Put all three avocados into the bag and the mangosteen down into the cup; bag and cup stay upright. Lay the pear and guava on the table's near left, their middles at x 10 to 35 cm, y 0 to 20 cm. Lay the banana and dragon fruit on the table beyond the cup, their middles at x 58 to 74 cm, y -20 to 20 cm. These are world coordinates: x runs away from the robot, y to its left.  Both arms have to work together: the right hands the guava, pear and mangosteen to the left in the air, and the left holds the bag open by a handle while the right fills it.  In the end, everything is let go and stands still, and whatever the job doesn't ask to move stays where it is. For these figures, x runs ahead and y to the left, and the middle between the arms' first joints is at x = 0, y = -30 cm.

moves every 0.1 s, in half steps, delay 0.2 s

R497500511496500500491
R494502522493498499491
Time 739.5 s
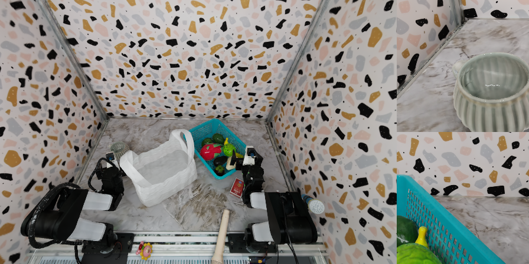C550 R563675372502503600600499498103 L396691363456523587590518541105

R488498545486496499493
R484490566483496498500
R476490577475492496500
R469502576466490496500
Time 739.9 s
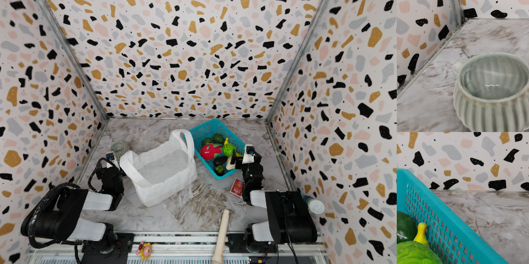C550 R563676375502508600600499498096 L396691363456523587590518541105

R466506567459490495500
R464510559456490494500
R463508545453490494500
R465508535452490492500
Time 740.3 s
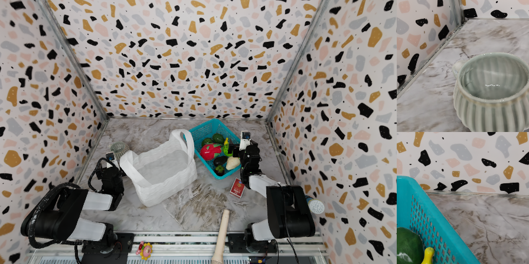C550 R559671388498519598600497503096 L396691363456523587590518541105

R465504524452490492500
R465498515452490492500
R466494500452490492500
R467490490452488492500
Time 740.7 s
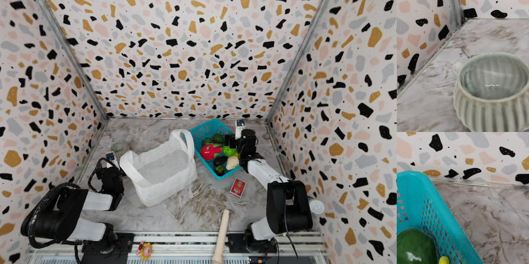C550 R554668396494537593600496508096 L396691363456523587590518541105

R469486476454488491500
R471484468452488492500
R472482456452488492500
R473480446452488492500
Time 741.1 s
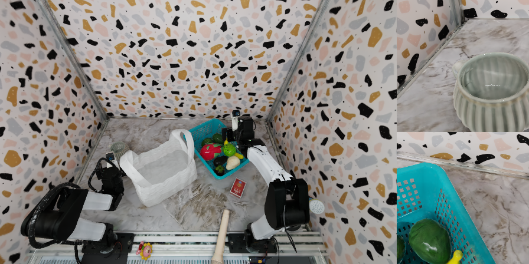C550 R549662397491553584599495514096 L396691363456523587590518541105

R477478433452488492500
R478478423451488490500
R483474411451488490500
R486474403451488490500
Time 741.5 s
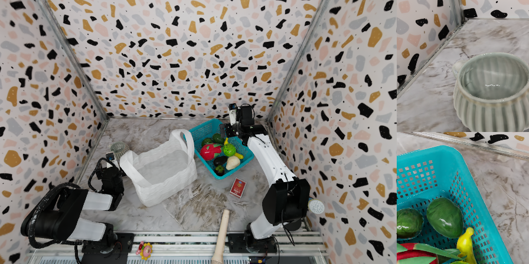C550 R545654392489567573598495520096 L396691363456523587590518541105

R490478398453490489500
R494482398456490490500
R496490406458490491500
R501494415463492491500
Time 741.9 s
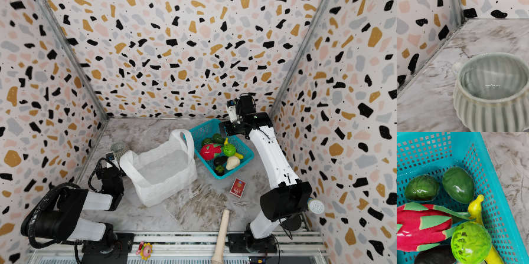C550 R542646382488579560597495526096 L396691363456523587590518541105

R499500432471494493500
R500504445477494495500
R499506462482496496500
R500502475489496497500
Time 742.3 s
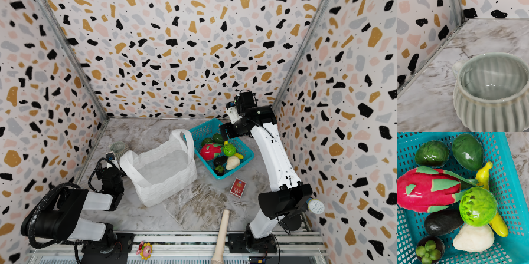C550 R542643372489586549596496529096 L396691363456523587590518541105

R499502485492498498500
R496502489493498499500
R497502490495498498500
R495500491
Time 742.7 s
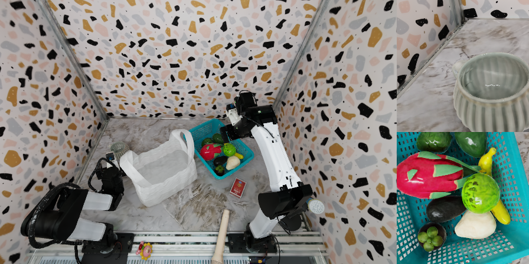C550 R543643369489588545595496530096 L396691363456523587590518541105

R496500493
R498500496
hold
hold
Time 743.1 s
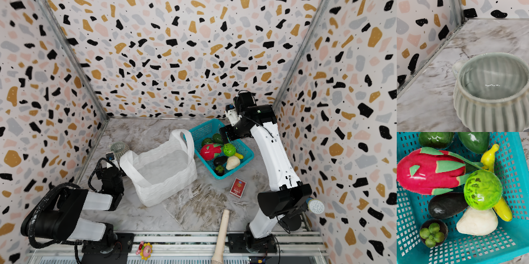C550 R542643368489589544595496531096 L396691363456523587590518541105

hold
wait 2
R502512512496498497500
R505526525493496495500
R512558546483494489500
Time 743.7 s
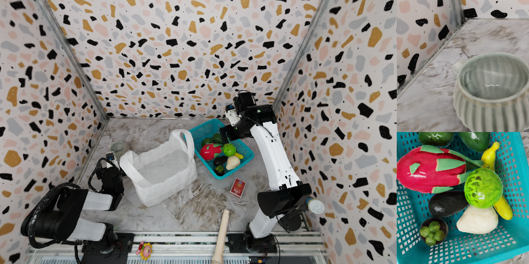C550 R542643368490590543595496531096 L396691363456523587590518541105

R517582559476492486500
R526608568470490482500
R533622569466488480500
R537618555467486482500
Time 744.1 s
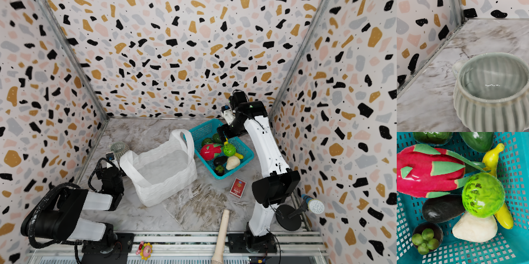C550 R542653376492594534593495535096 L396691363456523587590518541105

R537608543471486484500
R532588521477490487500
R528570510485494490500
R520562503489496492500
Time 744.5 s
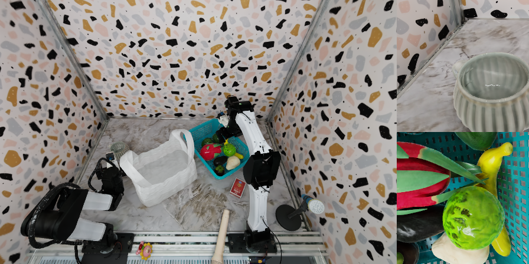C550 R545673386497599517591495542096 L396691363456523587590518541105

R516566500492498493500
R516574500492500493500
R516580500493502495500
R515576503493502495500
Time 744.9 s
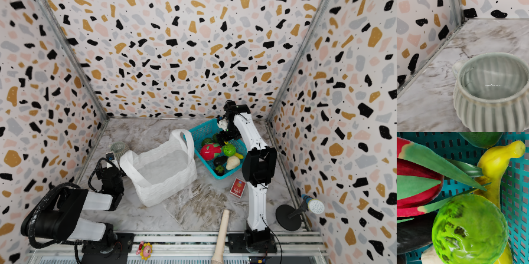C550 R546682387499599511589496545096 L396691363456523587590518541105

R515574506494502497500
R515564506494502497500
R516554500494502497500
R515536499495502496500
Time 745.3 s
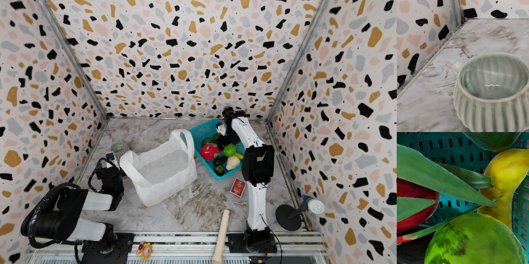C550 R546693387500600509589497545096 L396691363456523587590518541105

R515524494
R514518492495502496500
R515518490494502497500
R516516487494502497500
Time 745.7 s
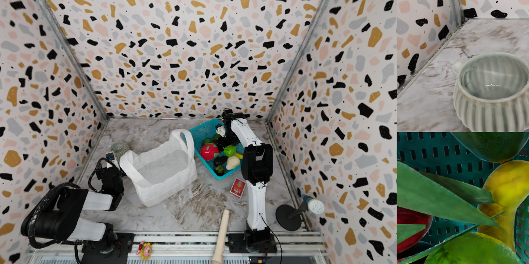C550 R546696389500600509589496545096 L396691363456523587590518541105

R516516487494502497500
R514514488494502497500
R510506492
R504502495
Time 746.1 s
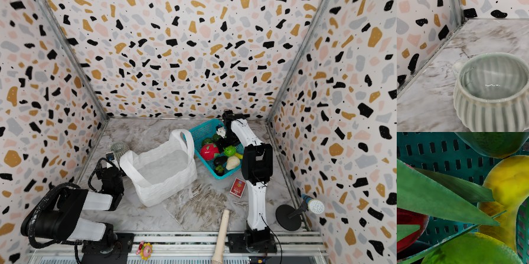C550 R547698388500600507589497545096 L396691363456523587590518541105

R503504496
R501502497
hold
R499502498499500498460 L501496511501502493500
R499502498500500500460 L501494522503506485500
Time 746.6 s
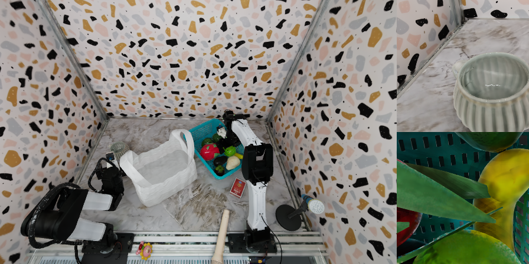C550 R548698388501600507589496545096 L396691363456523587590518541105

R499502498500500500460 L504482545506510469500
R497500499498500501460 L507466567510514456500
R496498500501500502460 L516450583509520441500
R496498502501500502460 L522446586505526429500
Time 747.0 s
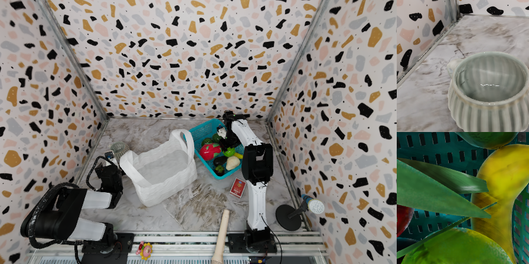C550 R549699387502600507589495545064 L395691367460526588591511539105

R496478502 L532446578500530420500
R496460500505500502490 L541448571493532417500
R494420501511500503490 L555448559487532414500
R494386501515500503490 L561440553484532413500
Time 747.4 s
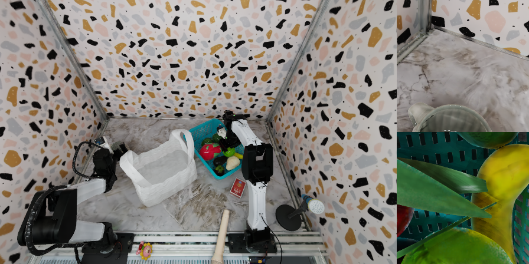C550 R549698387502600506589495545064 L396680381476530592593479531105

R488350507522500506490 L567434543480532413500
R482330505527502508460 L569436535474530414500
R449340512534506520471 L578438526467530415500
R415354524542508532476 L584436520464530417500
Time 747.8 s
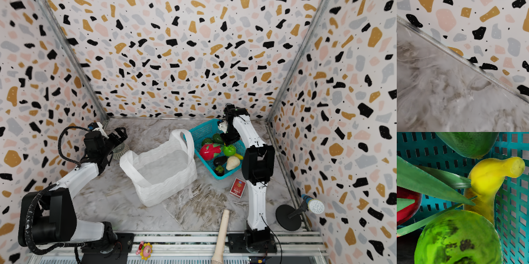C550 R548686391501599513589494544026 L403665391503536593580444520105

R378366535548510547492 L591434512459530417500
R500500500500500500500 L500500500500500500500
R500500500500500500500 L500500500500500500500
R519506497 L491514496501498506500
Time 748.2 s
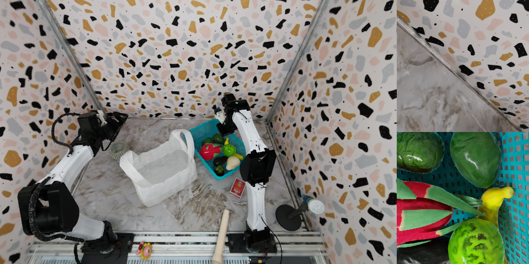C550 R539671393492596526591496542000 L412653397526540588560422518105

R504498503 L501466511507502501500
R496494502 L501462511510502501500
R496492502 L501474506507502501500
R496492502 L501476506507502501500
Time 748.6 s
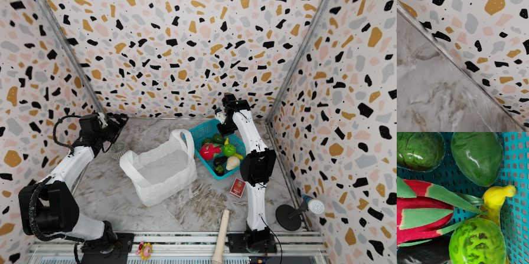C550 R540672393492597525591497542000 L412656396526543587559422521105

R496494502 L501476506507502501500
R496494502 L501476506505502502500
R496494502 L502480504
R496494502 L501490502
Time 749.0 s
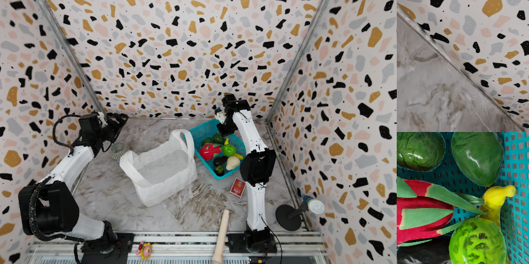C550 R539672393492597525591497542000 L412655396526542587560422520105

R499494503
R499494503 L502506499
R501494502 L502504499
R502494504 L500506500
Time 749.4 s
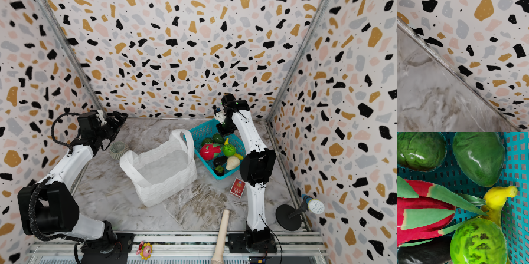C550 R539672393492597525591497542000 L412652397526540588560422518105

R514490492501500497540 L500506500
R528486480496500493540 L499504498
R544482464492500490540 L500504500
R555474447489498488540 L500504500
R554472448491500487540
R547470453492500490533
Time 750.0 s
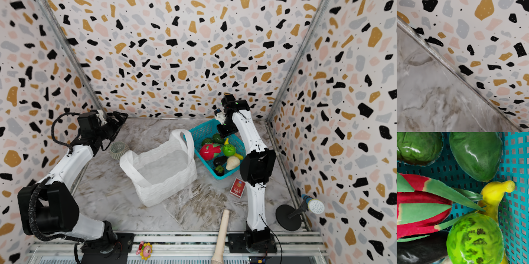C550 R541672391494597523590495543053 L412652397526540588560422518105

R529478466494498494517
R518488474495498496508
R514492481
R513490482
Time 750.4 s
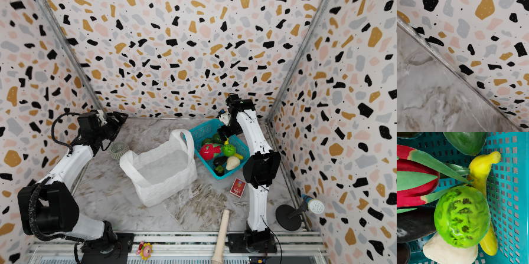C550 R546669387498598521590492543093 L412653397526541588560422518105

R512486484
R512486484
R511488487
R507492492
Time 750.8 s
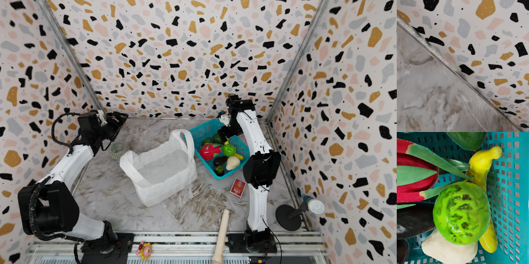C550 R547669386499598519590492544093 L412653397526541587560422518105

R504498495
hold
hold
hold
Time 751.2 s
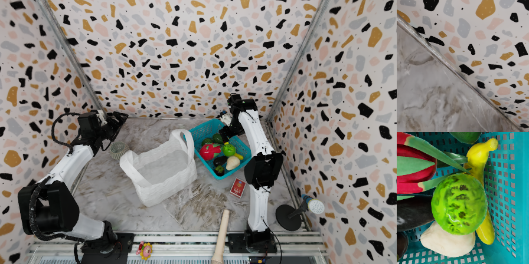C550 R548668385499598519590492544093 L412653397526541587560422518105

R499504503
R499504503
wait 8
R500518504496498500500
R499534507491494500500
R502564512482490501500
R501594518473486501500
R499606519472484504500
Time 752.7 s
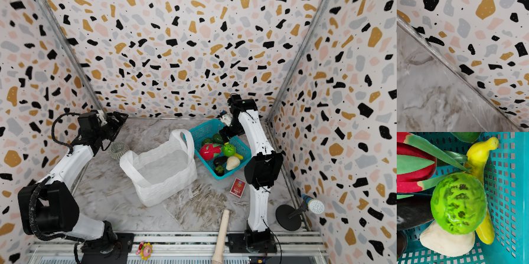C550 R548669385500598518589492545093 L412653397526541587560422518105

R497596515478486505500
R493568508488490507500
R491554505494492506500
R490556503496494505500
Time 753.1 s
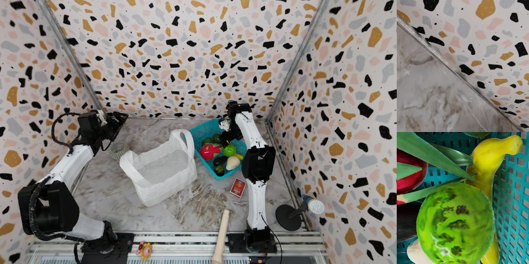C550 R550684387500600506587497550093 L412653397526541587560422518105

R490556503497496504500
R489554506
R490550508503498505500
R490538510503498505500
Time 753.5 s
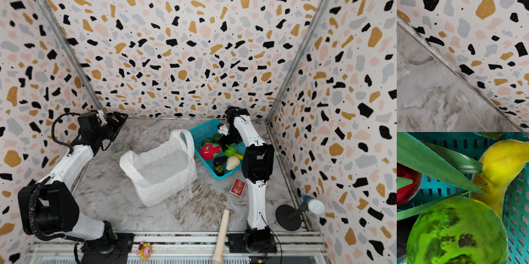C550 R550693387500600502586499552093 L412653397526541587560422518105

R489526508505498504500
R490510510506498506500
R490506503
R492496502
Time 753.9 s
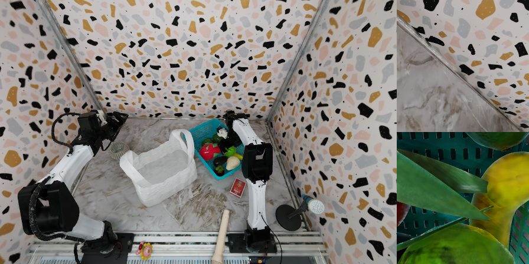C550 R550700388500600503586499552093 L412653397526541587560422518105

R494494501
R493494499
R495494498
R494494497
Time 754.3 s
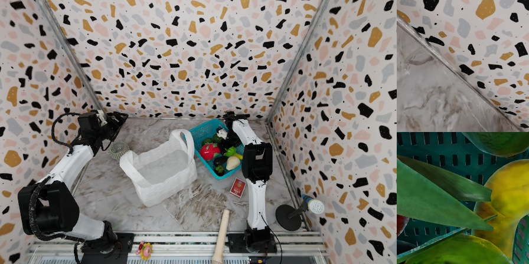C550 R549701388499600503586499552093 L412653397526541587560422518105

R495494496
R496492497
R497492499
R499492498
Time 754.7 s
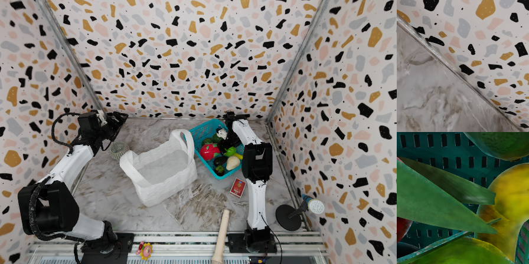C550 R549701388498600503585500552093 L412653397526541587560422518105

R500492500
R500494500
hold
hold
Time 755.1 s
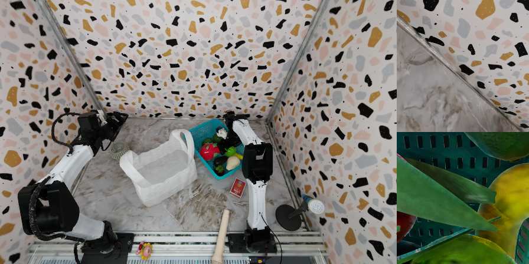C550 R549700388497600504585500552093 L412653397526541587560422518105

hold
hold
R500502500497500499460 L507496501500502496500
R500502500497500499460 L512492505498504492500
R500502500499500498460 L524484510494506485500
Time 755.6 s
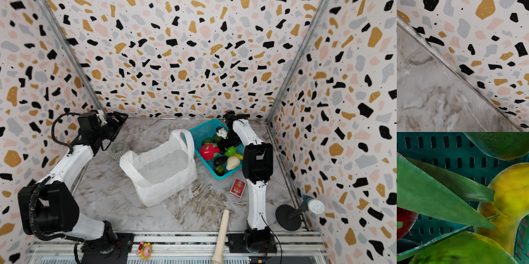C550 R549700388497600505585500552085 L412653397526541588560422518105

R500502500499500498460 L534480511489510481500
R500502500499500498460 L551476511483514473500
R501502502499500498460 L566476507477518467500
R501484502502500499490 L575474504472522461500
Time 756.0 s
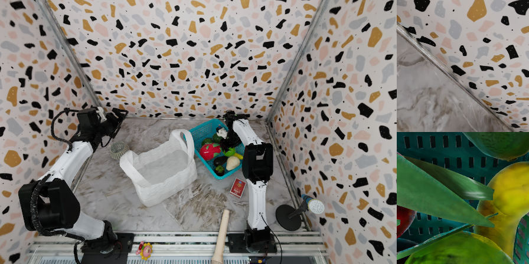C550 R549700388497600505585500552061 L413648400530540587556419518105

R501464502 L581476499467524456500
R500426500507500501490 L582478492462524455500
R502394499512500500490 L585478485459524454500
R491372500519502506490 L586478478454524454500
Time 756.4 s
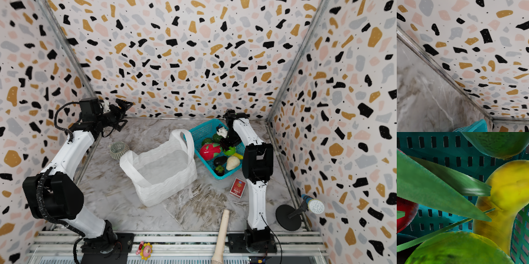C550 R549698388497600505585500552061 L422641403542540582546413519105

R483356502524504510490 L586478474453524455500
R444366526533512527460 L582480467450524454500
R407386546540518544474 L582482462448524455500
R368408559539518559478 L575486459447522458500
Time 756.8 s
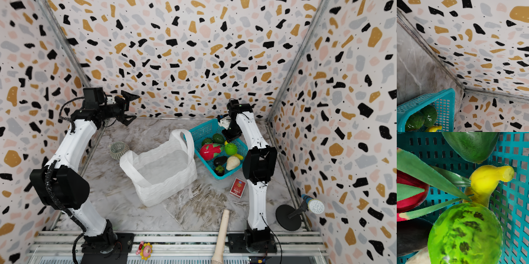C550 R548678392495599516586496552024 L434632404560540569529409528105

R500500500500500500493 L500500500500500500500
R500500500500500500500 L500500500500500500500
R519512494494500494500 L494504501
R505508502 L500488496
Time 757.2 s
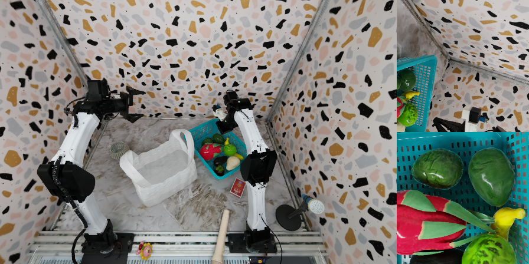C550 R537668395482594528587502548000 L442628402570540559520409538105

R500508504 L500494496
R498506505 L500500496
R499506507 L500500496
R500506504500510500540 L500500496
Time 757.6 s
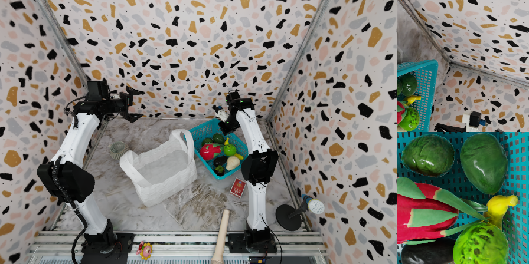C550 R539669394484595526588502548000 L442627403569539561520409536105

R504508503498518501540 L500500496
R508508498495536503540 L500502496
R513508495491550505540 L500502496
R518506490491566505540 L500502496
R519506485489578506540 L500500496
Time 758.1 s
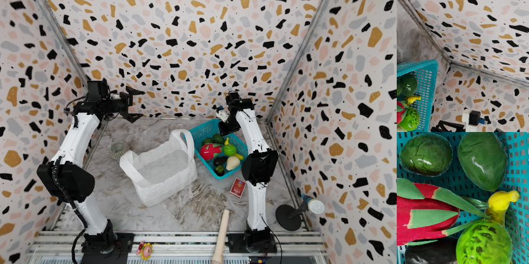C550 R540669394485596525592504540053 L442627403569539561520409536105

R523504480488586507526 L500502496
R525496479492590507514
R525492479494592506500
R528490476495594503500
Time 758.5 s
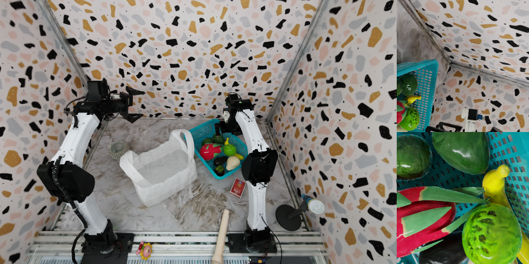C550 R542672392491597523599508506101 L442627403569540560520409536105

R527486478496588502500
R526486477498582501500
R522486479500570500500 L501496497
R520484482502560499500 L501494497
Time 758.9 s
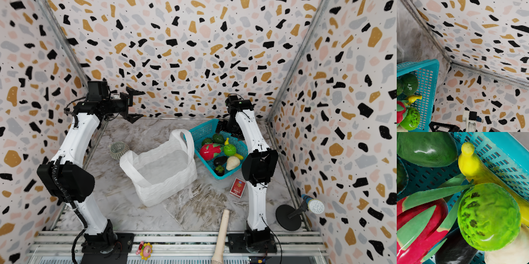C550 R546673390498598520593509465102 L442628403569540560520409537105

R517484486504546498500 L501494497
R514486488503534496500 L501494497
R511486492503522496500 L501494497
R510486492503514496500
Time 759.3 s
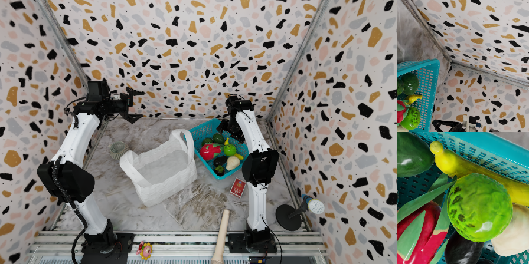C550 R547672388503598519581509442102 L442628402569540560520409537105

R509486495504508495500
R507486496504506495500
R507486496505506497500
R505486497505504497500
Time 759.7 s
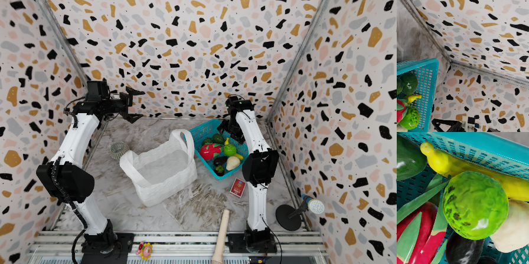C550 R548673387504598518577508437102 L442627402569540560520409537105

R504490498
R501496502
R499504503
R497506504
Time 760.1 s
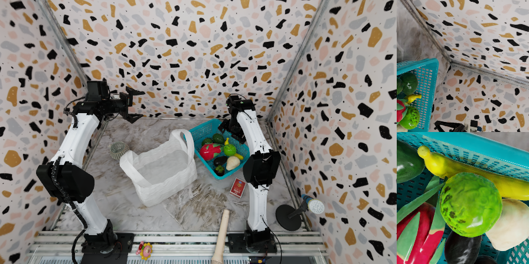C550 R549670386506598520576508436102 L442627402569540560520409537105

R497502504
R497500504
hold
hold
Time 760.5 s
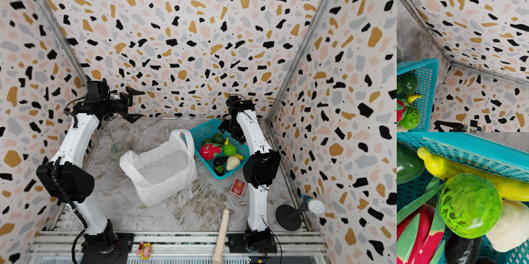C550 R549671387506598520576508436102 L442627402569540560520409537105

hold
R501502502497492499485
R501504502496484497485
R501508502495466496489
R503514501492452493500
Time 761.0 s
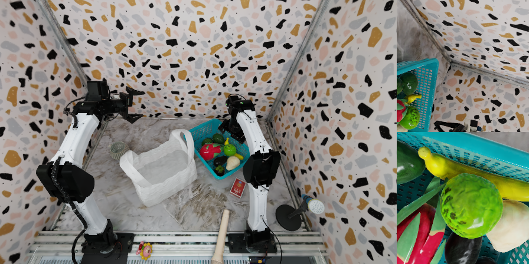C550 R549670387506598520577508436094 L442627402569540560520409537105

R504520503489436492500
R505524502486426492500
R504530503485418493500
R504534503483416493500
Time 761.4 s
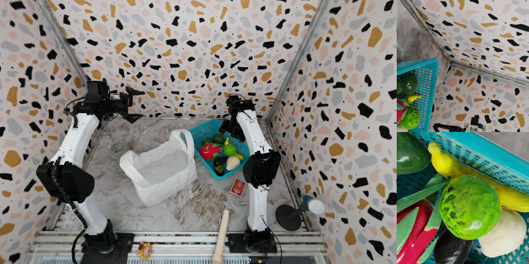C550 R549670387505598521589505454089 L442627402569540560520409537105

R505538502481414494500
R505538502479412495500
R504536500480412497500
R504536498481412499500
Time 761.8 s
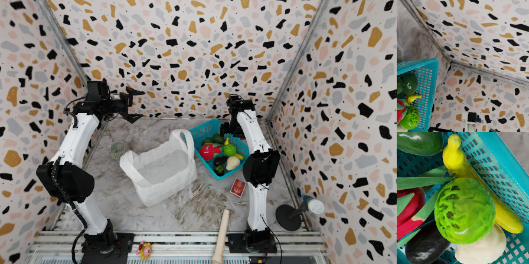C550 R549672388503598518600499491089 L442627402569540560520409537105

R503536494482418501500
R502534495484422500500
R501544497485436501500
R499554498486448503500
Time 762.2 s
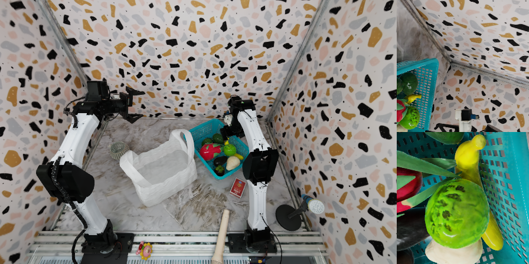C550 R550674388500599514595496530089 L442627402569540560520409537105

R499566498487466505500
R498572501489480504500
R497566504494488506500
R496558509498492505500
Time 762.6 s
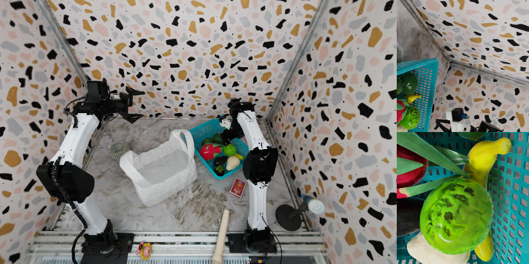C550 R550680387499600509586496551089 L442627402569540560520409537105

R496558509499494507500
R494554510502496508500
R494556510502498508500
R493554508502498508500
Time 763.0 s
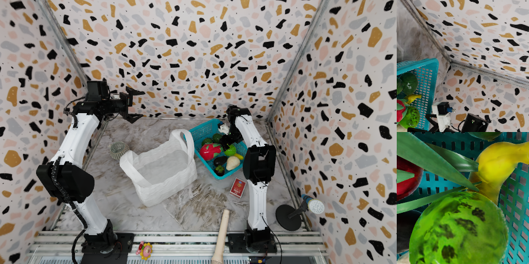C550 R550691387500600506584497554089 L442627402569540560520409537105

R494542510504498507500
R493532508504498507500
R494518506502498508500
R495508503501498506500
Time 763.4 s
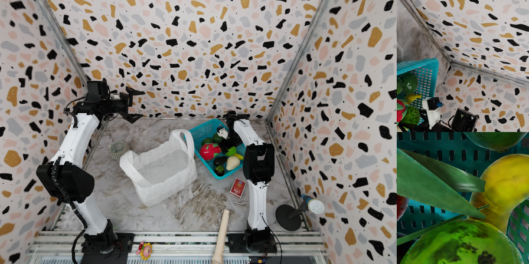C550 R550699388499600506584497554089 L442627402569540560520409537105

R496504500499498507500
R495504496498498505500
R497504495497498506500
R497504495497498506500
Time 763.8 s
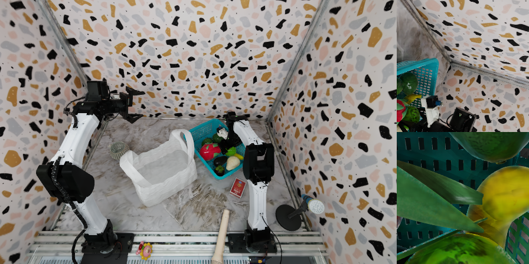C550 R550701389499600508584497554089 L442627402569540560520409537105

R497502495497498506500
R500502496
R502502495
R502502495
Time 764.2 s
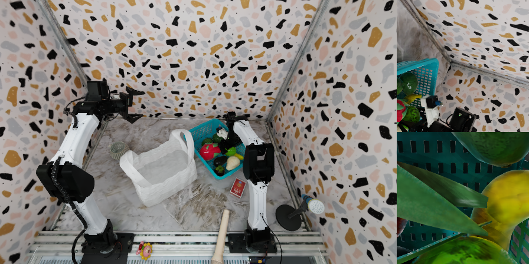C550 R549701389497600508584498554089 L442627402569540560520409537105

R502502495
R503500496
hold
R502500499499500498495
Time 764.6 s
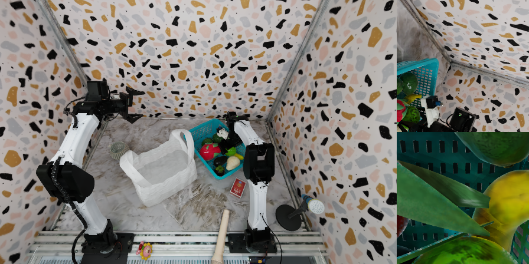C550 R549701389495600507584500555089 L442627402569540560520409537105

R502500499501500497495
R502500499501500497492
R502500499502500499492
R501498502502500499492
R499496503502500499492
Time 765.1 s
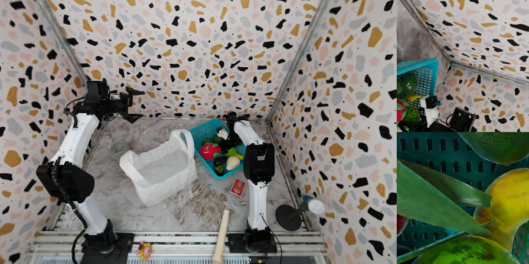C550 R549701389495600507584500555082 L442627402569540560520409537105

R499494503502500499492
R499494503502500499492
R500494504502500499492
R499494503503500501492
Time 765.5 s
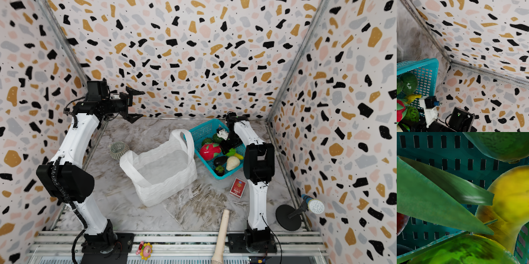C550 R549702388496600506584500555073 L442627402569540560520409537105

R498494505503500501492
R497494504503500501492
R499496503502500499492
R499496503500500500492
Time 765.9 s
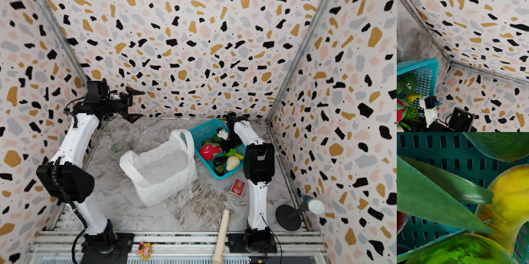C550 R550702388496600506584500555065 L442627402569540560520409537105

R499496503500500500492
R499496503500500500495
R500500500500500500506
hold
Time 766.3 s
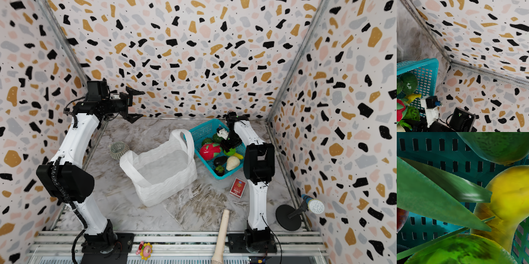C550 R549701389496600507584500555063 L442627402569540560520409537105

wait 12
R499484498 L504498495496502497500
R499464498503500501500 L509494491494502494500
R500438500505500502500 L519486480488504491500
R500412504510500501500 L526484472483506486500
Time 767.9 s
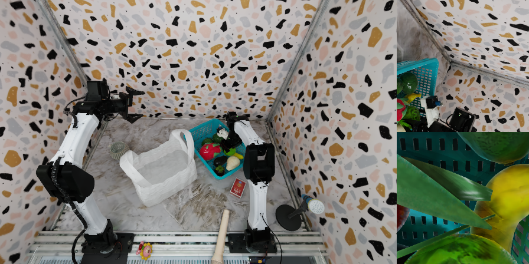C550 R550701388496600507584500555063 L442627402569540560520409537105

R498396505513500502500 L534474458476510481500
R498392501512500500500 L546472450470512478500
R496402497509500504500 L553472439463514475500
R492412498507502505500 L554478436461516474500
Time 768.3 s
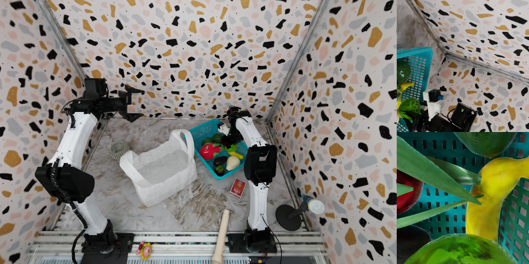C550 R549690389495599511584498554063 L444622398573538557516410541105

R466418509513504516500 L546490438456514474500
R441418521521506525500 L541490441457512476500
R403418535528508542500 L536492446460512481500
R369414544532506555500 L535492451463512482500
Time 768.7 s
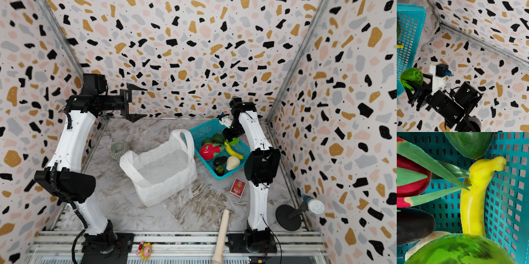C550 R548675391493598518584496554063 L450615390580536547508415551105

R346396548538506566500 L528498460469510485500
R339380552542504573500 L524508469470508487500
R338362545542502577500 L519512476474506489500
R339352540540498581500 L516508480477506492500
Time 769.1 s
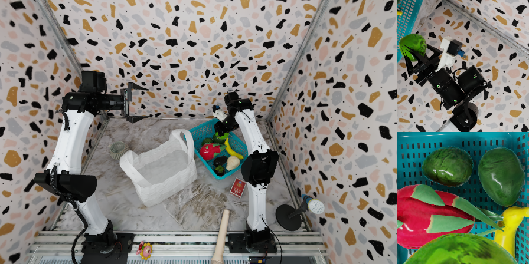C550 R532666394474592529585508552063 L454610383585535540504420560105

R337346528533494582500 L515506485484504495500
R337344514529490582500 L512508489488504495500
R335344499524486581500 L511516494489504497500
R337340485521480580500 L509518495489504497500
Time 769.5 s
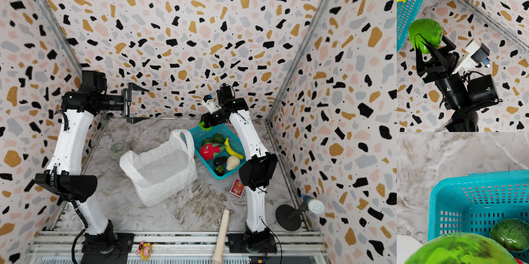C550 R510651397447574540580528553063 L455609381586535537503424565105

R349350473514478576500 L507516496489504497500
R361362467510478572500 L507514496489504497500
R385380465507478562500 L507514496490502499500
R402398467504480553500 L506514499493502499500
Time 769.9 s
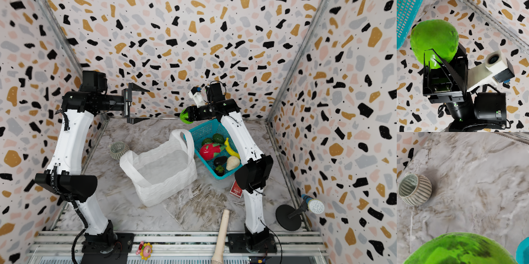C550 R487636394423552538563550559063 L456609380587535536503425566105

R427414476507484542500 L504514503495502498500
R446430481507488533500 L500510504
R465444490509490525500 L499504503
R478448494511492519500
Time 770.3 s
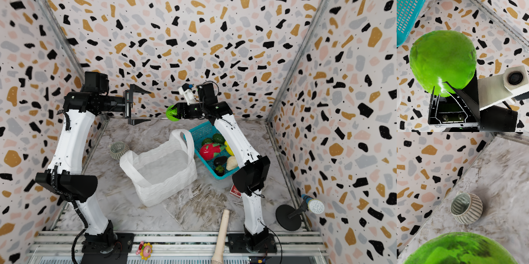C550 R474628390412537531548563561063 L457611380587535534503427568105

R485448497513494516500
R486452496512494514500
R487454498514494513500
R487454498514494513500
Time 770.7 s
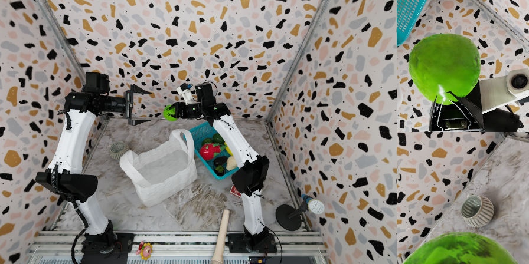C550 R472627389411534530545566560063 L457612380587535533503428569105

R490456499516496512500
R490462499512496509500 L499496503
R495472498510498506500
R499482498506500503500
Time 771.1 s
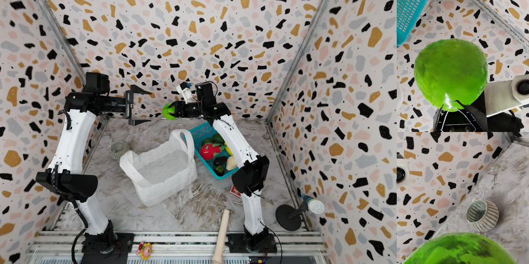C550 R471624389409530529542566563063 L457612380587535533503428569105

R500496500
hold
R502508499
R503510501
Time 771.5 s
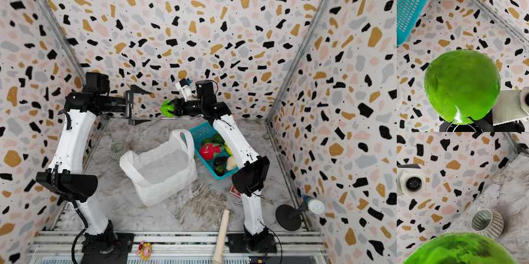C550 R470620389408526529539564566063 L457612380587535533503428569105

R501512502
R501510502
R501510502
R501506502
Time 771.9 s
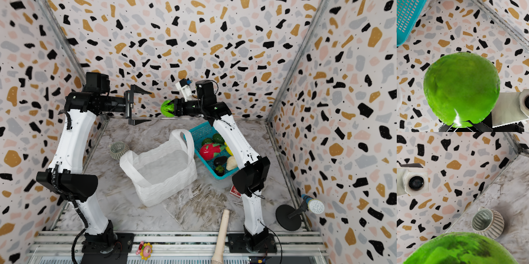C550 R470620388408526529539564566063 L457612380587535533503427569105

R501504502
hold
hold
hold
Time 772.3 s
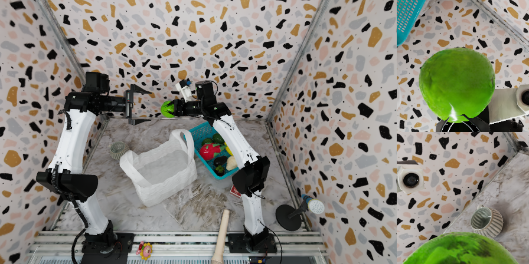C550 R470621389408527529540564566063 L457611380587535533503427568105

hold
L514506504
L525512509
L552526520
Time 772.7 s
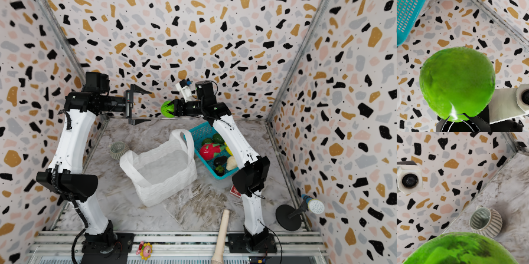C550 R470621389408527530540564565063 L457611380587535534503427568105

L573538526497498504500
L576536531500494504500
L569530535502492504500
L546530539502488504500
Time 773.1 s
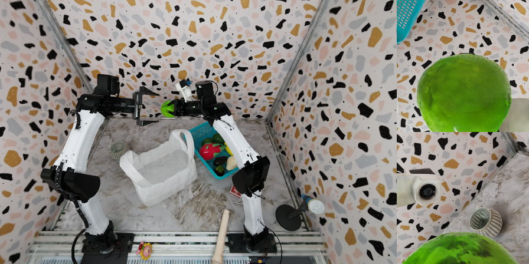C550 R470621389408527530540564565063 L466615381589535530505428569105

L530530538500488504500
L512524530500488504500
L504518523500490504500
L499514514499492503500
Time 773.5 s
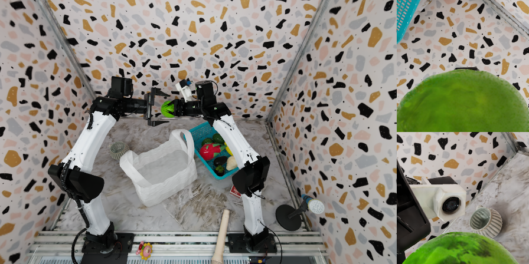C550 R470621389408527530540564565063 L474617384589535531505427568105

L500514512497494504500
L499514510497494504500
L499514510497494504500
L499514507497494504500
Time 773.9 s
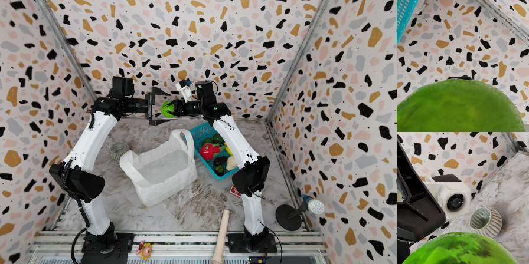C550 R470621389408527530540564565063 L475618386588534532504427568105

L500512504
L501506502
hold
L500494500
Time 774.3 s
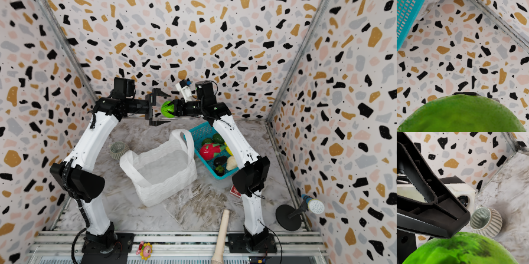C550 R470621389408527530540564565063 L475620387587537534503428570105

L499494498
L501494497
L501494497
L501494497
L501494497
L499494498
L499496498
L499494498
L499496498
L499496498
L499496498
L501496497
L501496497
L499496498
L505500502502502499495
L509502504502502499495
L507502505502502499492
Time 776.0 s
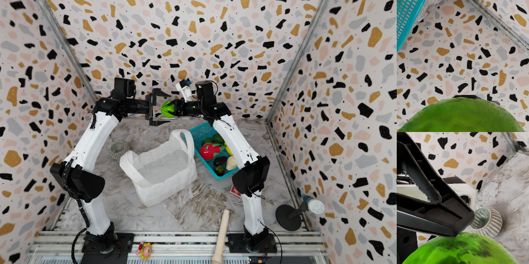C550 R470621389408527530540564565063 L475620387586537534503428569104

L506504503500502500492
L505506504500500500492
L505506504498500501492
L505508504498500501492
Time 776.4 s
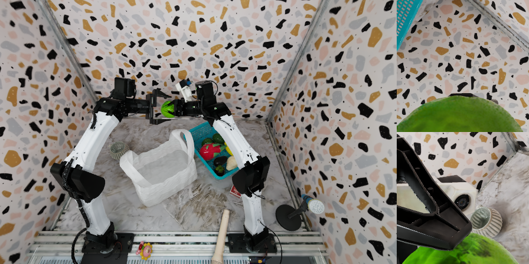C550 R470621389408527530540564565063 L475619387587536535503427568093

L504508503498500501492
L502510504498500501492
L502510504498500501492
L500510504498500501492
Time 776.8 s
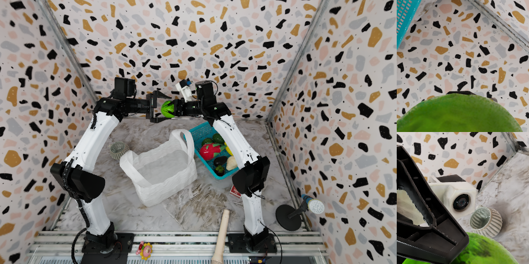C550 R470621389408527530540564565063 L475619387587536534503427568082

L500510504498500501492
L499508507498500501492
L498504505500500500492
L498504505500498500492
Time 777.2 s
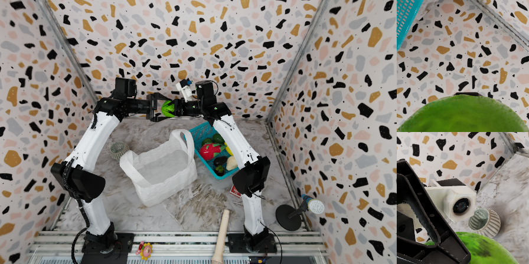C550 R470621389409527531541564565063 L476620387587536534503428569070

R496500497 L498502505500498500492
R496500497 L498502505500498500492
R496500497 L498502505500498500495
R496500497 L498502505501498502495
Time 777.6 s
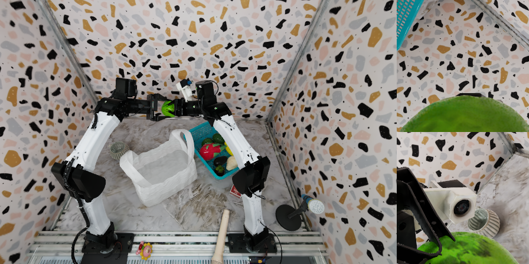C550 R471621389409527531541564565063 L476620387587536533504428569065

R496502497 L498502505501498502506
R496502497 L498502505
R496502497 L498504505
R496502497 L498502505
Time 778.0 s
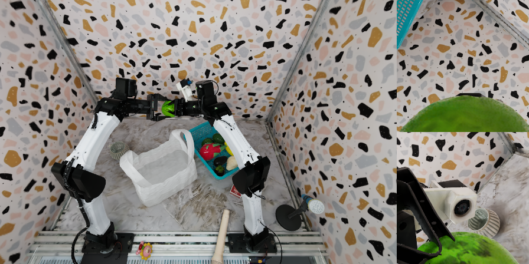C550 R471621389409527531541564565063 L476620387587536533504428569065

R496502497 L497502504
R496502497 L497502504
R496502497
R496502497
R496502497
R496502497498496501540
R496502497498496501540
R499504503500500500524
R502510512 L502494492
R502510512499506498500 L501492490
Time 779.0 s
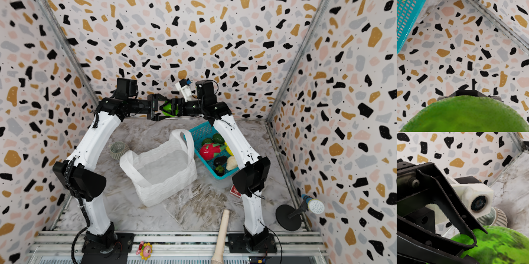C550 R470620387407526527538565566100 L476621388586537534503428569065

R502510512 L500492491
R502510512 L501494493
R502510512 L501494493
R514508508 L501494493
R526504506 L501494493
R550498500 L501494493
R572482490 L501494493
R594472488499508498500 L485504497501498502500
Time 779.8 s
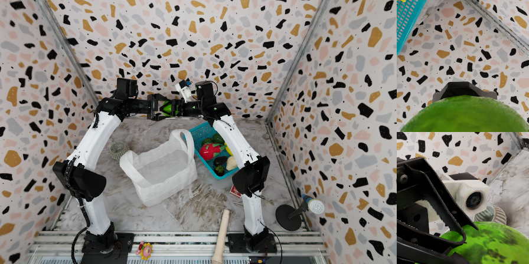C550 R470622388408526527538565566101 L476621388586537535503428569065

R603464485496512497500 L469514501504494507500
R584488491483520493500 L432538505506486519500
R563524498466526489500 L398554510509478529500
R548556508454532487500 L369568503512474539500
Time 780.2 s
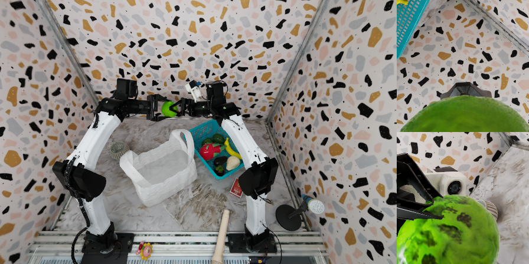C550 R481621389409528531541568561101 L474623389585539536504427569065

R545574516446540484500 L355576497513472548500
R548582521443546483500 L352586483511476553500
R550590525442548482500 L351590474508480557500
R556596527441550480500 L354596459502484558500
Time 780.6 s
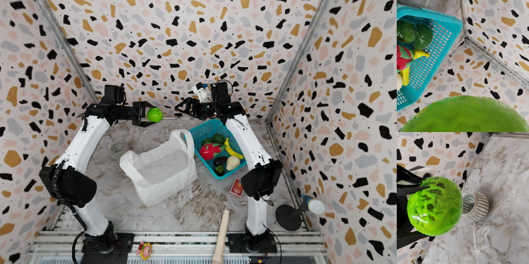C550 R486624389413535535549574546101 L457633391573550546507427568065

R557600526440552478500 L356598449498486558500
R562596521442554477500 L361598433493490558500
R565588515446554477500 L364598422491492558500
R570582507449554478500 L370596409486496558500
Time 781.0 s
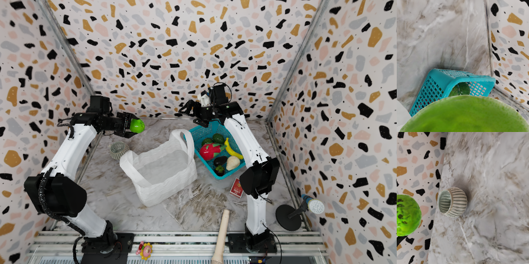C550 R491637392425553540561578511101 L431650386549568554521430569065

R574580505451556477500 L375596400482500558500
R578580501452556474500 L382596389475504555500
R581580499453558473500 L389596381472506552500
R587580493454558470500 L398596369466508550500
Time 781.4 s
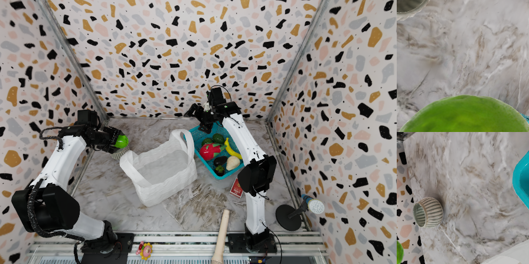C550 R497648393439568541566572479101 L411664373527582551535443574065

R590578489456560469500 L407594359462510548500
R594572485457560467500 L419590353458514544500
R596570479458560466500 L425588347456516540500
R596562475463558466500 L442582356456516533500
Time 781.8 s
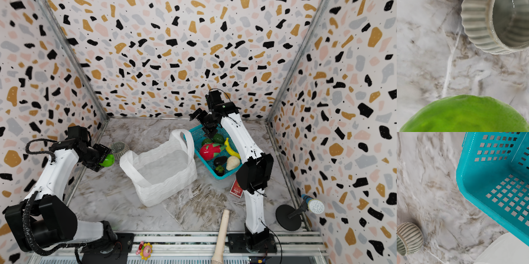C550 R505658393456581539564558450101 L396678354508592538547463580065

R594558471465556465500 L455578367458516528500
R589550472468550467500 L469576398466514521500
R585546472471544468500 L478576418470512516500
R579538473476538470500 L486576446479508512500
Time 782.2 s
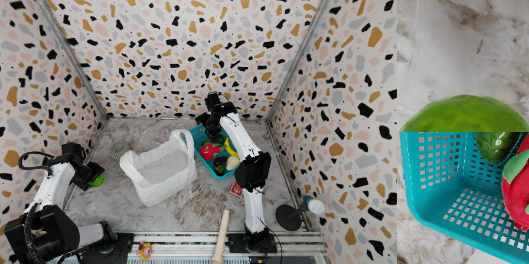C550 R513665391475591534555542428101 L387690335495598522556485582065

R573530476480532472500 L489574463486504508500
R564522479482526476500 L490560478492502507500
R557520480483522477500 L491550484494500506500
R549518482487516480500 L493534488493498504500
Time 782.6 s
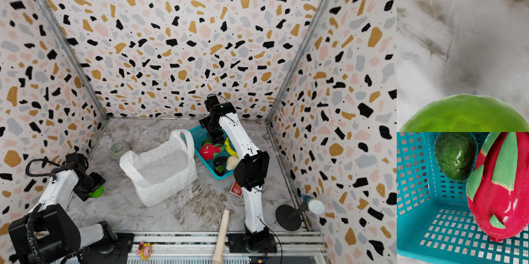C550 R519669389487595530546532417101 L385701328492599514560494580064

R547516481488512482500 L496524484492498502500
R542514481489508483500 L498520480491498500500
R541514482489508483500 L499518478491498500500
R541512482490506485500 L500520475489498501500
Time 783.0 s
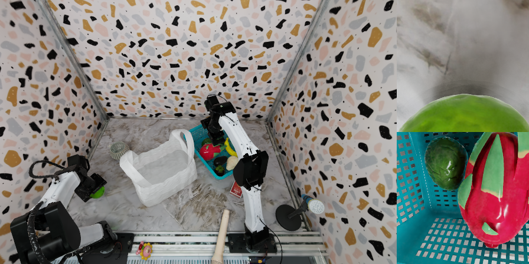C550 R521670389491595528543530414101 L384703329490598515561494579064

R539512483490506485500 L502520474488498500500
R534512484491506487500 L502516478490498499500
R525510487492504490500 L501510486493498499500
R511508492494502494500 L501506490
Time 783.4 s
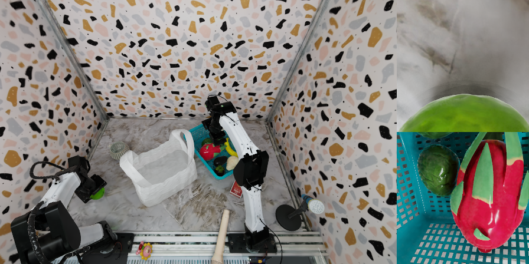C550 R523670388495596527542526413101 L384705327490599514560495580064

R503506494 L502504492
R501506497 L503502494
L503500496
L503500496
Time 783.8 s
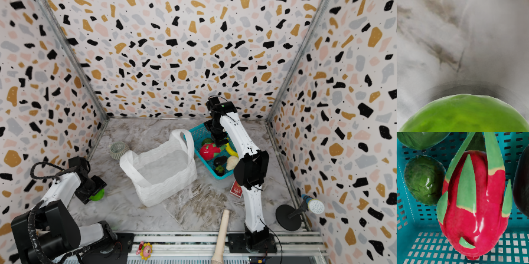C550 R526671386499597524542523412101 L384706326489599512560497580064

hold
hold
hold
hold
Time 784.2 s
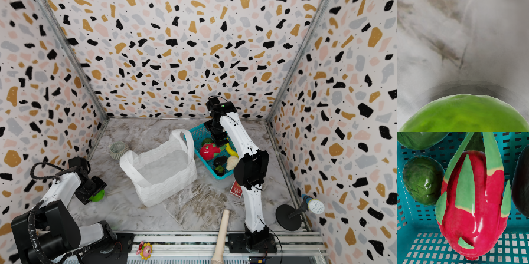C550 R526671386499597524542522412101 L384706326490599511560498580064

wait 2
R498516505496498500495 L501500502500500500534
R499532510492498498495 L501500502500500500534
R501558518484498495495 L501500502500500500519
R501570522481498494500
R502564517484496495500 L502482499
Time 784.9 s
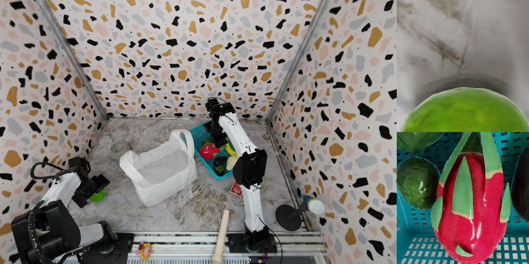C550 R526676387500598520542518411098 L384706326490599511560498580098

R506554506486496496500 L504466498
R504534500495496498500 L502430499
R502526499 L502398504
R503530501 L504378500
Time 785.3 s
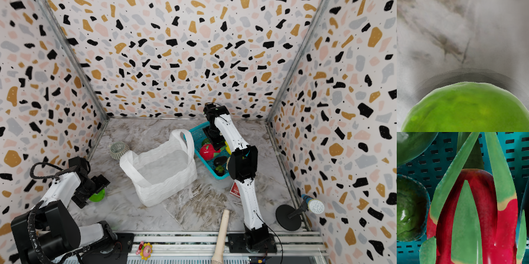C550 R526688391503599511541509409097 L385704325490599509560498580098

R500520509506496503500 L510378490
R501514513509496504500 L514394481
R499512514512496505500 L515408478
R498502513512494505500 L514434481
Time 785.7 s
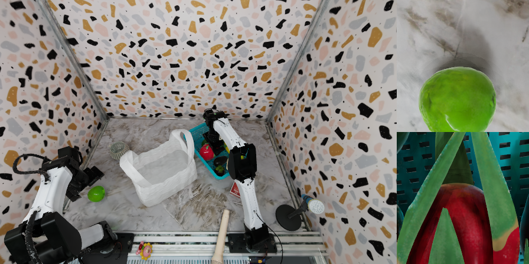C550 R527699389505600506541504409097 L384686327488598513560496580098

R496492514514494504500 L512450484
R496476514514494504500 L509472488
R497466511512496505500 L505484493
R497458511512496505500 L502490499
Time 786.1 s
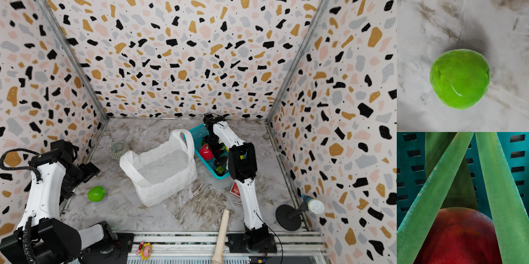C550 R527706390505600507542504409097 L385676325489599512560497580098

R498456508511496503500 L501490502
R498456505509496504500 L500490504
R500456504509496504500 L498490505
R499460503508496502500 L498490505
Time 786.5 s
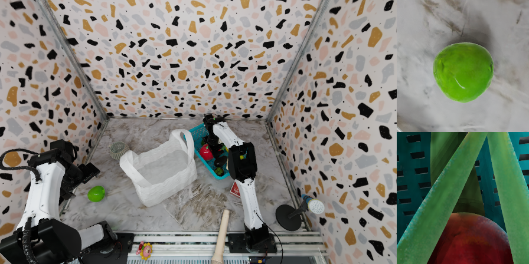C550 R527707391504600508542505409097 L386676324490599510560498580098

R499472503505498502500 L497494504
R499492498
R501506497
R501508497
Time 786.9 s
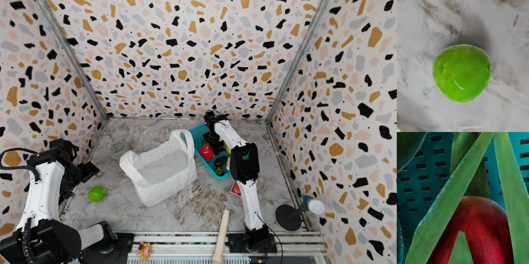C550 R527701391503599513543510410097 L386675324489599511560498580098

R501508497
R501506497
R501506497
R499506498
R499506498
R500506500
R500506500
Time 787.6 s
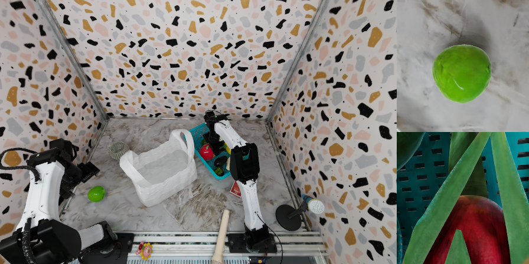C550 R527701391503599512543510410097 L386675324489599511560498580098

R498506501
R500506500
R500506500
R500506500
R498506501
R498506501
R498504501
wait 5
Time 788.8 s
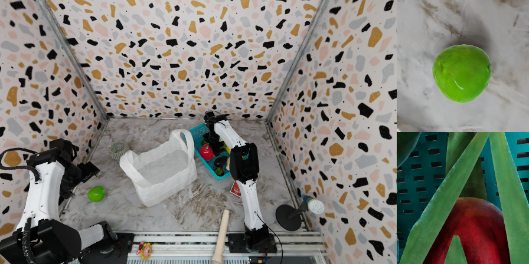C550 R527701391503599512543509410097 L386675324489599511560498580098

hold
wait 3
R502504499500500500495 L500492512504506503508
R500508500500500500495 L498488522509512504508
R500508500500500500492 L499474544516524509505
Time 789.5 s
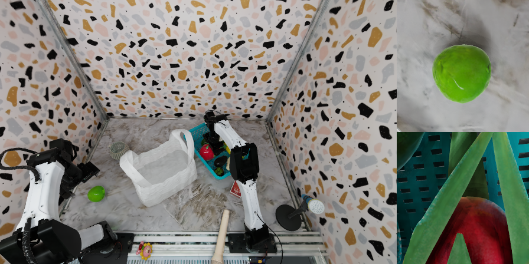C550 R527701391503599512543510410096 L386675324489599511560498580099

R500508500500500500492 L498464563521536514500
R502508499498500501492 L500448587530550518500
R501508497498500501492 L500438600535558522500
R501508497498500501492 L508432607536564524500
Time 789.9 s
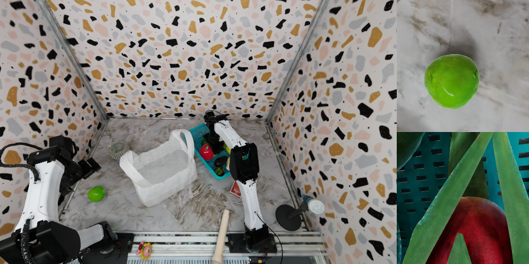C550 R527701391503599512543510410088 L386671329487598518568496573105

R501508497498500501492 L515428610537566525500
R501506497500500500492 L522424611538568527500
R500502500501500502492 L526422609540568531500
R499498503501500502492 L534420607539570533500
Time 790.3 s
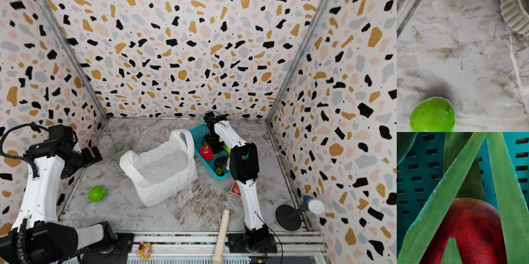C550 R527702391503599511543508410079 L387662342484592536587495550105

R497494504503500501492 L540416606540570535500
R497474504505500502492 L548412604540570535500
R497458504506500503492 L552410604541568537500
R499424503511500503492 L561408599542568539500
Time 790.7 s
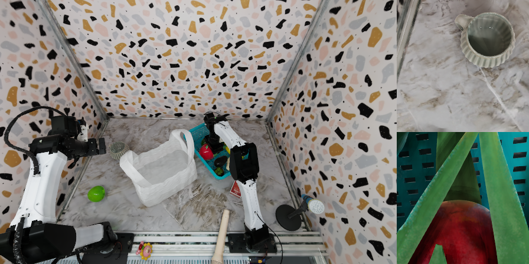C550 R527703390504599510543508410069 L391652355485583553598505519105

R497392504516500505492 L566408596542568539500
R497366499519500506492 L574408589543566540500
R501350493520500507492 L577408586544566540500
R493342495524500510495 L587408580545566541500
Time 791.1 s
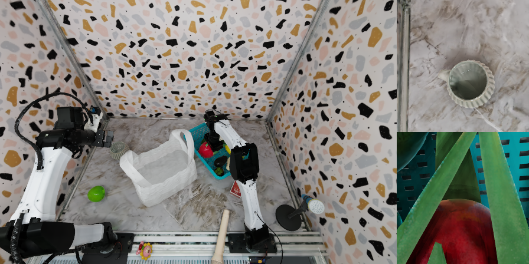C550 R526698392502599513543511410063 L399642367492573568597521489105

R486348499526500511495 L591406578545566541500
R457364521535500522506 L600408571548566542500
R432376542545500532500 L604410566548564542500
R403376556554498544500 L613414557550564541500
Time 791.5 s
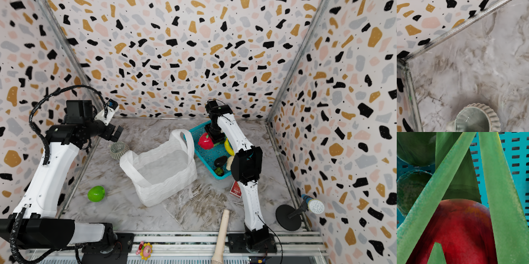C550 R525680394498597524542523412063 L411634377502563578583542464105

R379364571564496554500 L618412554550564541500
R369340574569494560500 L623416546552564540500
R370324571571492564500 L629418539553562539500
R375310559572490565500 L633426530552562537500
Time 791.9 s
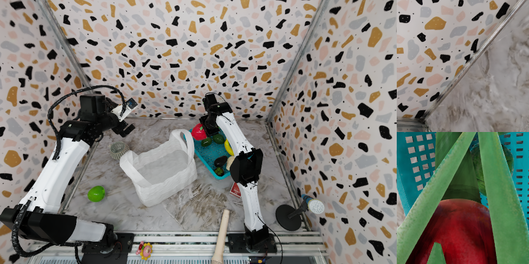C550 R513670402482589542537546419063 L427628384516553583559563449105

R380298547572488565500 L636428524554560536500
R394294531568486561500 L626432518551554531500
R403290519567484559500 L616438512548550526500
R423304506558486552500 L597440506545540519500
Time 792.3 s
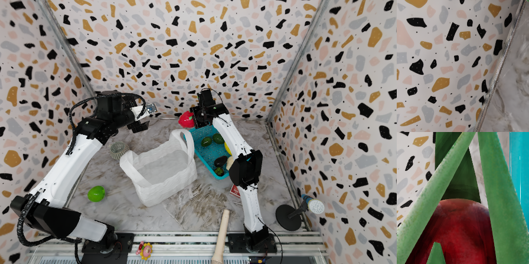C550 R496655411460569561525572435063 L446624387531545584528580447105

R438316495553486546500 L583444502540536515500
R456336490545490537500 L564446501534528509500
R467356486540492531500 L552448503530522504500
R478378485531494524500 L537450505527516499500
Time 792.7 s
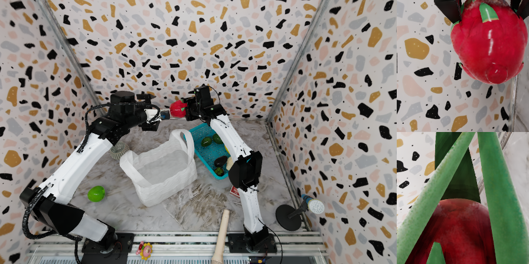C550 R485641414446548569512586450063 L460623388541540582506588453105

R486390483527494520500 L527452503522512495500
R490398482525496516500 L521454505519510494500
R491398484525496516500 L520456503519508492500
R493398483527496515500 L520456503518508490500
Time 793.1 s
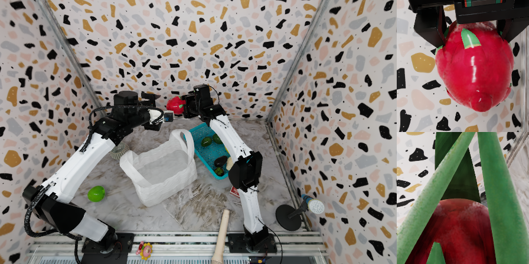C550 R483637414442542570509588454063 L463622388544539581500590457105

R493400483526496513500 L520458503518508490500
R494406485523498513500 L517462502514508492500
R496428489519498510500 L513470502511506494500
R495456496513500507500 L507478501507504496500
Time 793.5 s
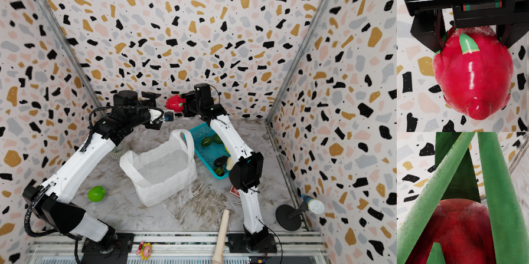C550 R483633414441539571507590457063 L464620388545536582501591459105

R499486503 L503488501
R498508505
R500516504
R500516504
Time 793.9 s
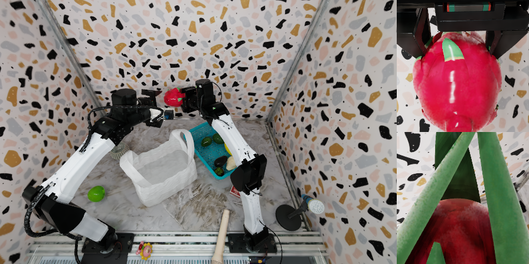C550 R482622412438528573502594466063 L465616388549531582502593464105

R499516503 L498504501
R499516503 L498504501
R499516503 L498504501
R499514503 L498504501
R499514503 L498504501
R499514503 L498504501
R499514503
R499514503
R499510503
R499508503
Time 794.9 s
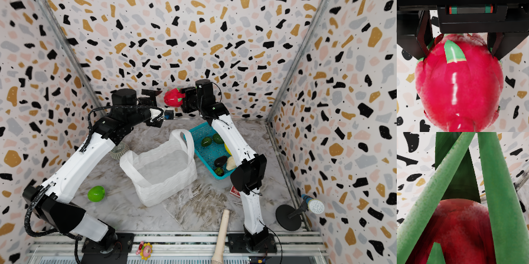C550 R482623412438529573503594466063 L466616388549530582502593464105

R499506503
R499506503
R499506503 L508506514
R499506503 L517508527
R499506503 L532516551
R499506503 L544522565
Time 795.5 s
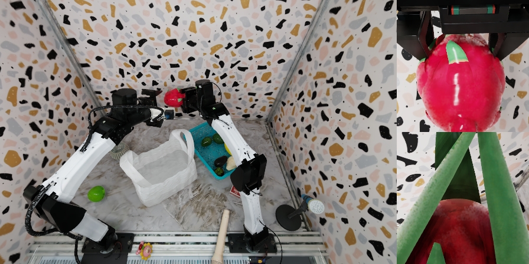C550 R482623412438529573503594465063 L466616389549531582502593464105

R499504503 L547520565
L543512558
L531498540505498497500
R502494499 L522488527507498496500
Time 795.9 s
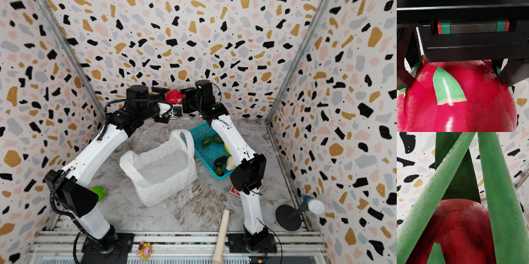C550 R482624412439530573503593465063 L473622399548534581500592461105

R501490497 L512484514506498494500
R501488497 L507482508506498494500
R501488497 L505486504506498494500
R502490499 L505486504506498494500
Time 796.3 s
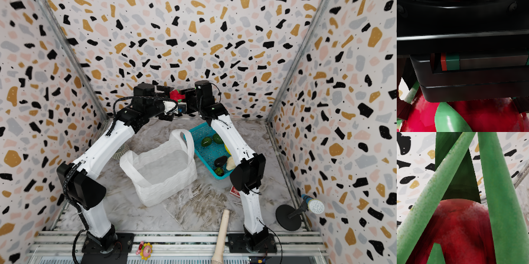C550 R482625413439531573504593464063 L476623404548534581500592461105

R502494499 L505488504504498495500
R502496499 L504490503
R502496499 L504492503
R502496499 L503494501
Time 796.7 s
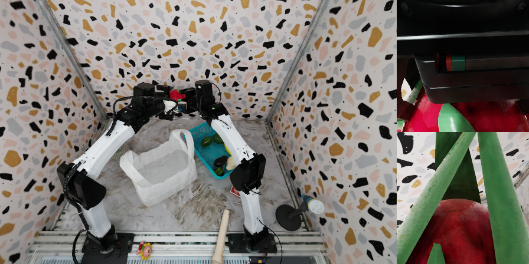C550 R482624413439530573503593464063 L476622404548532581501593463105

R502496499
R502496499
R502496499
R502496499
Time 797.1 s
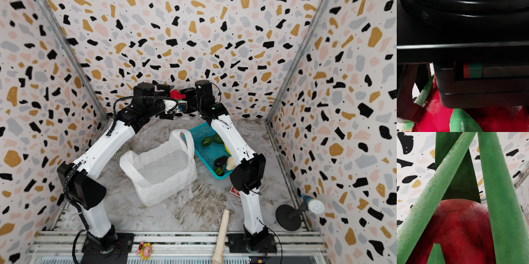C550 R482624413439530573503593464063 L476621404548531582502593464105

R502496499
R502496499
R502496499
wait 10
L500502500500500500494
L500502500500500500494
L500502500500500500488
L500502500500500500488
L500502500500500500488
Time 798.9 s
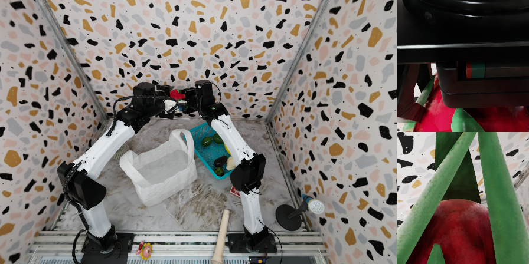C550 R482624413439530573503593464063 L476621404548531582503593464097

L500502500500500500488
L500500500500500500488
L500498500500500500488
R499504498 L498496501502500499488
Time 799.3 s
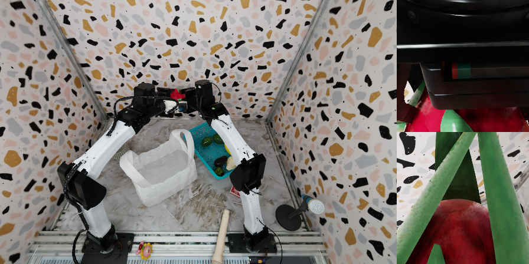C550 R482624413439529574503594465063 L476621404548531582502593463079

R499504498 L498496501502500499488
R499504498 L498494501502500499488
R499504498 L498494501502500499494
R499504498 L498494501502500499494
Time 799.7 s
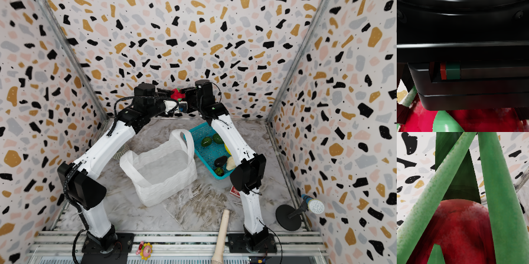C550 R482623413439529574503594465063 L476622404548532582502593463069

R499504498 L500494500502500499494
R499504498 L500494500502500499504
R499504498 L500494500
R499504498 L500494500
R500504500 L500494500
R500504500 L500494500
R500504500 L500496500
R500504500 L500496500
R500504500 L500496500
R500504500 L500496500
R500504500 L500496500
R500504500 L500496500
R500504500
R500504500 L500496500
R500504500 L500496500
L500496500
L500496500
R499504498
R499504498
hold
R500504500
R499504498
R499504498
R500504500
R498504501
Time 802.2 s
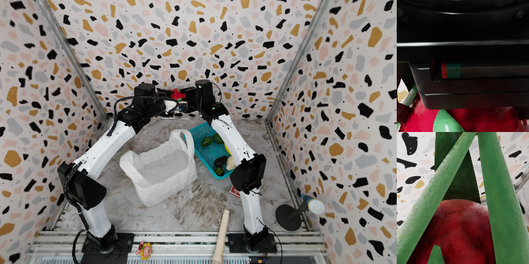C550 R482623413439529574503594465063 L476622404548531582502593463069

R497504499
R497504499497498499540
R498504501497498499540
R498500501500498500527
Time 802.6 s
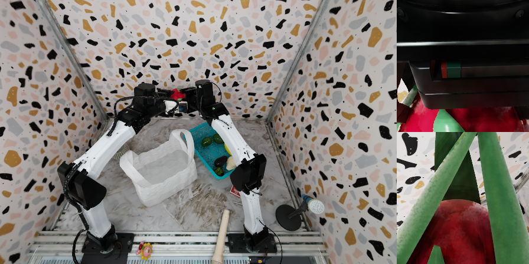C550 R482624413439529574503594465070 L477621404549531582502593463069

R498490505 L498508496
R498488505 L498510496
R499490507 L498510496
R499492507 L498510496
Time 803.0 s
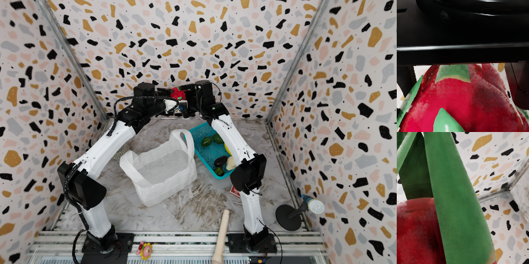C550 R482625412439532572504593463102 L477620405549529583503594465069

R499496507 L498508496
R499500507 L498508496
R499500507 L498510496
R506502503 L499506498
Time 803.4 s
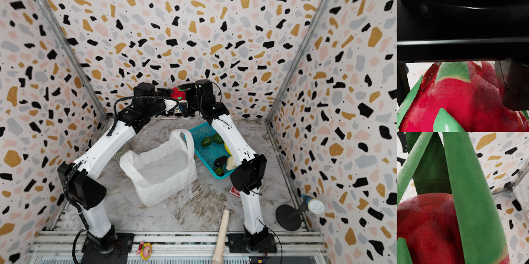C550 R482623412438531572504593464102 L477620405549529582503594465069

R512500498 L499504498
R527498487
R544494476
R570474462 L487508509496498497500
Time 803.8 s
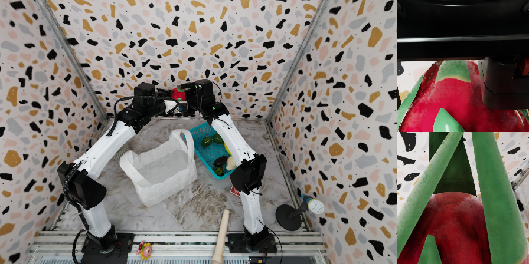C550 R482624412438530572503593464102 L477621404548531582503593464069

R586454453504502500500 L474514519494496494500
R589476454501504493500 L445534537486490487500
R583506459493504488500 L421556552477486478500
R570566469479504475500 L403582564468484470500
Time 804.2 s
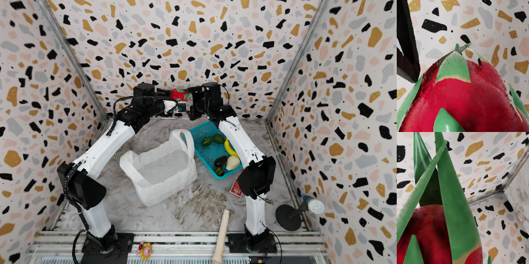C550 R492625408440533572504592461102 L474622405547532582503592462069

R563612477465506465500 L397596570463482461500
R563640473455506459500 L401614573459484454500
R567654468450506454500 L405626572458484448500
R575664461446506452500 L412632569457486442500
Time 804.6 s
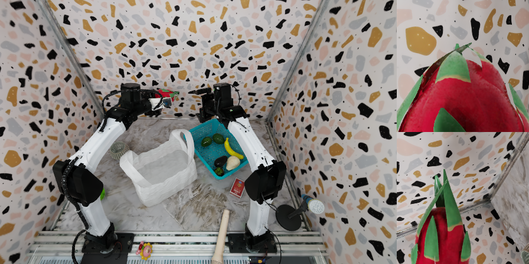C550 R502629405444542572511589456102 L455631414541538583519585452069

R581670456443506449500 L417630566459488434500
R586668441440504449500 L434632563460492426500
R590662430437502448500 L450636562460494419500
R593652415434498447500 L486644558461502416500
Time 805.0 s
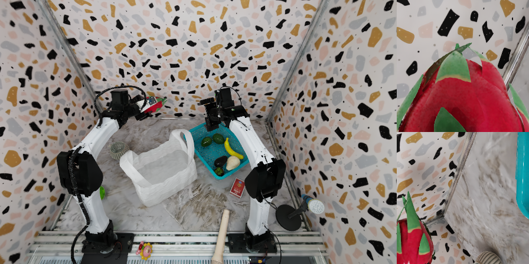C550 R511646402456565562525576439102 L437651424541545579546565440069

R596644404433496448500 L514648554463508415500
R594626396432494451500 L545636541468514424500
R589606392436494453500 L565620531475518434500
R581588394439492460500 L562590518486518449500
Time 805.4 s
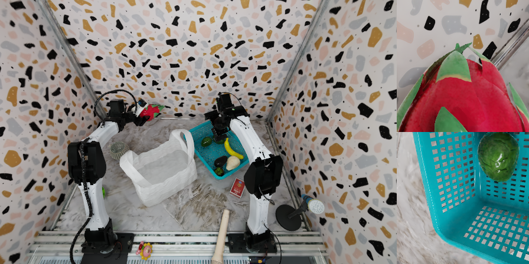C550 R521662395470583546538555425102 L430671432551543574566535434069

R574572398444492464500 L556568510493516463500
R564558408450494471500 L543558504499514473500
R558552414453494473500 L531562499499512482500
R546544427460496476500 L522564495498510488500
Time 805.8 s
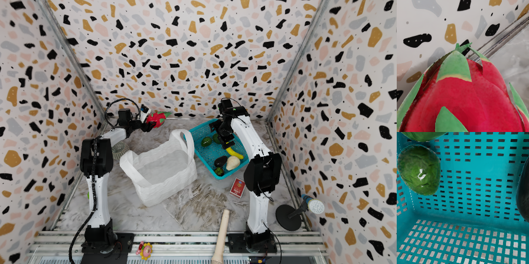C550 R530672385483595526547531418102 L436690436564538567570509429069

R540538432463496479500 L519566492496508493500
R533532443468498483500 L516552491496508493500
R528528451472500486500 L516538491497508495500
R526524456475500488500 L516532491497508495500
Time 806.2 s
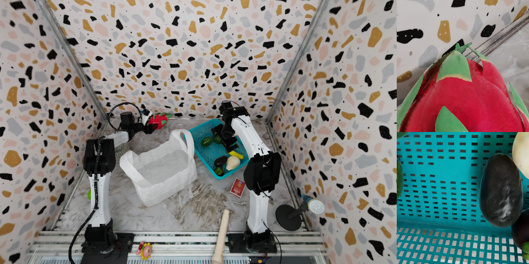C550 R535675379490598515552518416102 L438695437567533567569506428069

R524522460478502489500 L515534490495508496500
R523520462481502490500 L515534490495508496500
R523520462481502490500 L515536490494508497500
R519518464481502490500 L513534491494506497500
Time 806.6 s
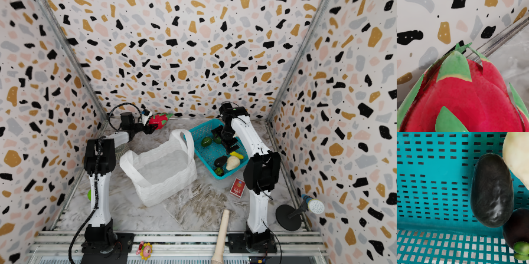C550 R536676378491599512552515416102 L439695437567532567569507428069

R515516469485500493500 L510524492494504497500
R508512477488500495500 L504510495
R504508486492500498500
R502502495 L498494501
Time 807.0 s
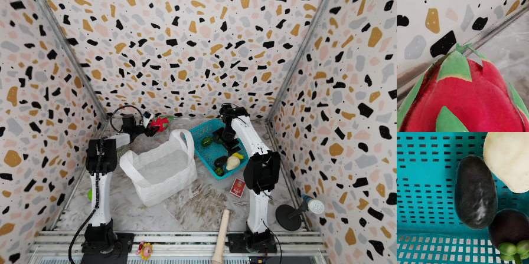C550 R538678375495600507552509415102 L440700436570533564567503426069

L498496501
L498496501
R498496505 L498496501
R498496505 L498498501
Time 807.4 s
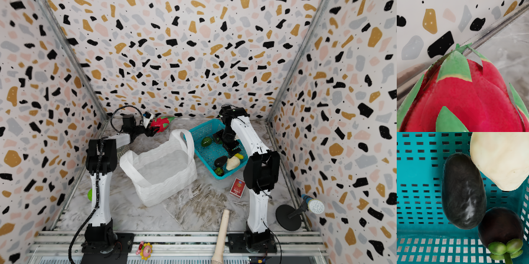C550 R538679373496600503552505415102 L441700436570532563566503425069

R498496505 L498496501
R498496505
R497494504
R499496503
hold
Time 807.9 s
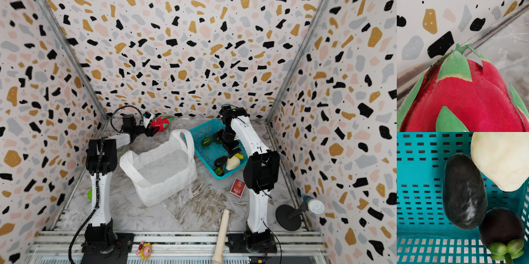C550 R538679373496600503552505415102 L441700436570532563566503425069

hold
hold
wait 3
L498498501501498502537
L498498501501498502537
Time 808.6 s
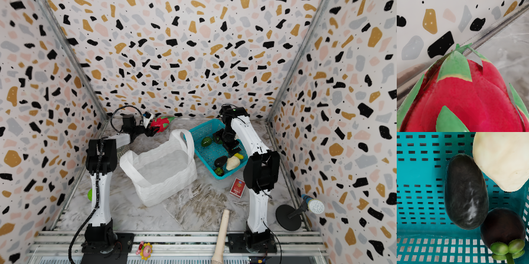C550 R538679374495600504552506415102 L441700436570532563566503425069

L498498501501500502521
hold
hold
hold
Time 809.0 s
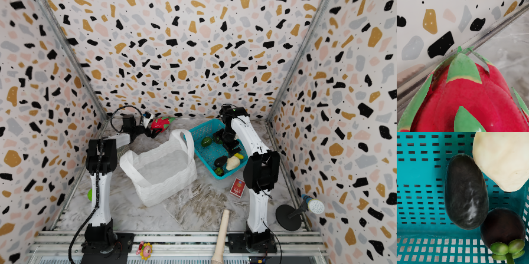C550 R538679374495600504552506415102 L441700436570532563566503425105

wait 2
L488484491
L476472481
L462442464
L448410455
L446382456502498499500
L456372458501500497500
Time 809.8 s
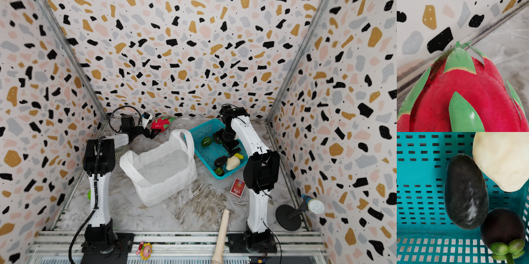C550 R538679374495600504552506415102 L438698433569534564567502426105

L466374455485486494500
L469384448469474490500
L470386432453456485500
L466386421442440482500
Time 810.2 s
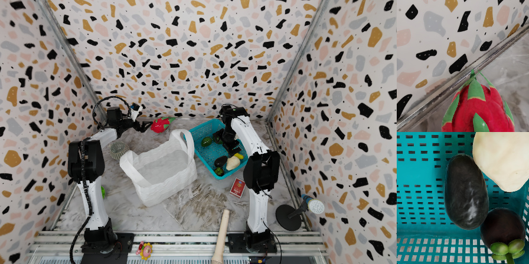C550 R538679374495600504552506415102 L430675428566532568571504430105

L472396399438432479500
L479408382437428477500
L492426365439432476500
L495440354444432476500
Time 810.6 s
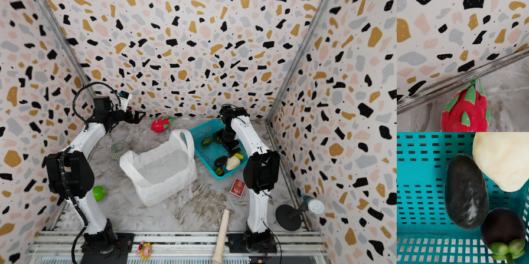C550 R538679374495600504552506415102 L425651416549542577586488451105

L496452347448434476500
L498458342454436478500
L499466336460442476500
L500470334464444476500
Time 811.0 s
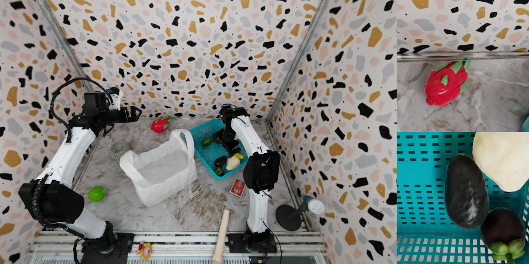C550 R538679374495600504552506415102 L428635393532554578594471482105

L499478332469448476500
L498486330471450477500
L494496330473454476500
L490504332475456475500
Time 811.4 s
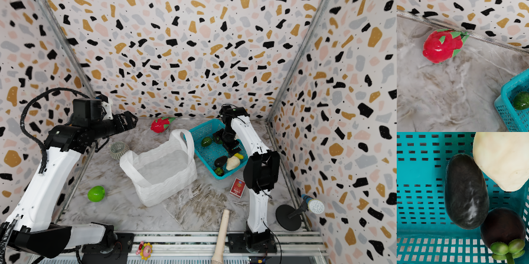C550 R538679374495600504552506415102 L431626370523559577592460503105

L483514345477462474500
L480520358478466473500
L476528390480472477500
L480536413480476481500
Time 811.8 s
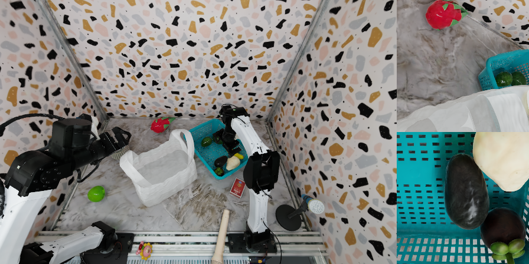C550 R538679374495600504552506415102 L434620338522560577582446519105

L479534445482480487500
L485534469483482493500
L486526492487484501500
L491522500490488503500
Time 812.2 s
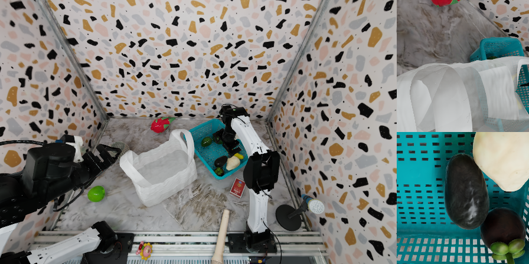C550 R538679374495600504552506415102 L432620322526560576573436525105

L493518504491490505500
L494516506494492506500
L497516506494494506500
L497516506494494506500
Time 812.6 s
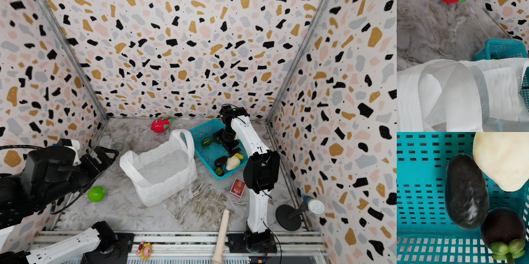C550 R538679374495600504552506415102 L431621321525561575571436529105

L498514505494496506500
L500510504496498505500
L503508505
L502504504
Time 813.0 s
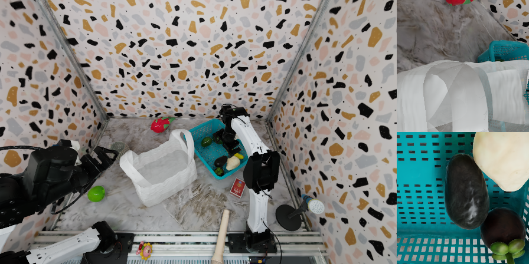C550 R538679374495600504552506415102 L431622321522562575571437532105

hold
hold
hold
R499518498495500498495 L503506505499500503500
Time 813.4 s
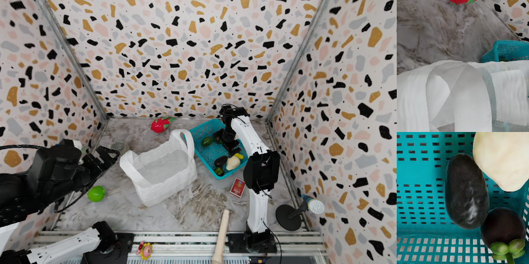C550 R538679374495600504552506415102 L431623322521564574572438533105

R498536496489500497495 L504512511499500507500
R496568497478500494492 L510522522500498512500
R495596496470500491492 L513526532501498513500
R493602492472500490492 L517528539501496515500
R496590489478502494492 L517526543504496516500
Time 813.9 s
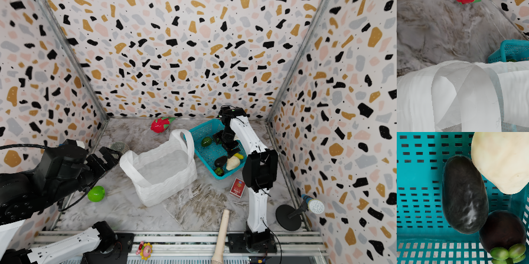C550 R538683374496600499552501415097 L431627323518566573574442534105

R496574489488502495493 L517522543507496517500
R494572489494502497495 L514520542508496514500
R493576492 L510512535508498511500
R492578493 L507508530508498511500
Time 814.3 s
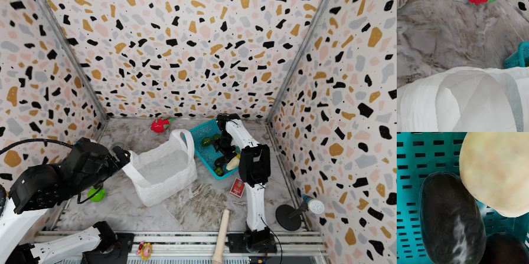C550 R539696373499599489552491415088 L434634328510570571578451537105

R491568496 L506502524508498507500
R490558499 L506500519508498507500
R492540498 L503496514506500503500
R494528497 L502492508505500502500
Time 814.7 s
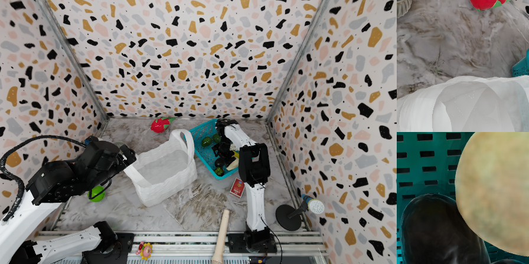C550 R539705372499599488552490415087 L435637332505570572580455538105

R493522492 L498492505
R494520489 L498492505
R495520487495502496500 L497492504
R495520487494502497500 L499494503
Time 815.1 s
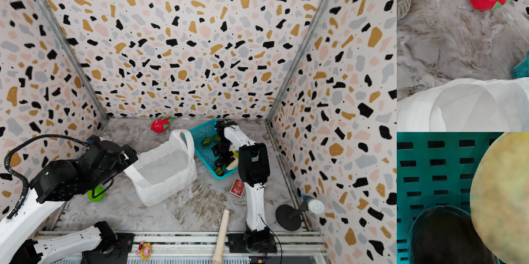C550 R538707373499599490552492415087 L436637333505569572581455538105

R496516489495502496500 L499496503
R499510494
R503504496
R504502500
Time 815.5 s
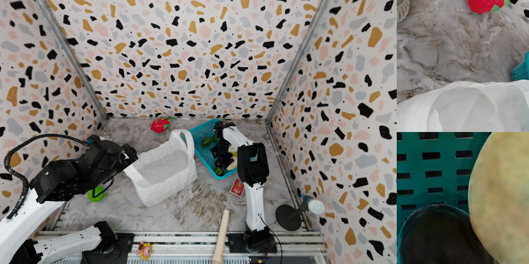C550 R537709372499599488552490415087 L436637334504568573581455537105

R504500500
R504500500
hold
hold
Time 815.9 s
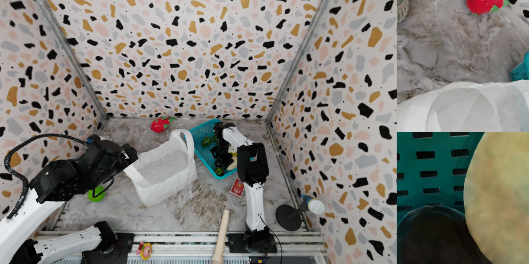C550 R537709371500599487551489415087 L436637334504568573581455537105

hold
hold
R501498502500498500495 L500500500500500500460
R501500502500498500495 L500500500500500500460
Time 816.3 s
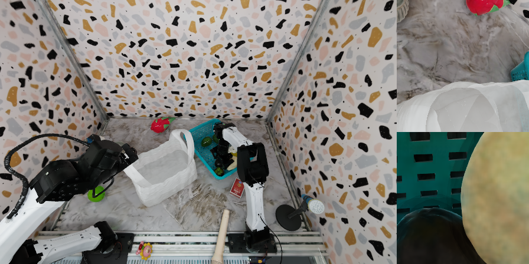C550 R537709371500599487551489415087 L436637334504568573581455537105

R501500502501498502492 L500500500500500500460
R501500502501498502492 L500500500500500500460
R501500502501500502492 L500500500500500500460
R500500500500500500492 L500500500500500500464
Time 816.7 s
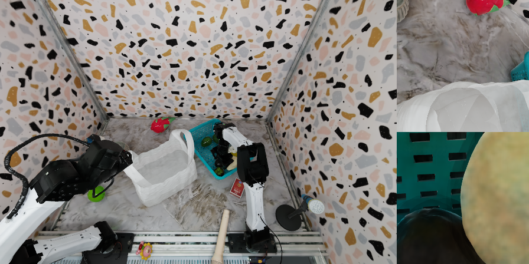C550 R537710371501599487551489415081 L436637334504568573581455537046

R500500500498498501492 L500500500500500500468
R500500500498498501492 L500500500500500500468
R500500500500500500492 L496500497503500496468
R500500500500500500492 L490502494504500491490
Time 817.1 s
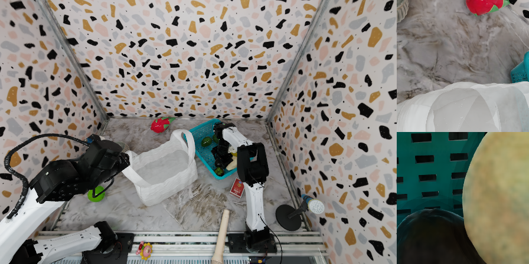C550 R537710371501599488551489415071 L436636334505568573581455537034

R500500500500500500492 L481502490508500482490
R500500500500500500492 L475498484512502473490
R498480501501500502492 L479496482515506469490
R499462503504500503492 L487496484516508466490
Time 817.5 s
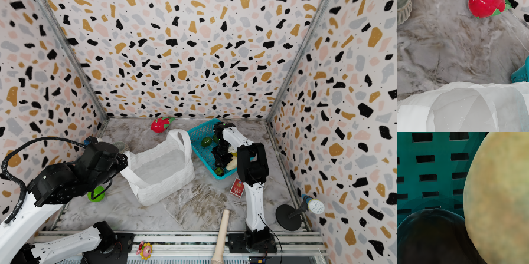C550 R537710371501599488552489415062 L433638333505566575579451538034

R499428507508500502492 L496496489514510467490
R498400508511500503492 L503498494513512470490
R499374510515500506492 L511496494512514473490
R499360507517498507492 L512492493513516474490
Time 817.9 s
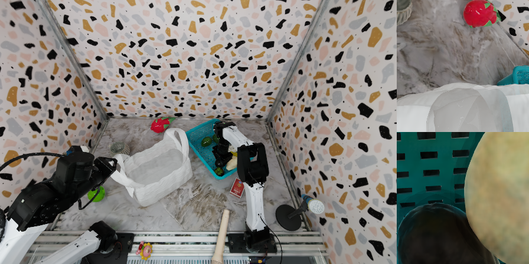C550 R537707372500599488552490415052 L426639330511559580569438537034

R488354511525488509492 L517490493513516477490
R479358516532480512492 L518488495513516482490
R463366527541466516492 L521486497510516485490
R449372537549454519495 L520484498509514488490
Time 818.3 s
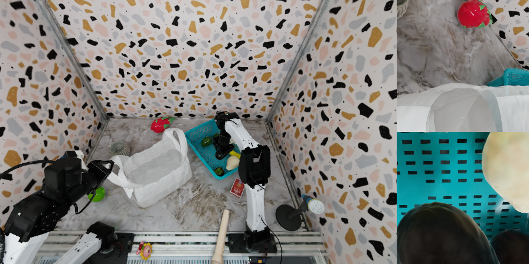C550 R536690376498600497554499416045 L423640329516555582563430534034

R433370539556442519495 L521484500509512491490
R424366544561436519506 L520484498507512492490
R420356546567434518500 L518484499508510493490
R420350546570434516500 L515484499508510493490
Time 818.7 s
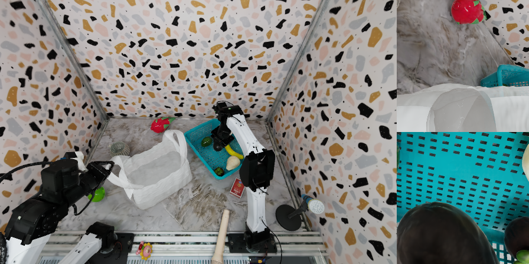C550 R531676380491599514570516430045 L424640329520553582561428532034

R421348539571432513500 L511484499506506494490
R420342533575432512500 L507490501505504497490
R421340527576432509500 L504494503
R420338521577430508500 L501496502
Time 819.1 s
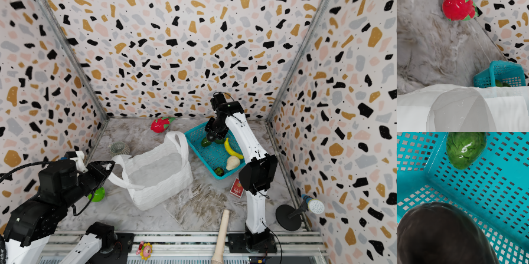C550 R520661386478592533586534461045 L425639329524551583561426528034

R420336516578430505500
R419336510580430504500
R419340501581430501500
R418342497581430499500
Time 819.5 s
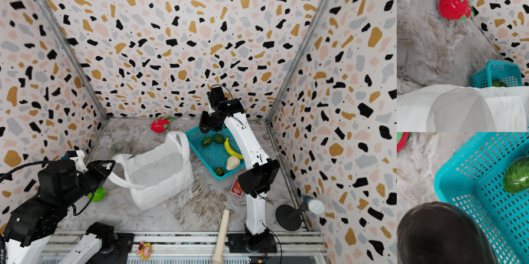C550 R510647388466581547592539501045 L426638329525550583561425527034

R420344491583432498500
R419344490585432497500
R419358485583432493500
R417364482583432493500
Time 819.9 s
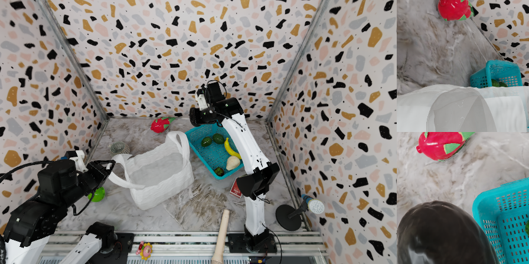C550 R499636387453570553587528540045 L426638329525550583561425527034

R414380481581432490500
R412396480580432488500
R408414482579432486500
R405434486575432484500
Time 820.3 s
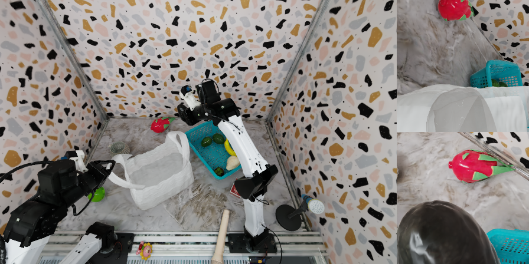C550 R488627384441561554570505571045 L426638329525550583561425527034

R400464489571432479500
R397488490567430477500
R394512490564430476500
R395522487563430477500
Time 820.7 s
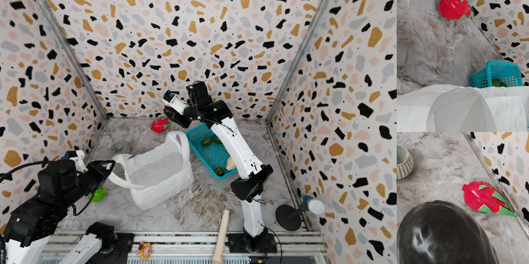C550 R476625381433556548541475588045 L426638329525550583561425527034

R401528486556434481500
R408540486549438482500
R421542489540446485500
R432538489533454489500
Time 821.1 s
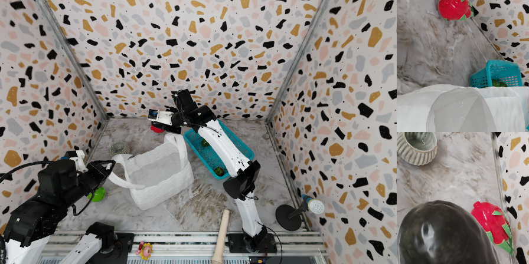C550 R462636378429560536505453588045 L426638329525550583561425527034

R448516492528464496500
R458494494523472504500
R468474495519480510500
R473468497514486513500
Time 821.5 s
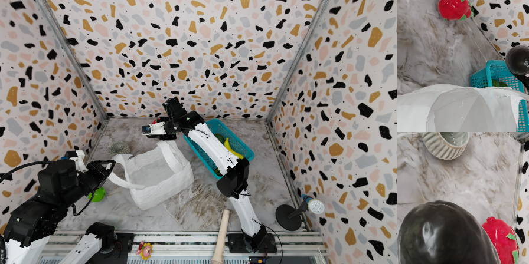C550 R455648376431566528481446582045 L426638329525550583561425527034

R474466498510490515500
R476468497510492515500
R476468497508492514500
R477466499508494514500
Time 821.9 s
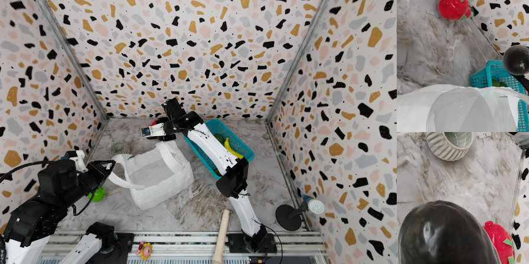C550 R455649376430567527477443579045 L426638329525550583561425527034

R478460498509494516500
R484464500509496513500
R490474503507498508500
R498482501
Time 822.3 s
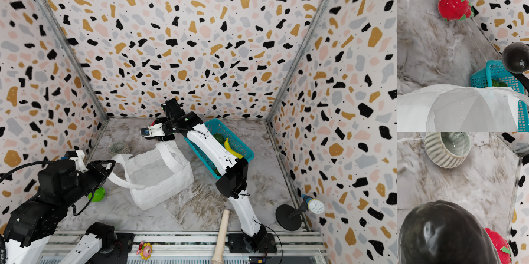C550 R452648376427564526476441577045 L426638329525550583561425527034

R502488499
R504496498
R504502498
R504502498
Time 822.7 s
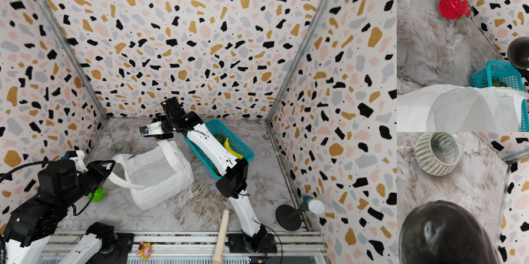C550 R451645376425561527478438576045 L426638329525550583561425527034

R504502498
R504502498
R504502498
R504502498
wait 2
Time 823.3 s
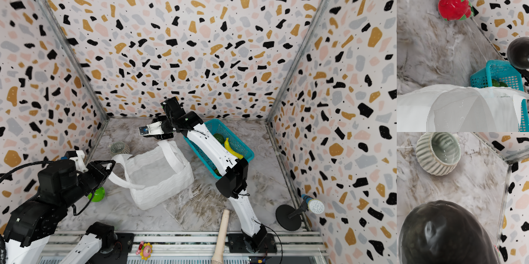C550 R451645376425561527478439576045 L426638329525550583561425527034

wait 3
R497490511506502506500
R490480519510502510500
R480466534516502516500
R475450546522502524500
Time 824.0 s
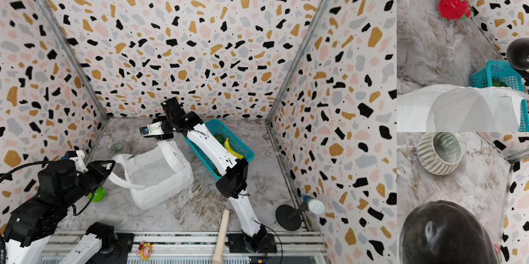C550 R451645376426561527477439576045 L426638329525550583561425527034

R472446552525502525500
R469454556525502525500
R471468548519500522500
R476484543514500517500
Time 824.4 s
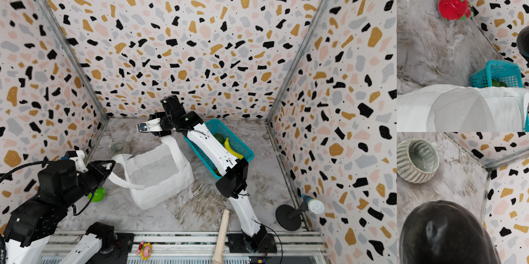C550 R448638379421552532483430570045 L426638329525550583561425527034

R484496534508500511500
R489502529505500509500
R493502524504500507500
R494502522503500505500
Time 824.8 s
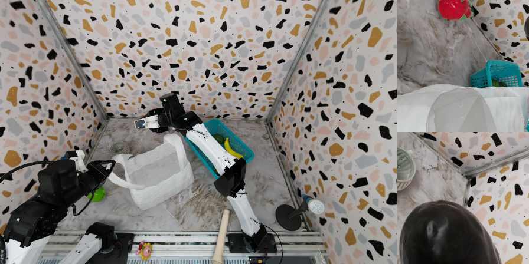C550 R445635382418545535487425565045 L426638329525550583561425527034

R495506521
R495506521
R496512518
R498510513
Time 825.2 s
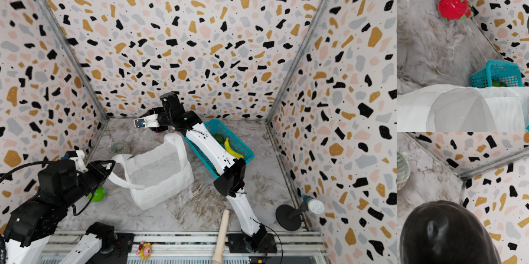C550 R445634383417543536488424564045 L426638329525550583561425527034

R497502504
R499494498
R498494496
R501496497
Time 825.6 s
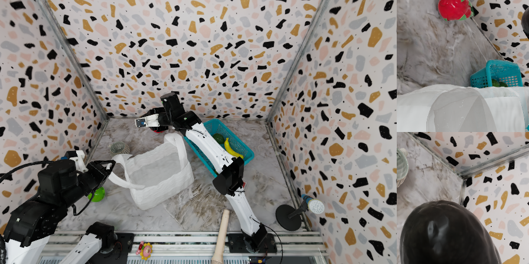C550 R445636386417543536489424564044 L426638329525550583561425527034

R501498497
R501498497
hold
R501498497
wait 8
R495506482495500498500
R486516467491500496500
R485530431477498487500
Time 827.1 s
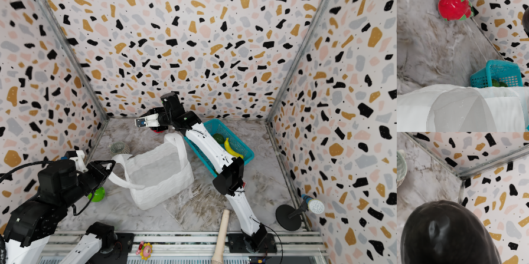C550 R444636386417542536489424564044 L426638329525550583561425527034

R482530396472496481500
R513522365464494472500
R550522350458496461500
R584524354456498453500
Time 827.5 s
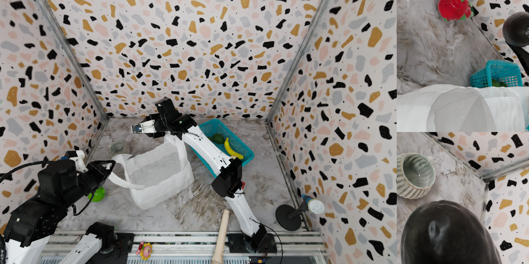C550 R441643376419551528483433572044 L426638329525550583561425527034

R601532360453500448500
R593574383459504438500
R580610401463508429500
R558638436478512426500
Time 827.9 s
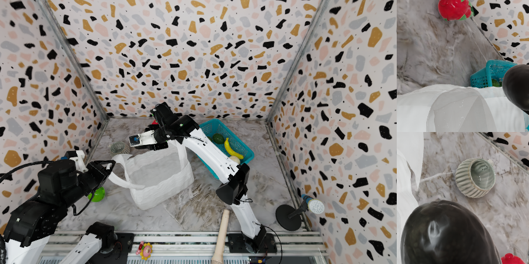C550 R447642357427566516472449581044 L426638329525550583561425527034

R544654467488514424500
R537672496500516425500
R536680512508516423500
R547662520514514426500
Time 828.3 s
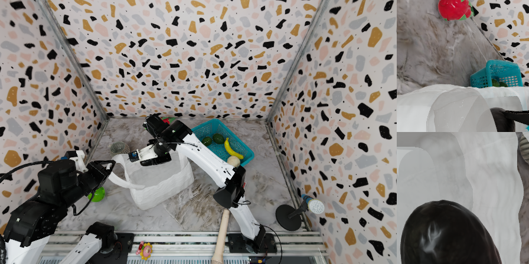C550 R455658345452588509462470588044 L426638329525550583561425527034

R553644526518512429500
R567626531517510431500
R580612534515508432500
R589600533514504433500
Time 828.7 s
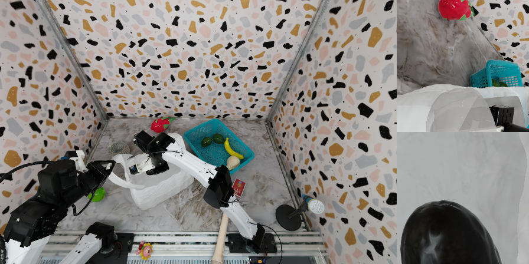C550 R456678347477596516460476589044 L426638329525550583561425527034

R595594532511504432500
R594590530507502434500
R593586529506500435500
R585570522503500443500
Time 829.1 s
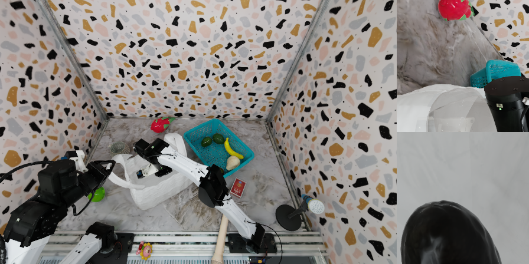C550 R464692353503597525458478588044 L426638329525550583561425527034

R579556516501498452500
R566542507498498460500
R555532500495496466500
R544526497495496471500
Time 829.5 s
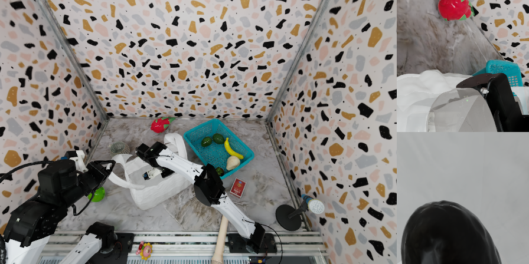C550 R470699357517594529457480588044 L426638329525550583561425527034

R540526494495496473500
R540526494495496473500
R539526492493496474500
R536524491493496474500
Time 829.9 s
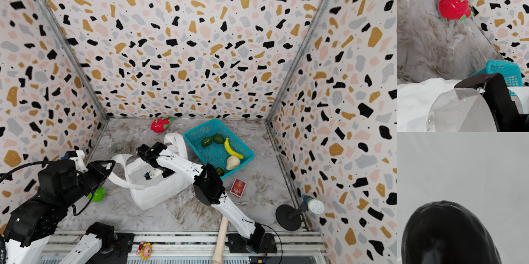C550 R471700358520593530457481588044 L426638329525550583561425527034

R530516493494496481500
R522506495496498489500
R517504493495498491500
R516504491493500492500
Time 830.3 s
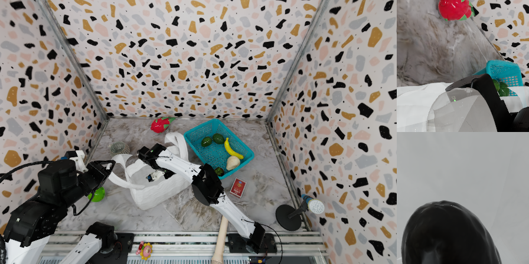C550 R474703358526592530455484588044 L426638329524550583561425527034

R516504491494500494500
R514504492494500494500
R512504493494500494500
R511504494495502496500
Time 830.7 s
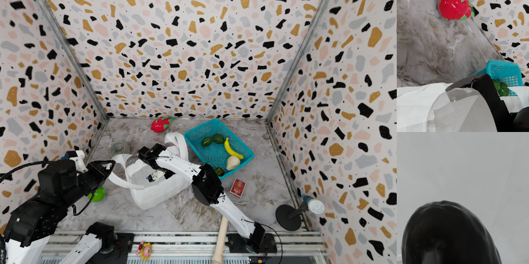C550 R475702358527591530453485587044 L426638329524550583561425527034

R509504495
R505504497
R504504498
R499504498
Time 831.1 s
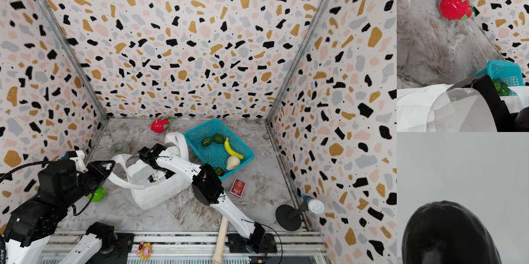C550 R476702357529591529453487587044 L426638329524550583561425527034

R499504498
R499504498500500500523
R499504498500500500523
R499504498500500500515
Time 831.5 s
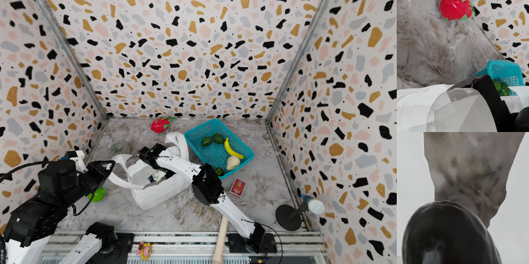C550 R476702357530591529453488588048 L426639329524550583561425527034

R499504498
R499504498
R499504498
R499504498
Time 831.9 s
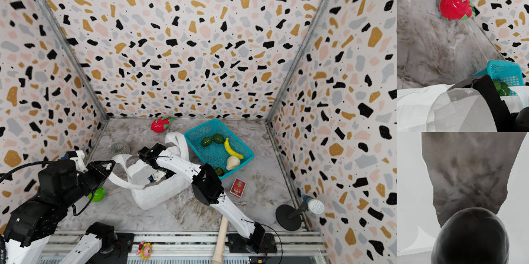C550 R476702357530591529453488588064 L426639329524550583561425527034

hold
R486490492498500508500
R475478484495500516500
R452454471492498532500
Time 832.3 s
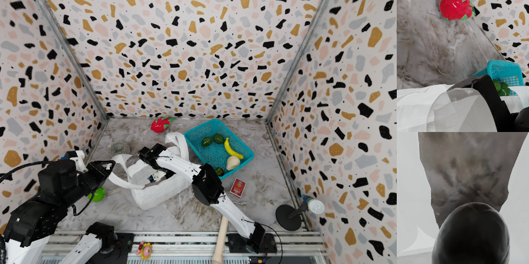C550 R476702357529591529453488588064 L426639329524550583561425527034

R431426461489498547500
R413398454490496560500
R396368456495498574500
R390330462495496587500
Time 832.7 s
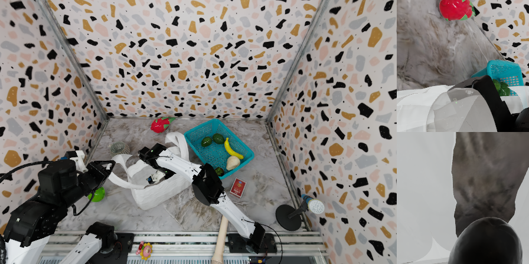C550 R475703354526594522454492589064 L426639329524550583561425527034

R392304466495494594500
R403284478494492601500
R414270485495490603500
R428262501501486606500
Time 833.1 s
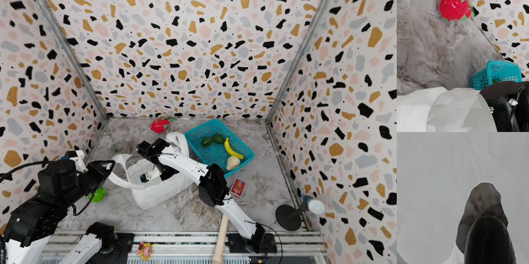C550 R467691345502600509458493590064 L426638329524550583561425527034

R432254510508484607500
R418272538524482606500
R397288566540482606500
R375320600555484600500
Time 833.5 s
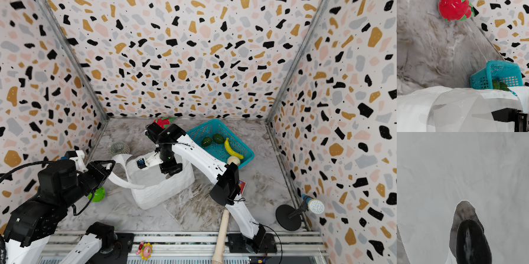C550 R464669345469595501463487592064 L426638329524550583561425527034

R367338623565488594500
R385324636564506592500
R403314647558520589500
R451300627537540585500
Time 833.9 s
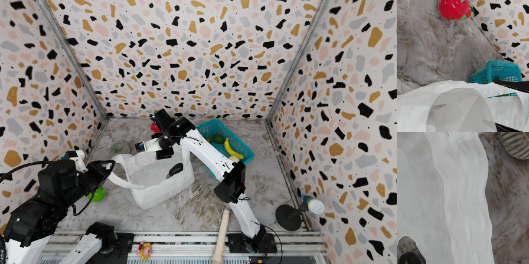C550 R454657358441580512470464588064 L426638329524550583561425527034

R491278605520552582500
R529270578507560580500
R544264565502564579500
R558282555496566575500
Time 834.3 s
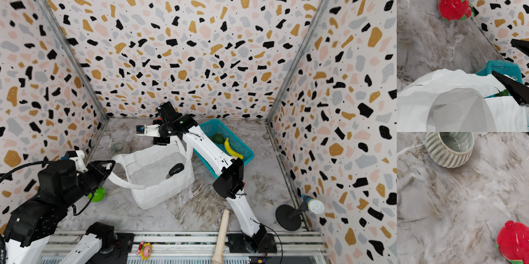C550 R451651376431566530498457590064 L426638329524550583561425527034

R565288549495568574500
R571304543493568570500
R574318539491568567500
R573338538490568565500
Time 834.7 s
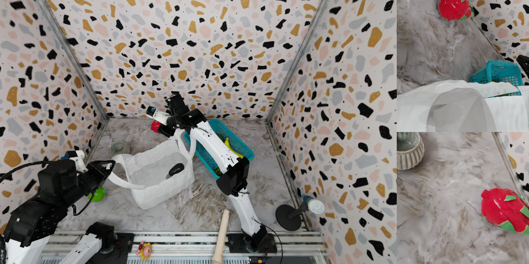C550 R461645387435562544537475590064 L426638329524550583561425527034

R573356538490568560500
R573384538487568555500
R573402538488568552500
R571420539487570548500
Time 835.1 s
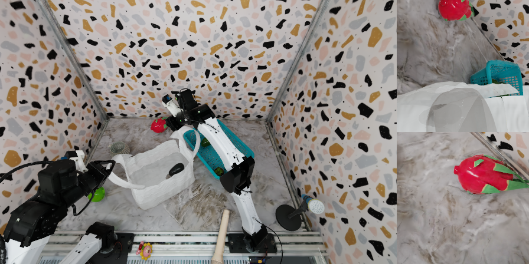C550 R474644394445565553569499572064 L426638329524550583561425527034

R568440540488570545500
R569458538487572539500
R569478538487572534500
R569486535487572530500
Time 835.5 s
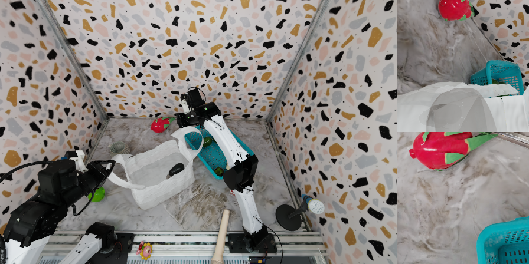C550 R488652398460574554590519540064 L426638329524550583561425527034

R568504536487574526500
R568518533488574520500
R568538529485572515500
R564536524490568510500
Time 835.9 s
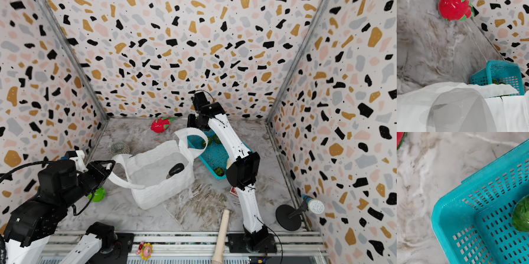C550 R503663399478585548597526500064 L426638329524550583561425527034

R557528526496562509500
R543510524502552508500
R531498527508544507500
R515480535517532507500
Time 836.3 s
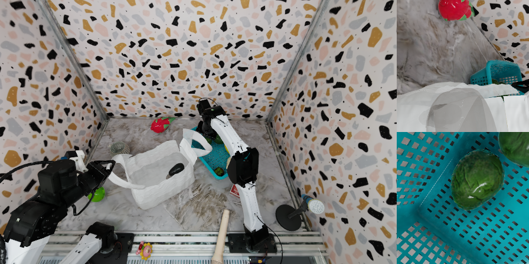C550 R516680396495594532591517463065 L426638329524550583561425527034

R506472536519524506500
R495458541524514507500
R488450545529508507500
R484442550533506510500
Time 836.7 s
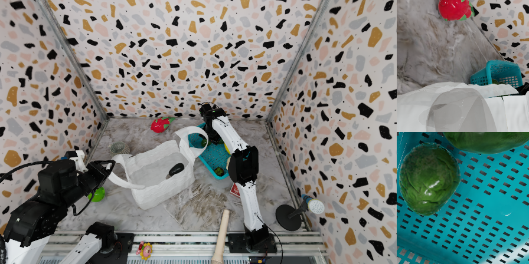C550 R522686394503597524584511447065 L426638329524550583561425527034

R482440551533504510500
R481440549533502510500
R481440549533502510500
R481440549533500510500
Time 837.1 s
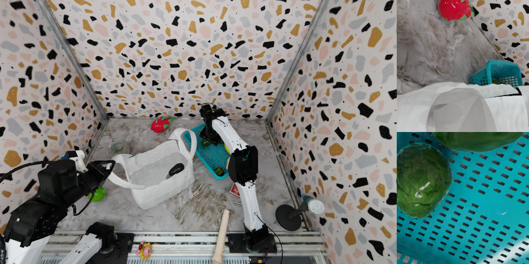C550 R523687393504597523583510445065 L426638329524550583561425527034

R481442545530500509500
R483450536525500509500
R488460525517500507500
R495472512511500503500
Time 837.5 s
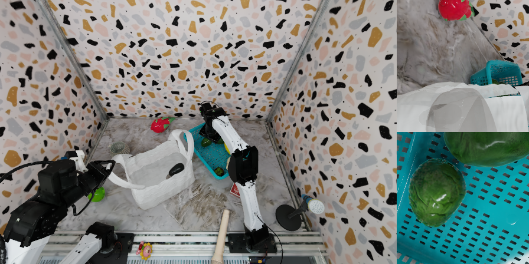C550 R522684397503595530582515445065 L426638329524550583561425527034

R496482505505500502500
R500494500
hold
hold
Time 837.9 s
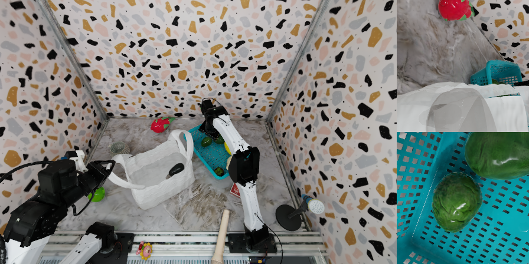C550 R521680400501593536582520446065 L426638329524550583561425527034

hold
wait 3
R497518506496500502514
R494534515495502503514
R489564529491506505508
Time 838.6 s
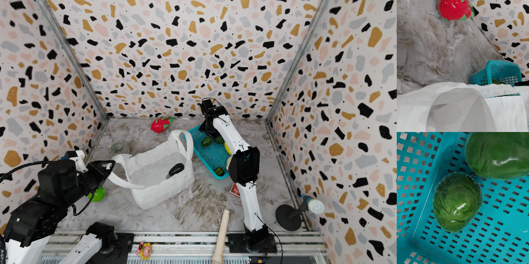C550 R521680400501593537582520446065 L426638329524550583561425527034

R483600539485510506500
R484628538481508506500
R491634525480506504500
R499618514483504502500
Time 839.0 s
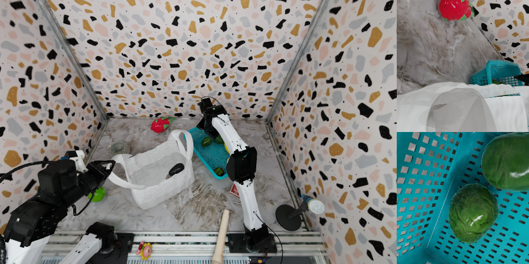C550 R519682405500592539580524444077 L426638329524550583561425527034

R500600516490504503500
R500604516490502503500
R501616515490500503500
R503610510489500501500
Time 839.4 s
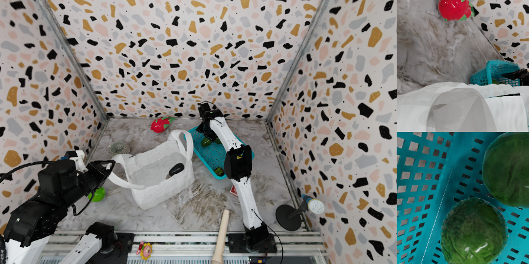C550 R519693409500593536578522442077 L426638329524550583561425527034

R501598506489500501500
R498576505490498503500
R497564499490498503500
R499560494489498501500
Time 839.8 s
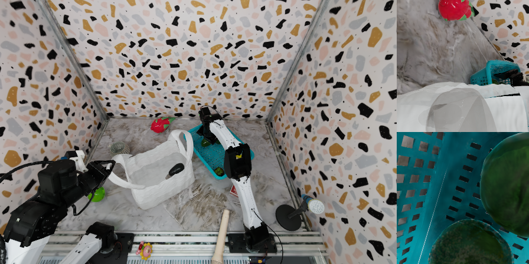C550 R520701411500594535578522441077 L426638329524550583561425527034

R500558491489498501500
R501558490487498501500
R501554490487498501500
R502546492489498501500
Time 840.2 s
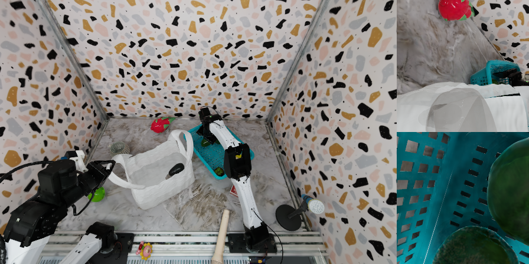C550 R519703411500593536577523441077 L426638329524550583561425527034

R501530493493498499500
R500512496
hold
hold
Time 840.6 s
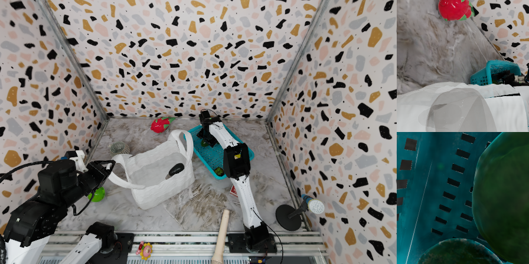C550 R520709410499595531577520440077 L426638329524550583561425527034

R499502498500498500495
R499502498500500500495
R499502498500500500495
R500498500500500500492
R500496500500500500495
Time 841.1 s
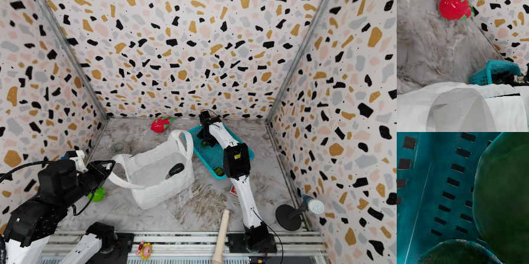C550 R520710410499595531578520440074 L426638329524550583561425527034

R500496500500500500492
R500498500500500500492
R500498500500500500492
R500496500500500500492
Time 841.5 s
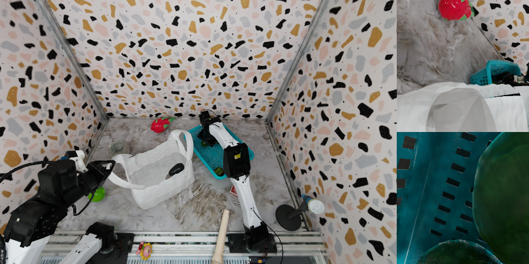C550 R520710410499595531578520440066 L426638329524550583561425527034

R500496500500500500492
R500498500500500500492
R500498500500500500492
R500496500500500500492
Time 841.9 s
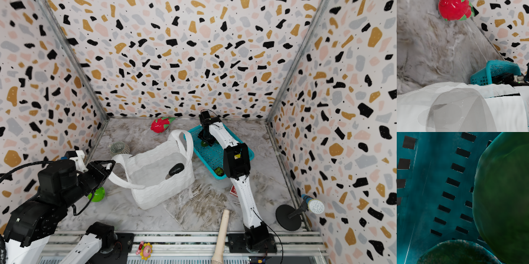C550 R520710410499595531578520440056 L426638329524550583561425527034

R500496500500500500492
R500498500500500500492
R500498500500500500492
R498498501500500500495
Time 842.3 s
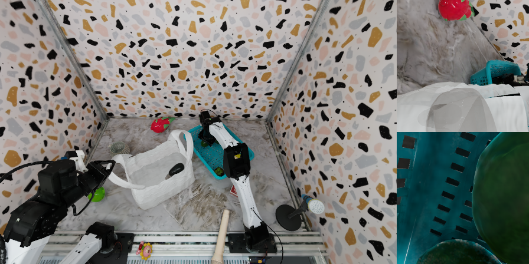C550 R520709410499595531578520440051 L426638329524550583561425527034

R498498501500500500506
hold
R500504500
R502506499
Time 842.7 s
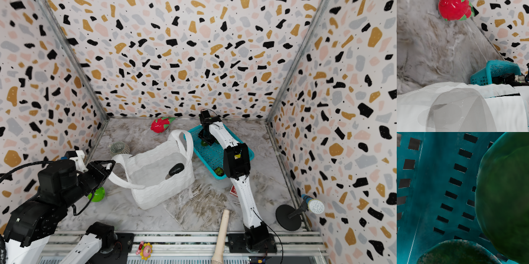C550 R519708410499595531578521440050 L426638329524550583561425527034

R500504500
hold
hold
hold
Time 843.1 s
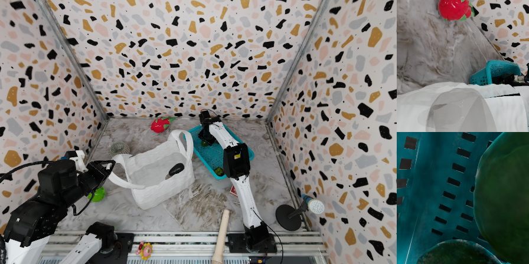C550 R520709410499595531578520440050 L426638329524550583561425527034

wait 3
R501482497503500501500
R501462493505500502500
R500428488508500502500
R501392486512500505500
R499356487519498506500
R495334487523498508500
R472330495530484509500
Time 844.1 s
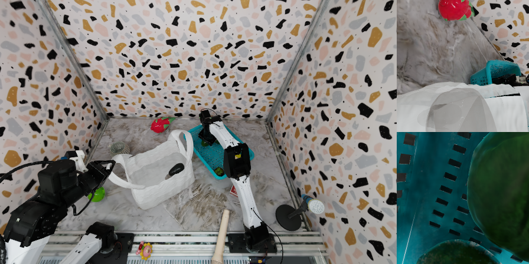C550 R520706409499595531578520440050 L426638329524550583561425527034

R448336501536472508500
R415346503542452506500
R391350505548438504500
R379344505556430502500
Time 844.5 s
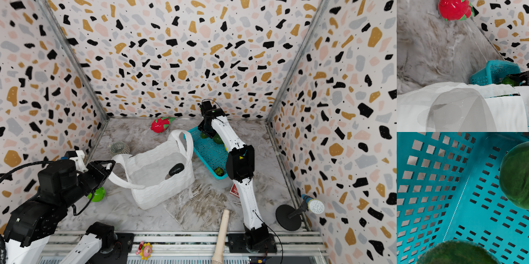C550 R518688410495591541579528446050 L426638329524550583561425527034

R378334505563428502500
R383328498564426501500
R385318494569426501500
R389316488572426499500
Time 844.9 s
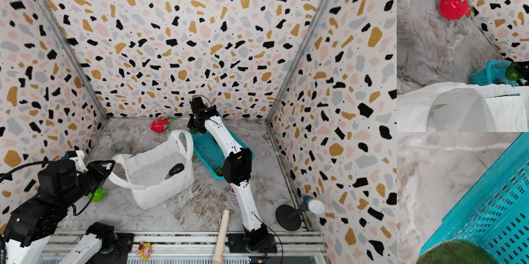C550 R498673409479582552593534484050 L426638329524550583561425527034

R391320475573428496500
R394324465573428496500
R398326460575428495500
R406330453576428493500
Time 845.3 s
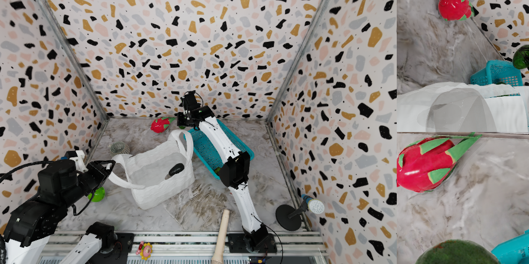C550 R482658406460570559592529527050 L426638329524550583561425527034

R410334449578430492500
R414346442578430489500
R417354436578430489500
R422368433577432487500
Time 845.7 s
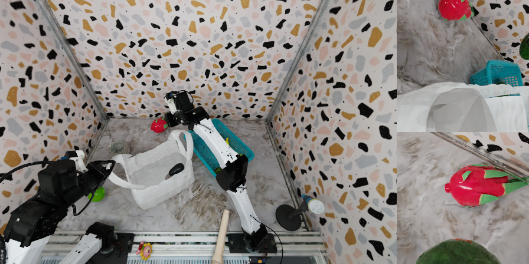C550 R469648401446560559580513559050 L426638329524550583561425527034

R428378430577432487500
R434396429575432484500
R438414429575432482500
R442442431570432478500
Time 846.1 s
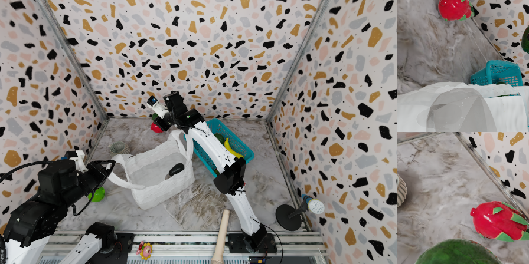C550 R454640391432551552550482584050 L426638329524550583561425527034

R446464431566432475500
R459490420557430471500
R472518411547430465500
R512522380522440461500
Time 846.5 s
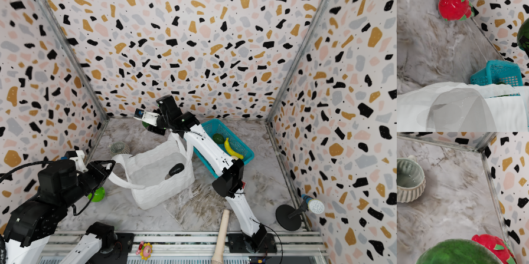C550 R446639382424551541515453587050 L426638329524550583561425527034

R548504355501450461500
R577486337482464462500
R591478334470476462500
R584520358468488454500
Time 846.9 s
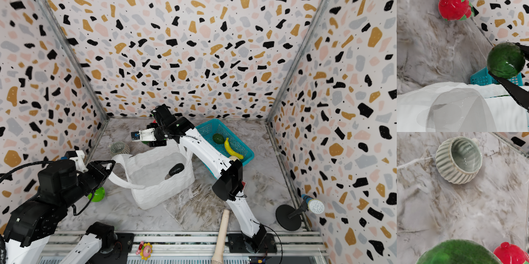C550 R446651367429567522479450584050 L426638329524550583561425527034

R574568384469496444500
R553606426477502437500
R540628456485508435500
R530648476490510435500
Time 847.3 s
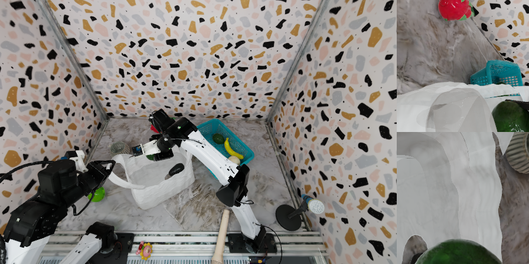C550 R456653347445583507463468587050 L426638329524550583561425527034

R526652486492512436500
R532632492497512440500
R538618495500512445500
R549596503501510452500
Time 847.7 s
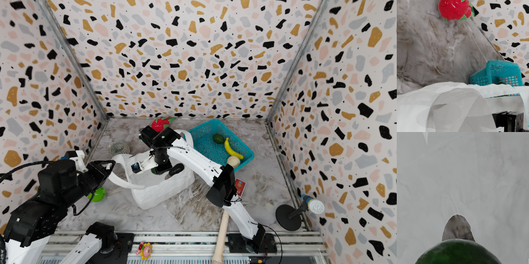C550 R459676342475597502456487589050 L426638329524550583561425527034

R558580507502510453500
R563576507501508456500
R566578505498508455500
R558564502498506462500
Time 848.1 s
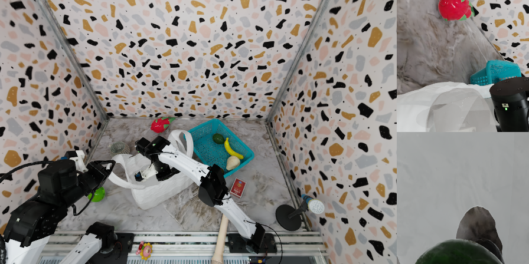C550 R463691343496600503457496590050 L426638329524550583561425527034

R550548500497506470500
R540532494496504477500
R535524490497504481500
R534524488495504482500
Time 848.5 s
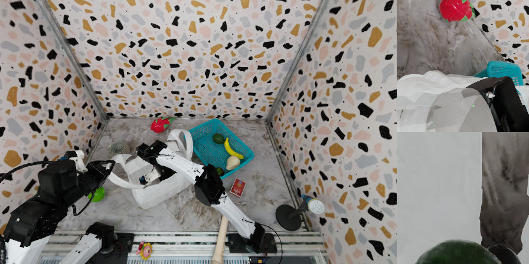C550 R467699345508600504457500590050 L425638329524550583561425527034

R532522487493504483500
R528518489494504485500 L506500499
R525512491496504489500
R523508492497504490500
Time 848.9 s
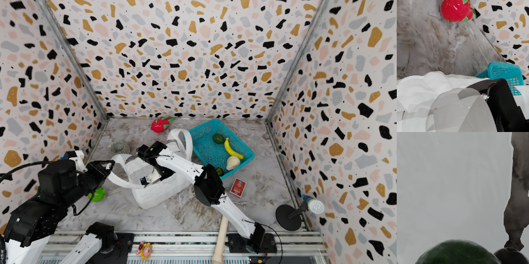C550 R468701344511599503457502590050 L425638329524550583560425528034

R518504495498504492500
R508494498
R503492501
R499494503
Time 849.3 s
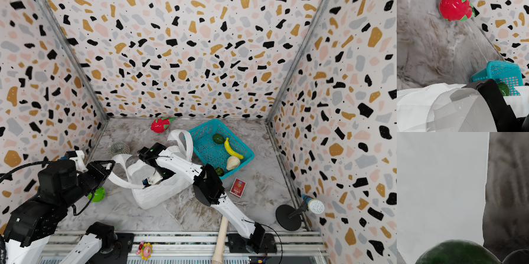C550 R471703343516599501459506591050 L426638329524550583560425527034

R496494505
R495494503
R496496502
hold
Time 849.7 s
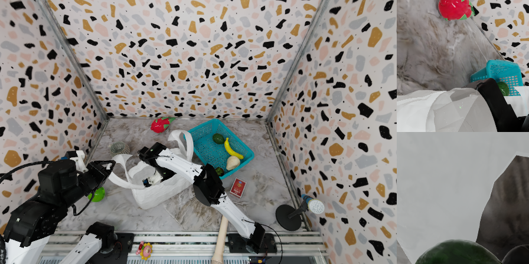C550 R472702343517599501460506591050 L426638329525550583561425527034

hold
hold
hold
hold
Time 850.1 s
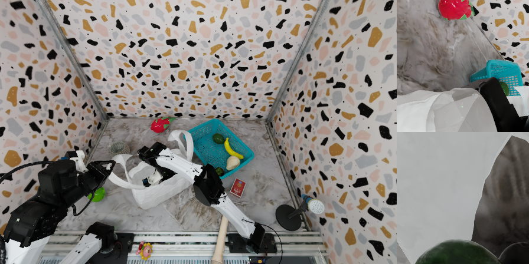C550 R471702343516599502460505591050 L426638329525550583561425527034

hold
R500502500500498500523
R500502500500498500523
R500502500500498500515
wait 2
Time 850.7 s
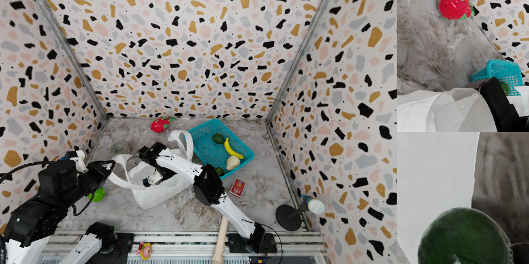C550 R471702343516599502460505591070 L426639329525550583561425527034

hold
hold
hold
R487482498500498509500
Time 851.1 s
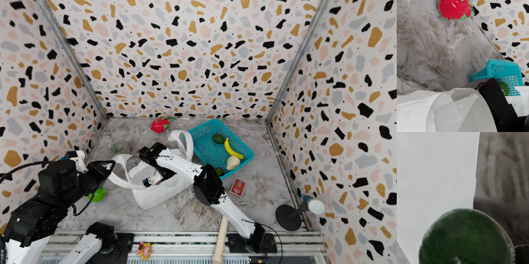C550 R472702343517599501460506591070 L426639329525550583561425527034

R478464494500498516500
R459432488501498531500
R441400484502498545500
R436362487504496557500
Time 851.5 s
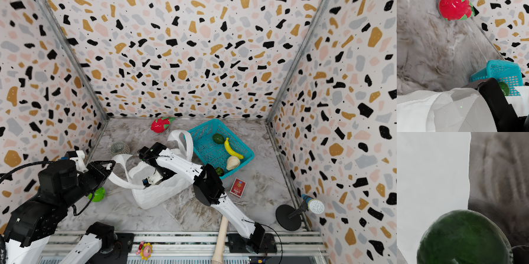C550 R471702343515599502459505591070 L426638329524550583561425527034

R435340490503496564500
R449326494504494571500
R460322497504492573500
R471318505503490576500
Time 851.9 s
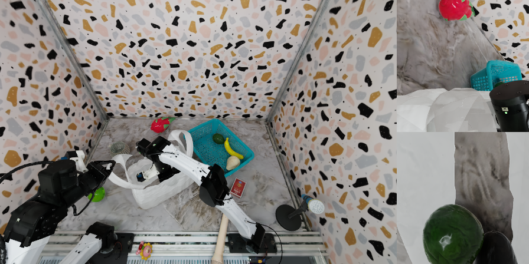C550 R464687342494600503459494591070 L426638329524550583561425527034

R471316509505490579500
R451334531513488582500
R431348554523486583500
R407382588533488578500
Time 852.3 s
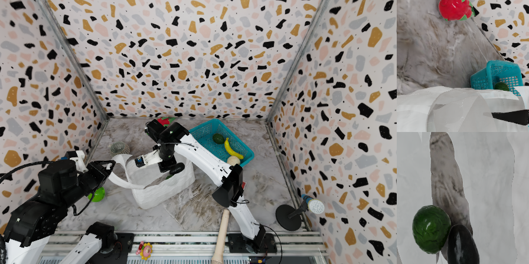C550 R463662345462592506462479590070 L426638329524550583561425527034

R392408616542492573500
R390416633551494568500
R392422648554496566500
R435402647559500561500
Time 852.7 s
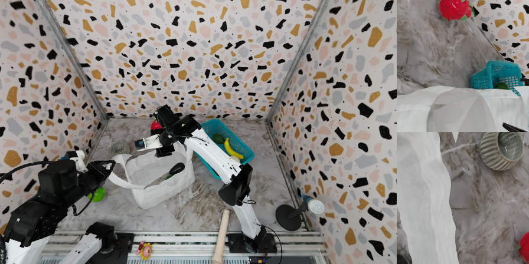C550 R454648357435574517471455584070 L426638329524550583561425527034

R475362641565502560500
R530340634564510550500
R561344628558520539500
R589378620545530523500
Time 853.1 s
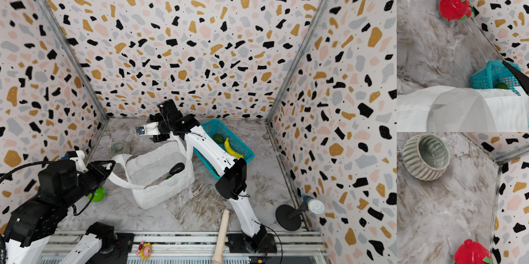C550 R448643380423554534485433573070 L426638329524550583561425527034

R605400613534538513500
R619428606524542503500
R627452599518544495500
R633496589505546488500
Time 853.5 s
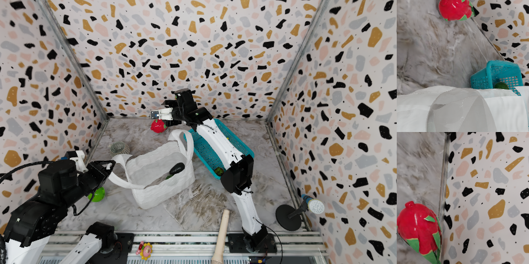C550 R464635400429545554500422563070 L426638329524550583561425527034

R634536582494546481500
R633568568485542476500
R632584558479540475500
R630594538474538473500
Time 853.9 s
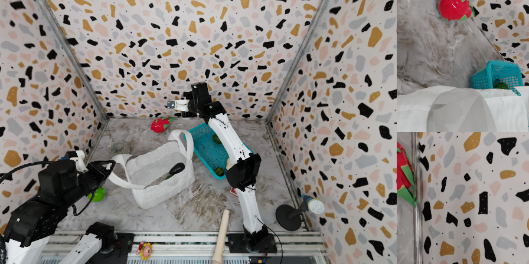C550 R486636413447550569507422562070 L426638329524550583561425527034

R627602524470534471500
R622618506463532470500
R620628494458528468500
R608624480457524471500
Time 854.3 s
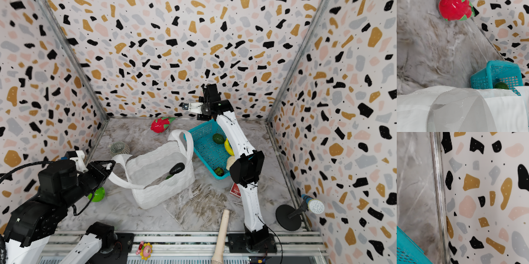C550 R508651418470567568509431572070 L426638329524550583561425527034

R597612472458520473500
R578592467464516476500
R561574469469512481500
R541554475477508487500
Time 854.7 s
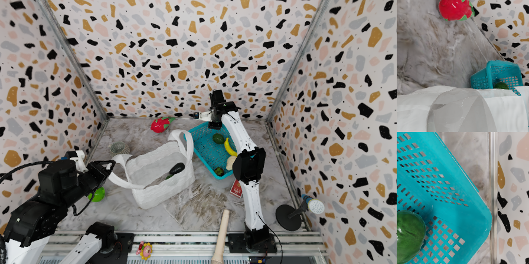C550 R526669415490585552510449585070 L426638329524550583561425527034

R528538485484506491500
R517524493493504495500
R507516501
R503510505
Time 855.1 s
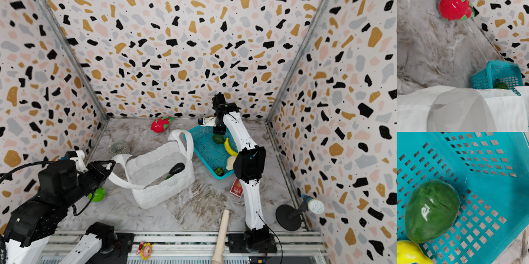C550 R533677410499591541510459591070 L426638329524550583561425527034

R501498511
R500496512
R500496512
R500496512
R499496510
R499496510
R499498507
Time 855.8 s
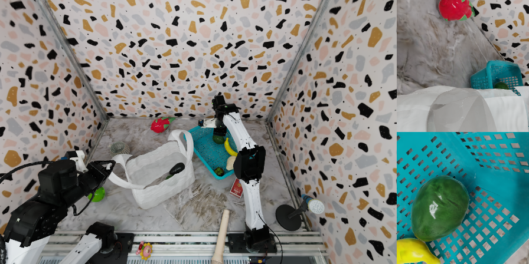C550 R534679409500592539510461591070 L426638329524550583560425527034

R499500503
R499500503
hold
hold
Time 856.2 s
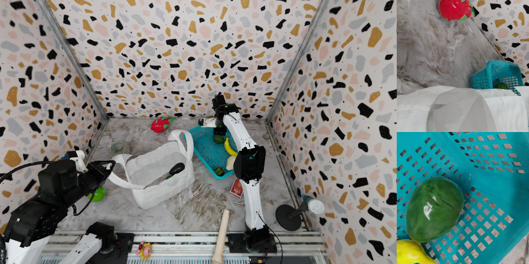C550 R534678410500591541511459591070 L426638329524550583560425527034

hold
R499518503495500498516
R498536505492498498516
R500566512485498494509
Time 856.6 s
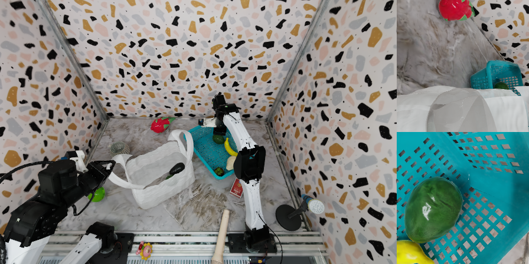C550 R534678410500591541511459591074 L426638329524550583560425527034

R501586511482496492500
R503584510485496493500
R505576504487496493500
R506558503494496497500
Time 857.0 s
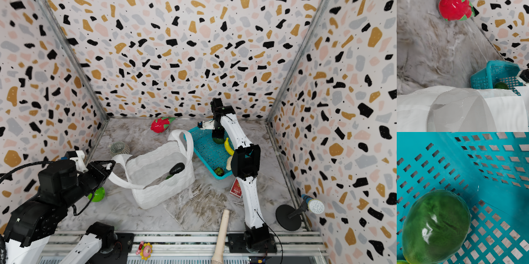C550 R533689413502594535510465593085 L426638329524550583560425527034

R506556506
R504562507
R501558511
R499544514
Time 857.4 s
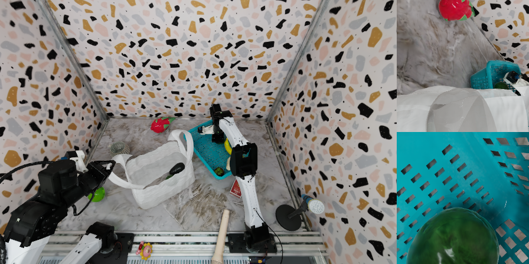C550 R535700413503595531508469595085 L426638329524550583560425527034

R500538512
R499526507
R500518500
R499514498
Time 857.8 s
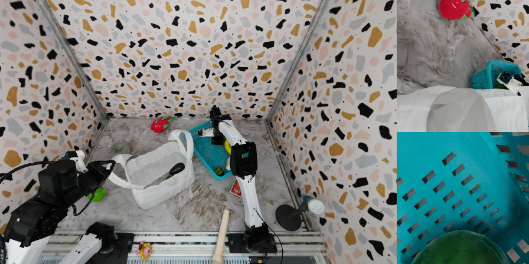C550 R535706415503595532508468594085 L426638329524550583560425527034

R499512494
R499510494
R499512494
R499510494
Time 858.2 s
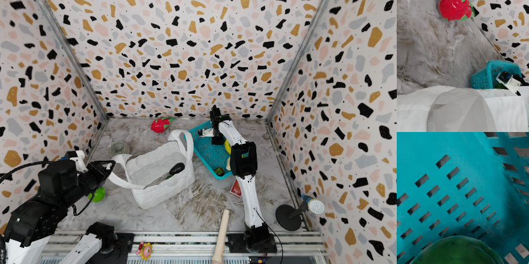C550 R535707416503594533508467594085 L426638329524550583560425527034

R499508494
R499508494
R500504496
R498502496
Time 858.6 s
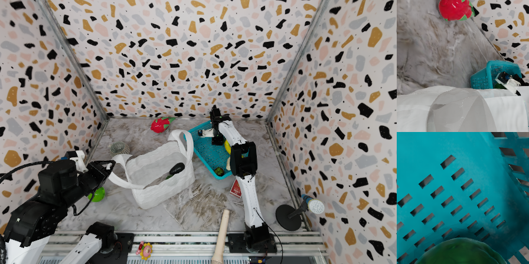C550 R535708415503595532507467594085 L426638329524550583560425527034

R499502498
hold
hold
hold
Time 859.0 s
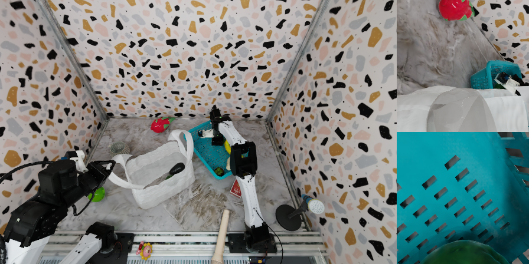C550 R535708415503595532507468594085 L426638329524550583560425527034

hold
R503498496500500500495
R506500494500500500495
R508500493500500500492
R508492498503500501492
R508492498503502501492
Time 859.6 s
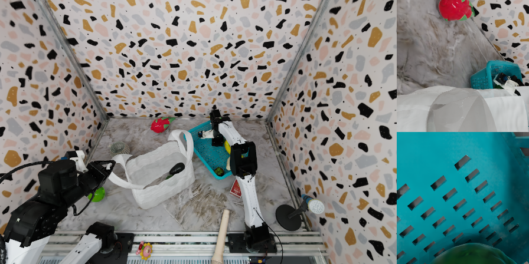C550 R535710414503595530507469595081 L426638329524550583560425527034

R507490501503502501492
R506490503504502500492
R506490503504502500492
R506488503504500500492
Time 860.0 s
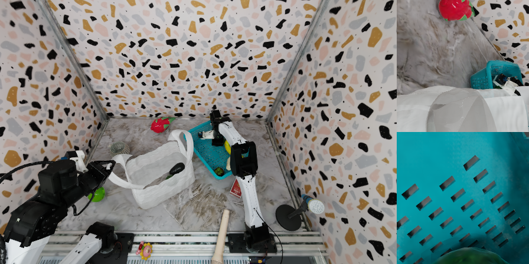C550 R535710413503595530507470595071 L426638329524550583560425527034

R506488506504500500492
R506488506504502500492
R504486507504502500492
R502486504504500500492
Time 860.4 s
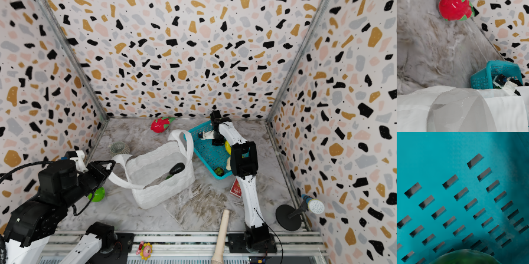C550 R535710413503595530507470595062 L426638329524550583560425527034

R500486504504500500492
R500486504503500501492
R500486504503500501495
R500486504503500501495
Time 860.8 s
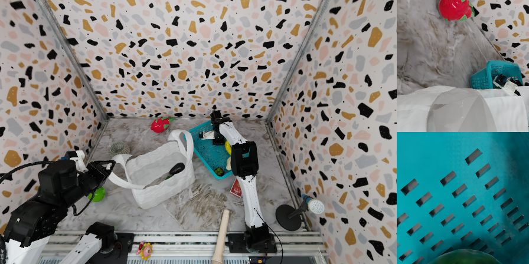C550 R536710413503595530507470595058 L426638329524550583560425527034

R499486503503500501506
R497486504
R499488503
R499488503
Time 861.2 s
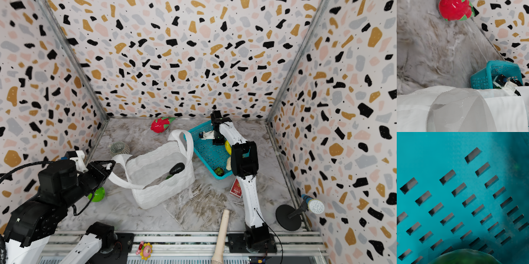C550 R536710413503595530507470595058 L426638329524550583560425527034

R499488503
R499488503
R499488503
R499490503
R498494501
hold
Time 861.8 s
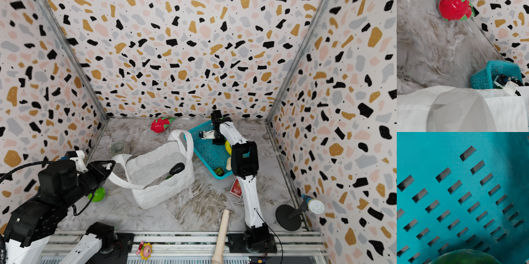C550 R536709414503595531507469595058 L426638329524550583560425527034

hold
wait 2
R496484497
R494464494
R490436490503500501500
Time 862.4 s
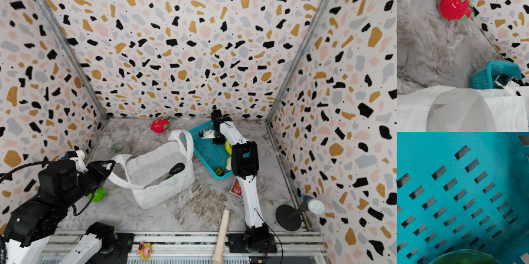C550 R536708414503595531507469595058 L426638329524550583560425527034

R487420484
R487410480502500499500
R484406479503500501500
R472416479504500503500
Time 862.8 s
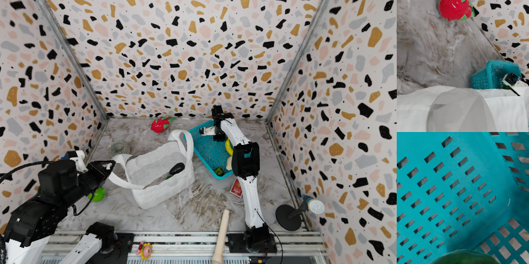C550 R536698414502594533508467594058 L426638329524550583560425527034

R464422481505498504500
R436418499517494514500
R411412512526488522500
R386406517533482532500
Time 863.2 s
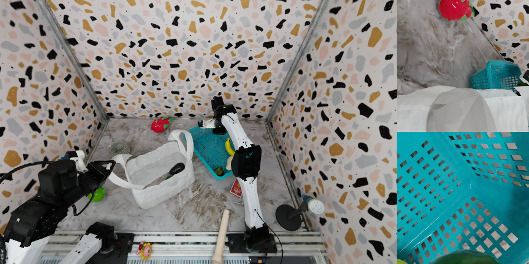C550 R533681414500592540507460591058 L426638329524550583560425527034

R368388525540478540500
R355372522545474544500
R348364517548470547500
R344368503544466547500
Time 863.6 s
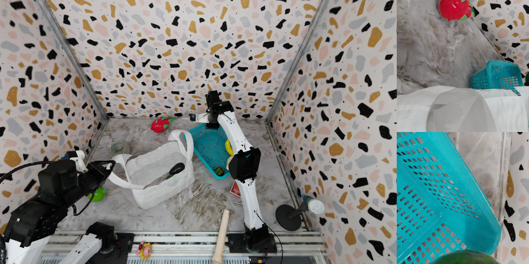C550 R518667415486584552504448585058 L426638329524550583560425527034

R342370491542464548500
R340378478538462548500
R336382467535458547500
R335392449531456544500
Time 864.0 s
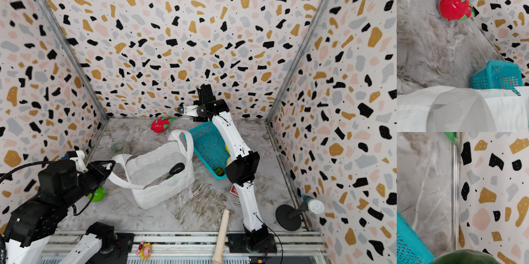C550 R497648413462568563501432573058 L426638329524550583560425527034

R336400437527454545500
R336414421523452542500
R337422411518450541500
R344454398507450533500
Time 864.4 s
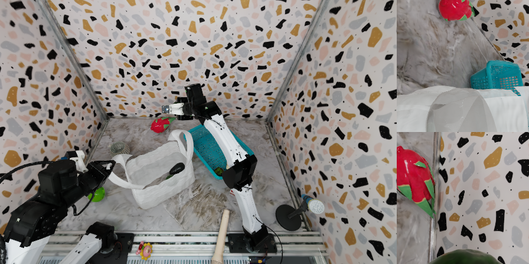C550 R474635404439551560499423564058 L426638329524550583560425527034

R351482390499452528500
R377534387481464511500
R400576388466474496500
R454580379455484481500
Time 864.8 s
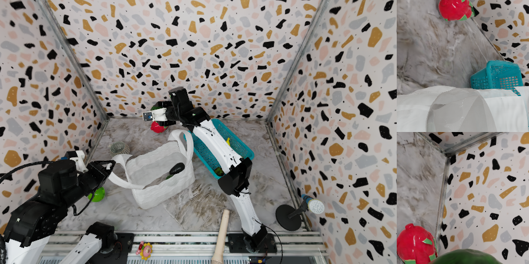C550 R452630387421543544492422562058 L426638329524550583560425527034

R500588368446490468500
R546578359443494458500
R572554353444496456500
R576564367452500449500
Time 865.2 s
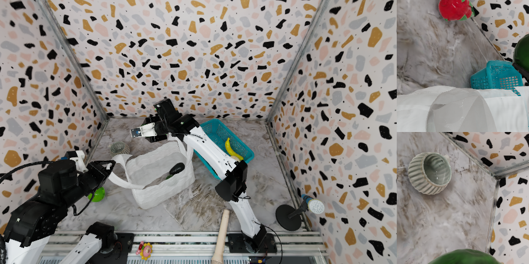C550 R446641368423559526477437574058 L426638329524550583560425527034

R570590382456504440500
R544632426468512433500
R525658461479516429500
R502678492492518431500
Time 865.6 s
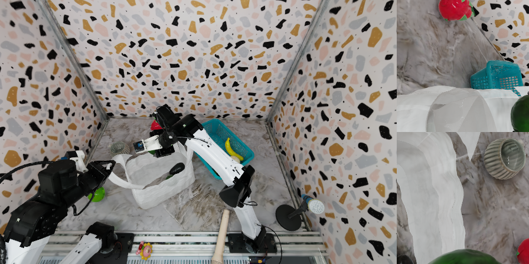C550 R457646349439579512464460584058 L426638329524550583560425527034

R489694508498518435500
R480688509504516445500
R473674508507514455500
R474658510508510468500
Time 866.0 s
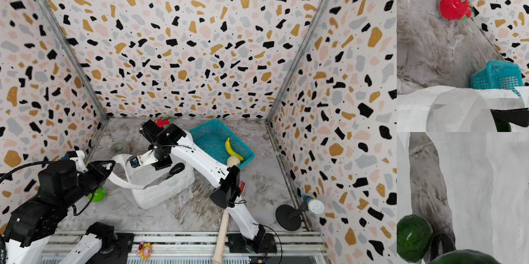C550 R458666345466593512459474587058 L426638329524550583560425527034

R471650514506508478500
R477642512503506485500
R474632514501504490500
R475614509501504493500
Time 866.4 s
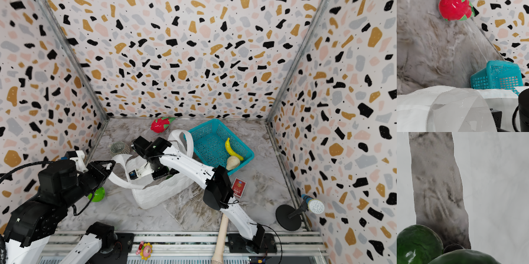C550 R456684345481597516457478587058 L426638329524550583560425527034

R478600505499502494500
R484580500497502495500
R489568497496502493500
R493562492495502491500
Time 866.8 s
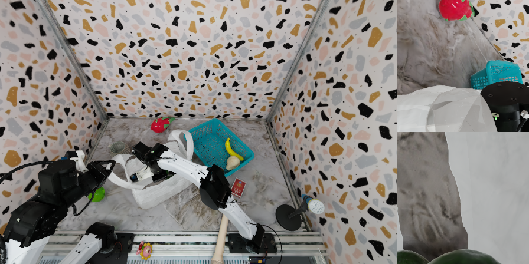C550 R453693347483597518458476587058 L426638329524550583560425527034

R495562491495502491500
R495562491495502491500
R497562490495502491500
R500556491494502489500
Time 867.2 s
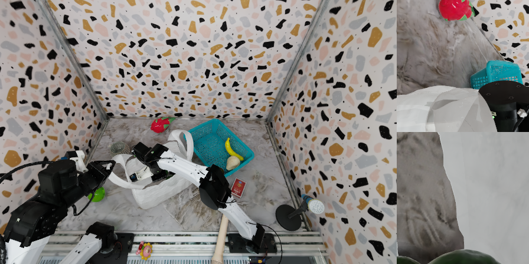C550 R453694348482597519458475587058 L426638329524550583560425527034

R502538495496502493500
R502512499
hold
R503496501
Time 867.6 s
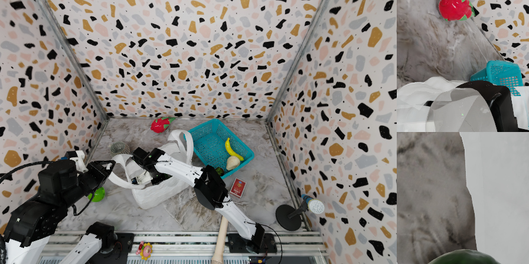C550 R452702346486598516457479588057 L426638329524550583560425527034

R503496501
R502494499
R503494501
R503496501
R502496499
R502496499
R502496499
R502496499
R502496499
R502496499
R502496499
R502496499
R502496499
R502496499
R500494500
R500494500
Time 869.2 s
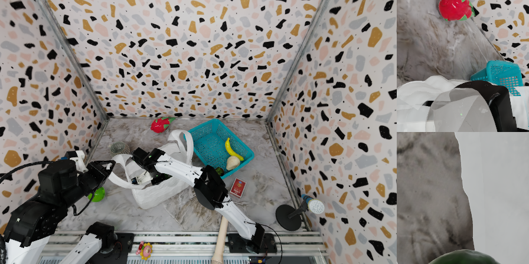C550 R452703346486598516458479588057 L426638329524550583560425527034

R501494502
R500494500500498500523
R500494500500500500523
R498494501501498502515
R495494503
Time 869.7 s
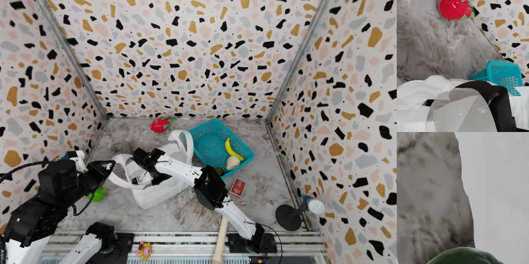C550 R453703346487598516458480588071 L426638329524550583560425527034

R495494503
R495494503
R495496503
R496500502
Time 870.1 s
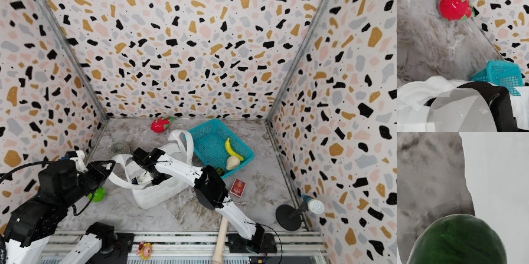C550 R453702346487598516458480588078 L426638329524550583560425527034

R498482501
R504464498499500503500
R507428496500502504500
R511394494499502507500
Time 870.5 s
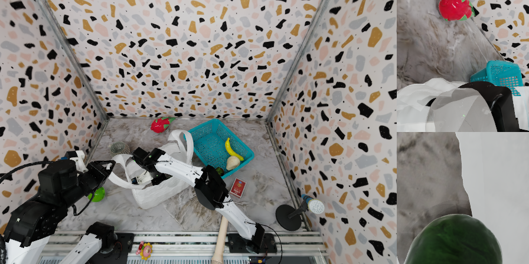C550 R453701346486598516457479588078 L426638329524550583560425527034

R521366493494500515500
R535358490489500517500
R546358488482496526500
R542358486480492534500
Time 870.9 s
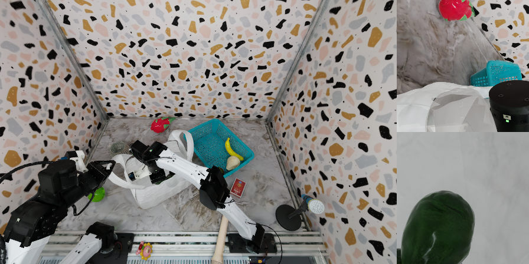C550 R453686346481596518459475588078 L426638329524550583560425527034

R526360481480486547500
R506356478484482559500
R473372508497482565500
R442390543511482569500
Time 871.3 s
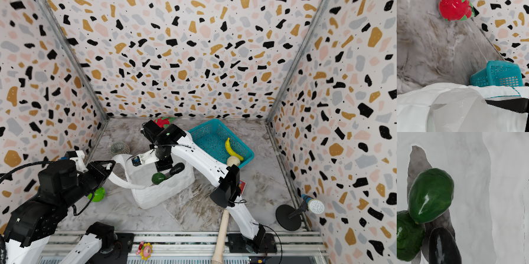C550 R459665348466593514463473589078 L426638329524550583560425527034

R409432588524488564500
R392464619533492557500
R394462640544496556500
R400460655549498555500
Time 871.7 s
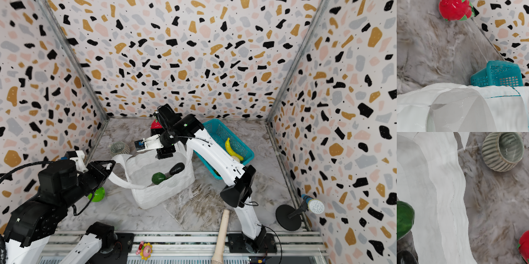C550 R456644354435574517470455584078 L426638329524550583560425527034

R448432654552502554500
R488398645556506552500
R536384633546518546500
R565388624533528539500
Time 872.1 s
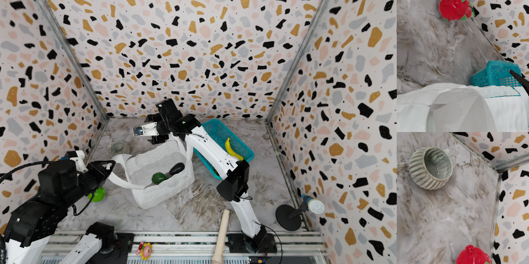C550 R447639375422553532484433573078 L426638329524550583560425527034

R594414613516538533500
R613424607503548530500
R631444597493556529500
R639462591488560527500
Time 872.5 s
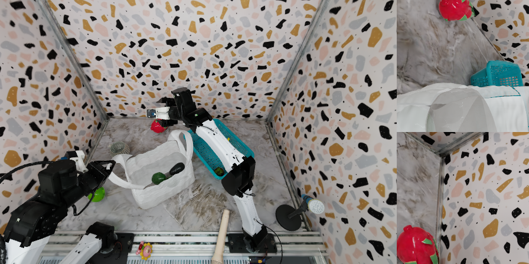C550 R460629395422538550505424565078 L426638329524550583560425527034

R643494581478562523500
R645514578475564521500
R646540563469564519500
R648562549465564515500
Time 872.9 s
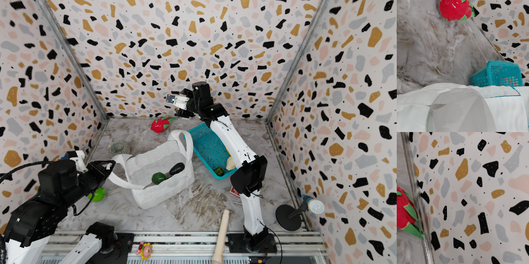C550 R483627408437537568530430565078 L426638329524550583560425527034

R646578529461562512500
R642582518462562509500
R637592500460560506500
R633598489459560504500
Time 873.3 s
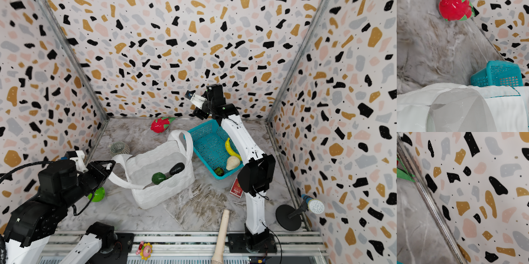C550 R506638415459550576552444565078 L426638329524550583560425527034

R629604473458558502500 L503498501497500504490
R627606460457556501500 L505496502496500505490
R621606445457554496500 L510494506492500511490
R615602435456554494500 L511492508491496516490
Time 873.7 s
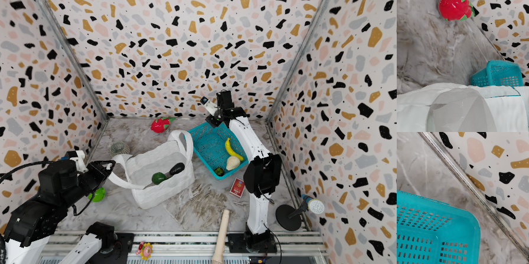C550 R527655412481568571568458559078 L426638329525550583561425526034

R602592428459548493500 L513494511487494523490
R592584427462544493500 L509498513485490527490
R575568434468538492500 L501500513486486528490
R561554441474532494500 L495502512486486528490
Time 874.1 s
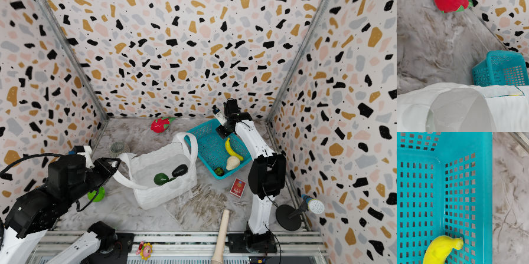C550 R545672402500584554580467551078 L432636330525554580568431525034

R543538458481524494500 L489502506490486524490
R533526468486520496500 L484500504493486520490
R523514483494514497500 L479502500496488514490
R515508490496512497500 L478502498497488511490
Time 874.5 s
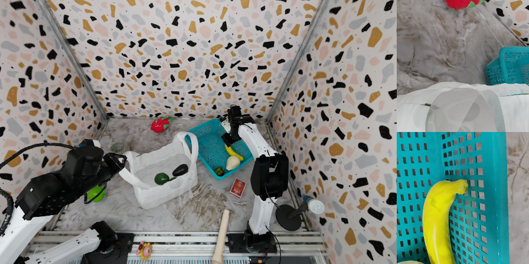C550 R553680393509591541585471545078 L435636332518562577575440530034

R511506496497508499500 L480502497498490508490
R510504497500508500500 L483500498499492507490
R509504500500508500500 L484500500499492507490
R507504501500506500500 L486500499499494507490
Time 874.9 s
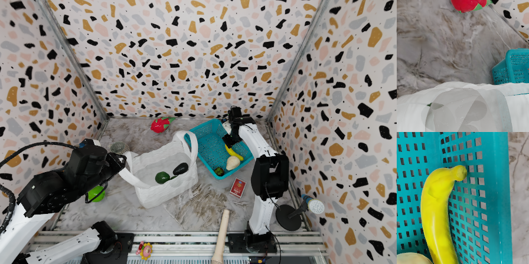C550 R554681391511591539586471543078 L434636332515563576576443532034

R506504503 L488500500500494504490
R505502502 L491500500
R504502503 L496500500
hold
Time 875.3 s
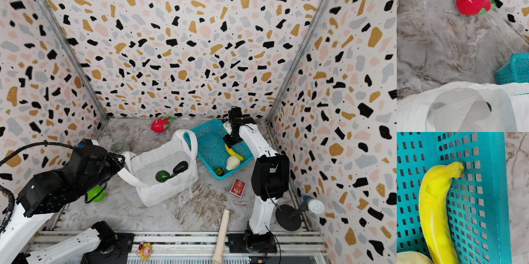C550 R555681391512591539587471541078 L433636332512563577576444534034

hold
hold
hold
hold
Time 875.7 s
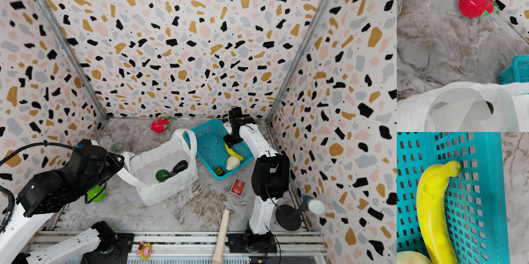C550 R556681391512591539587471540078 L432636332511563577576445535034

hold
hold
hold
hold
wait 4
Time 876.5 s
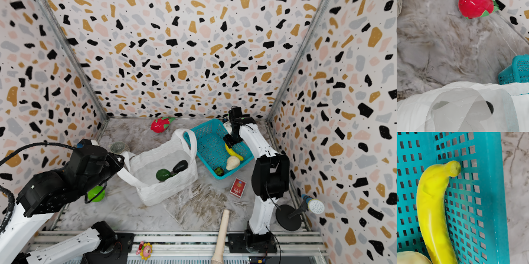C550 R556681391512591539587471540078 L432636332511563577576445535034

R496518505500502500495 L500500500500500500540
R493534508500502500495 L500500500500500500540
R490560515500504500492 L500500500500500500536
R488586516498504501492 L500500500500500500505
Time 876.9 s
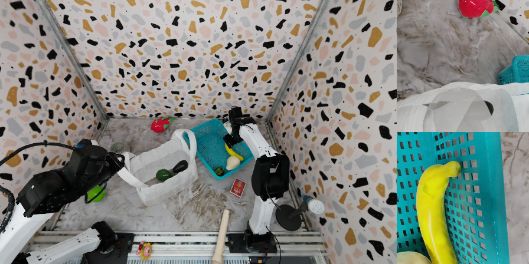C550 R556681391512591540587471540076 L432636332511563577576445535055

R486590517498504501492 L499492494499502498500
R485580518500504500492 L499484487498502496500
R482568517501502502492 L496470472496504493500
R482572512496502502492 L494466460493506492500
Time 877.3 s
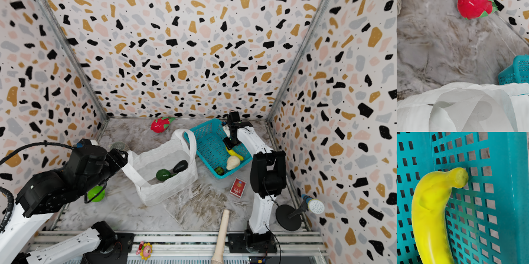C550 R556690393514591539588470538067 L432635332511562577576444534075

R482566512499500503492 L493468454491508491500
R482560512501500502492 L494474451488508491500
R482560512501500502493 L497488456485508494500
R482560512501500502495 L499496462486508496500
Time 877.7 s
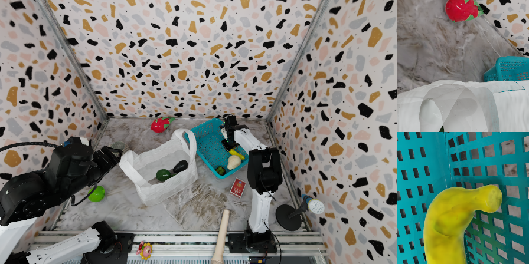C550 R555699396514591539588471538058 L431626328516559579573439531075

R482554510 L501506472486508499500
R485546506 L502510478486506499500
R489532504 L503514485488504500500
R491524500 L503516489489504501500
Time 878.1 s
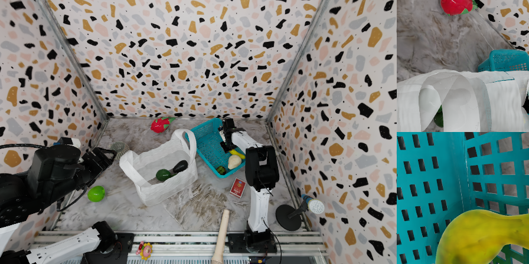C550 R553706398513591539588471538053 L431621323520560577571437530075

R494520497 L502516492491502500500
R493520495 L502514492491502500500
R494520494 L503514494493504499500
R493520492 L503514494494502501500
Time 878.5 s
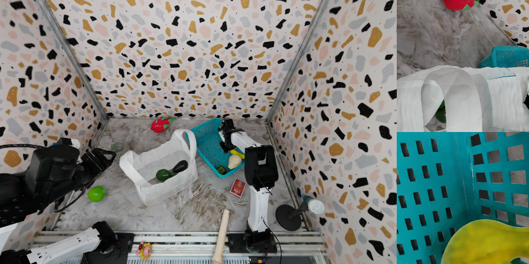C550 R553707399513591540588471537053 L430622323521561576571437531075

R493518492 L504512495494504501500
R494512494 L503510496
R496504497 L502508499
L500506500
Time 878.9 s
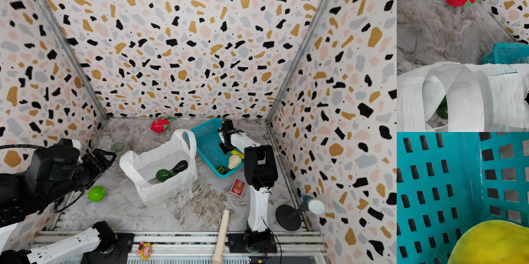C550 R553709398513591539588471537053 L431622322521562575571437532075

L498504501
hold
hold
hold
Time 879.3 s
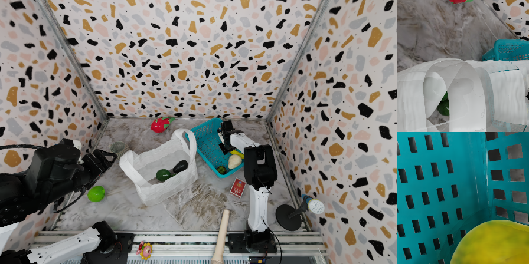C550 R552710398513591539588472537053 L431623321522564574571438532075

hold
hold
hold
R500500500499500498495
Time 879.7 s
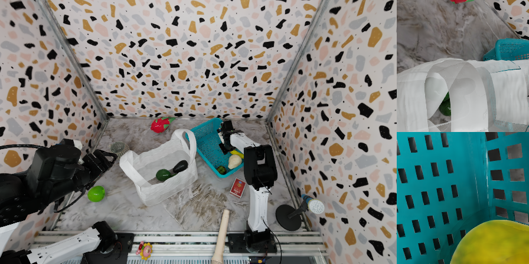C550 R552710398513591539588472537053 L431623322522564574572438532075

R500500500499500498495
R500500500500500500492
R497500499498500501492
R497500499498500501492
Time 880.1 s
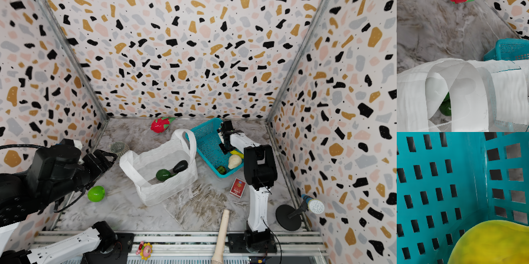C550 R552710398513591539588471537049 L431623322522564574572439532075

R499500498498500501492
R498500501500500500492
R498498501500500500492
R499498503500500500492
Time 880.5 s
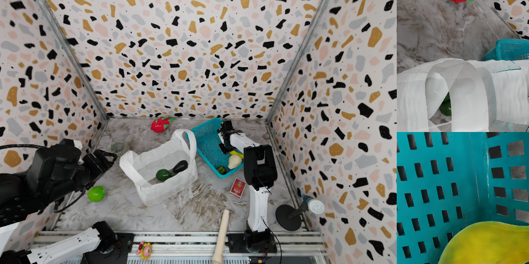C550 R552710397513591539588471537039 L431623322522564574572439532075

R499498503500500500492
R499496503501500502492
R499496503501500502492
R499496503503500501492
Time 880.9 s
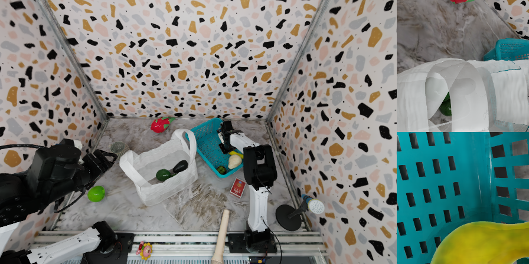C550 R552710397513591538588471538030 L431623322522564574572439532075

R499496503503500501492
R499496503503500501492
R499496503501500502492
R499496503501500502495
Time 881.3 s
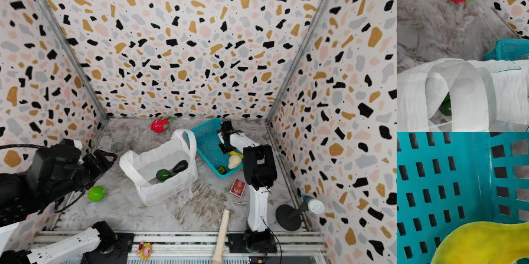C550 R552710397513591538588471538025 L431623322522564574572439532075

R499496503503500501495
R499496503503500501506
hold
hold
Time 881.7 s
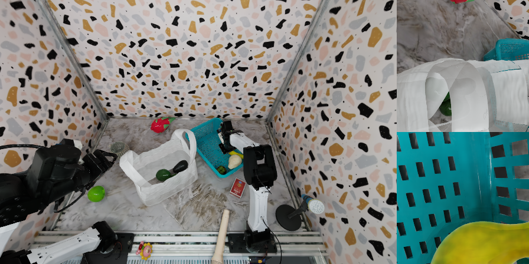C550 R552710397513591538588471538024 L431623322522564574572439532075

hold
hold
hold
hold
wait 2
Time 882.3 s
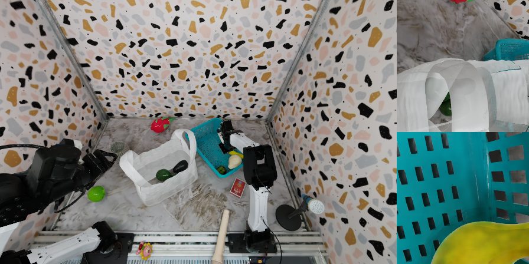C550 R552710398513591539588471537024 L431623322522564574572439532075

R499482494 L507488508505502502495
R499464489 L514476513511506503495
R496432484 L526452527522512506500
R493400479 L538428541533518510500
R488376482 L555400554544522514500
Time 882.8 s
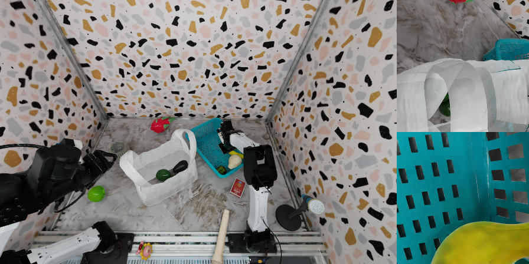C550 R552709397513591538588471537024 L432623322522563574573439530071

R488368482501502502500 L565384560554526519500
R482380480502512512500 L576374563559526525500
R477398478502522524500 L577370565563524527500
R469418481502534542500 L585370563565520531500
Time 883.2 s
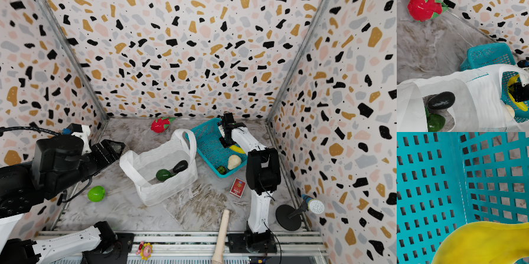C550 R550692397512590542589472536024 L440611329528552581580441510071

R460426490505542554500 L590374560564518533500
R454426495505548563500 L596388555562514539500
R453420501505550568500 L597400552560510543500
R450412500504552571500 L599426548554508548500
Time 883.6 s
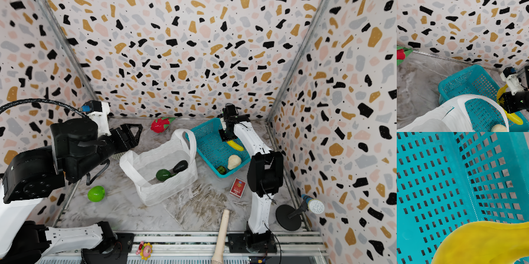C550 R545680397502590544597488521024 L456597338533534588588456484071

R452406499503552572500 L596434543552504549500
R456400494499552573500 L598456538548502554500
R458396494497550574500 L602476536542500557500
R458394489494548576500 L599500535537498559500
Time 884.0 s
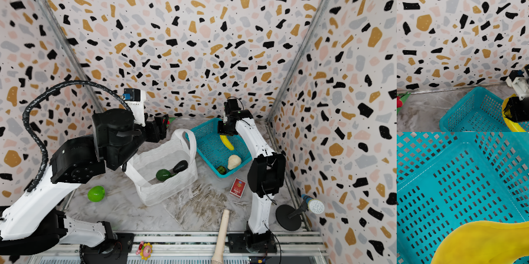C550 R537670398484587547598520496024 L474592347532524592595487470071

R456392486490546578500 L595514532534496561500
R455388481486542578500 L588530527527496563500
R456384478484540579500 L585544522524496564500
R460380472480538580500 L577556520520496562500
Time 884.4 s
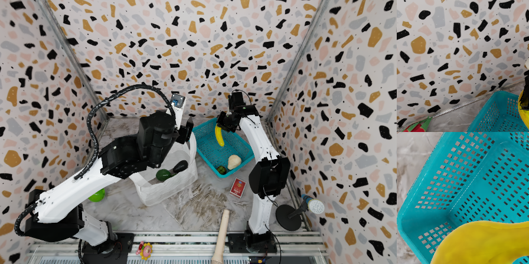C550 R531657398467579551581551472024 L491598353527520594592524469071

R461380467477534579500 L569562517517496559500
R465384465476528573500 L555560513514496554500
R468390463476524568500 L547560511511496549500
R474406464476518556500 L535550506510496540500
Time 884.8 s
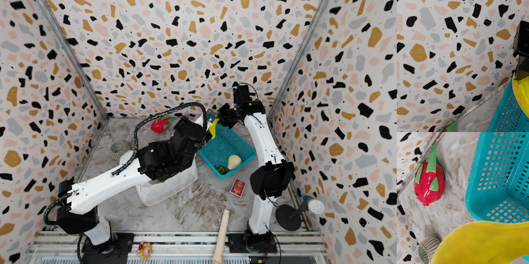C550 R525643396450569552550572453024 L503610357520521596578555471071

R478418464479514548500 L529542503508498532500
R485434472485508535500 L521526500507498521500
R489450476489504526500 L518516499506498515500
R495462482496502518500 L512508498505498509500
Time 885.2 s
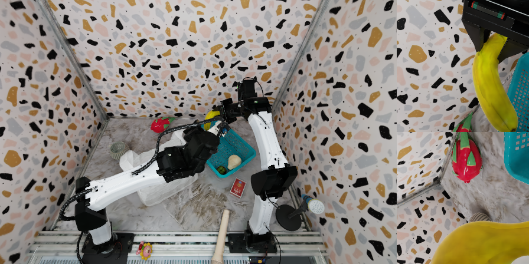C550 R521631392439560551524576440024 L508620359515522596564572473071

R499470487500500512500 L510504497
R501474490502500508500 L509502495
R502478492505498504500 L509502495
R503480494506498503500 L509502495
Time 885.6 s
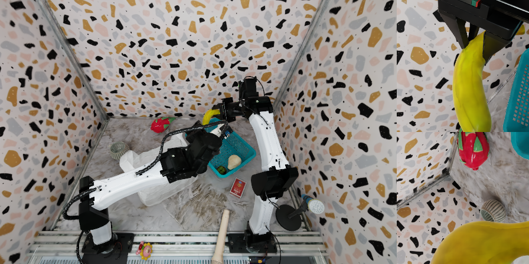C550 R520628390435558549517574435024 L509621359514522597560576474071

R503480494505498502500 L509502495
R503482494505498502500 L509502495
R501486497 L505502497
R499490498
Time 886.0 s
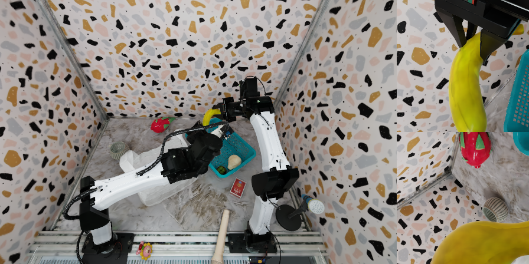C550 R520627390435557550516574435024 L509621359514521597559576475071

R500492500
hold
hold
hold
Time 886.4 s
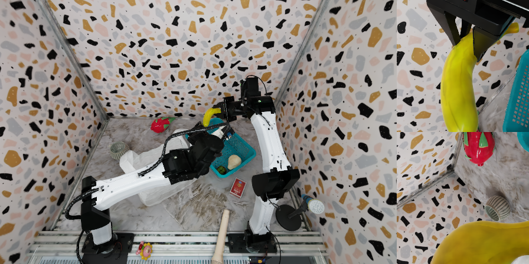C550 R520625390434556550515576436024 L510622358513521597560576475071

R500504500
R501504502
R501504502
R501504502
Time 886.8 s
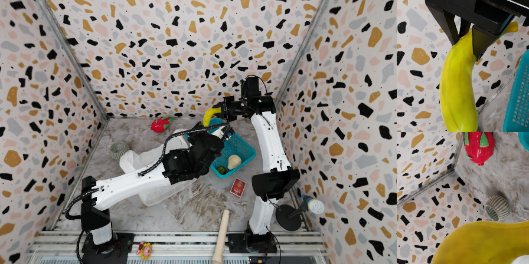C550 R520625389434556550516576437024 L510622358513521597560576475071

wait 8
L500502516
L502504533502498499500
L507508562
L511512590504496500500
L513510595
L517502584506500499500
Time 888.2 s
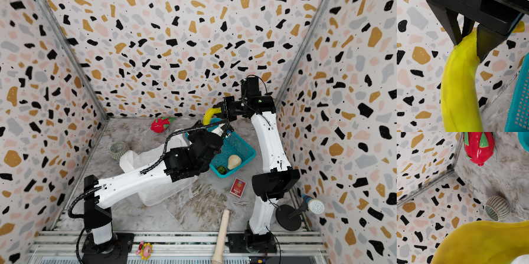C550 R520625389434556550516576437024 L510623363511521597560576477071

L516490558508504498500
L515482540507506496500
L512480521505506497500
L509480513505506497500
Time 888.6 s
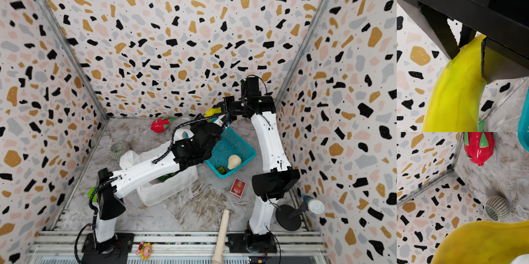C550 R520625389434556550516576437024 L511627376508520598560577480071

L508484510504504498500
L505488509
L505490509
L505490509
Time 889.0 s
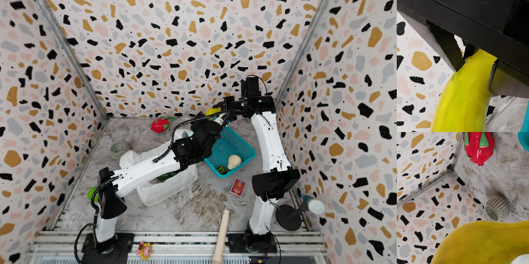C550 R520625389434556550516576437024 L511626377509518598560577480071

L504492507
L503494505
hold
hold
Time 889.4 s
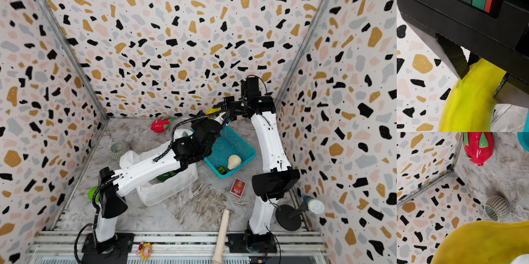C550 R520625389434556550516576437024 L512625378510518598560577480071

hold
hold
L499500498500500500495
L499500498500500500495
L499500498500500500492
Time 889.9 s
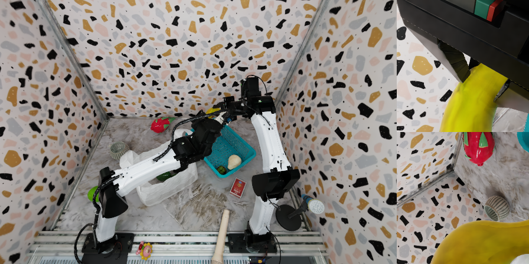C550 R520625389434556550516576437024 L512624378510517598560577480070

L498500501500500500492
L498502501500500500492
L498502501500500500492
L499502498500500500492
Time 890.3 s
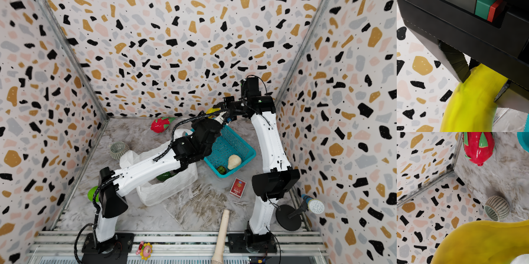C550 R520625389434556550516576437024 L512624378510517598560577480059

L499502498500500500492
L499504498500500500492
L499504498498500501492
L499504498498500501492
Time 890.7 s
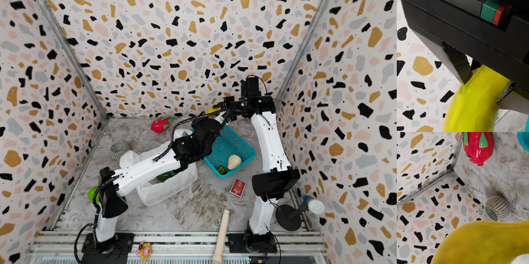C550 R520625389434556550516576437024 L512624378510517598561577480047

L499502498498500501492
L497502499498500501492
L499502498498500501492
L497502499498500501492
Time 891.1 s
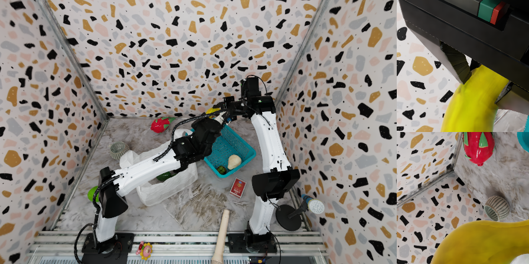C550 R520625389434556550516576437024 L512624378510517598561577480035

L497502499500500500492
L497500499500500500492
L497500499500500500492
L497498499500500500492
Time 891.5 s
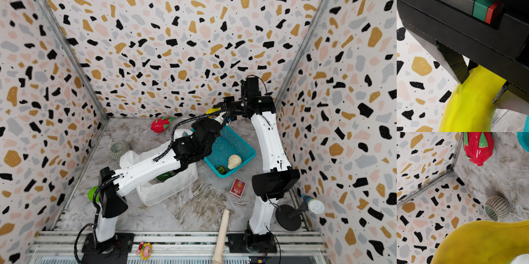C550 R520626389434556550516576437024 L512625378511517598561577480024

L497498499500500500492
L497498499500500500495
L497498499500500500495
L497498499500500500506
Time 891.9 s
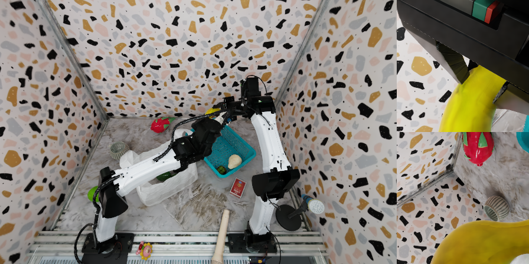C550 R520626389434556550516576436024 L512625378511517598560577480021

hold
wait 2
R500498500500500500532
R500498500500500500532
R500498500500500500520
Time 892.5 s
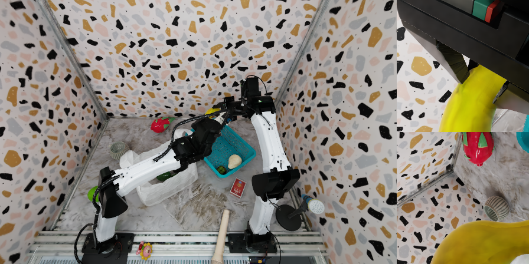C550 R520626389434556550516576436029 L512625378511518598560577480021

L499490498
L500488500
L500488500
L500488500
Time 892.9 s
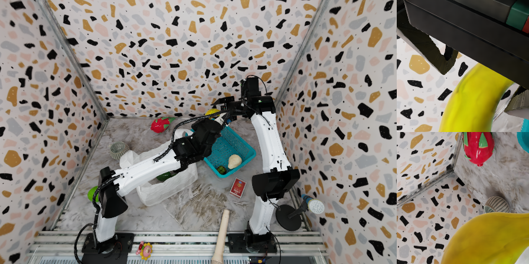C550 R520625389434556550516576437053 L512626378510519598559578479021

L500488500
R505498497 L500488500
R513494495501500502500 L499488498
R527484492503500501500 L500488500
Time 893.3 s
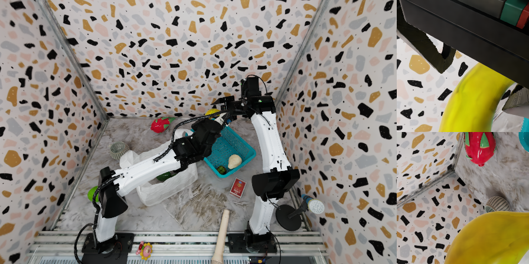C550 R520625390434555551516576437053 L512626378510519598559578479021

R536476487505498502500 L500488500
R548468483507496501500 L485482510502498495500
R550466479509494500500 L473476522502496492500
R551494481504492491500 L444462544502492487500
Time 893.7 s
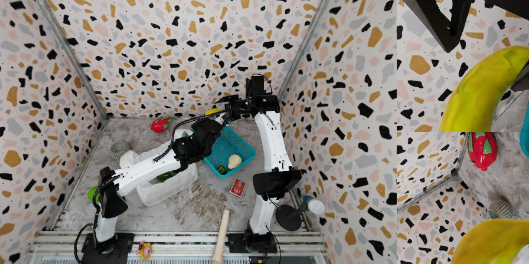C550 R524624390435555552514577438053 L512626378511518598559578479021

R549526485498492483500 L422450561504490482500
R538568491490488474500 L398440572504490477500
R533596493485488465500 L385436577505490477500
R532610492485484456500 L378438573504492475500
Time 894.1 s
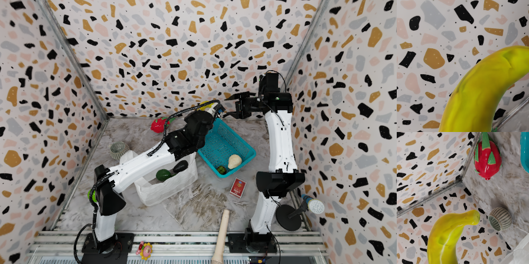C550 R535620390437554556517580443053 L502620386505516599565574484021

R535618490485482451500 L381442570505494477500
R537618484486480449500 L381454565504496477500
R535618481485478447500 L382462564505498479500
R535610476486474449500 L380476564503500480500
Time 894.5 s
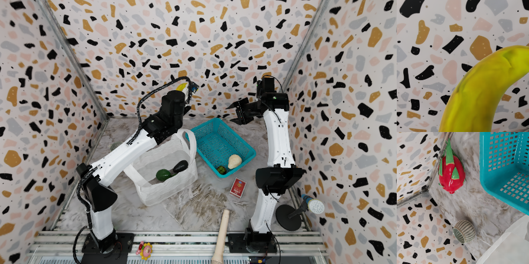C550 R539631390444565550533574441053 L481610398498512599575566494021

R534602475486470449500 L379482562503500480500
R530596472485468451500 L379496562500502479500
R527594469482466451500 L379506562500504479500
R521588463481462453500 L383528566497508479500
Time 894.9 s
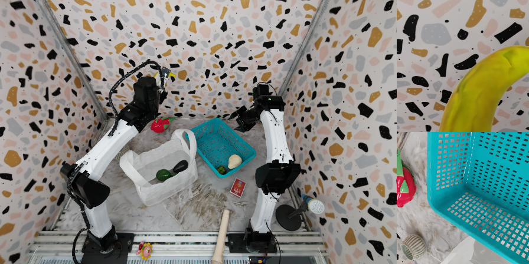C550 R546647389458581541557559443053 L453603411490509599582557503021

R520582462481462453500 L390548569495510478500
R521578459480460456500 L406582574488514479500
R521572459479460457500 L422616582483516477500
R519568460479458457500 L442656589477520478500
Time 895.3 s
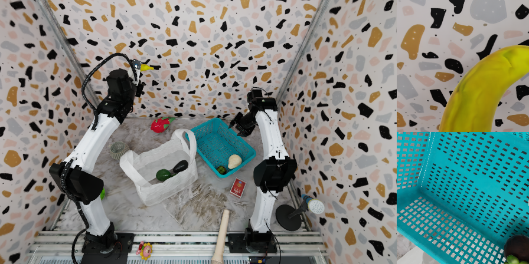C550 R549657387470590532577542452053 L428603420487510599588548507021

R518566458477458458500 L456688595470520478500
R519562455477456458500 L469710590465522478500
R520556457478456460500 L477710579467520477500
R520552457478456460500 L485708565469520476500
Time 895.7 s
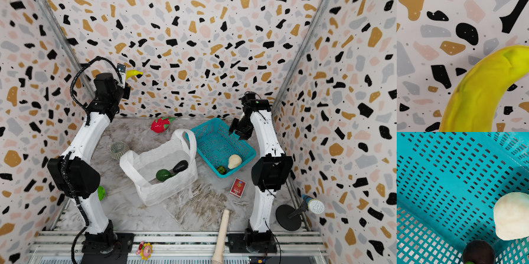C550 R551665384482596523591525466053 L412619429491519598592538501021

R519548460476456461500 L490706556470520475500
R517546461476456461500 L497708545470518475500
R517542461474454462500 L501714536469518476500
R517538461474456462500 L508716523469518476500
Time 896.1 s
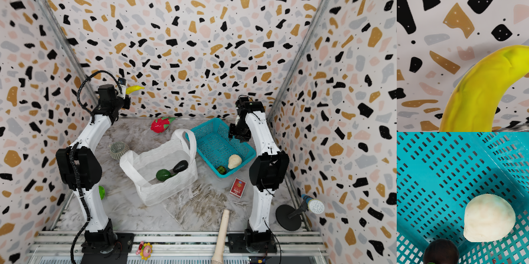C550 R552671382494598516599508485053 L406645437499534594596527491021

R516534462475458463500 L513714516469518476500
R516530462476462465500 L517700507472514479500
R516528462476466468500 L519684501476514481500
R516524466477470471500 L520658498481512486500
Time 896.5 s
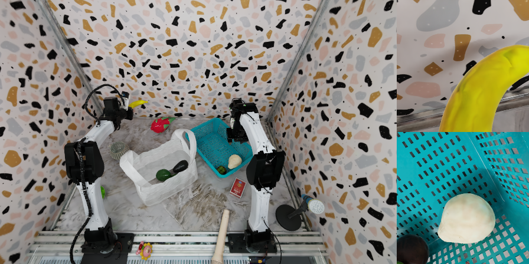C550 R553674381506599512600493506053 L405672440509547588597515483021

R514522467478474473500 L517638498486510487500
R514520467479478478500 L514624497491508491500
R512518468480482479500 L512622493492506493500
R510518469481486483500 L511612494493506495500
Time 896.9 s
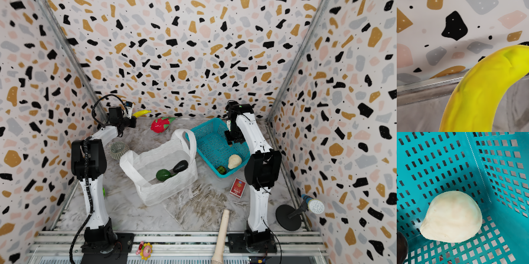C550 R554676380515598511597484519053 L406690440514553584597507479021

R510516469481488483500 L509600495491504496500
R508516468483492486500 L509580495494504497500
R508514468484494488500 L508568493494504497500
R508514468484496488500 L507562492492504498500
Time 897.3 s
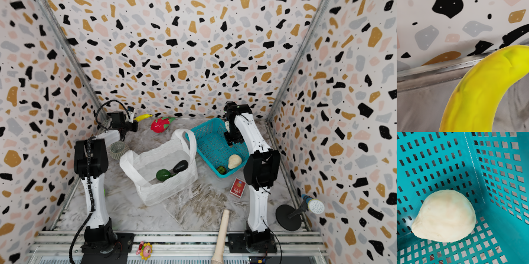C550 R554676380518598510595480525053 L406698440516553584597506478021

R507512471485496490500 L509564491490504499500
R504508475488498491500 L508566489489504497500
R506506481490498494500 L509566488489504497500
R505504488494500497500 L508562489489504497500
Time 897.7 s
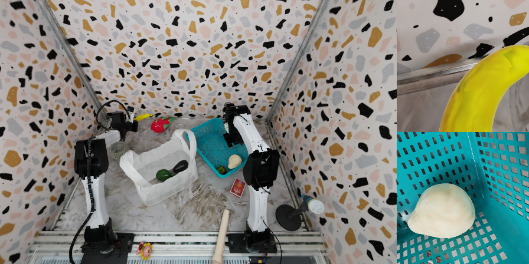C550 R554678379521597507593478528053 L406698440516551584597506478021

R503502494 L506544490492504498500
L504516495
L502496499
L499490503
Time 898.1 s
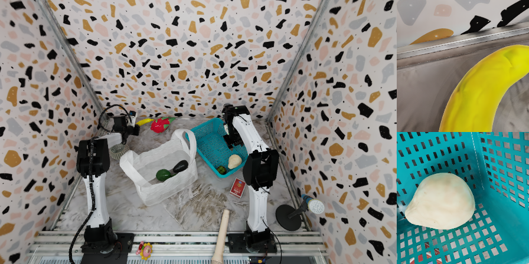C550 R555678377523597504593477529053 L407707439517556581597504477021

L499490503
L498490501
L498492501
L499492503
L499492503
L501492502
L501492502
L501492502
L499492503
L501492502
L499492503
L501492502
L499492503
L499492503
R498514501498506501540 L499492503501500502535
R501530502496512500540 L499492503501500502535
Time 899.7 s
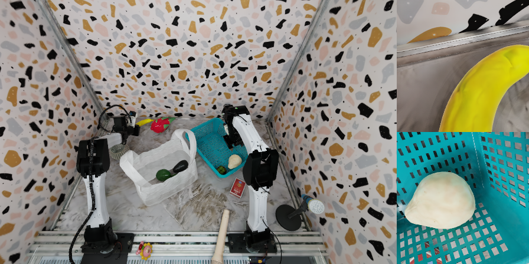C550 R555678376523597504593477529053 L407707438518556581597503476021

R502556504493522499526 L500494500501500502520
R501576506490530499507 L500496500
R500578504493530499500 L497484490
R500572504496528500500 L496472480
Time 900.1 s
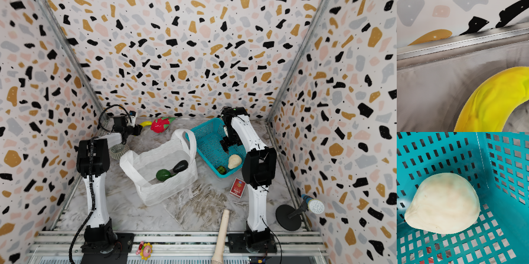C550 R555683376524597499594477527095 L407707439518555581597503476055

R503558501501522502500 L493446463
R505548504504516503500 L489430447
R505548502505512502500 L487420443
R505546504506508503500 L487422443
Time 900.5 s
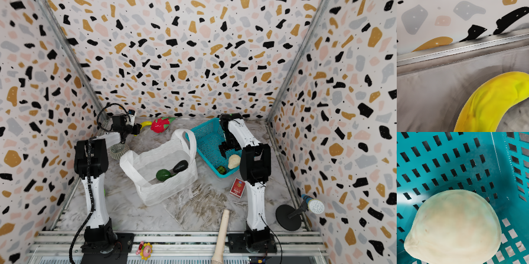C550 R555696375525596490595477518096 L407701437518554582597504476055

R503546505506508503500 L493442449492500498500
R504542507508506502500 L497466454487502498500
R503532510509506504500 L502494462486502499500
R502526508508504502500 L502510467485502497500
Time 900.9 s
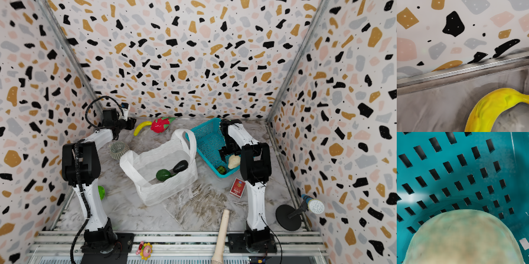C550 R557704374525596489596477517096 L405682431516550585597506478055

R500510512508504502500 L503520476487502498500
R499500510508504502500 L501520481490502499500
R499496507505504502500 L500518484492502498500
R500494504504504503500 L501516486493502499500
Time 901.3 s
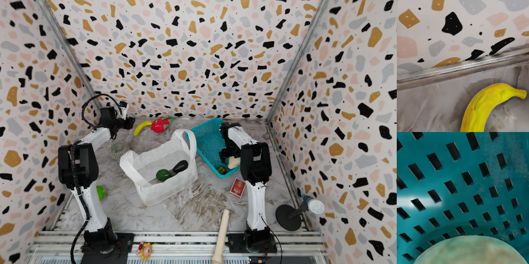C550 R557709374525596490596477516096 L405680429517553583597505477055

R501494502 L501516486495502498500
R501494502 L502514487495502498500
R501494502 L500512488
R499494503 L500510491
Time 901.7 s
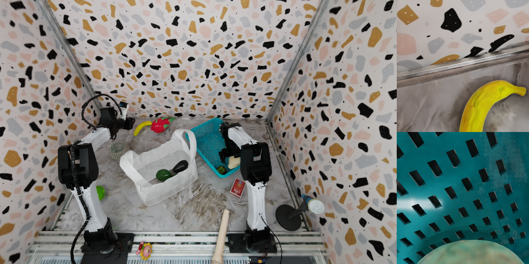C550 R557709374525596491596477515096 L405681428517554583597505477055

R498494501 L500506496
R498494501 L501504497
R499494503
R501494502
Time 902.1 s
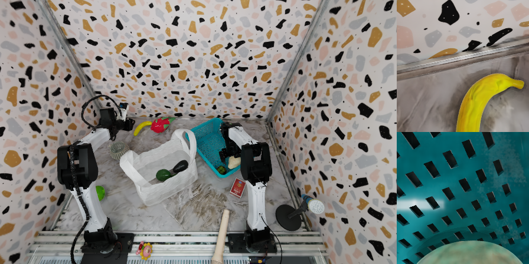C550 R557709375524597491596477514096 L405682427518555582597504476055

R501494502
R501494502
R499494503
R499494503
R499494503
R499494503
R501494502
R499494503
R498494501
R500496500
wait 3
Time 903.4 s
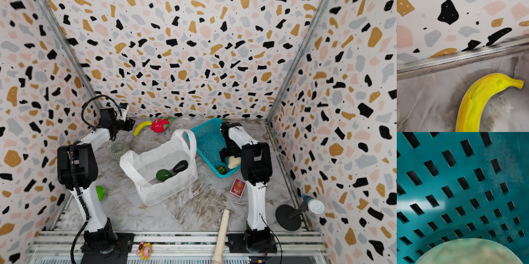C550 R557709375524597491597478513096 L405682426518555581597504476055

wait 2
R500500500500500500495
R500500500500500500495
R500500500500500500492
R500500500500500500492
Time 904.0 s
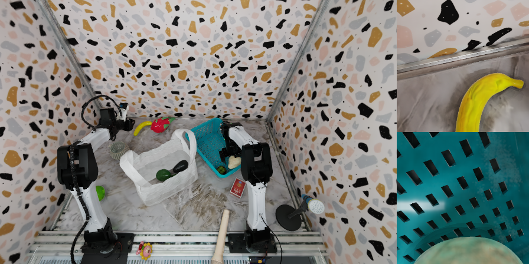C550 R557708375524597492597478513095 L405682426518555581597504476055

R500502500500500500492
R500502500500500500492
R500500500500500500492
R500502500500500500492
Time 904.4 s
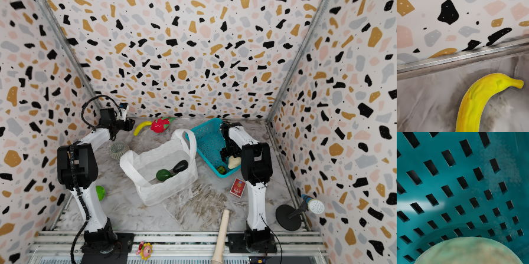C550 R557708375524597492597478513087 L405682426518555581597504476055

R500500500500500500492
R500500500500500500492
R500500500500500500492
R500500500500500500492
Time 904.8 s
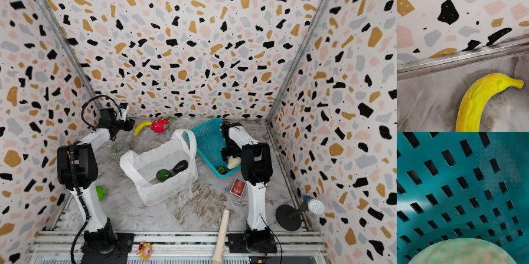C550 R557708375524597492597478513077 L405682426518555581597504476055

R500500500500500500492
R500500500500500500492
R500500500500500500492
R500502500500500500492
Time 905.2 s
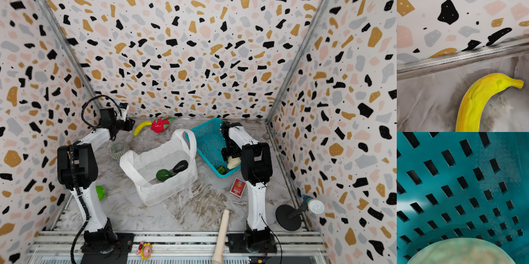C550 R557708375524597492597478513069 L405682426518555581597504476055

R500502500500500500495
R500502500500500500495
R500502500500500500506
hold
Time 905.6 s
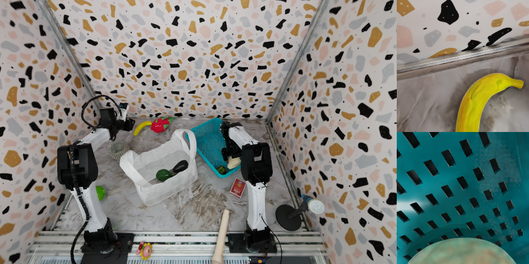C550 R557708375524597492597478513068 L405682426518555581597504476055

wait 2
R498482501502500499500 L507494501499500494540
R496466502504500500500 L515488499496498489540
R491432505507500501500 L528474496494498476531
R488402507512500500500 L541460496490498465511
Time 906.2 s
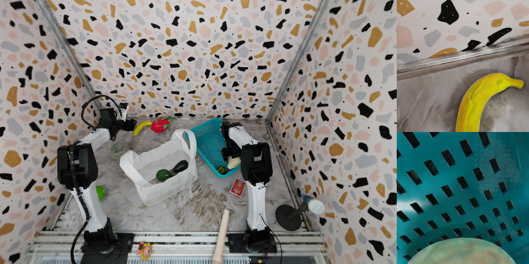C550 R557708375524597492597478513068 L405682426518555581597503476085

R484384509514502501500 L558436493487496452506
R480382502513502502500 L573422487484496442500
R454408516518502513500 L584416479478496435500
R431434529522504524500 L587414471473496430500
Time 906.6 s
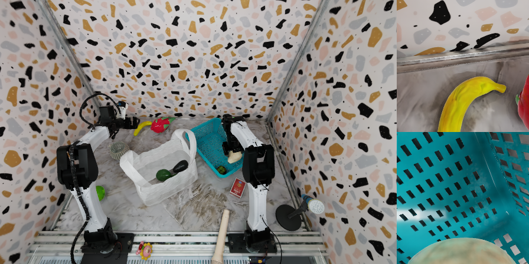C550 R556694378522597500597478511068 L409678426524556579597488479105

R399462553530506543500 L583418464468496429500
R377476574539506554500 L583422457463496429500
R358472591545504566500 L582424450460496431500
R346460602551502572500 L584424445458496432500
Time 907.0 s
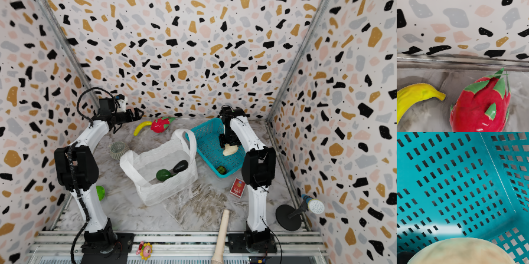C550 R547685383511599511599488507068 L420665424539554575589457485105

R338440600551496577500 L583422439455496434500
R335424595550492580500 L579420436453498435500
R336406583549486581500 L576418431449498437500
R335392574550480582500 L574420427448498438500
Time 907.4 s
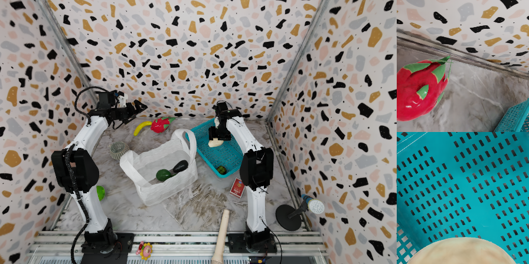C550 R527681395481593531598518506068 L430653417553551567571430497105

R337372557549474581500 L573424421444498439500
R340356544550468582500 L573424417442500440500
R346340523549462581500 L568424412440500444500
R353330506549456581500 L565424410438502445500
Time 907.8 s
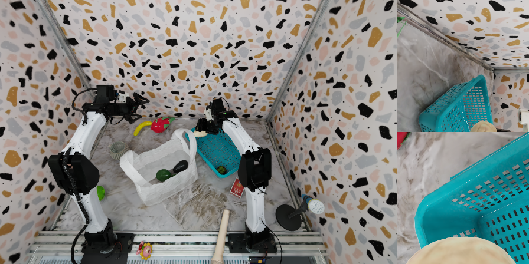C550 R506671404449574544586548518068 L440641409566548558549414515105

R365324483548450576500 L562428409438502450500
R373320464549446573500 L557434409437502452500
R393328447549444564500 L550444416440504457500
R408338436547444556500 L544450421445504462500
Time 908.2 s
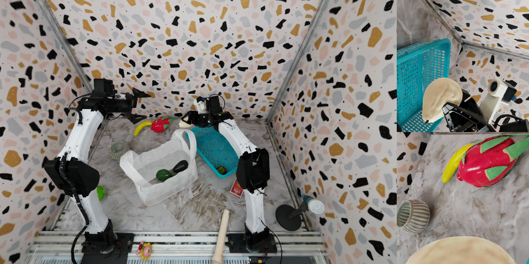C550 R487654405421545542560569539068 L448628399576543548527411536105

R430358435542450548500 L536462432451504470500
R447376436540456540500 L531470440459504475500
R463400445532466530500 L526476452466504480500
R474418453529472523500 L521480459473504483500
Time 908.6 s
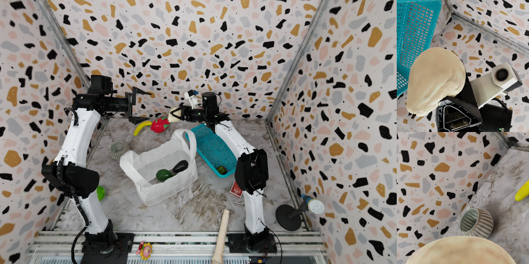C550 R474638398406518527532574560068 L453620390583539540513417554105

R482436467523482517500 L518486470480504488500
R487450475520488512500 L516490475486506492500
R489458481517492511500 L514492481490506494500
R490462482516492509500 L513494482490506494500
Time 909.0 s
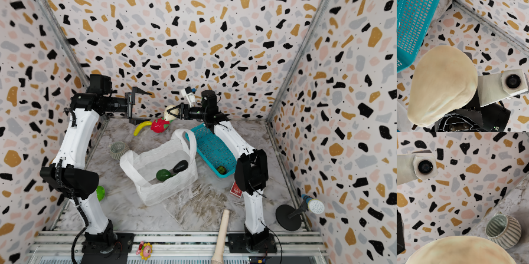C550 R471631394402509518519572567068 L454618387585538537508422562105

R491462484516492509500 L512498484490504494500
R491464484515494507500 L513502486490504494500
R493466488515496507500 L510502490491504496500
R497472490512496505500 L507504492494504497500
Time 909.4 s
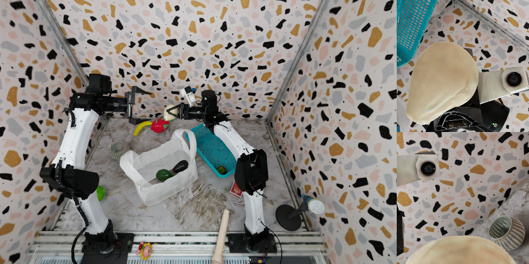C550 R471629393402507517517571568068 L455617386586537536507423563105

R500484496508498502500 L503502496
hold
R500504504
R500504504 L500502504
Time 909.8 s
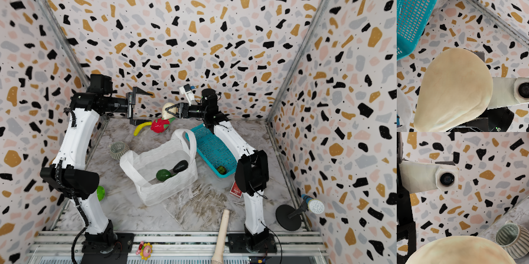C550 R470625391401503515513568573068 L456617384587537533507424565105

R500504504 L498502505
R500504504 L498504505
R500504504 L498504505
R500504504 L498506505
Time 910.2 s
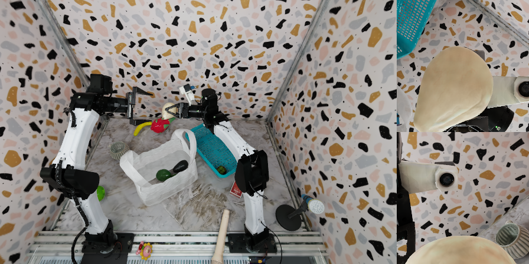C550 R470625391401503515513567573068 L456616384587536533507424565105

R500504504 L498506505
R500504504 L500506504
R500504504 L498506505
R499504503 L498506505
R499504503 L500504504
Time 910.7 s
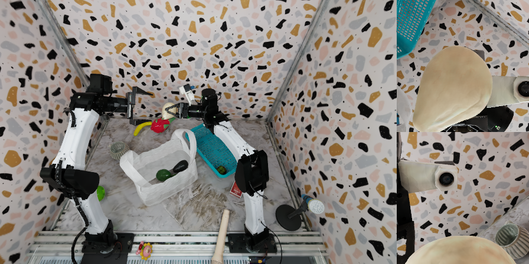C550 R470625391401503515513567573068 L456616384587536533507424565105

R499506503 L499504503
R499506503
R499506503
R499506503
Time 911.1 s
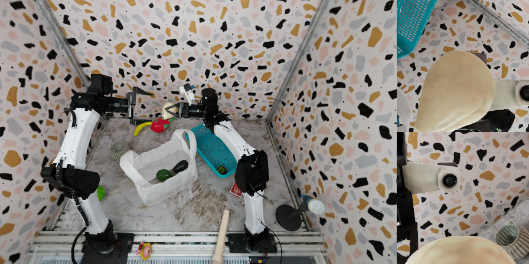C550 R470625391401503515513567573068 L456617384587537533507425565105

R499506503 L514506504
R499506503 L525512509
R499506503 L553526517
R499506503 L573532521
R499506503 L578530526502494504500
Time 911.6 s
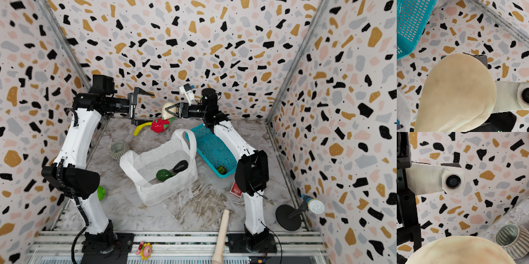C550 R470625391401503515513567573068 L458618385588536532508425565105

R499506503 L571520530505492502500
R499506503 L548510529507490501500
R501504502 L531512528505488502500
R501504502 L513508525504488503500
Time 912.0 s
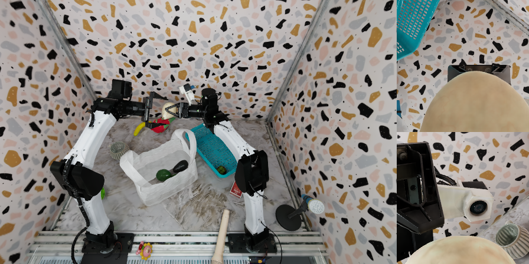C550 R470625391401503515513567573068 L472624386589537528510426566105

L504504520503490501500
L501504513501492502500
L500506512499492503500
L499506510499494503500
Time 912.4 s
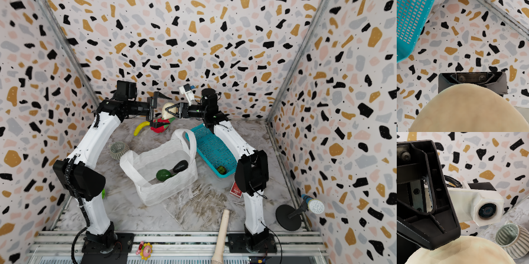C550 R470625391401503515513567573068 L474625388588536531509424565105

L499506510499494503500
L499506507
L501504506
L502504504
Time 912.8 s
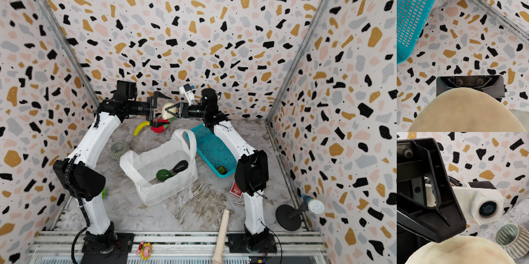C550 R470625391401503515513567573068 L474625389587537532508424565105

L501504502
hold
hold
L500502500500500500495
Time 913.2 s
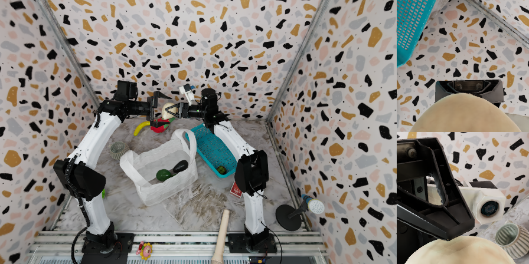C550 R470625391401503515513567573068 L474625390587537533508424565105

L500502500500500500495
L499500498500500500492
L499498498500500500492
L499498498500500500492
L499498498500500500492
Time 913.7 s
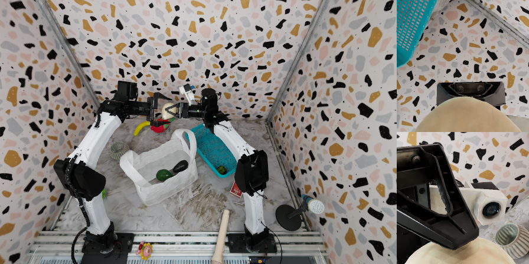C550 R470625391401503515513567573068 L474626390587537533508425565096

L499498498500500500492
L499498498500500500492
L499498498500500500492
L499498498500500500492
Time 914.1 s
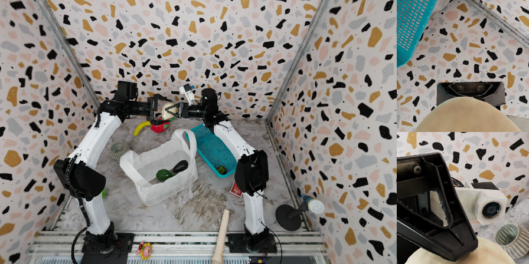C550 R470625391401503515513567573068 L474626390587537533508425565084

L499498498500500500492
L499498498500500500492
L499498498500500500492
L499498498500500500492
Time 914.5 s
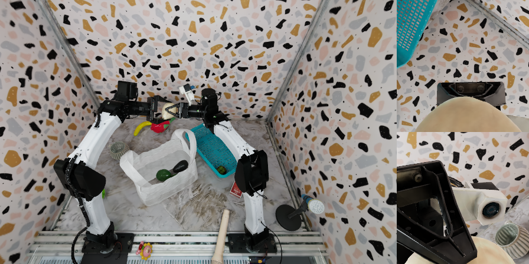C550 R470625391401503515513567573068 L474626390587537533508425565073

L499498498500500500492
L499498498500500500492
L500498500500500500492
L500498500500500500495
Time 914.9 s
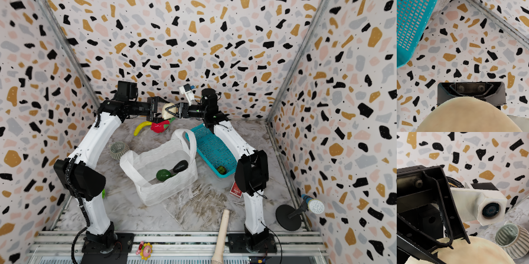C550 R470625392401503515513567573068 L474626390587537533508425565066

L500496500500500500506
L500498500
hold
hold
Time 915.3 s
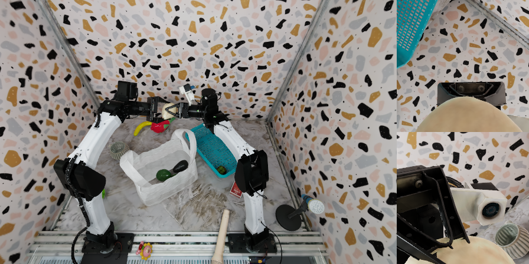C550 R470625392401503515513567573068 L474626390586538533508425565066

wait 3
L500496500
L500496500
L500496500
hold
hold
L500496500
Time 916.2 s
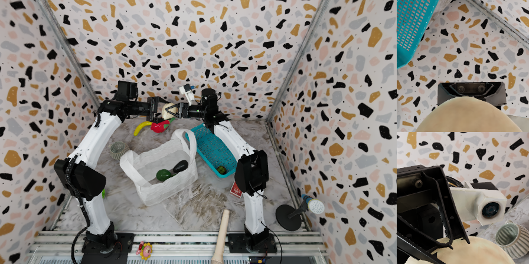C550 R470625392401503515513567573068 L474626390586538533508425565066

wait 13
R500500500500500500535
R500500500500500500535
R500500500498500501522
L502508499
L501510497
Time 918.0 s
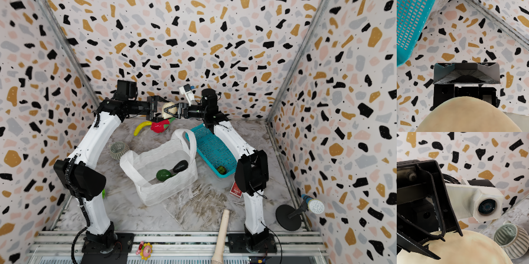C550 R470625392401503515513566574100 L474625390586537534507424565066

R500496500 L501508497
R500496500 L501510497
R500496500 L499510498
R509496500 L499508498
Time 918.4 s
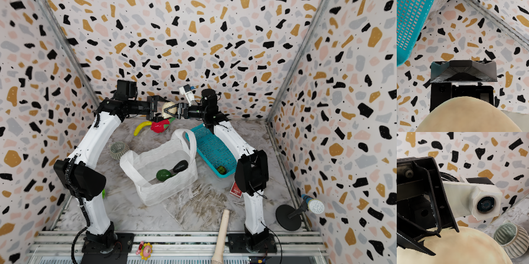C550 R470626392401504515513567573100 L474625390587537534507424565066

R518496499
R535494497
R551486493
R570480491505502502500 L487498498509500504500
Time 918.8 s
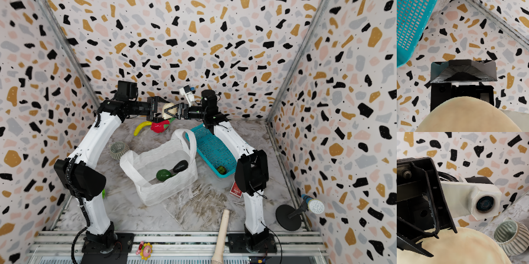C550 R470628392401504514513569571100 L474626390586538533507425566066

R583476493506504499500 L477494499517500507500
R581484499506510494500 L451496497531500515500
R569492497506512490500 L427492499544500522500
R554512498502516483500 L403494498558498530500
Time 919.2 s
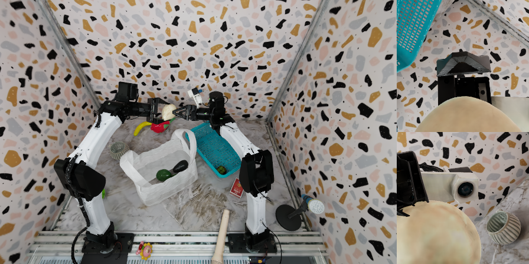C550 R479631393402506516516571568101 L474628390586538533509424565066

R544532506498520476500 L393500497565500540500
R544548510496522468500 L390514494567500548500
R549560510493524463500 L391522496567502552500
R555562504493524458500 L390538494564502558500
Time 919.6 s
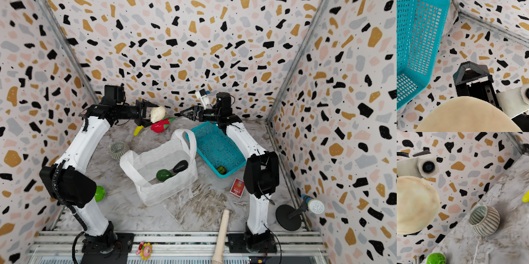C550 R488636396404514525527571565101 L459630388581541542520413545066

R559562500492522456500 L389544493561502562500
R563560490493518454500 L390554490556504565500
R568558483494514451500 L388558486555506568500
R571554472493510449500 L389566481550508571500
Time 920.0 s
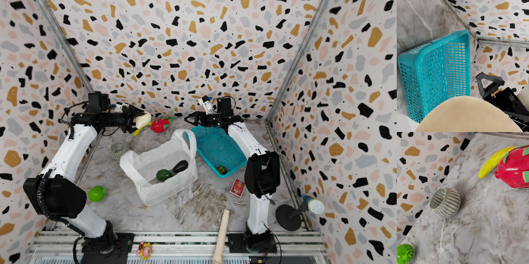C550 R494648398411532532545570556101 L445636386572546551539411524066

R572548465492506447500 L389572476545508574500
R575542454490500448500 L393578472539510575500
R577538449490496448500 L393584467535512577500
R581536440487492448500 L396592459529516578500
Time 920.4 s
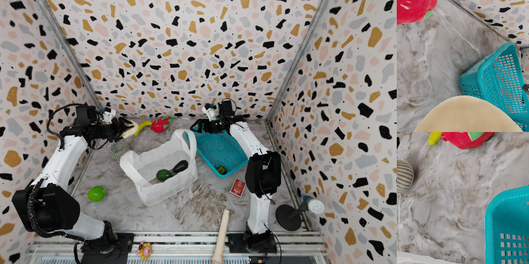C550 R504663395425558534566560545101 L426650380558555560567426503066

R583536432483490448500 L396598452524518578500
R583526423481486449500 L400604443517520577500
R585522417479482450500 L404610436513522577500
R581514415479478452500 L412610432506524574500
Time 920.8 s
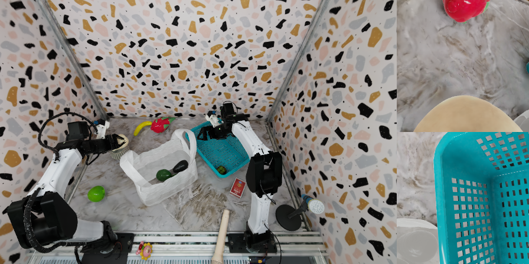C550 R515673388442577526579546541101 L411667371543565563587451491066

R580508413479478457500 L419608428503526572500
R572498415477478462500 L433600436500524562500
R567494418477478467500 L445592446499520553500
R558486423480478472500 L458578466499516539500
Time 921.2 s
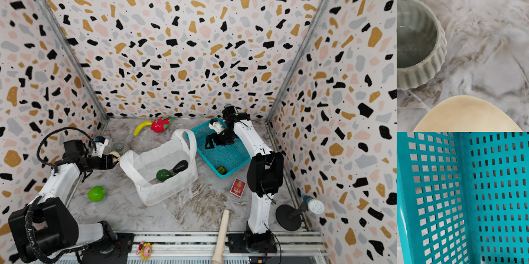C550 R526679378459590512584533543101 L399686359528575560596479481066

R551482431482480476500 L466570480500510530500
R543478440485482481500 L474560494501506522500
R535474447487484484500 L478562498500502516500
R530472454489486488500 L482552501500500512500
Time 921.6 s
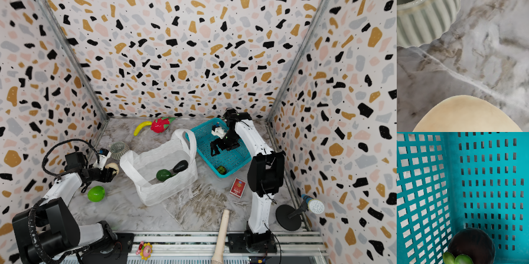C550 R532681371469595502584526547101 L395697352521579557596494473066

R525472459491488491500 L483540502499498507500
R518472467494492494500 L482524505499496507500
R514474472495494496500 L483516502498496505500
R511474474496496497500 L487514498496496505500
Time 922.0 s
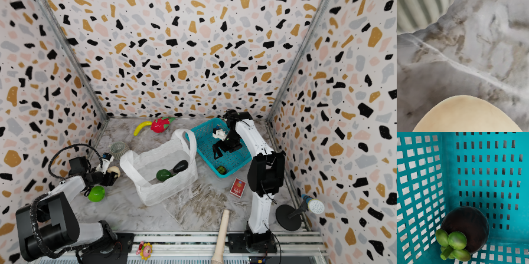C550 R536681367476597495583523550101 L395705352519579558595498470066

R509474475496496497500 L490514494495496503500
R507474476 L491516491493496504500
R507472476 L491516491493496504500
R507474480 L492516493494496501500
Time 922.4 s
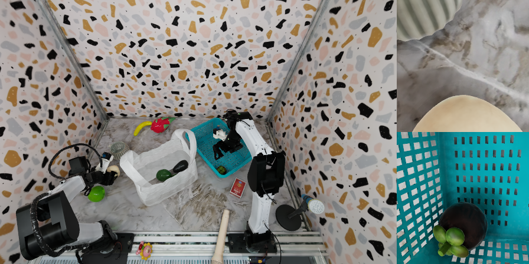C550 R537681367477597495583523551101 L394705353518579559595500470066

R506480485 L493510495
R504492491 L496506497
R502502495
R500504500
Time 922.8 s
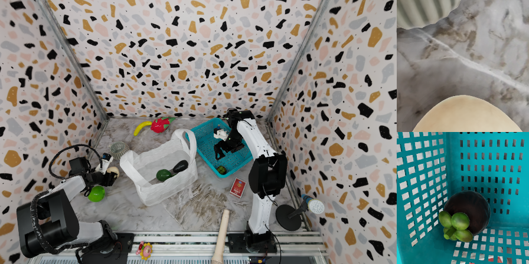C550 R537678364477597494583522552101 L393707352517580557596500472066

R499504503
R499504503
R499504503
R499504503
R499504503
R499504503
R499504503
R499504503
R499504503
R499504503
R499504503
R499504503
R499504503
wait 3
R500508500497504499495 L500500500500500500529
R499512498494510497495 L500500500500500500529
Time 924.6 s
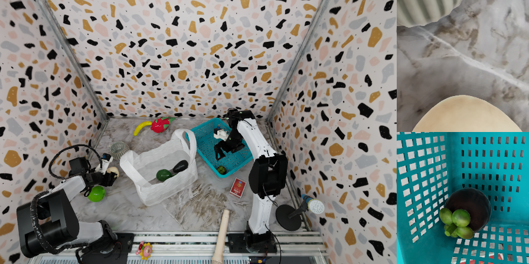C550 R538677364478597494582522552101 L393707352516580557596500472065

R499518498490518494492 L500500500500500500516
R500526496485526490492
R499530494482534487492 L499488494
R498534492478540485492 L499478489
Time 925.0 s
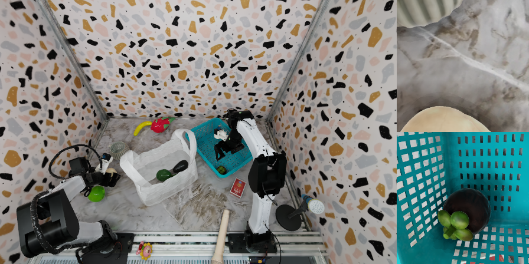C550 R538679364479597492585523547095 L392707352516580557596500472094

R494534489477544483492 L497456481
R493534488475544484492 L493434474
R494530485477544483492 L490414474
R496528484477544483492 L495406473
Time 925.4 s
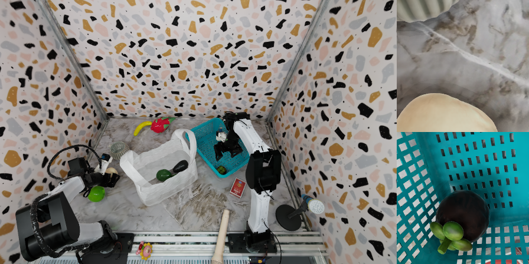C550 R538685365483598486594520529085 L392705350516581557596500473094

R496524484477542483492 L502410470
R496522484478538485492 L507414467495506496500
R496518484481532486492 L510422467494506497500
R497514481482526487492 L510430469495506496500
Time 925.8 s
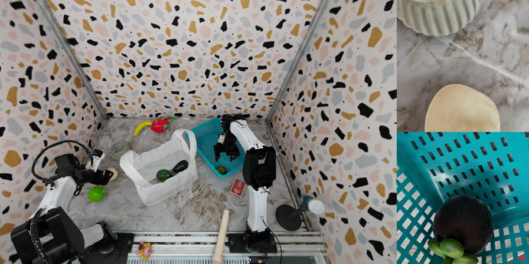C550 R538691365486597480599516507076 L389691348514579559597502474094

R497506481485520490494 L512448473495504496500
R497502481486516492500 L510460476495504496500
R498498483490510494500 L509472484
R498498483491506496500 L508478489
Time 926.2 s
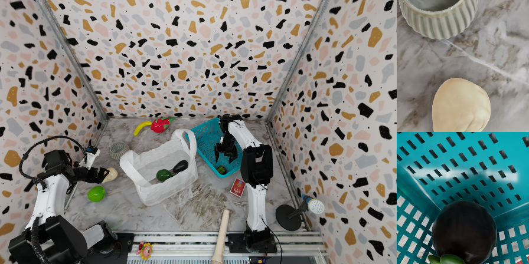C550 R537694364487596476599512493068 L389682345515580558596501473094

R498498483492502498500 L506482494
R498498483492500498500 L504482495
R498498483492500498500 L504482498
R497498486494500497500 L504480498
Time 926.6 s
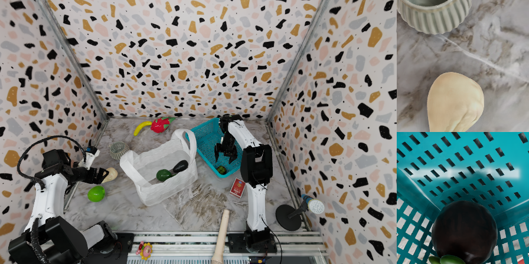C550 R538694364487596475599510490068 L390681343516581556596500473094

R497498490 L502484499
R499498494 L502488499
L502494499
hold
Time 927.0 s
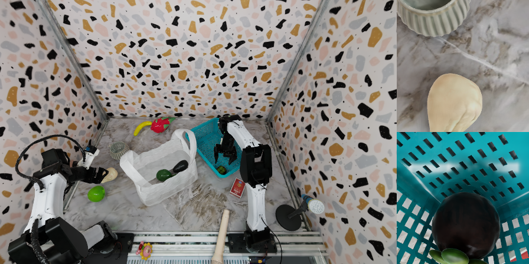C550 R537694362488595473599509490068 L390679343517581556596500472094

hold
hold
R500514500497500499495
R500528496495500498495
R499546494492500498495
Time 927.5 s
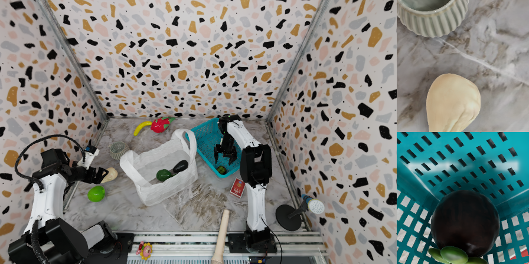C550 R537694362489595472599509490067 L390679343517581556596500472094

R497558490489500497500
R497566490489500497500
R495566491490500499500
R497556495493500499500
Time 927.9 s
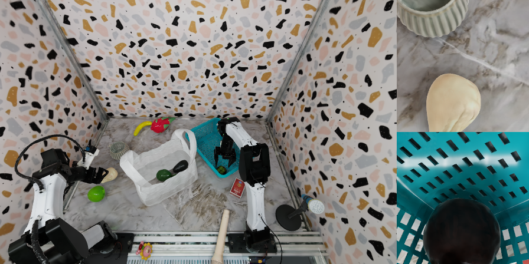C550 R537699361490594467599507489064 L390679343517581557596500472094

R498546496495500498500
R496530497
R496520497
R498512496
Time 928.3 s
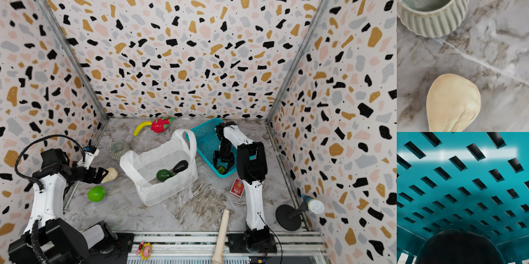C550 R537706360491592463599505489064 L390679343517581557596500472094

R500512496
R500510496
R500510496
R501508497
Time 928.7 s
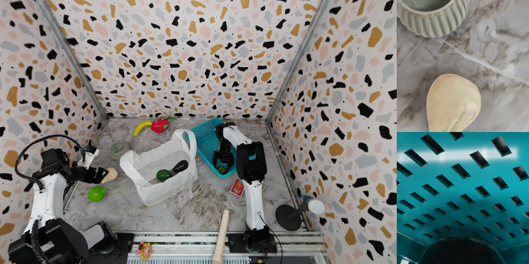C550 R537707360491592463599505489064 L390679343517581557596500472094

R499506498
R500504500
hold
hold
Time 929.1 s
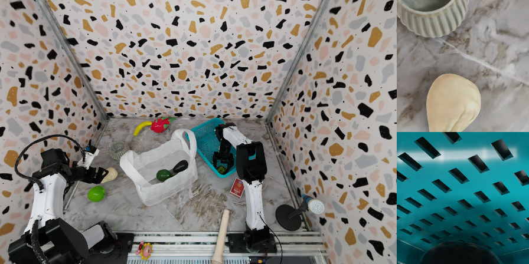C550 R537708359491592463599505489064 L390679343517581557596500472094

hold
R498504496
R498508496
R498508496
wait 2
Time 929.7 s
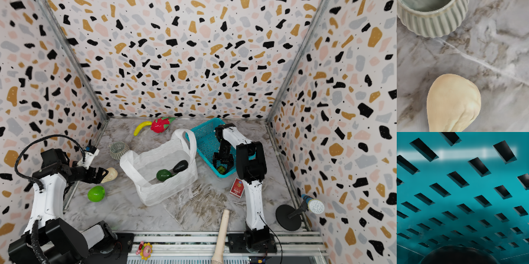C550 R537709359492592462599505489064 L390679343517581557596500472094

hold
hold
R499498498501500502495
R499498498501500502495
R500498500501500502492
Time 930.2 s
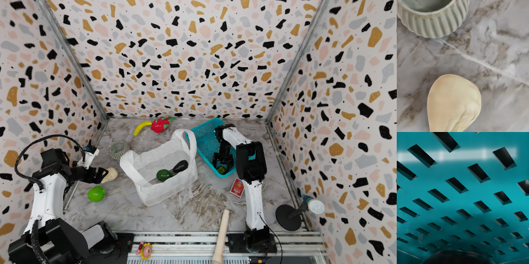C550 R537710359492592462599505489063 L390679343517581557596500472094

R499494503503500501492
R499494503503500501492
R499494503503500501492
R499494503503500501492
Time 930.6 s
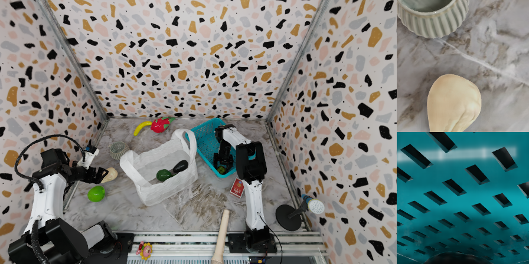C550 R537710359492592462599504489055 L390679343517581557596500472094

R499494503503500501492
R499494503502500499492
R501494502502500499492
R501494502502500499495
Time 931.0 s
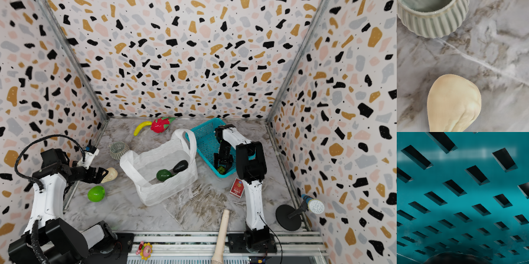C550 R537710359492592462599505489049 L390679343517581557596500472094

R498494501501500502495
R498494501501500502506
R498496501
R501496502
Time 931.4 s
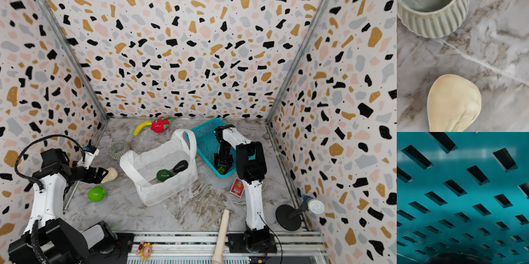C550 R537710359492592462599505489049 L390679343517581557596500472094

R501496502
R501496502
R501496502
R501496502
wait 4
R500480504505500502500 L503494505502500499495
R500462509511500503500 L504488511503500496495
R501430515519500506500 L507476521503502494500
R502406520524500507500 L512468530504504491500
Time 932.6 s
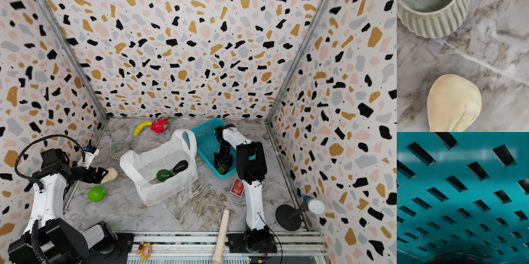C550 R537709359491593464599505489049 L390679343517580557596500472090

R501396522527498508500 L521462543502506483500
R500396525528498510500 L529460545501506477500
R483414544533496518500 L538452552501508472500
R466430562539494525500 L546446555500508470500
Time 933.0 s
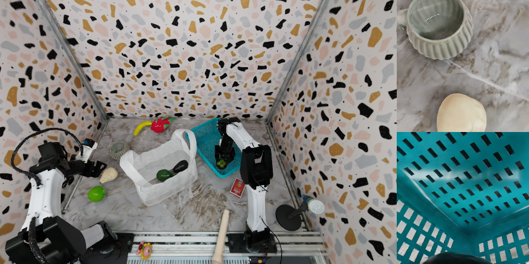C550 R536694363488597479599510491049 L390672349518577561595501470089

R436446587549486535500 L551442556498510467500
R413452612560482543500 L554444557497510465500
R398444626567476548500 L557448553496510463500
R386430633574472551500 L563450552493510463500
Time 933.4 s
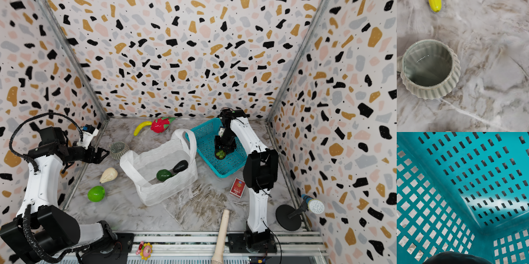C550 R532682371478597497597522496049 L395660360528573563594493465089

R377412633579468553500 L566450550493512463500
R375402630581466552500 L569450551493514463500
R375390621584462550500 L572452547491514462500
R376380616586460549500 L574454544488514461500
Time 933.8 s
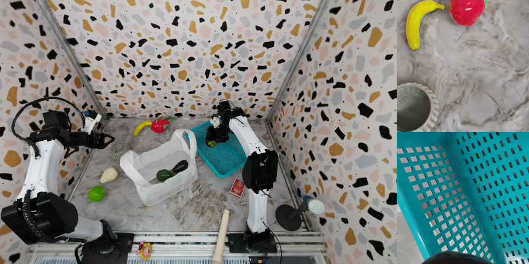C550 R518674387457588521590540516049 L403649371541566562590482460089

R377378604587458546500 L577458540486516462500
R377374597589458545500 L579460536484516463500
R379380582588456543500 L582464533484516463500
R380384572588454541500 L583468530483518464500
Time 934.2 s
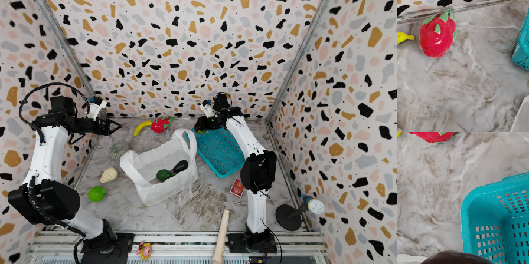C550 R503659399436566539576546545049 L412639380555559559583470453089

R382394560589454538500 L579474523481518465500
R385396549591454537500 L575476520480516468500
R390402533592454534500 L568484513479516470500
R392404520594454535500 L564486508480516472500
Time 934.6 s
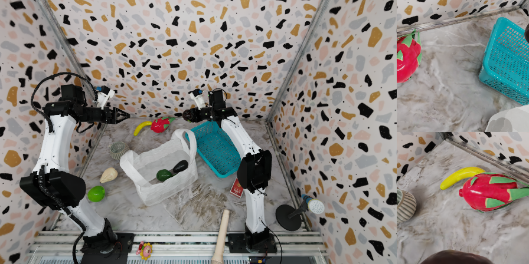C550 R488644407419539544557537573049 L424631386567552553574458447089

R397416504596454534500 L556492506482514476500
R402426492598456533500 L550498504481512478500
R408444477597458531500 L544504501483512482500
R416458468597460531500 L537504500484510484500
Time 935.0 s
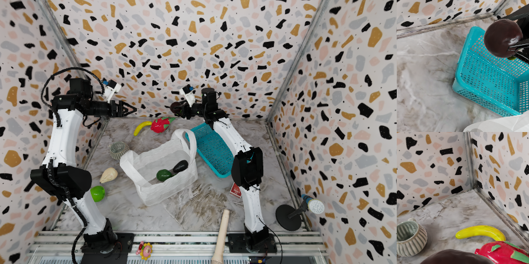C550 R473634409407513535536514592049 L433626389575547546566449445089

R429474461591466528500 L530508500485508485500
R438488458585470526500 L523510501487508489500
R451496461573476524500 L519512501488506491500
R462504464563480523500 L514514501489506492500
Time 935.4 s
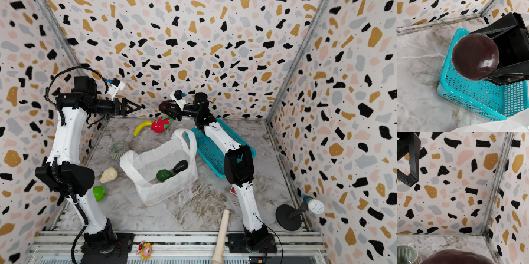C550 R460632404402492516518482597049 L437624389579544543561444444089

R474506473549486519500 L511518499489504492500
R481504478541490516500 L511518499490504494500
R489502488530494513500 L509518500490504494500
R492502493524496510500 L509518500491506496500
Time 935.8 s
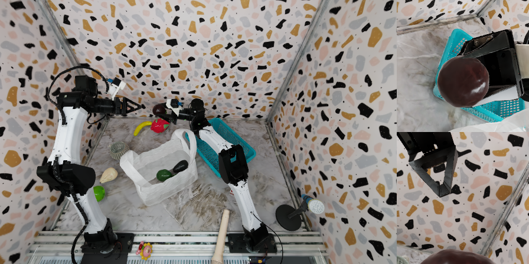C550 R455633399401483504510461592049 L438624389580543542560443444089

R494504497518498508500 L509518500491504496500
R493510499513500507500 L507516501494504497500
R492514502510500506500 L504506498
R492516502510500506500
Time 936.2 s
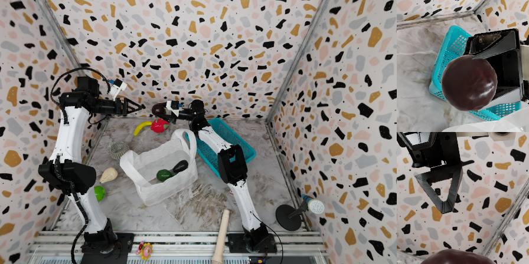C550 R455631398402481500509455589049 L439625389581543539559440445089

R492514502507500505500
R496508500506500503500
R499496498506500503500
R503488496505502504500
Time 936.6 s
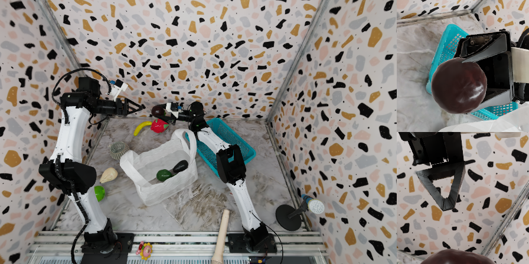C550 R454634398402480500509453588049 L439626389582543538557439445089

R502490499
R501496502
R501498502
hold
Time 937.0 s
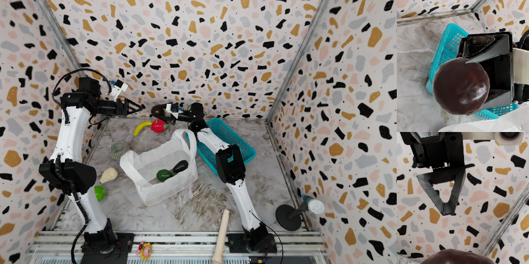C550 R454633398402478499510450586049 L439626389582543538557439445089

hold
L506504503
L515508507
L534516516
L548514521
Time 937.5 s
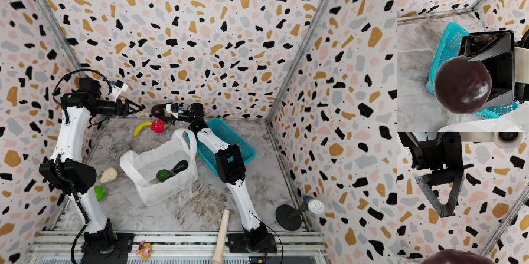C550 R454633398403478499511450586049 L439627389582543537557438446089

L558514527508496502500
L557508533511494503500
L550500534514490504500
R502496499 L544496535514490504500
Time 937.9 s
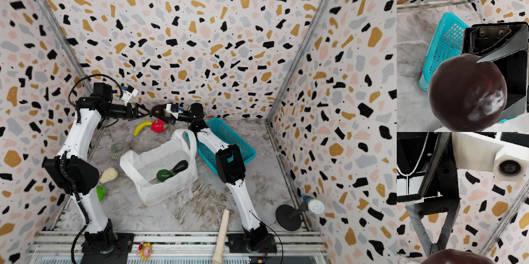C550 R454634398403478500511451586049 L448635391584544532555435447089

R501496497 L531492531513490502500
R501496497 L520484528513490502500
R501494497 L505484522511490503500
R501490497 L499486519508490502500
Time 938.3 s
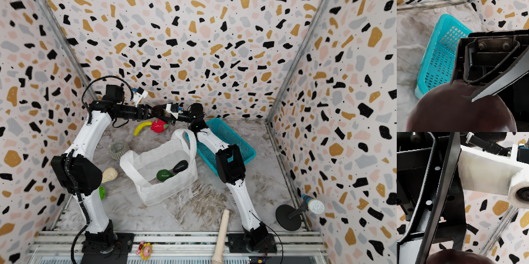C550 R454634398402478500511452587049 L456639394584544533555436446089

R501490497 L496488514506490503500
R501490497 L497488511506492503500
R501490497 L499488510506492503500
R501490497 L498486508506494503500
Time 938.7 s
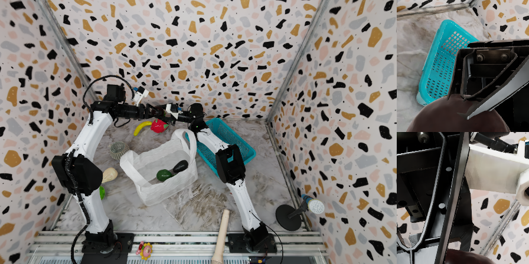C550 R454635398402478500511452587049 L457639396583543535556437445089

R501490497 L499486507505494502500
R501490497 L499486503505496502500
R501490497 L498486501
R502492499 L499488498
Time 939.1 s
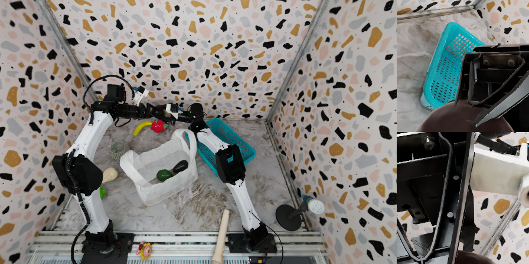C550 R454634398402478500511452587049 L457639397582544537558438446089

R502496499 L500492496
L501496497
hold
hold
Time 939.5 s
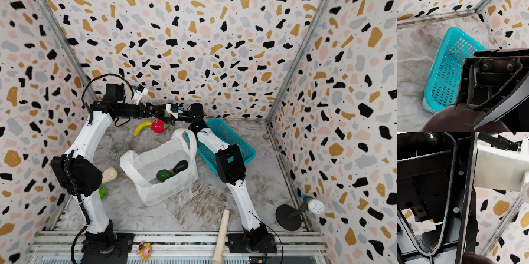C550 R454634398402478500511452587049 L456637397581544539558440445089

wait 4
L500502500499500498495
L500502500499500498495
L500502500499500498492
L500496500500500500492
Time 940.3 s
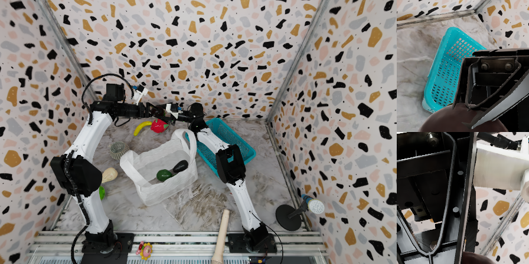C550 R454634398402478500511452587049 L456637397581544539558440446086

L500494500502500499492
L500496500500502500492
L500496500500500500492
L500496500500500500492
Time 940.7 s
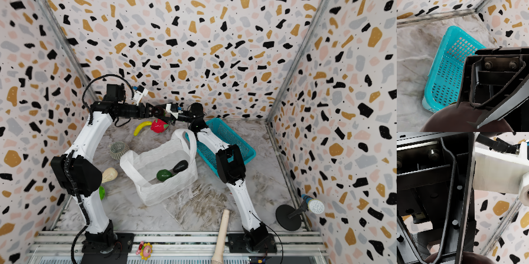C550 R454634398402478500511452587049 L456638397581544539558439446074

L500496500500500500492
L500496500500500500492
L500496500500500500492
L500500500500502500492
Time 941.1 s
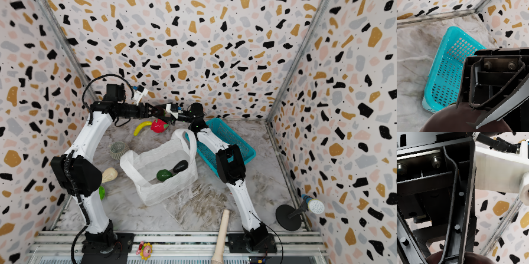C550 R454634398402478500511452587049 L456637397581544539558439446062

L500502500500500500492
R499504503 L500504500500500500492
R499504503 L500506500500500500492
R499504503 L500506500500500500492
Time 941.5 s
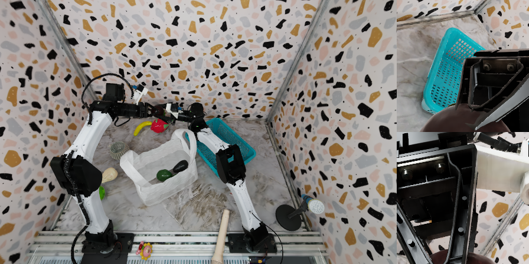C550 R454633398403478500511451587049 L456636397581543539558440446052

R499504503 L500506500500502500495
R499504503 L500504500500502500495
R499504503 L500504500500502500506
R499504503 L500504500
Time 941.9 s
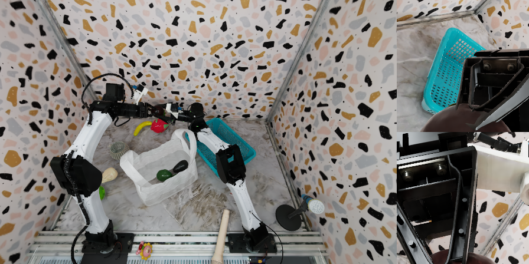C550 R454633398403478500511451587049 L456636397581543539558440446050

R499504503 L500504500
R499504503 L500504500
R499504503 L500504500
R499504503 L500504500
R498504501 L500504500
R498504501 L502504499
R499504503 L502506499
R499504503 L502506499
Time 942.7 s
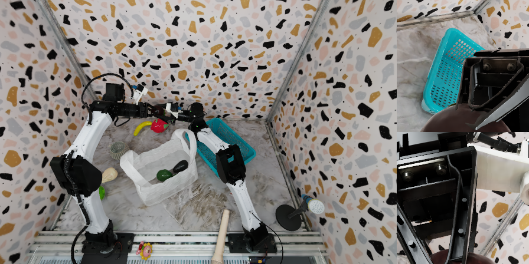C550 R454633398403478500511451586049 L456636397581543539558440445050

R499504503 L500506500
R498506501 L500506500
R499506503 L500506500
R501506502 L500506500
R499506503 L500506500
R498506501 L500506500
R498506501 L500506500
R501506502 L500506500
R501506502 L500506500
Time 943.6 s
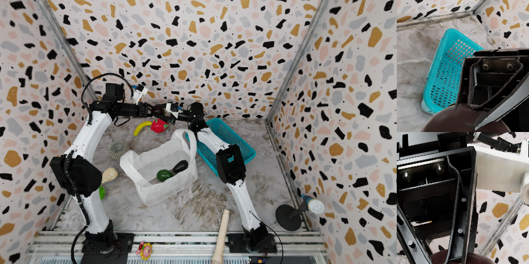C550 R454632398402478499511451586049 L456636397582543539558440444050

R499506503 L500506500
R498504501 L500506500
R498504501 L500506500
R501504502 L500504500
L500504500
hold
R500502500500500500539
R500502500500500500539
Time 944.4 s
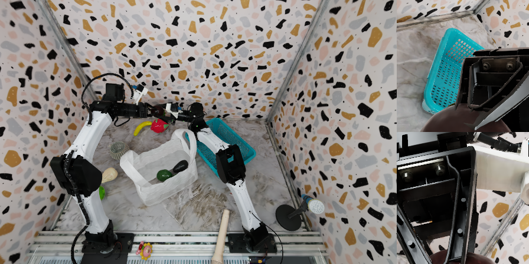C550 R454633398402478499511451586049 L456636397582543539558440444050

R500502500502500499524
L500490504
L500486504
L502486504
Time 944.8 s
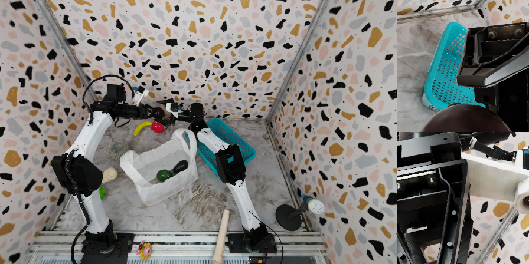C550 R454633398403478499511452587085 L456639396582545537558439446050

L502486504
L500486504
R504504500 L501486502
R512506500 L501488502
R523508501 L500490500
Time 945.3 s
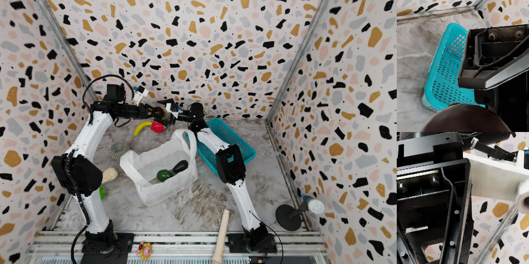C550 R454633398403478499511451587086 L456638397582544537558439446050

R533512498 L500490500
R554508498 L486504503498492505500
R568496495 L470518507496486509500
R575476491507498505500 L439548513489474522500
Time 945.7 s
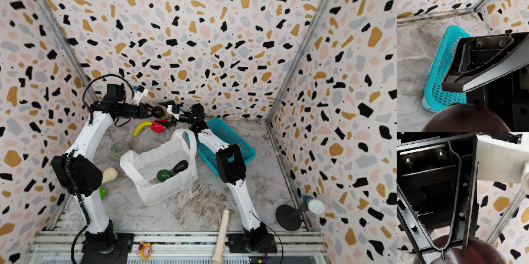C550 R456638399402479501511453587086 L456638397582544538558439446050

R577456487513498507500 L408574516484462534500
R574442489519500510500 L372594511479452546500
R572440495524502510500 L347604499475446555500
R566446500521504509500 L336602480474448560500
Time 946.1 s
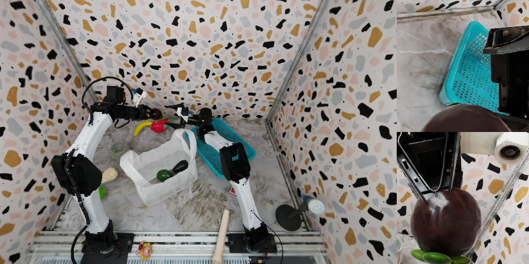C550 R466644403402479505514454588086 L451645399574552543568442455050

R562454505517504507500 L333600466471450564500
R552464503508504502500 L332594448468454566500
R544474501499502498500 L330592436465456565500
R531478494494498497500 L341580425464462563500
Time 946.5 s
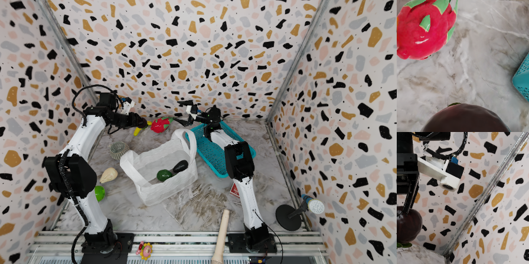C550 R476640407404475508521448583086 L429661399546573550588457482050

R520478487491496496500 L351568420464466559500
R513474482491494496500 L375550422469474551500
R509472479491494496500 L392538424470480546500
R509468479494494497500 L416524434476486536500
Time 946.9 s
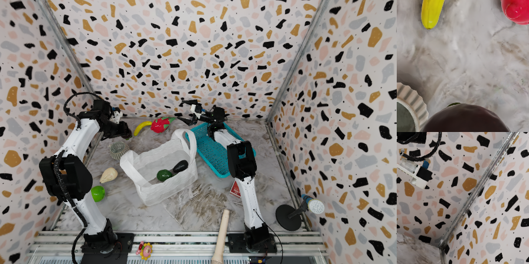C550 R481641410404476511522449583086 L408673392516589543598480504050

R508468482496496497500 L435516444480490529500
R508470482 L454510454484494520500
R508470482 L467504461488496516500
R508470482 L476502465491496512500
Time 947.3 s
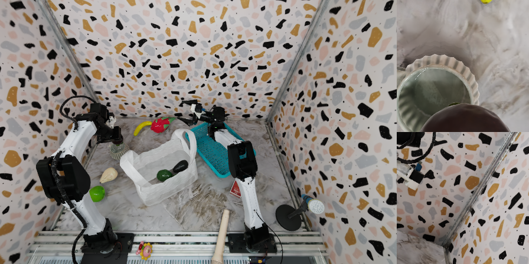C550 R481641409403477511521451584086 L398677386502593536599494512050

R507470485 L477502467490496510500
R504478491 L479500470491496509500
R501496497 L480500472491496509500
R498510501 L484500475492498507500
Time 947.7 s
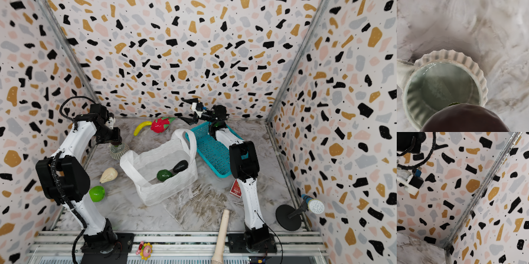C550 R482637407403477510520450584086 L397678385499594535599497512050

R499512503 L488500482493498504500
R499510503 L493504488
R499508503 L499504494
R499506503
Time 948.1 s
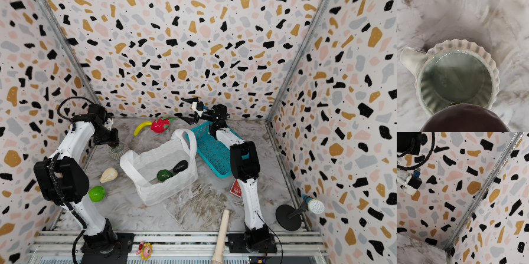C550 R482636407403477509520451585086 L395677382496595532599500514050

R499506503
R499506503
R499506503
R499506503
R499506503
R499506503
R499506503
R499506503
R499506503
R499506503
R499506503
R499504503
R499504503
R499504503
R499504503 L496512509496500500500
R499504503 L494522515490500499500
R499504503 L489536526483498498500
L486550533475498496500
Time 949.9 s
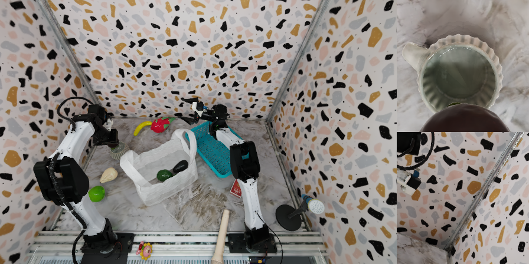C550 R482636407403478509519451585086 L394678382495595531599501514050

L485558527473498497500
L485560515473498497500
L488556500479498495500
L492552498485498497500
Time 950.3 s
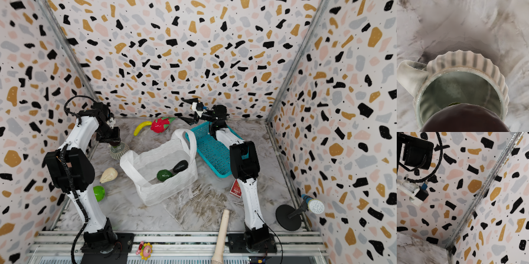C550 R482637407403478509519451585086 L393684388496597523599500514050

L494554494490498499500
L497560495493500499500
L497564495493500499500
L496552500
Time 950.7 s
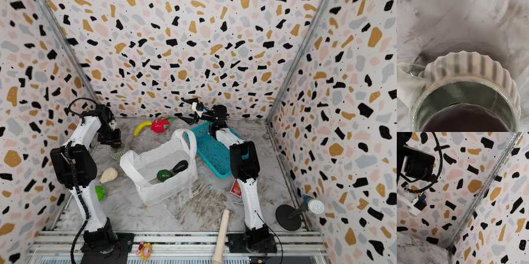C550 R482637407403478509519451585086 L392690388497599517599500515050

L495536507
L496528505
L496524502
L496524497
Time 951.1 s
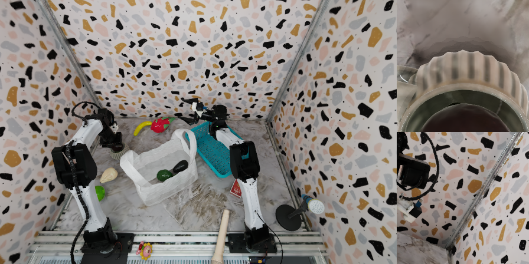C550 R482637407403478509519451585086 L392695388497599516599500515050

L497524495
L497526495
L497522495
L498516496
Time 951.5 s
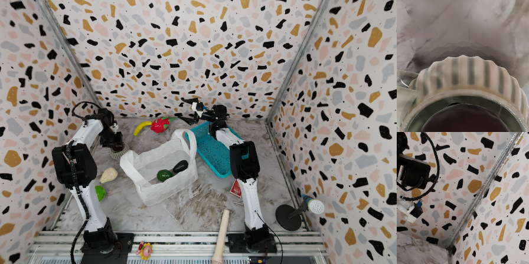C550 R482637407403478509519451585086 L392696388497599517599500515050

L499504498
L499498498
hold
hold
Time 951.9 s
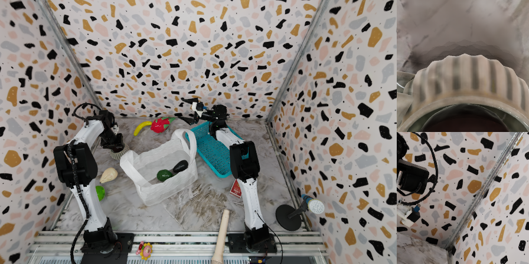C550 R482637407403478509519451585086 L392698388498599514599500515050

L500498500502500499514
L500498500502500499512
L500498500502500499507
L498496501
hold
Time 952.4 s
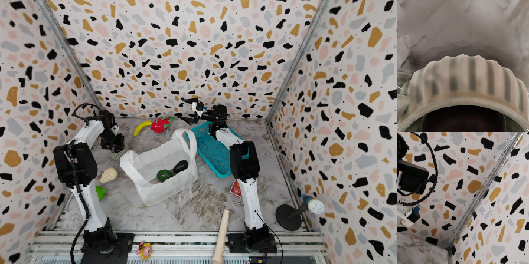C550 R482637407403478509519451585086 L392698388498599514599500515061

L500496500
L500496500
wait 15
L500482500
L500468500
L501444493
L501422490
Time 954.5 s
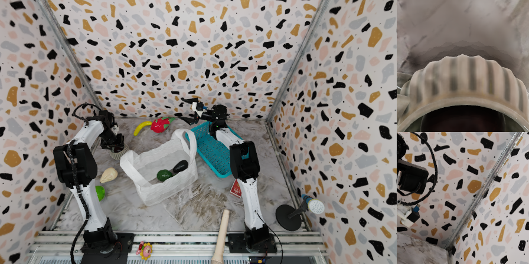C550 R482637407403478509519451585086 L392698388498599515599499515061

L508410473
L512406455
L513420449
L513432452
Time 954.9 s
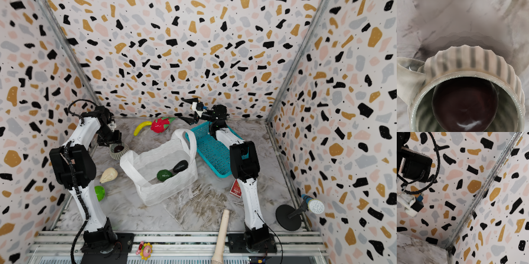C550 R482637407403478509520451585086 L392689386498599516599499515061

L511456466
L509470475
L507482487
L506486494
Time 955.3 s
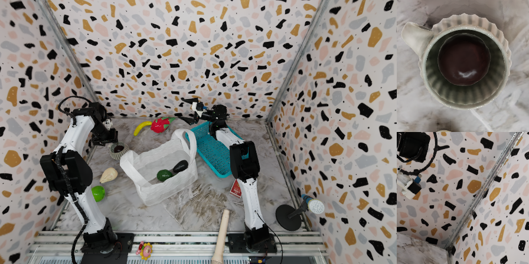C550 R482637407403478509520451585086 L393679379498599516599499515061

L504488500
L504488503
L504486503
L504486503
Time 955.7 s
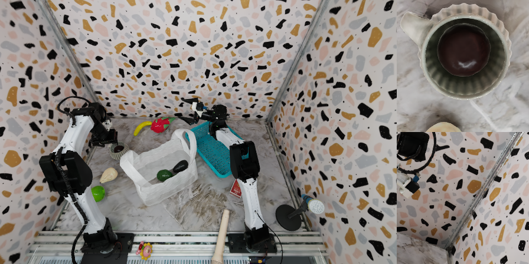C550 R482637407403478509520451585086 L393678378498599514599499515061

L504490503
L503496501
hold
hold
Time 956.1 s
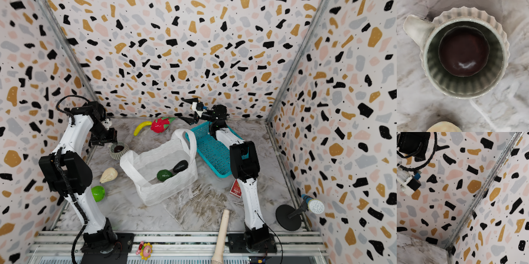C550 R482637407403478509520451585086 L393677378498599515599499515061

hold
hold
hold
hold
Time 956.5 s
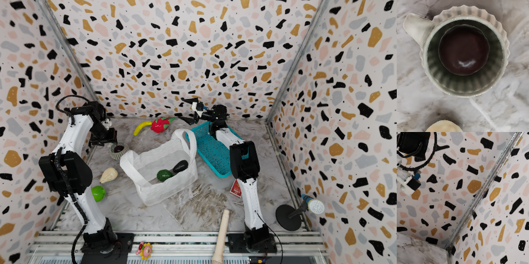C550 R482637407403478509520451585086 L393676378498599515599499515061

hold
hold
hold
hold
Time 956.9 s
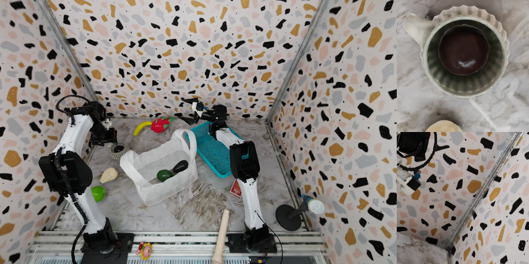C550 R482637407403478509520451585086 L393676378498599515599499515061

hold
hold
hold
hold
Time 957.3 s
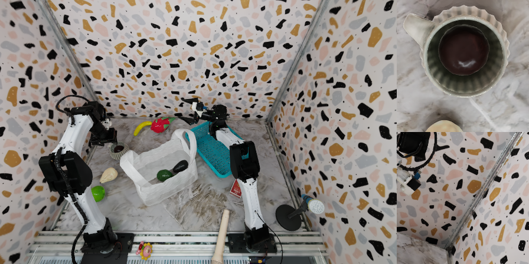C550 R482637407403478509520451585086 L393676378498599515599499515061

hold
hold
hold
hold
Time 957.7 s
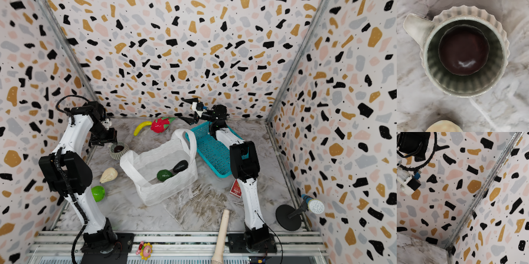C550 R482637407403478509520451585086 L393676378498599515599499515061

done
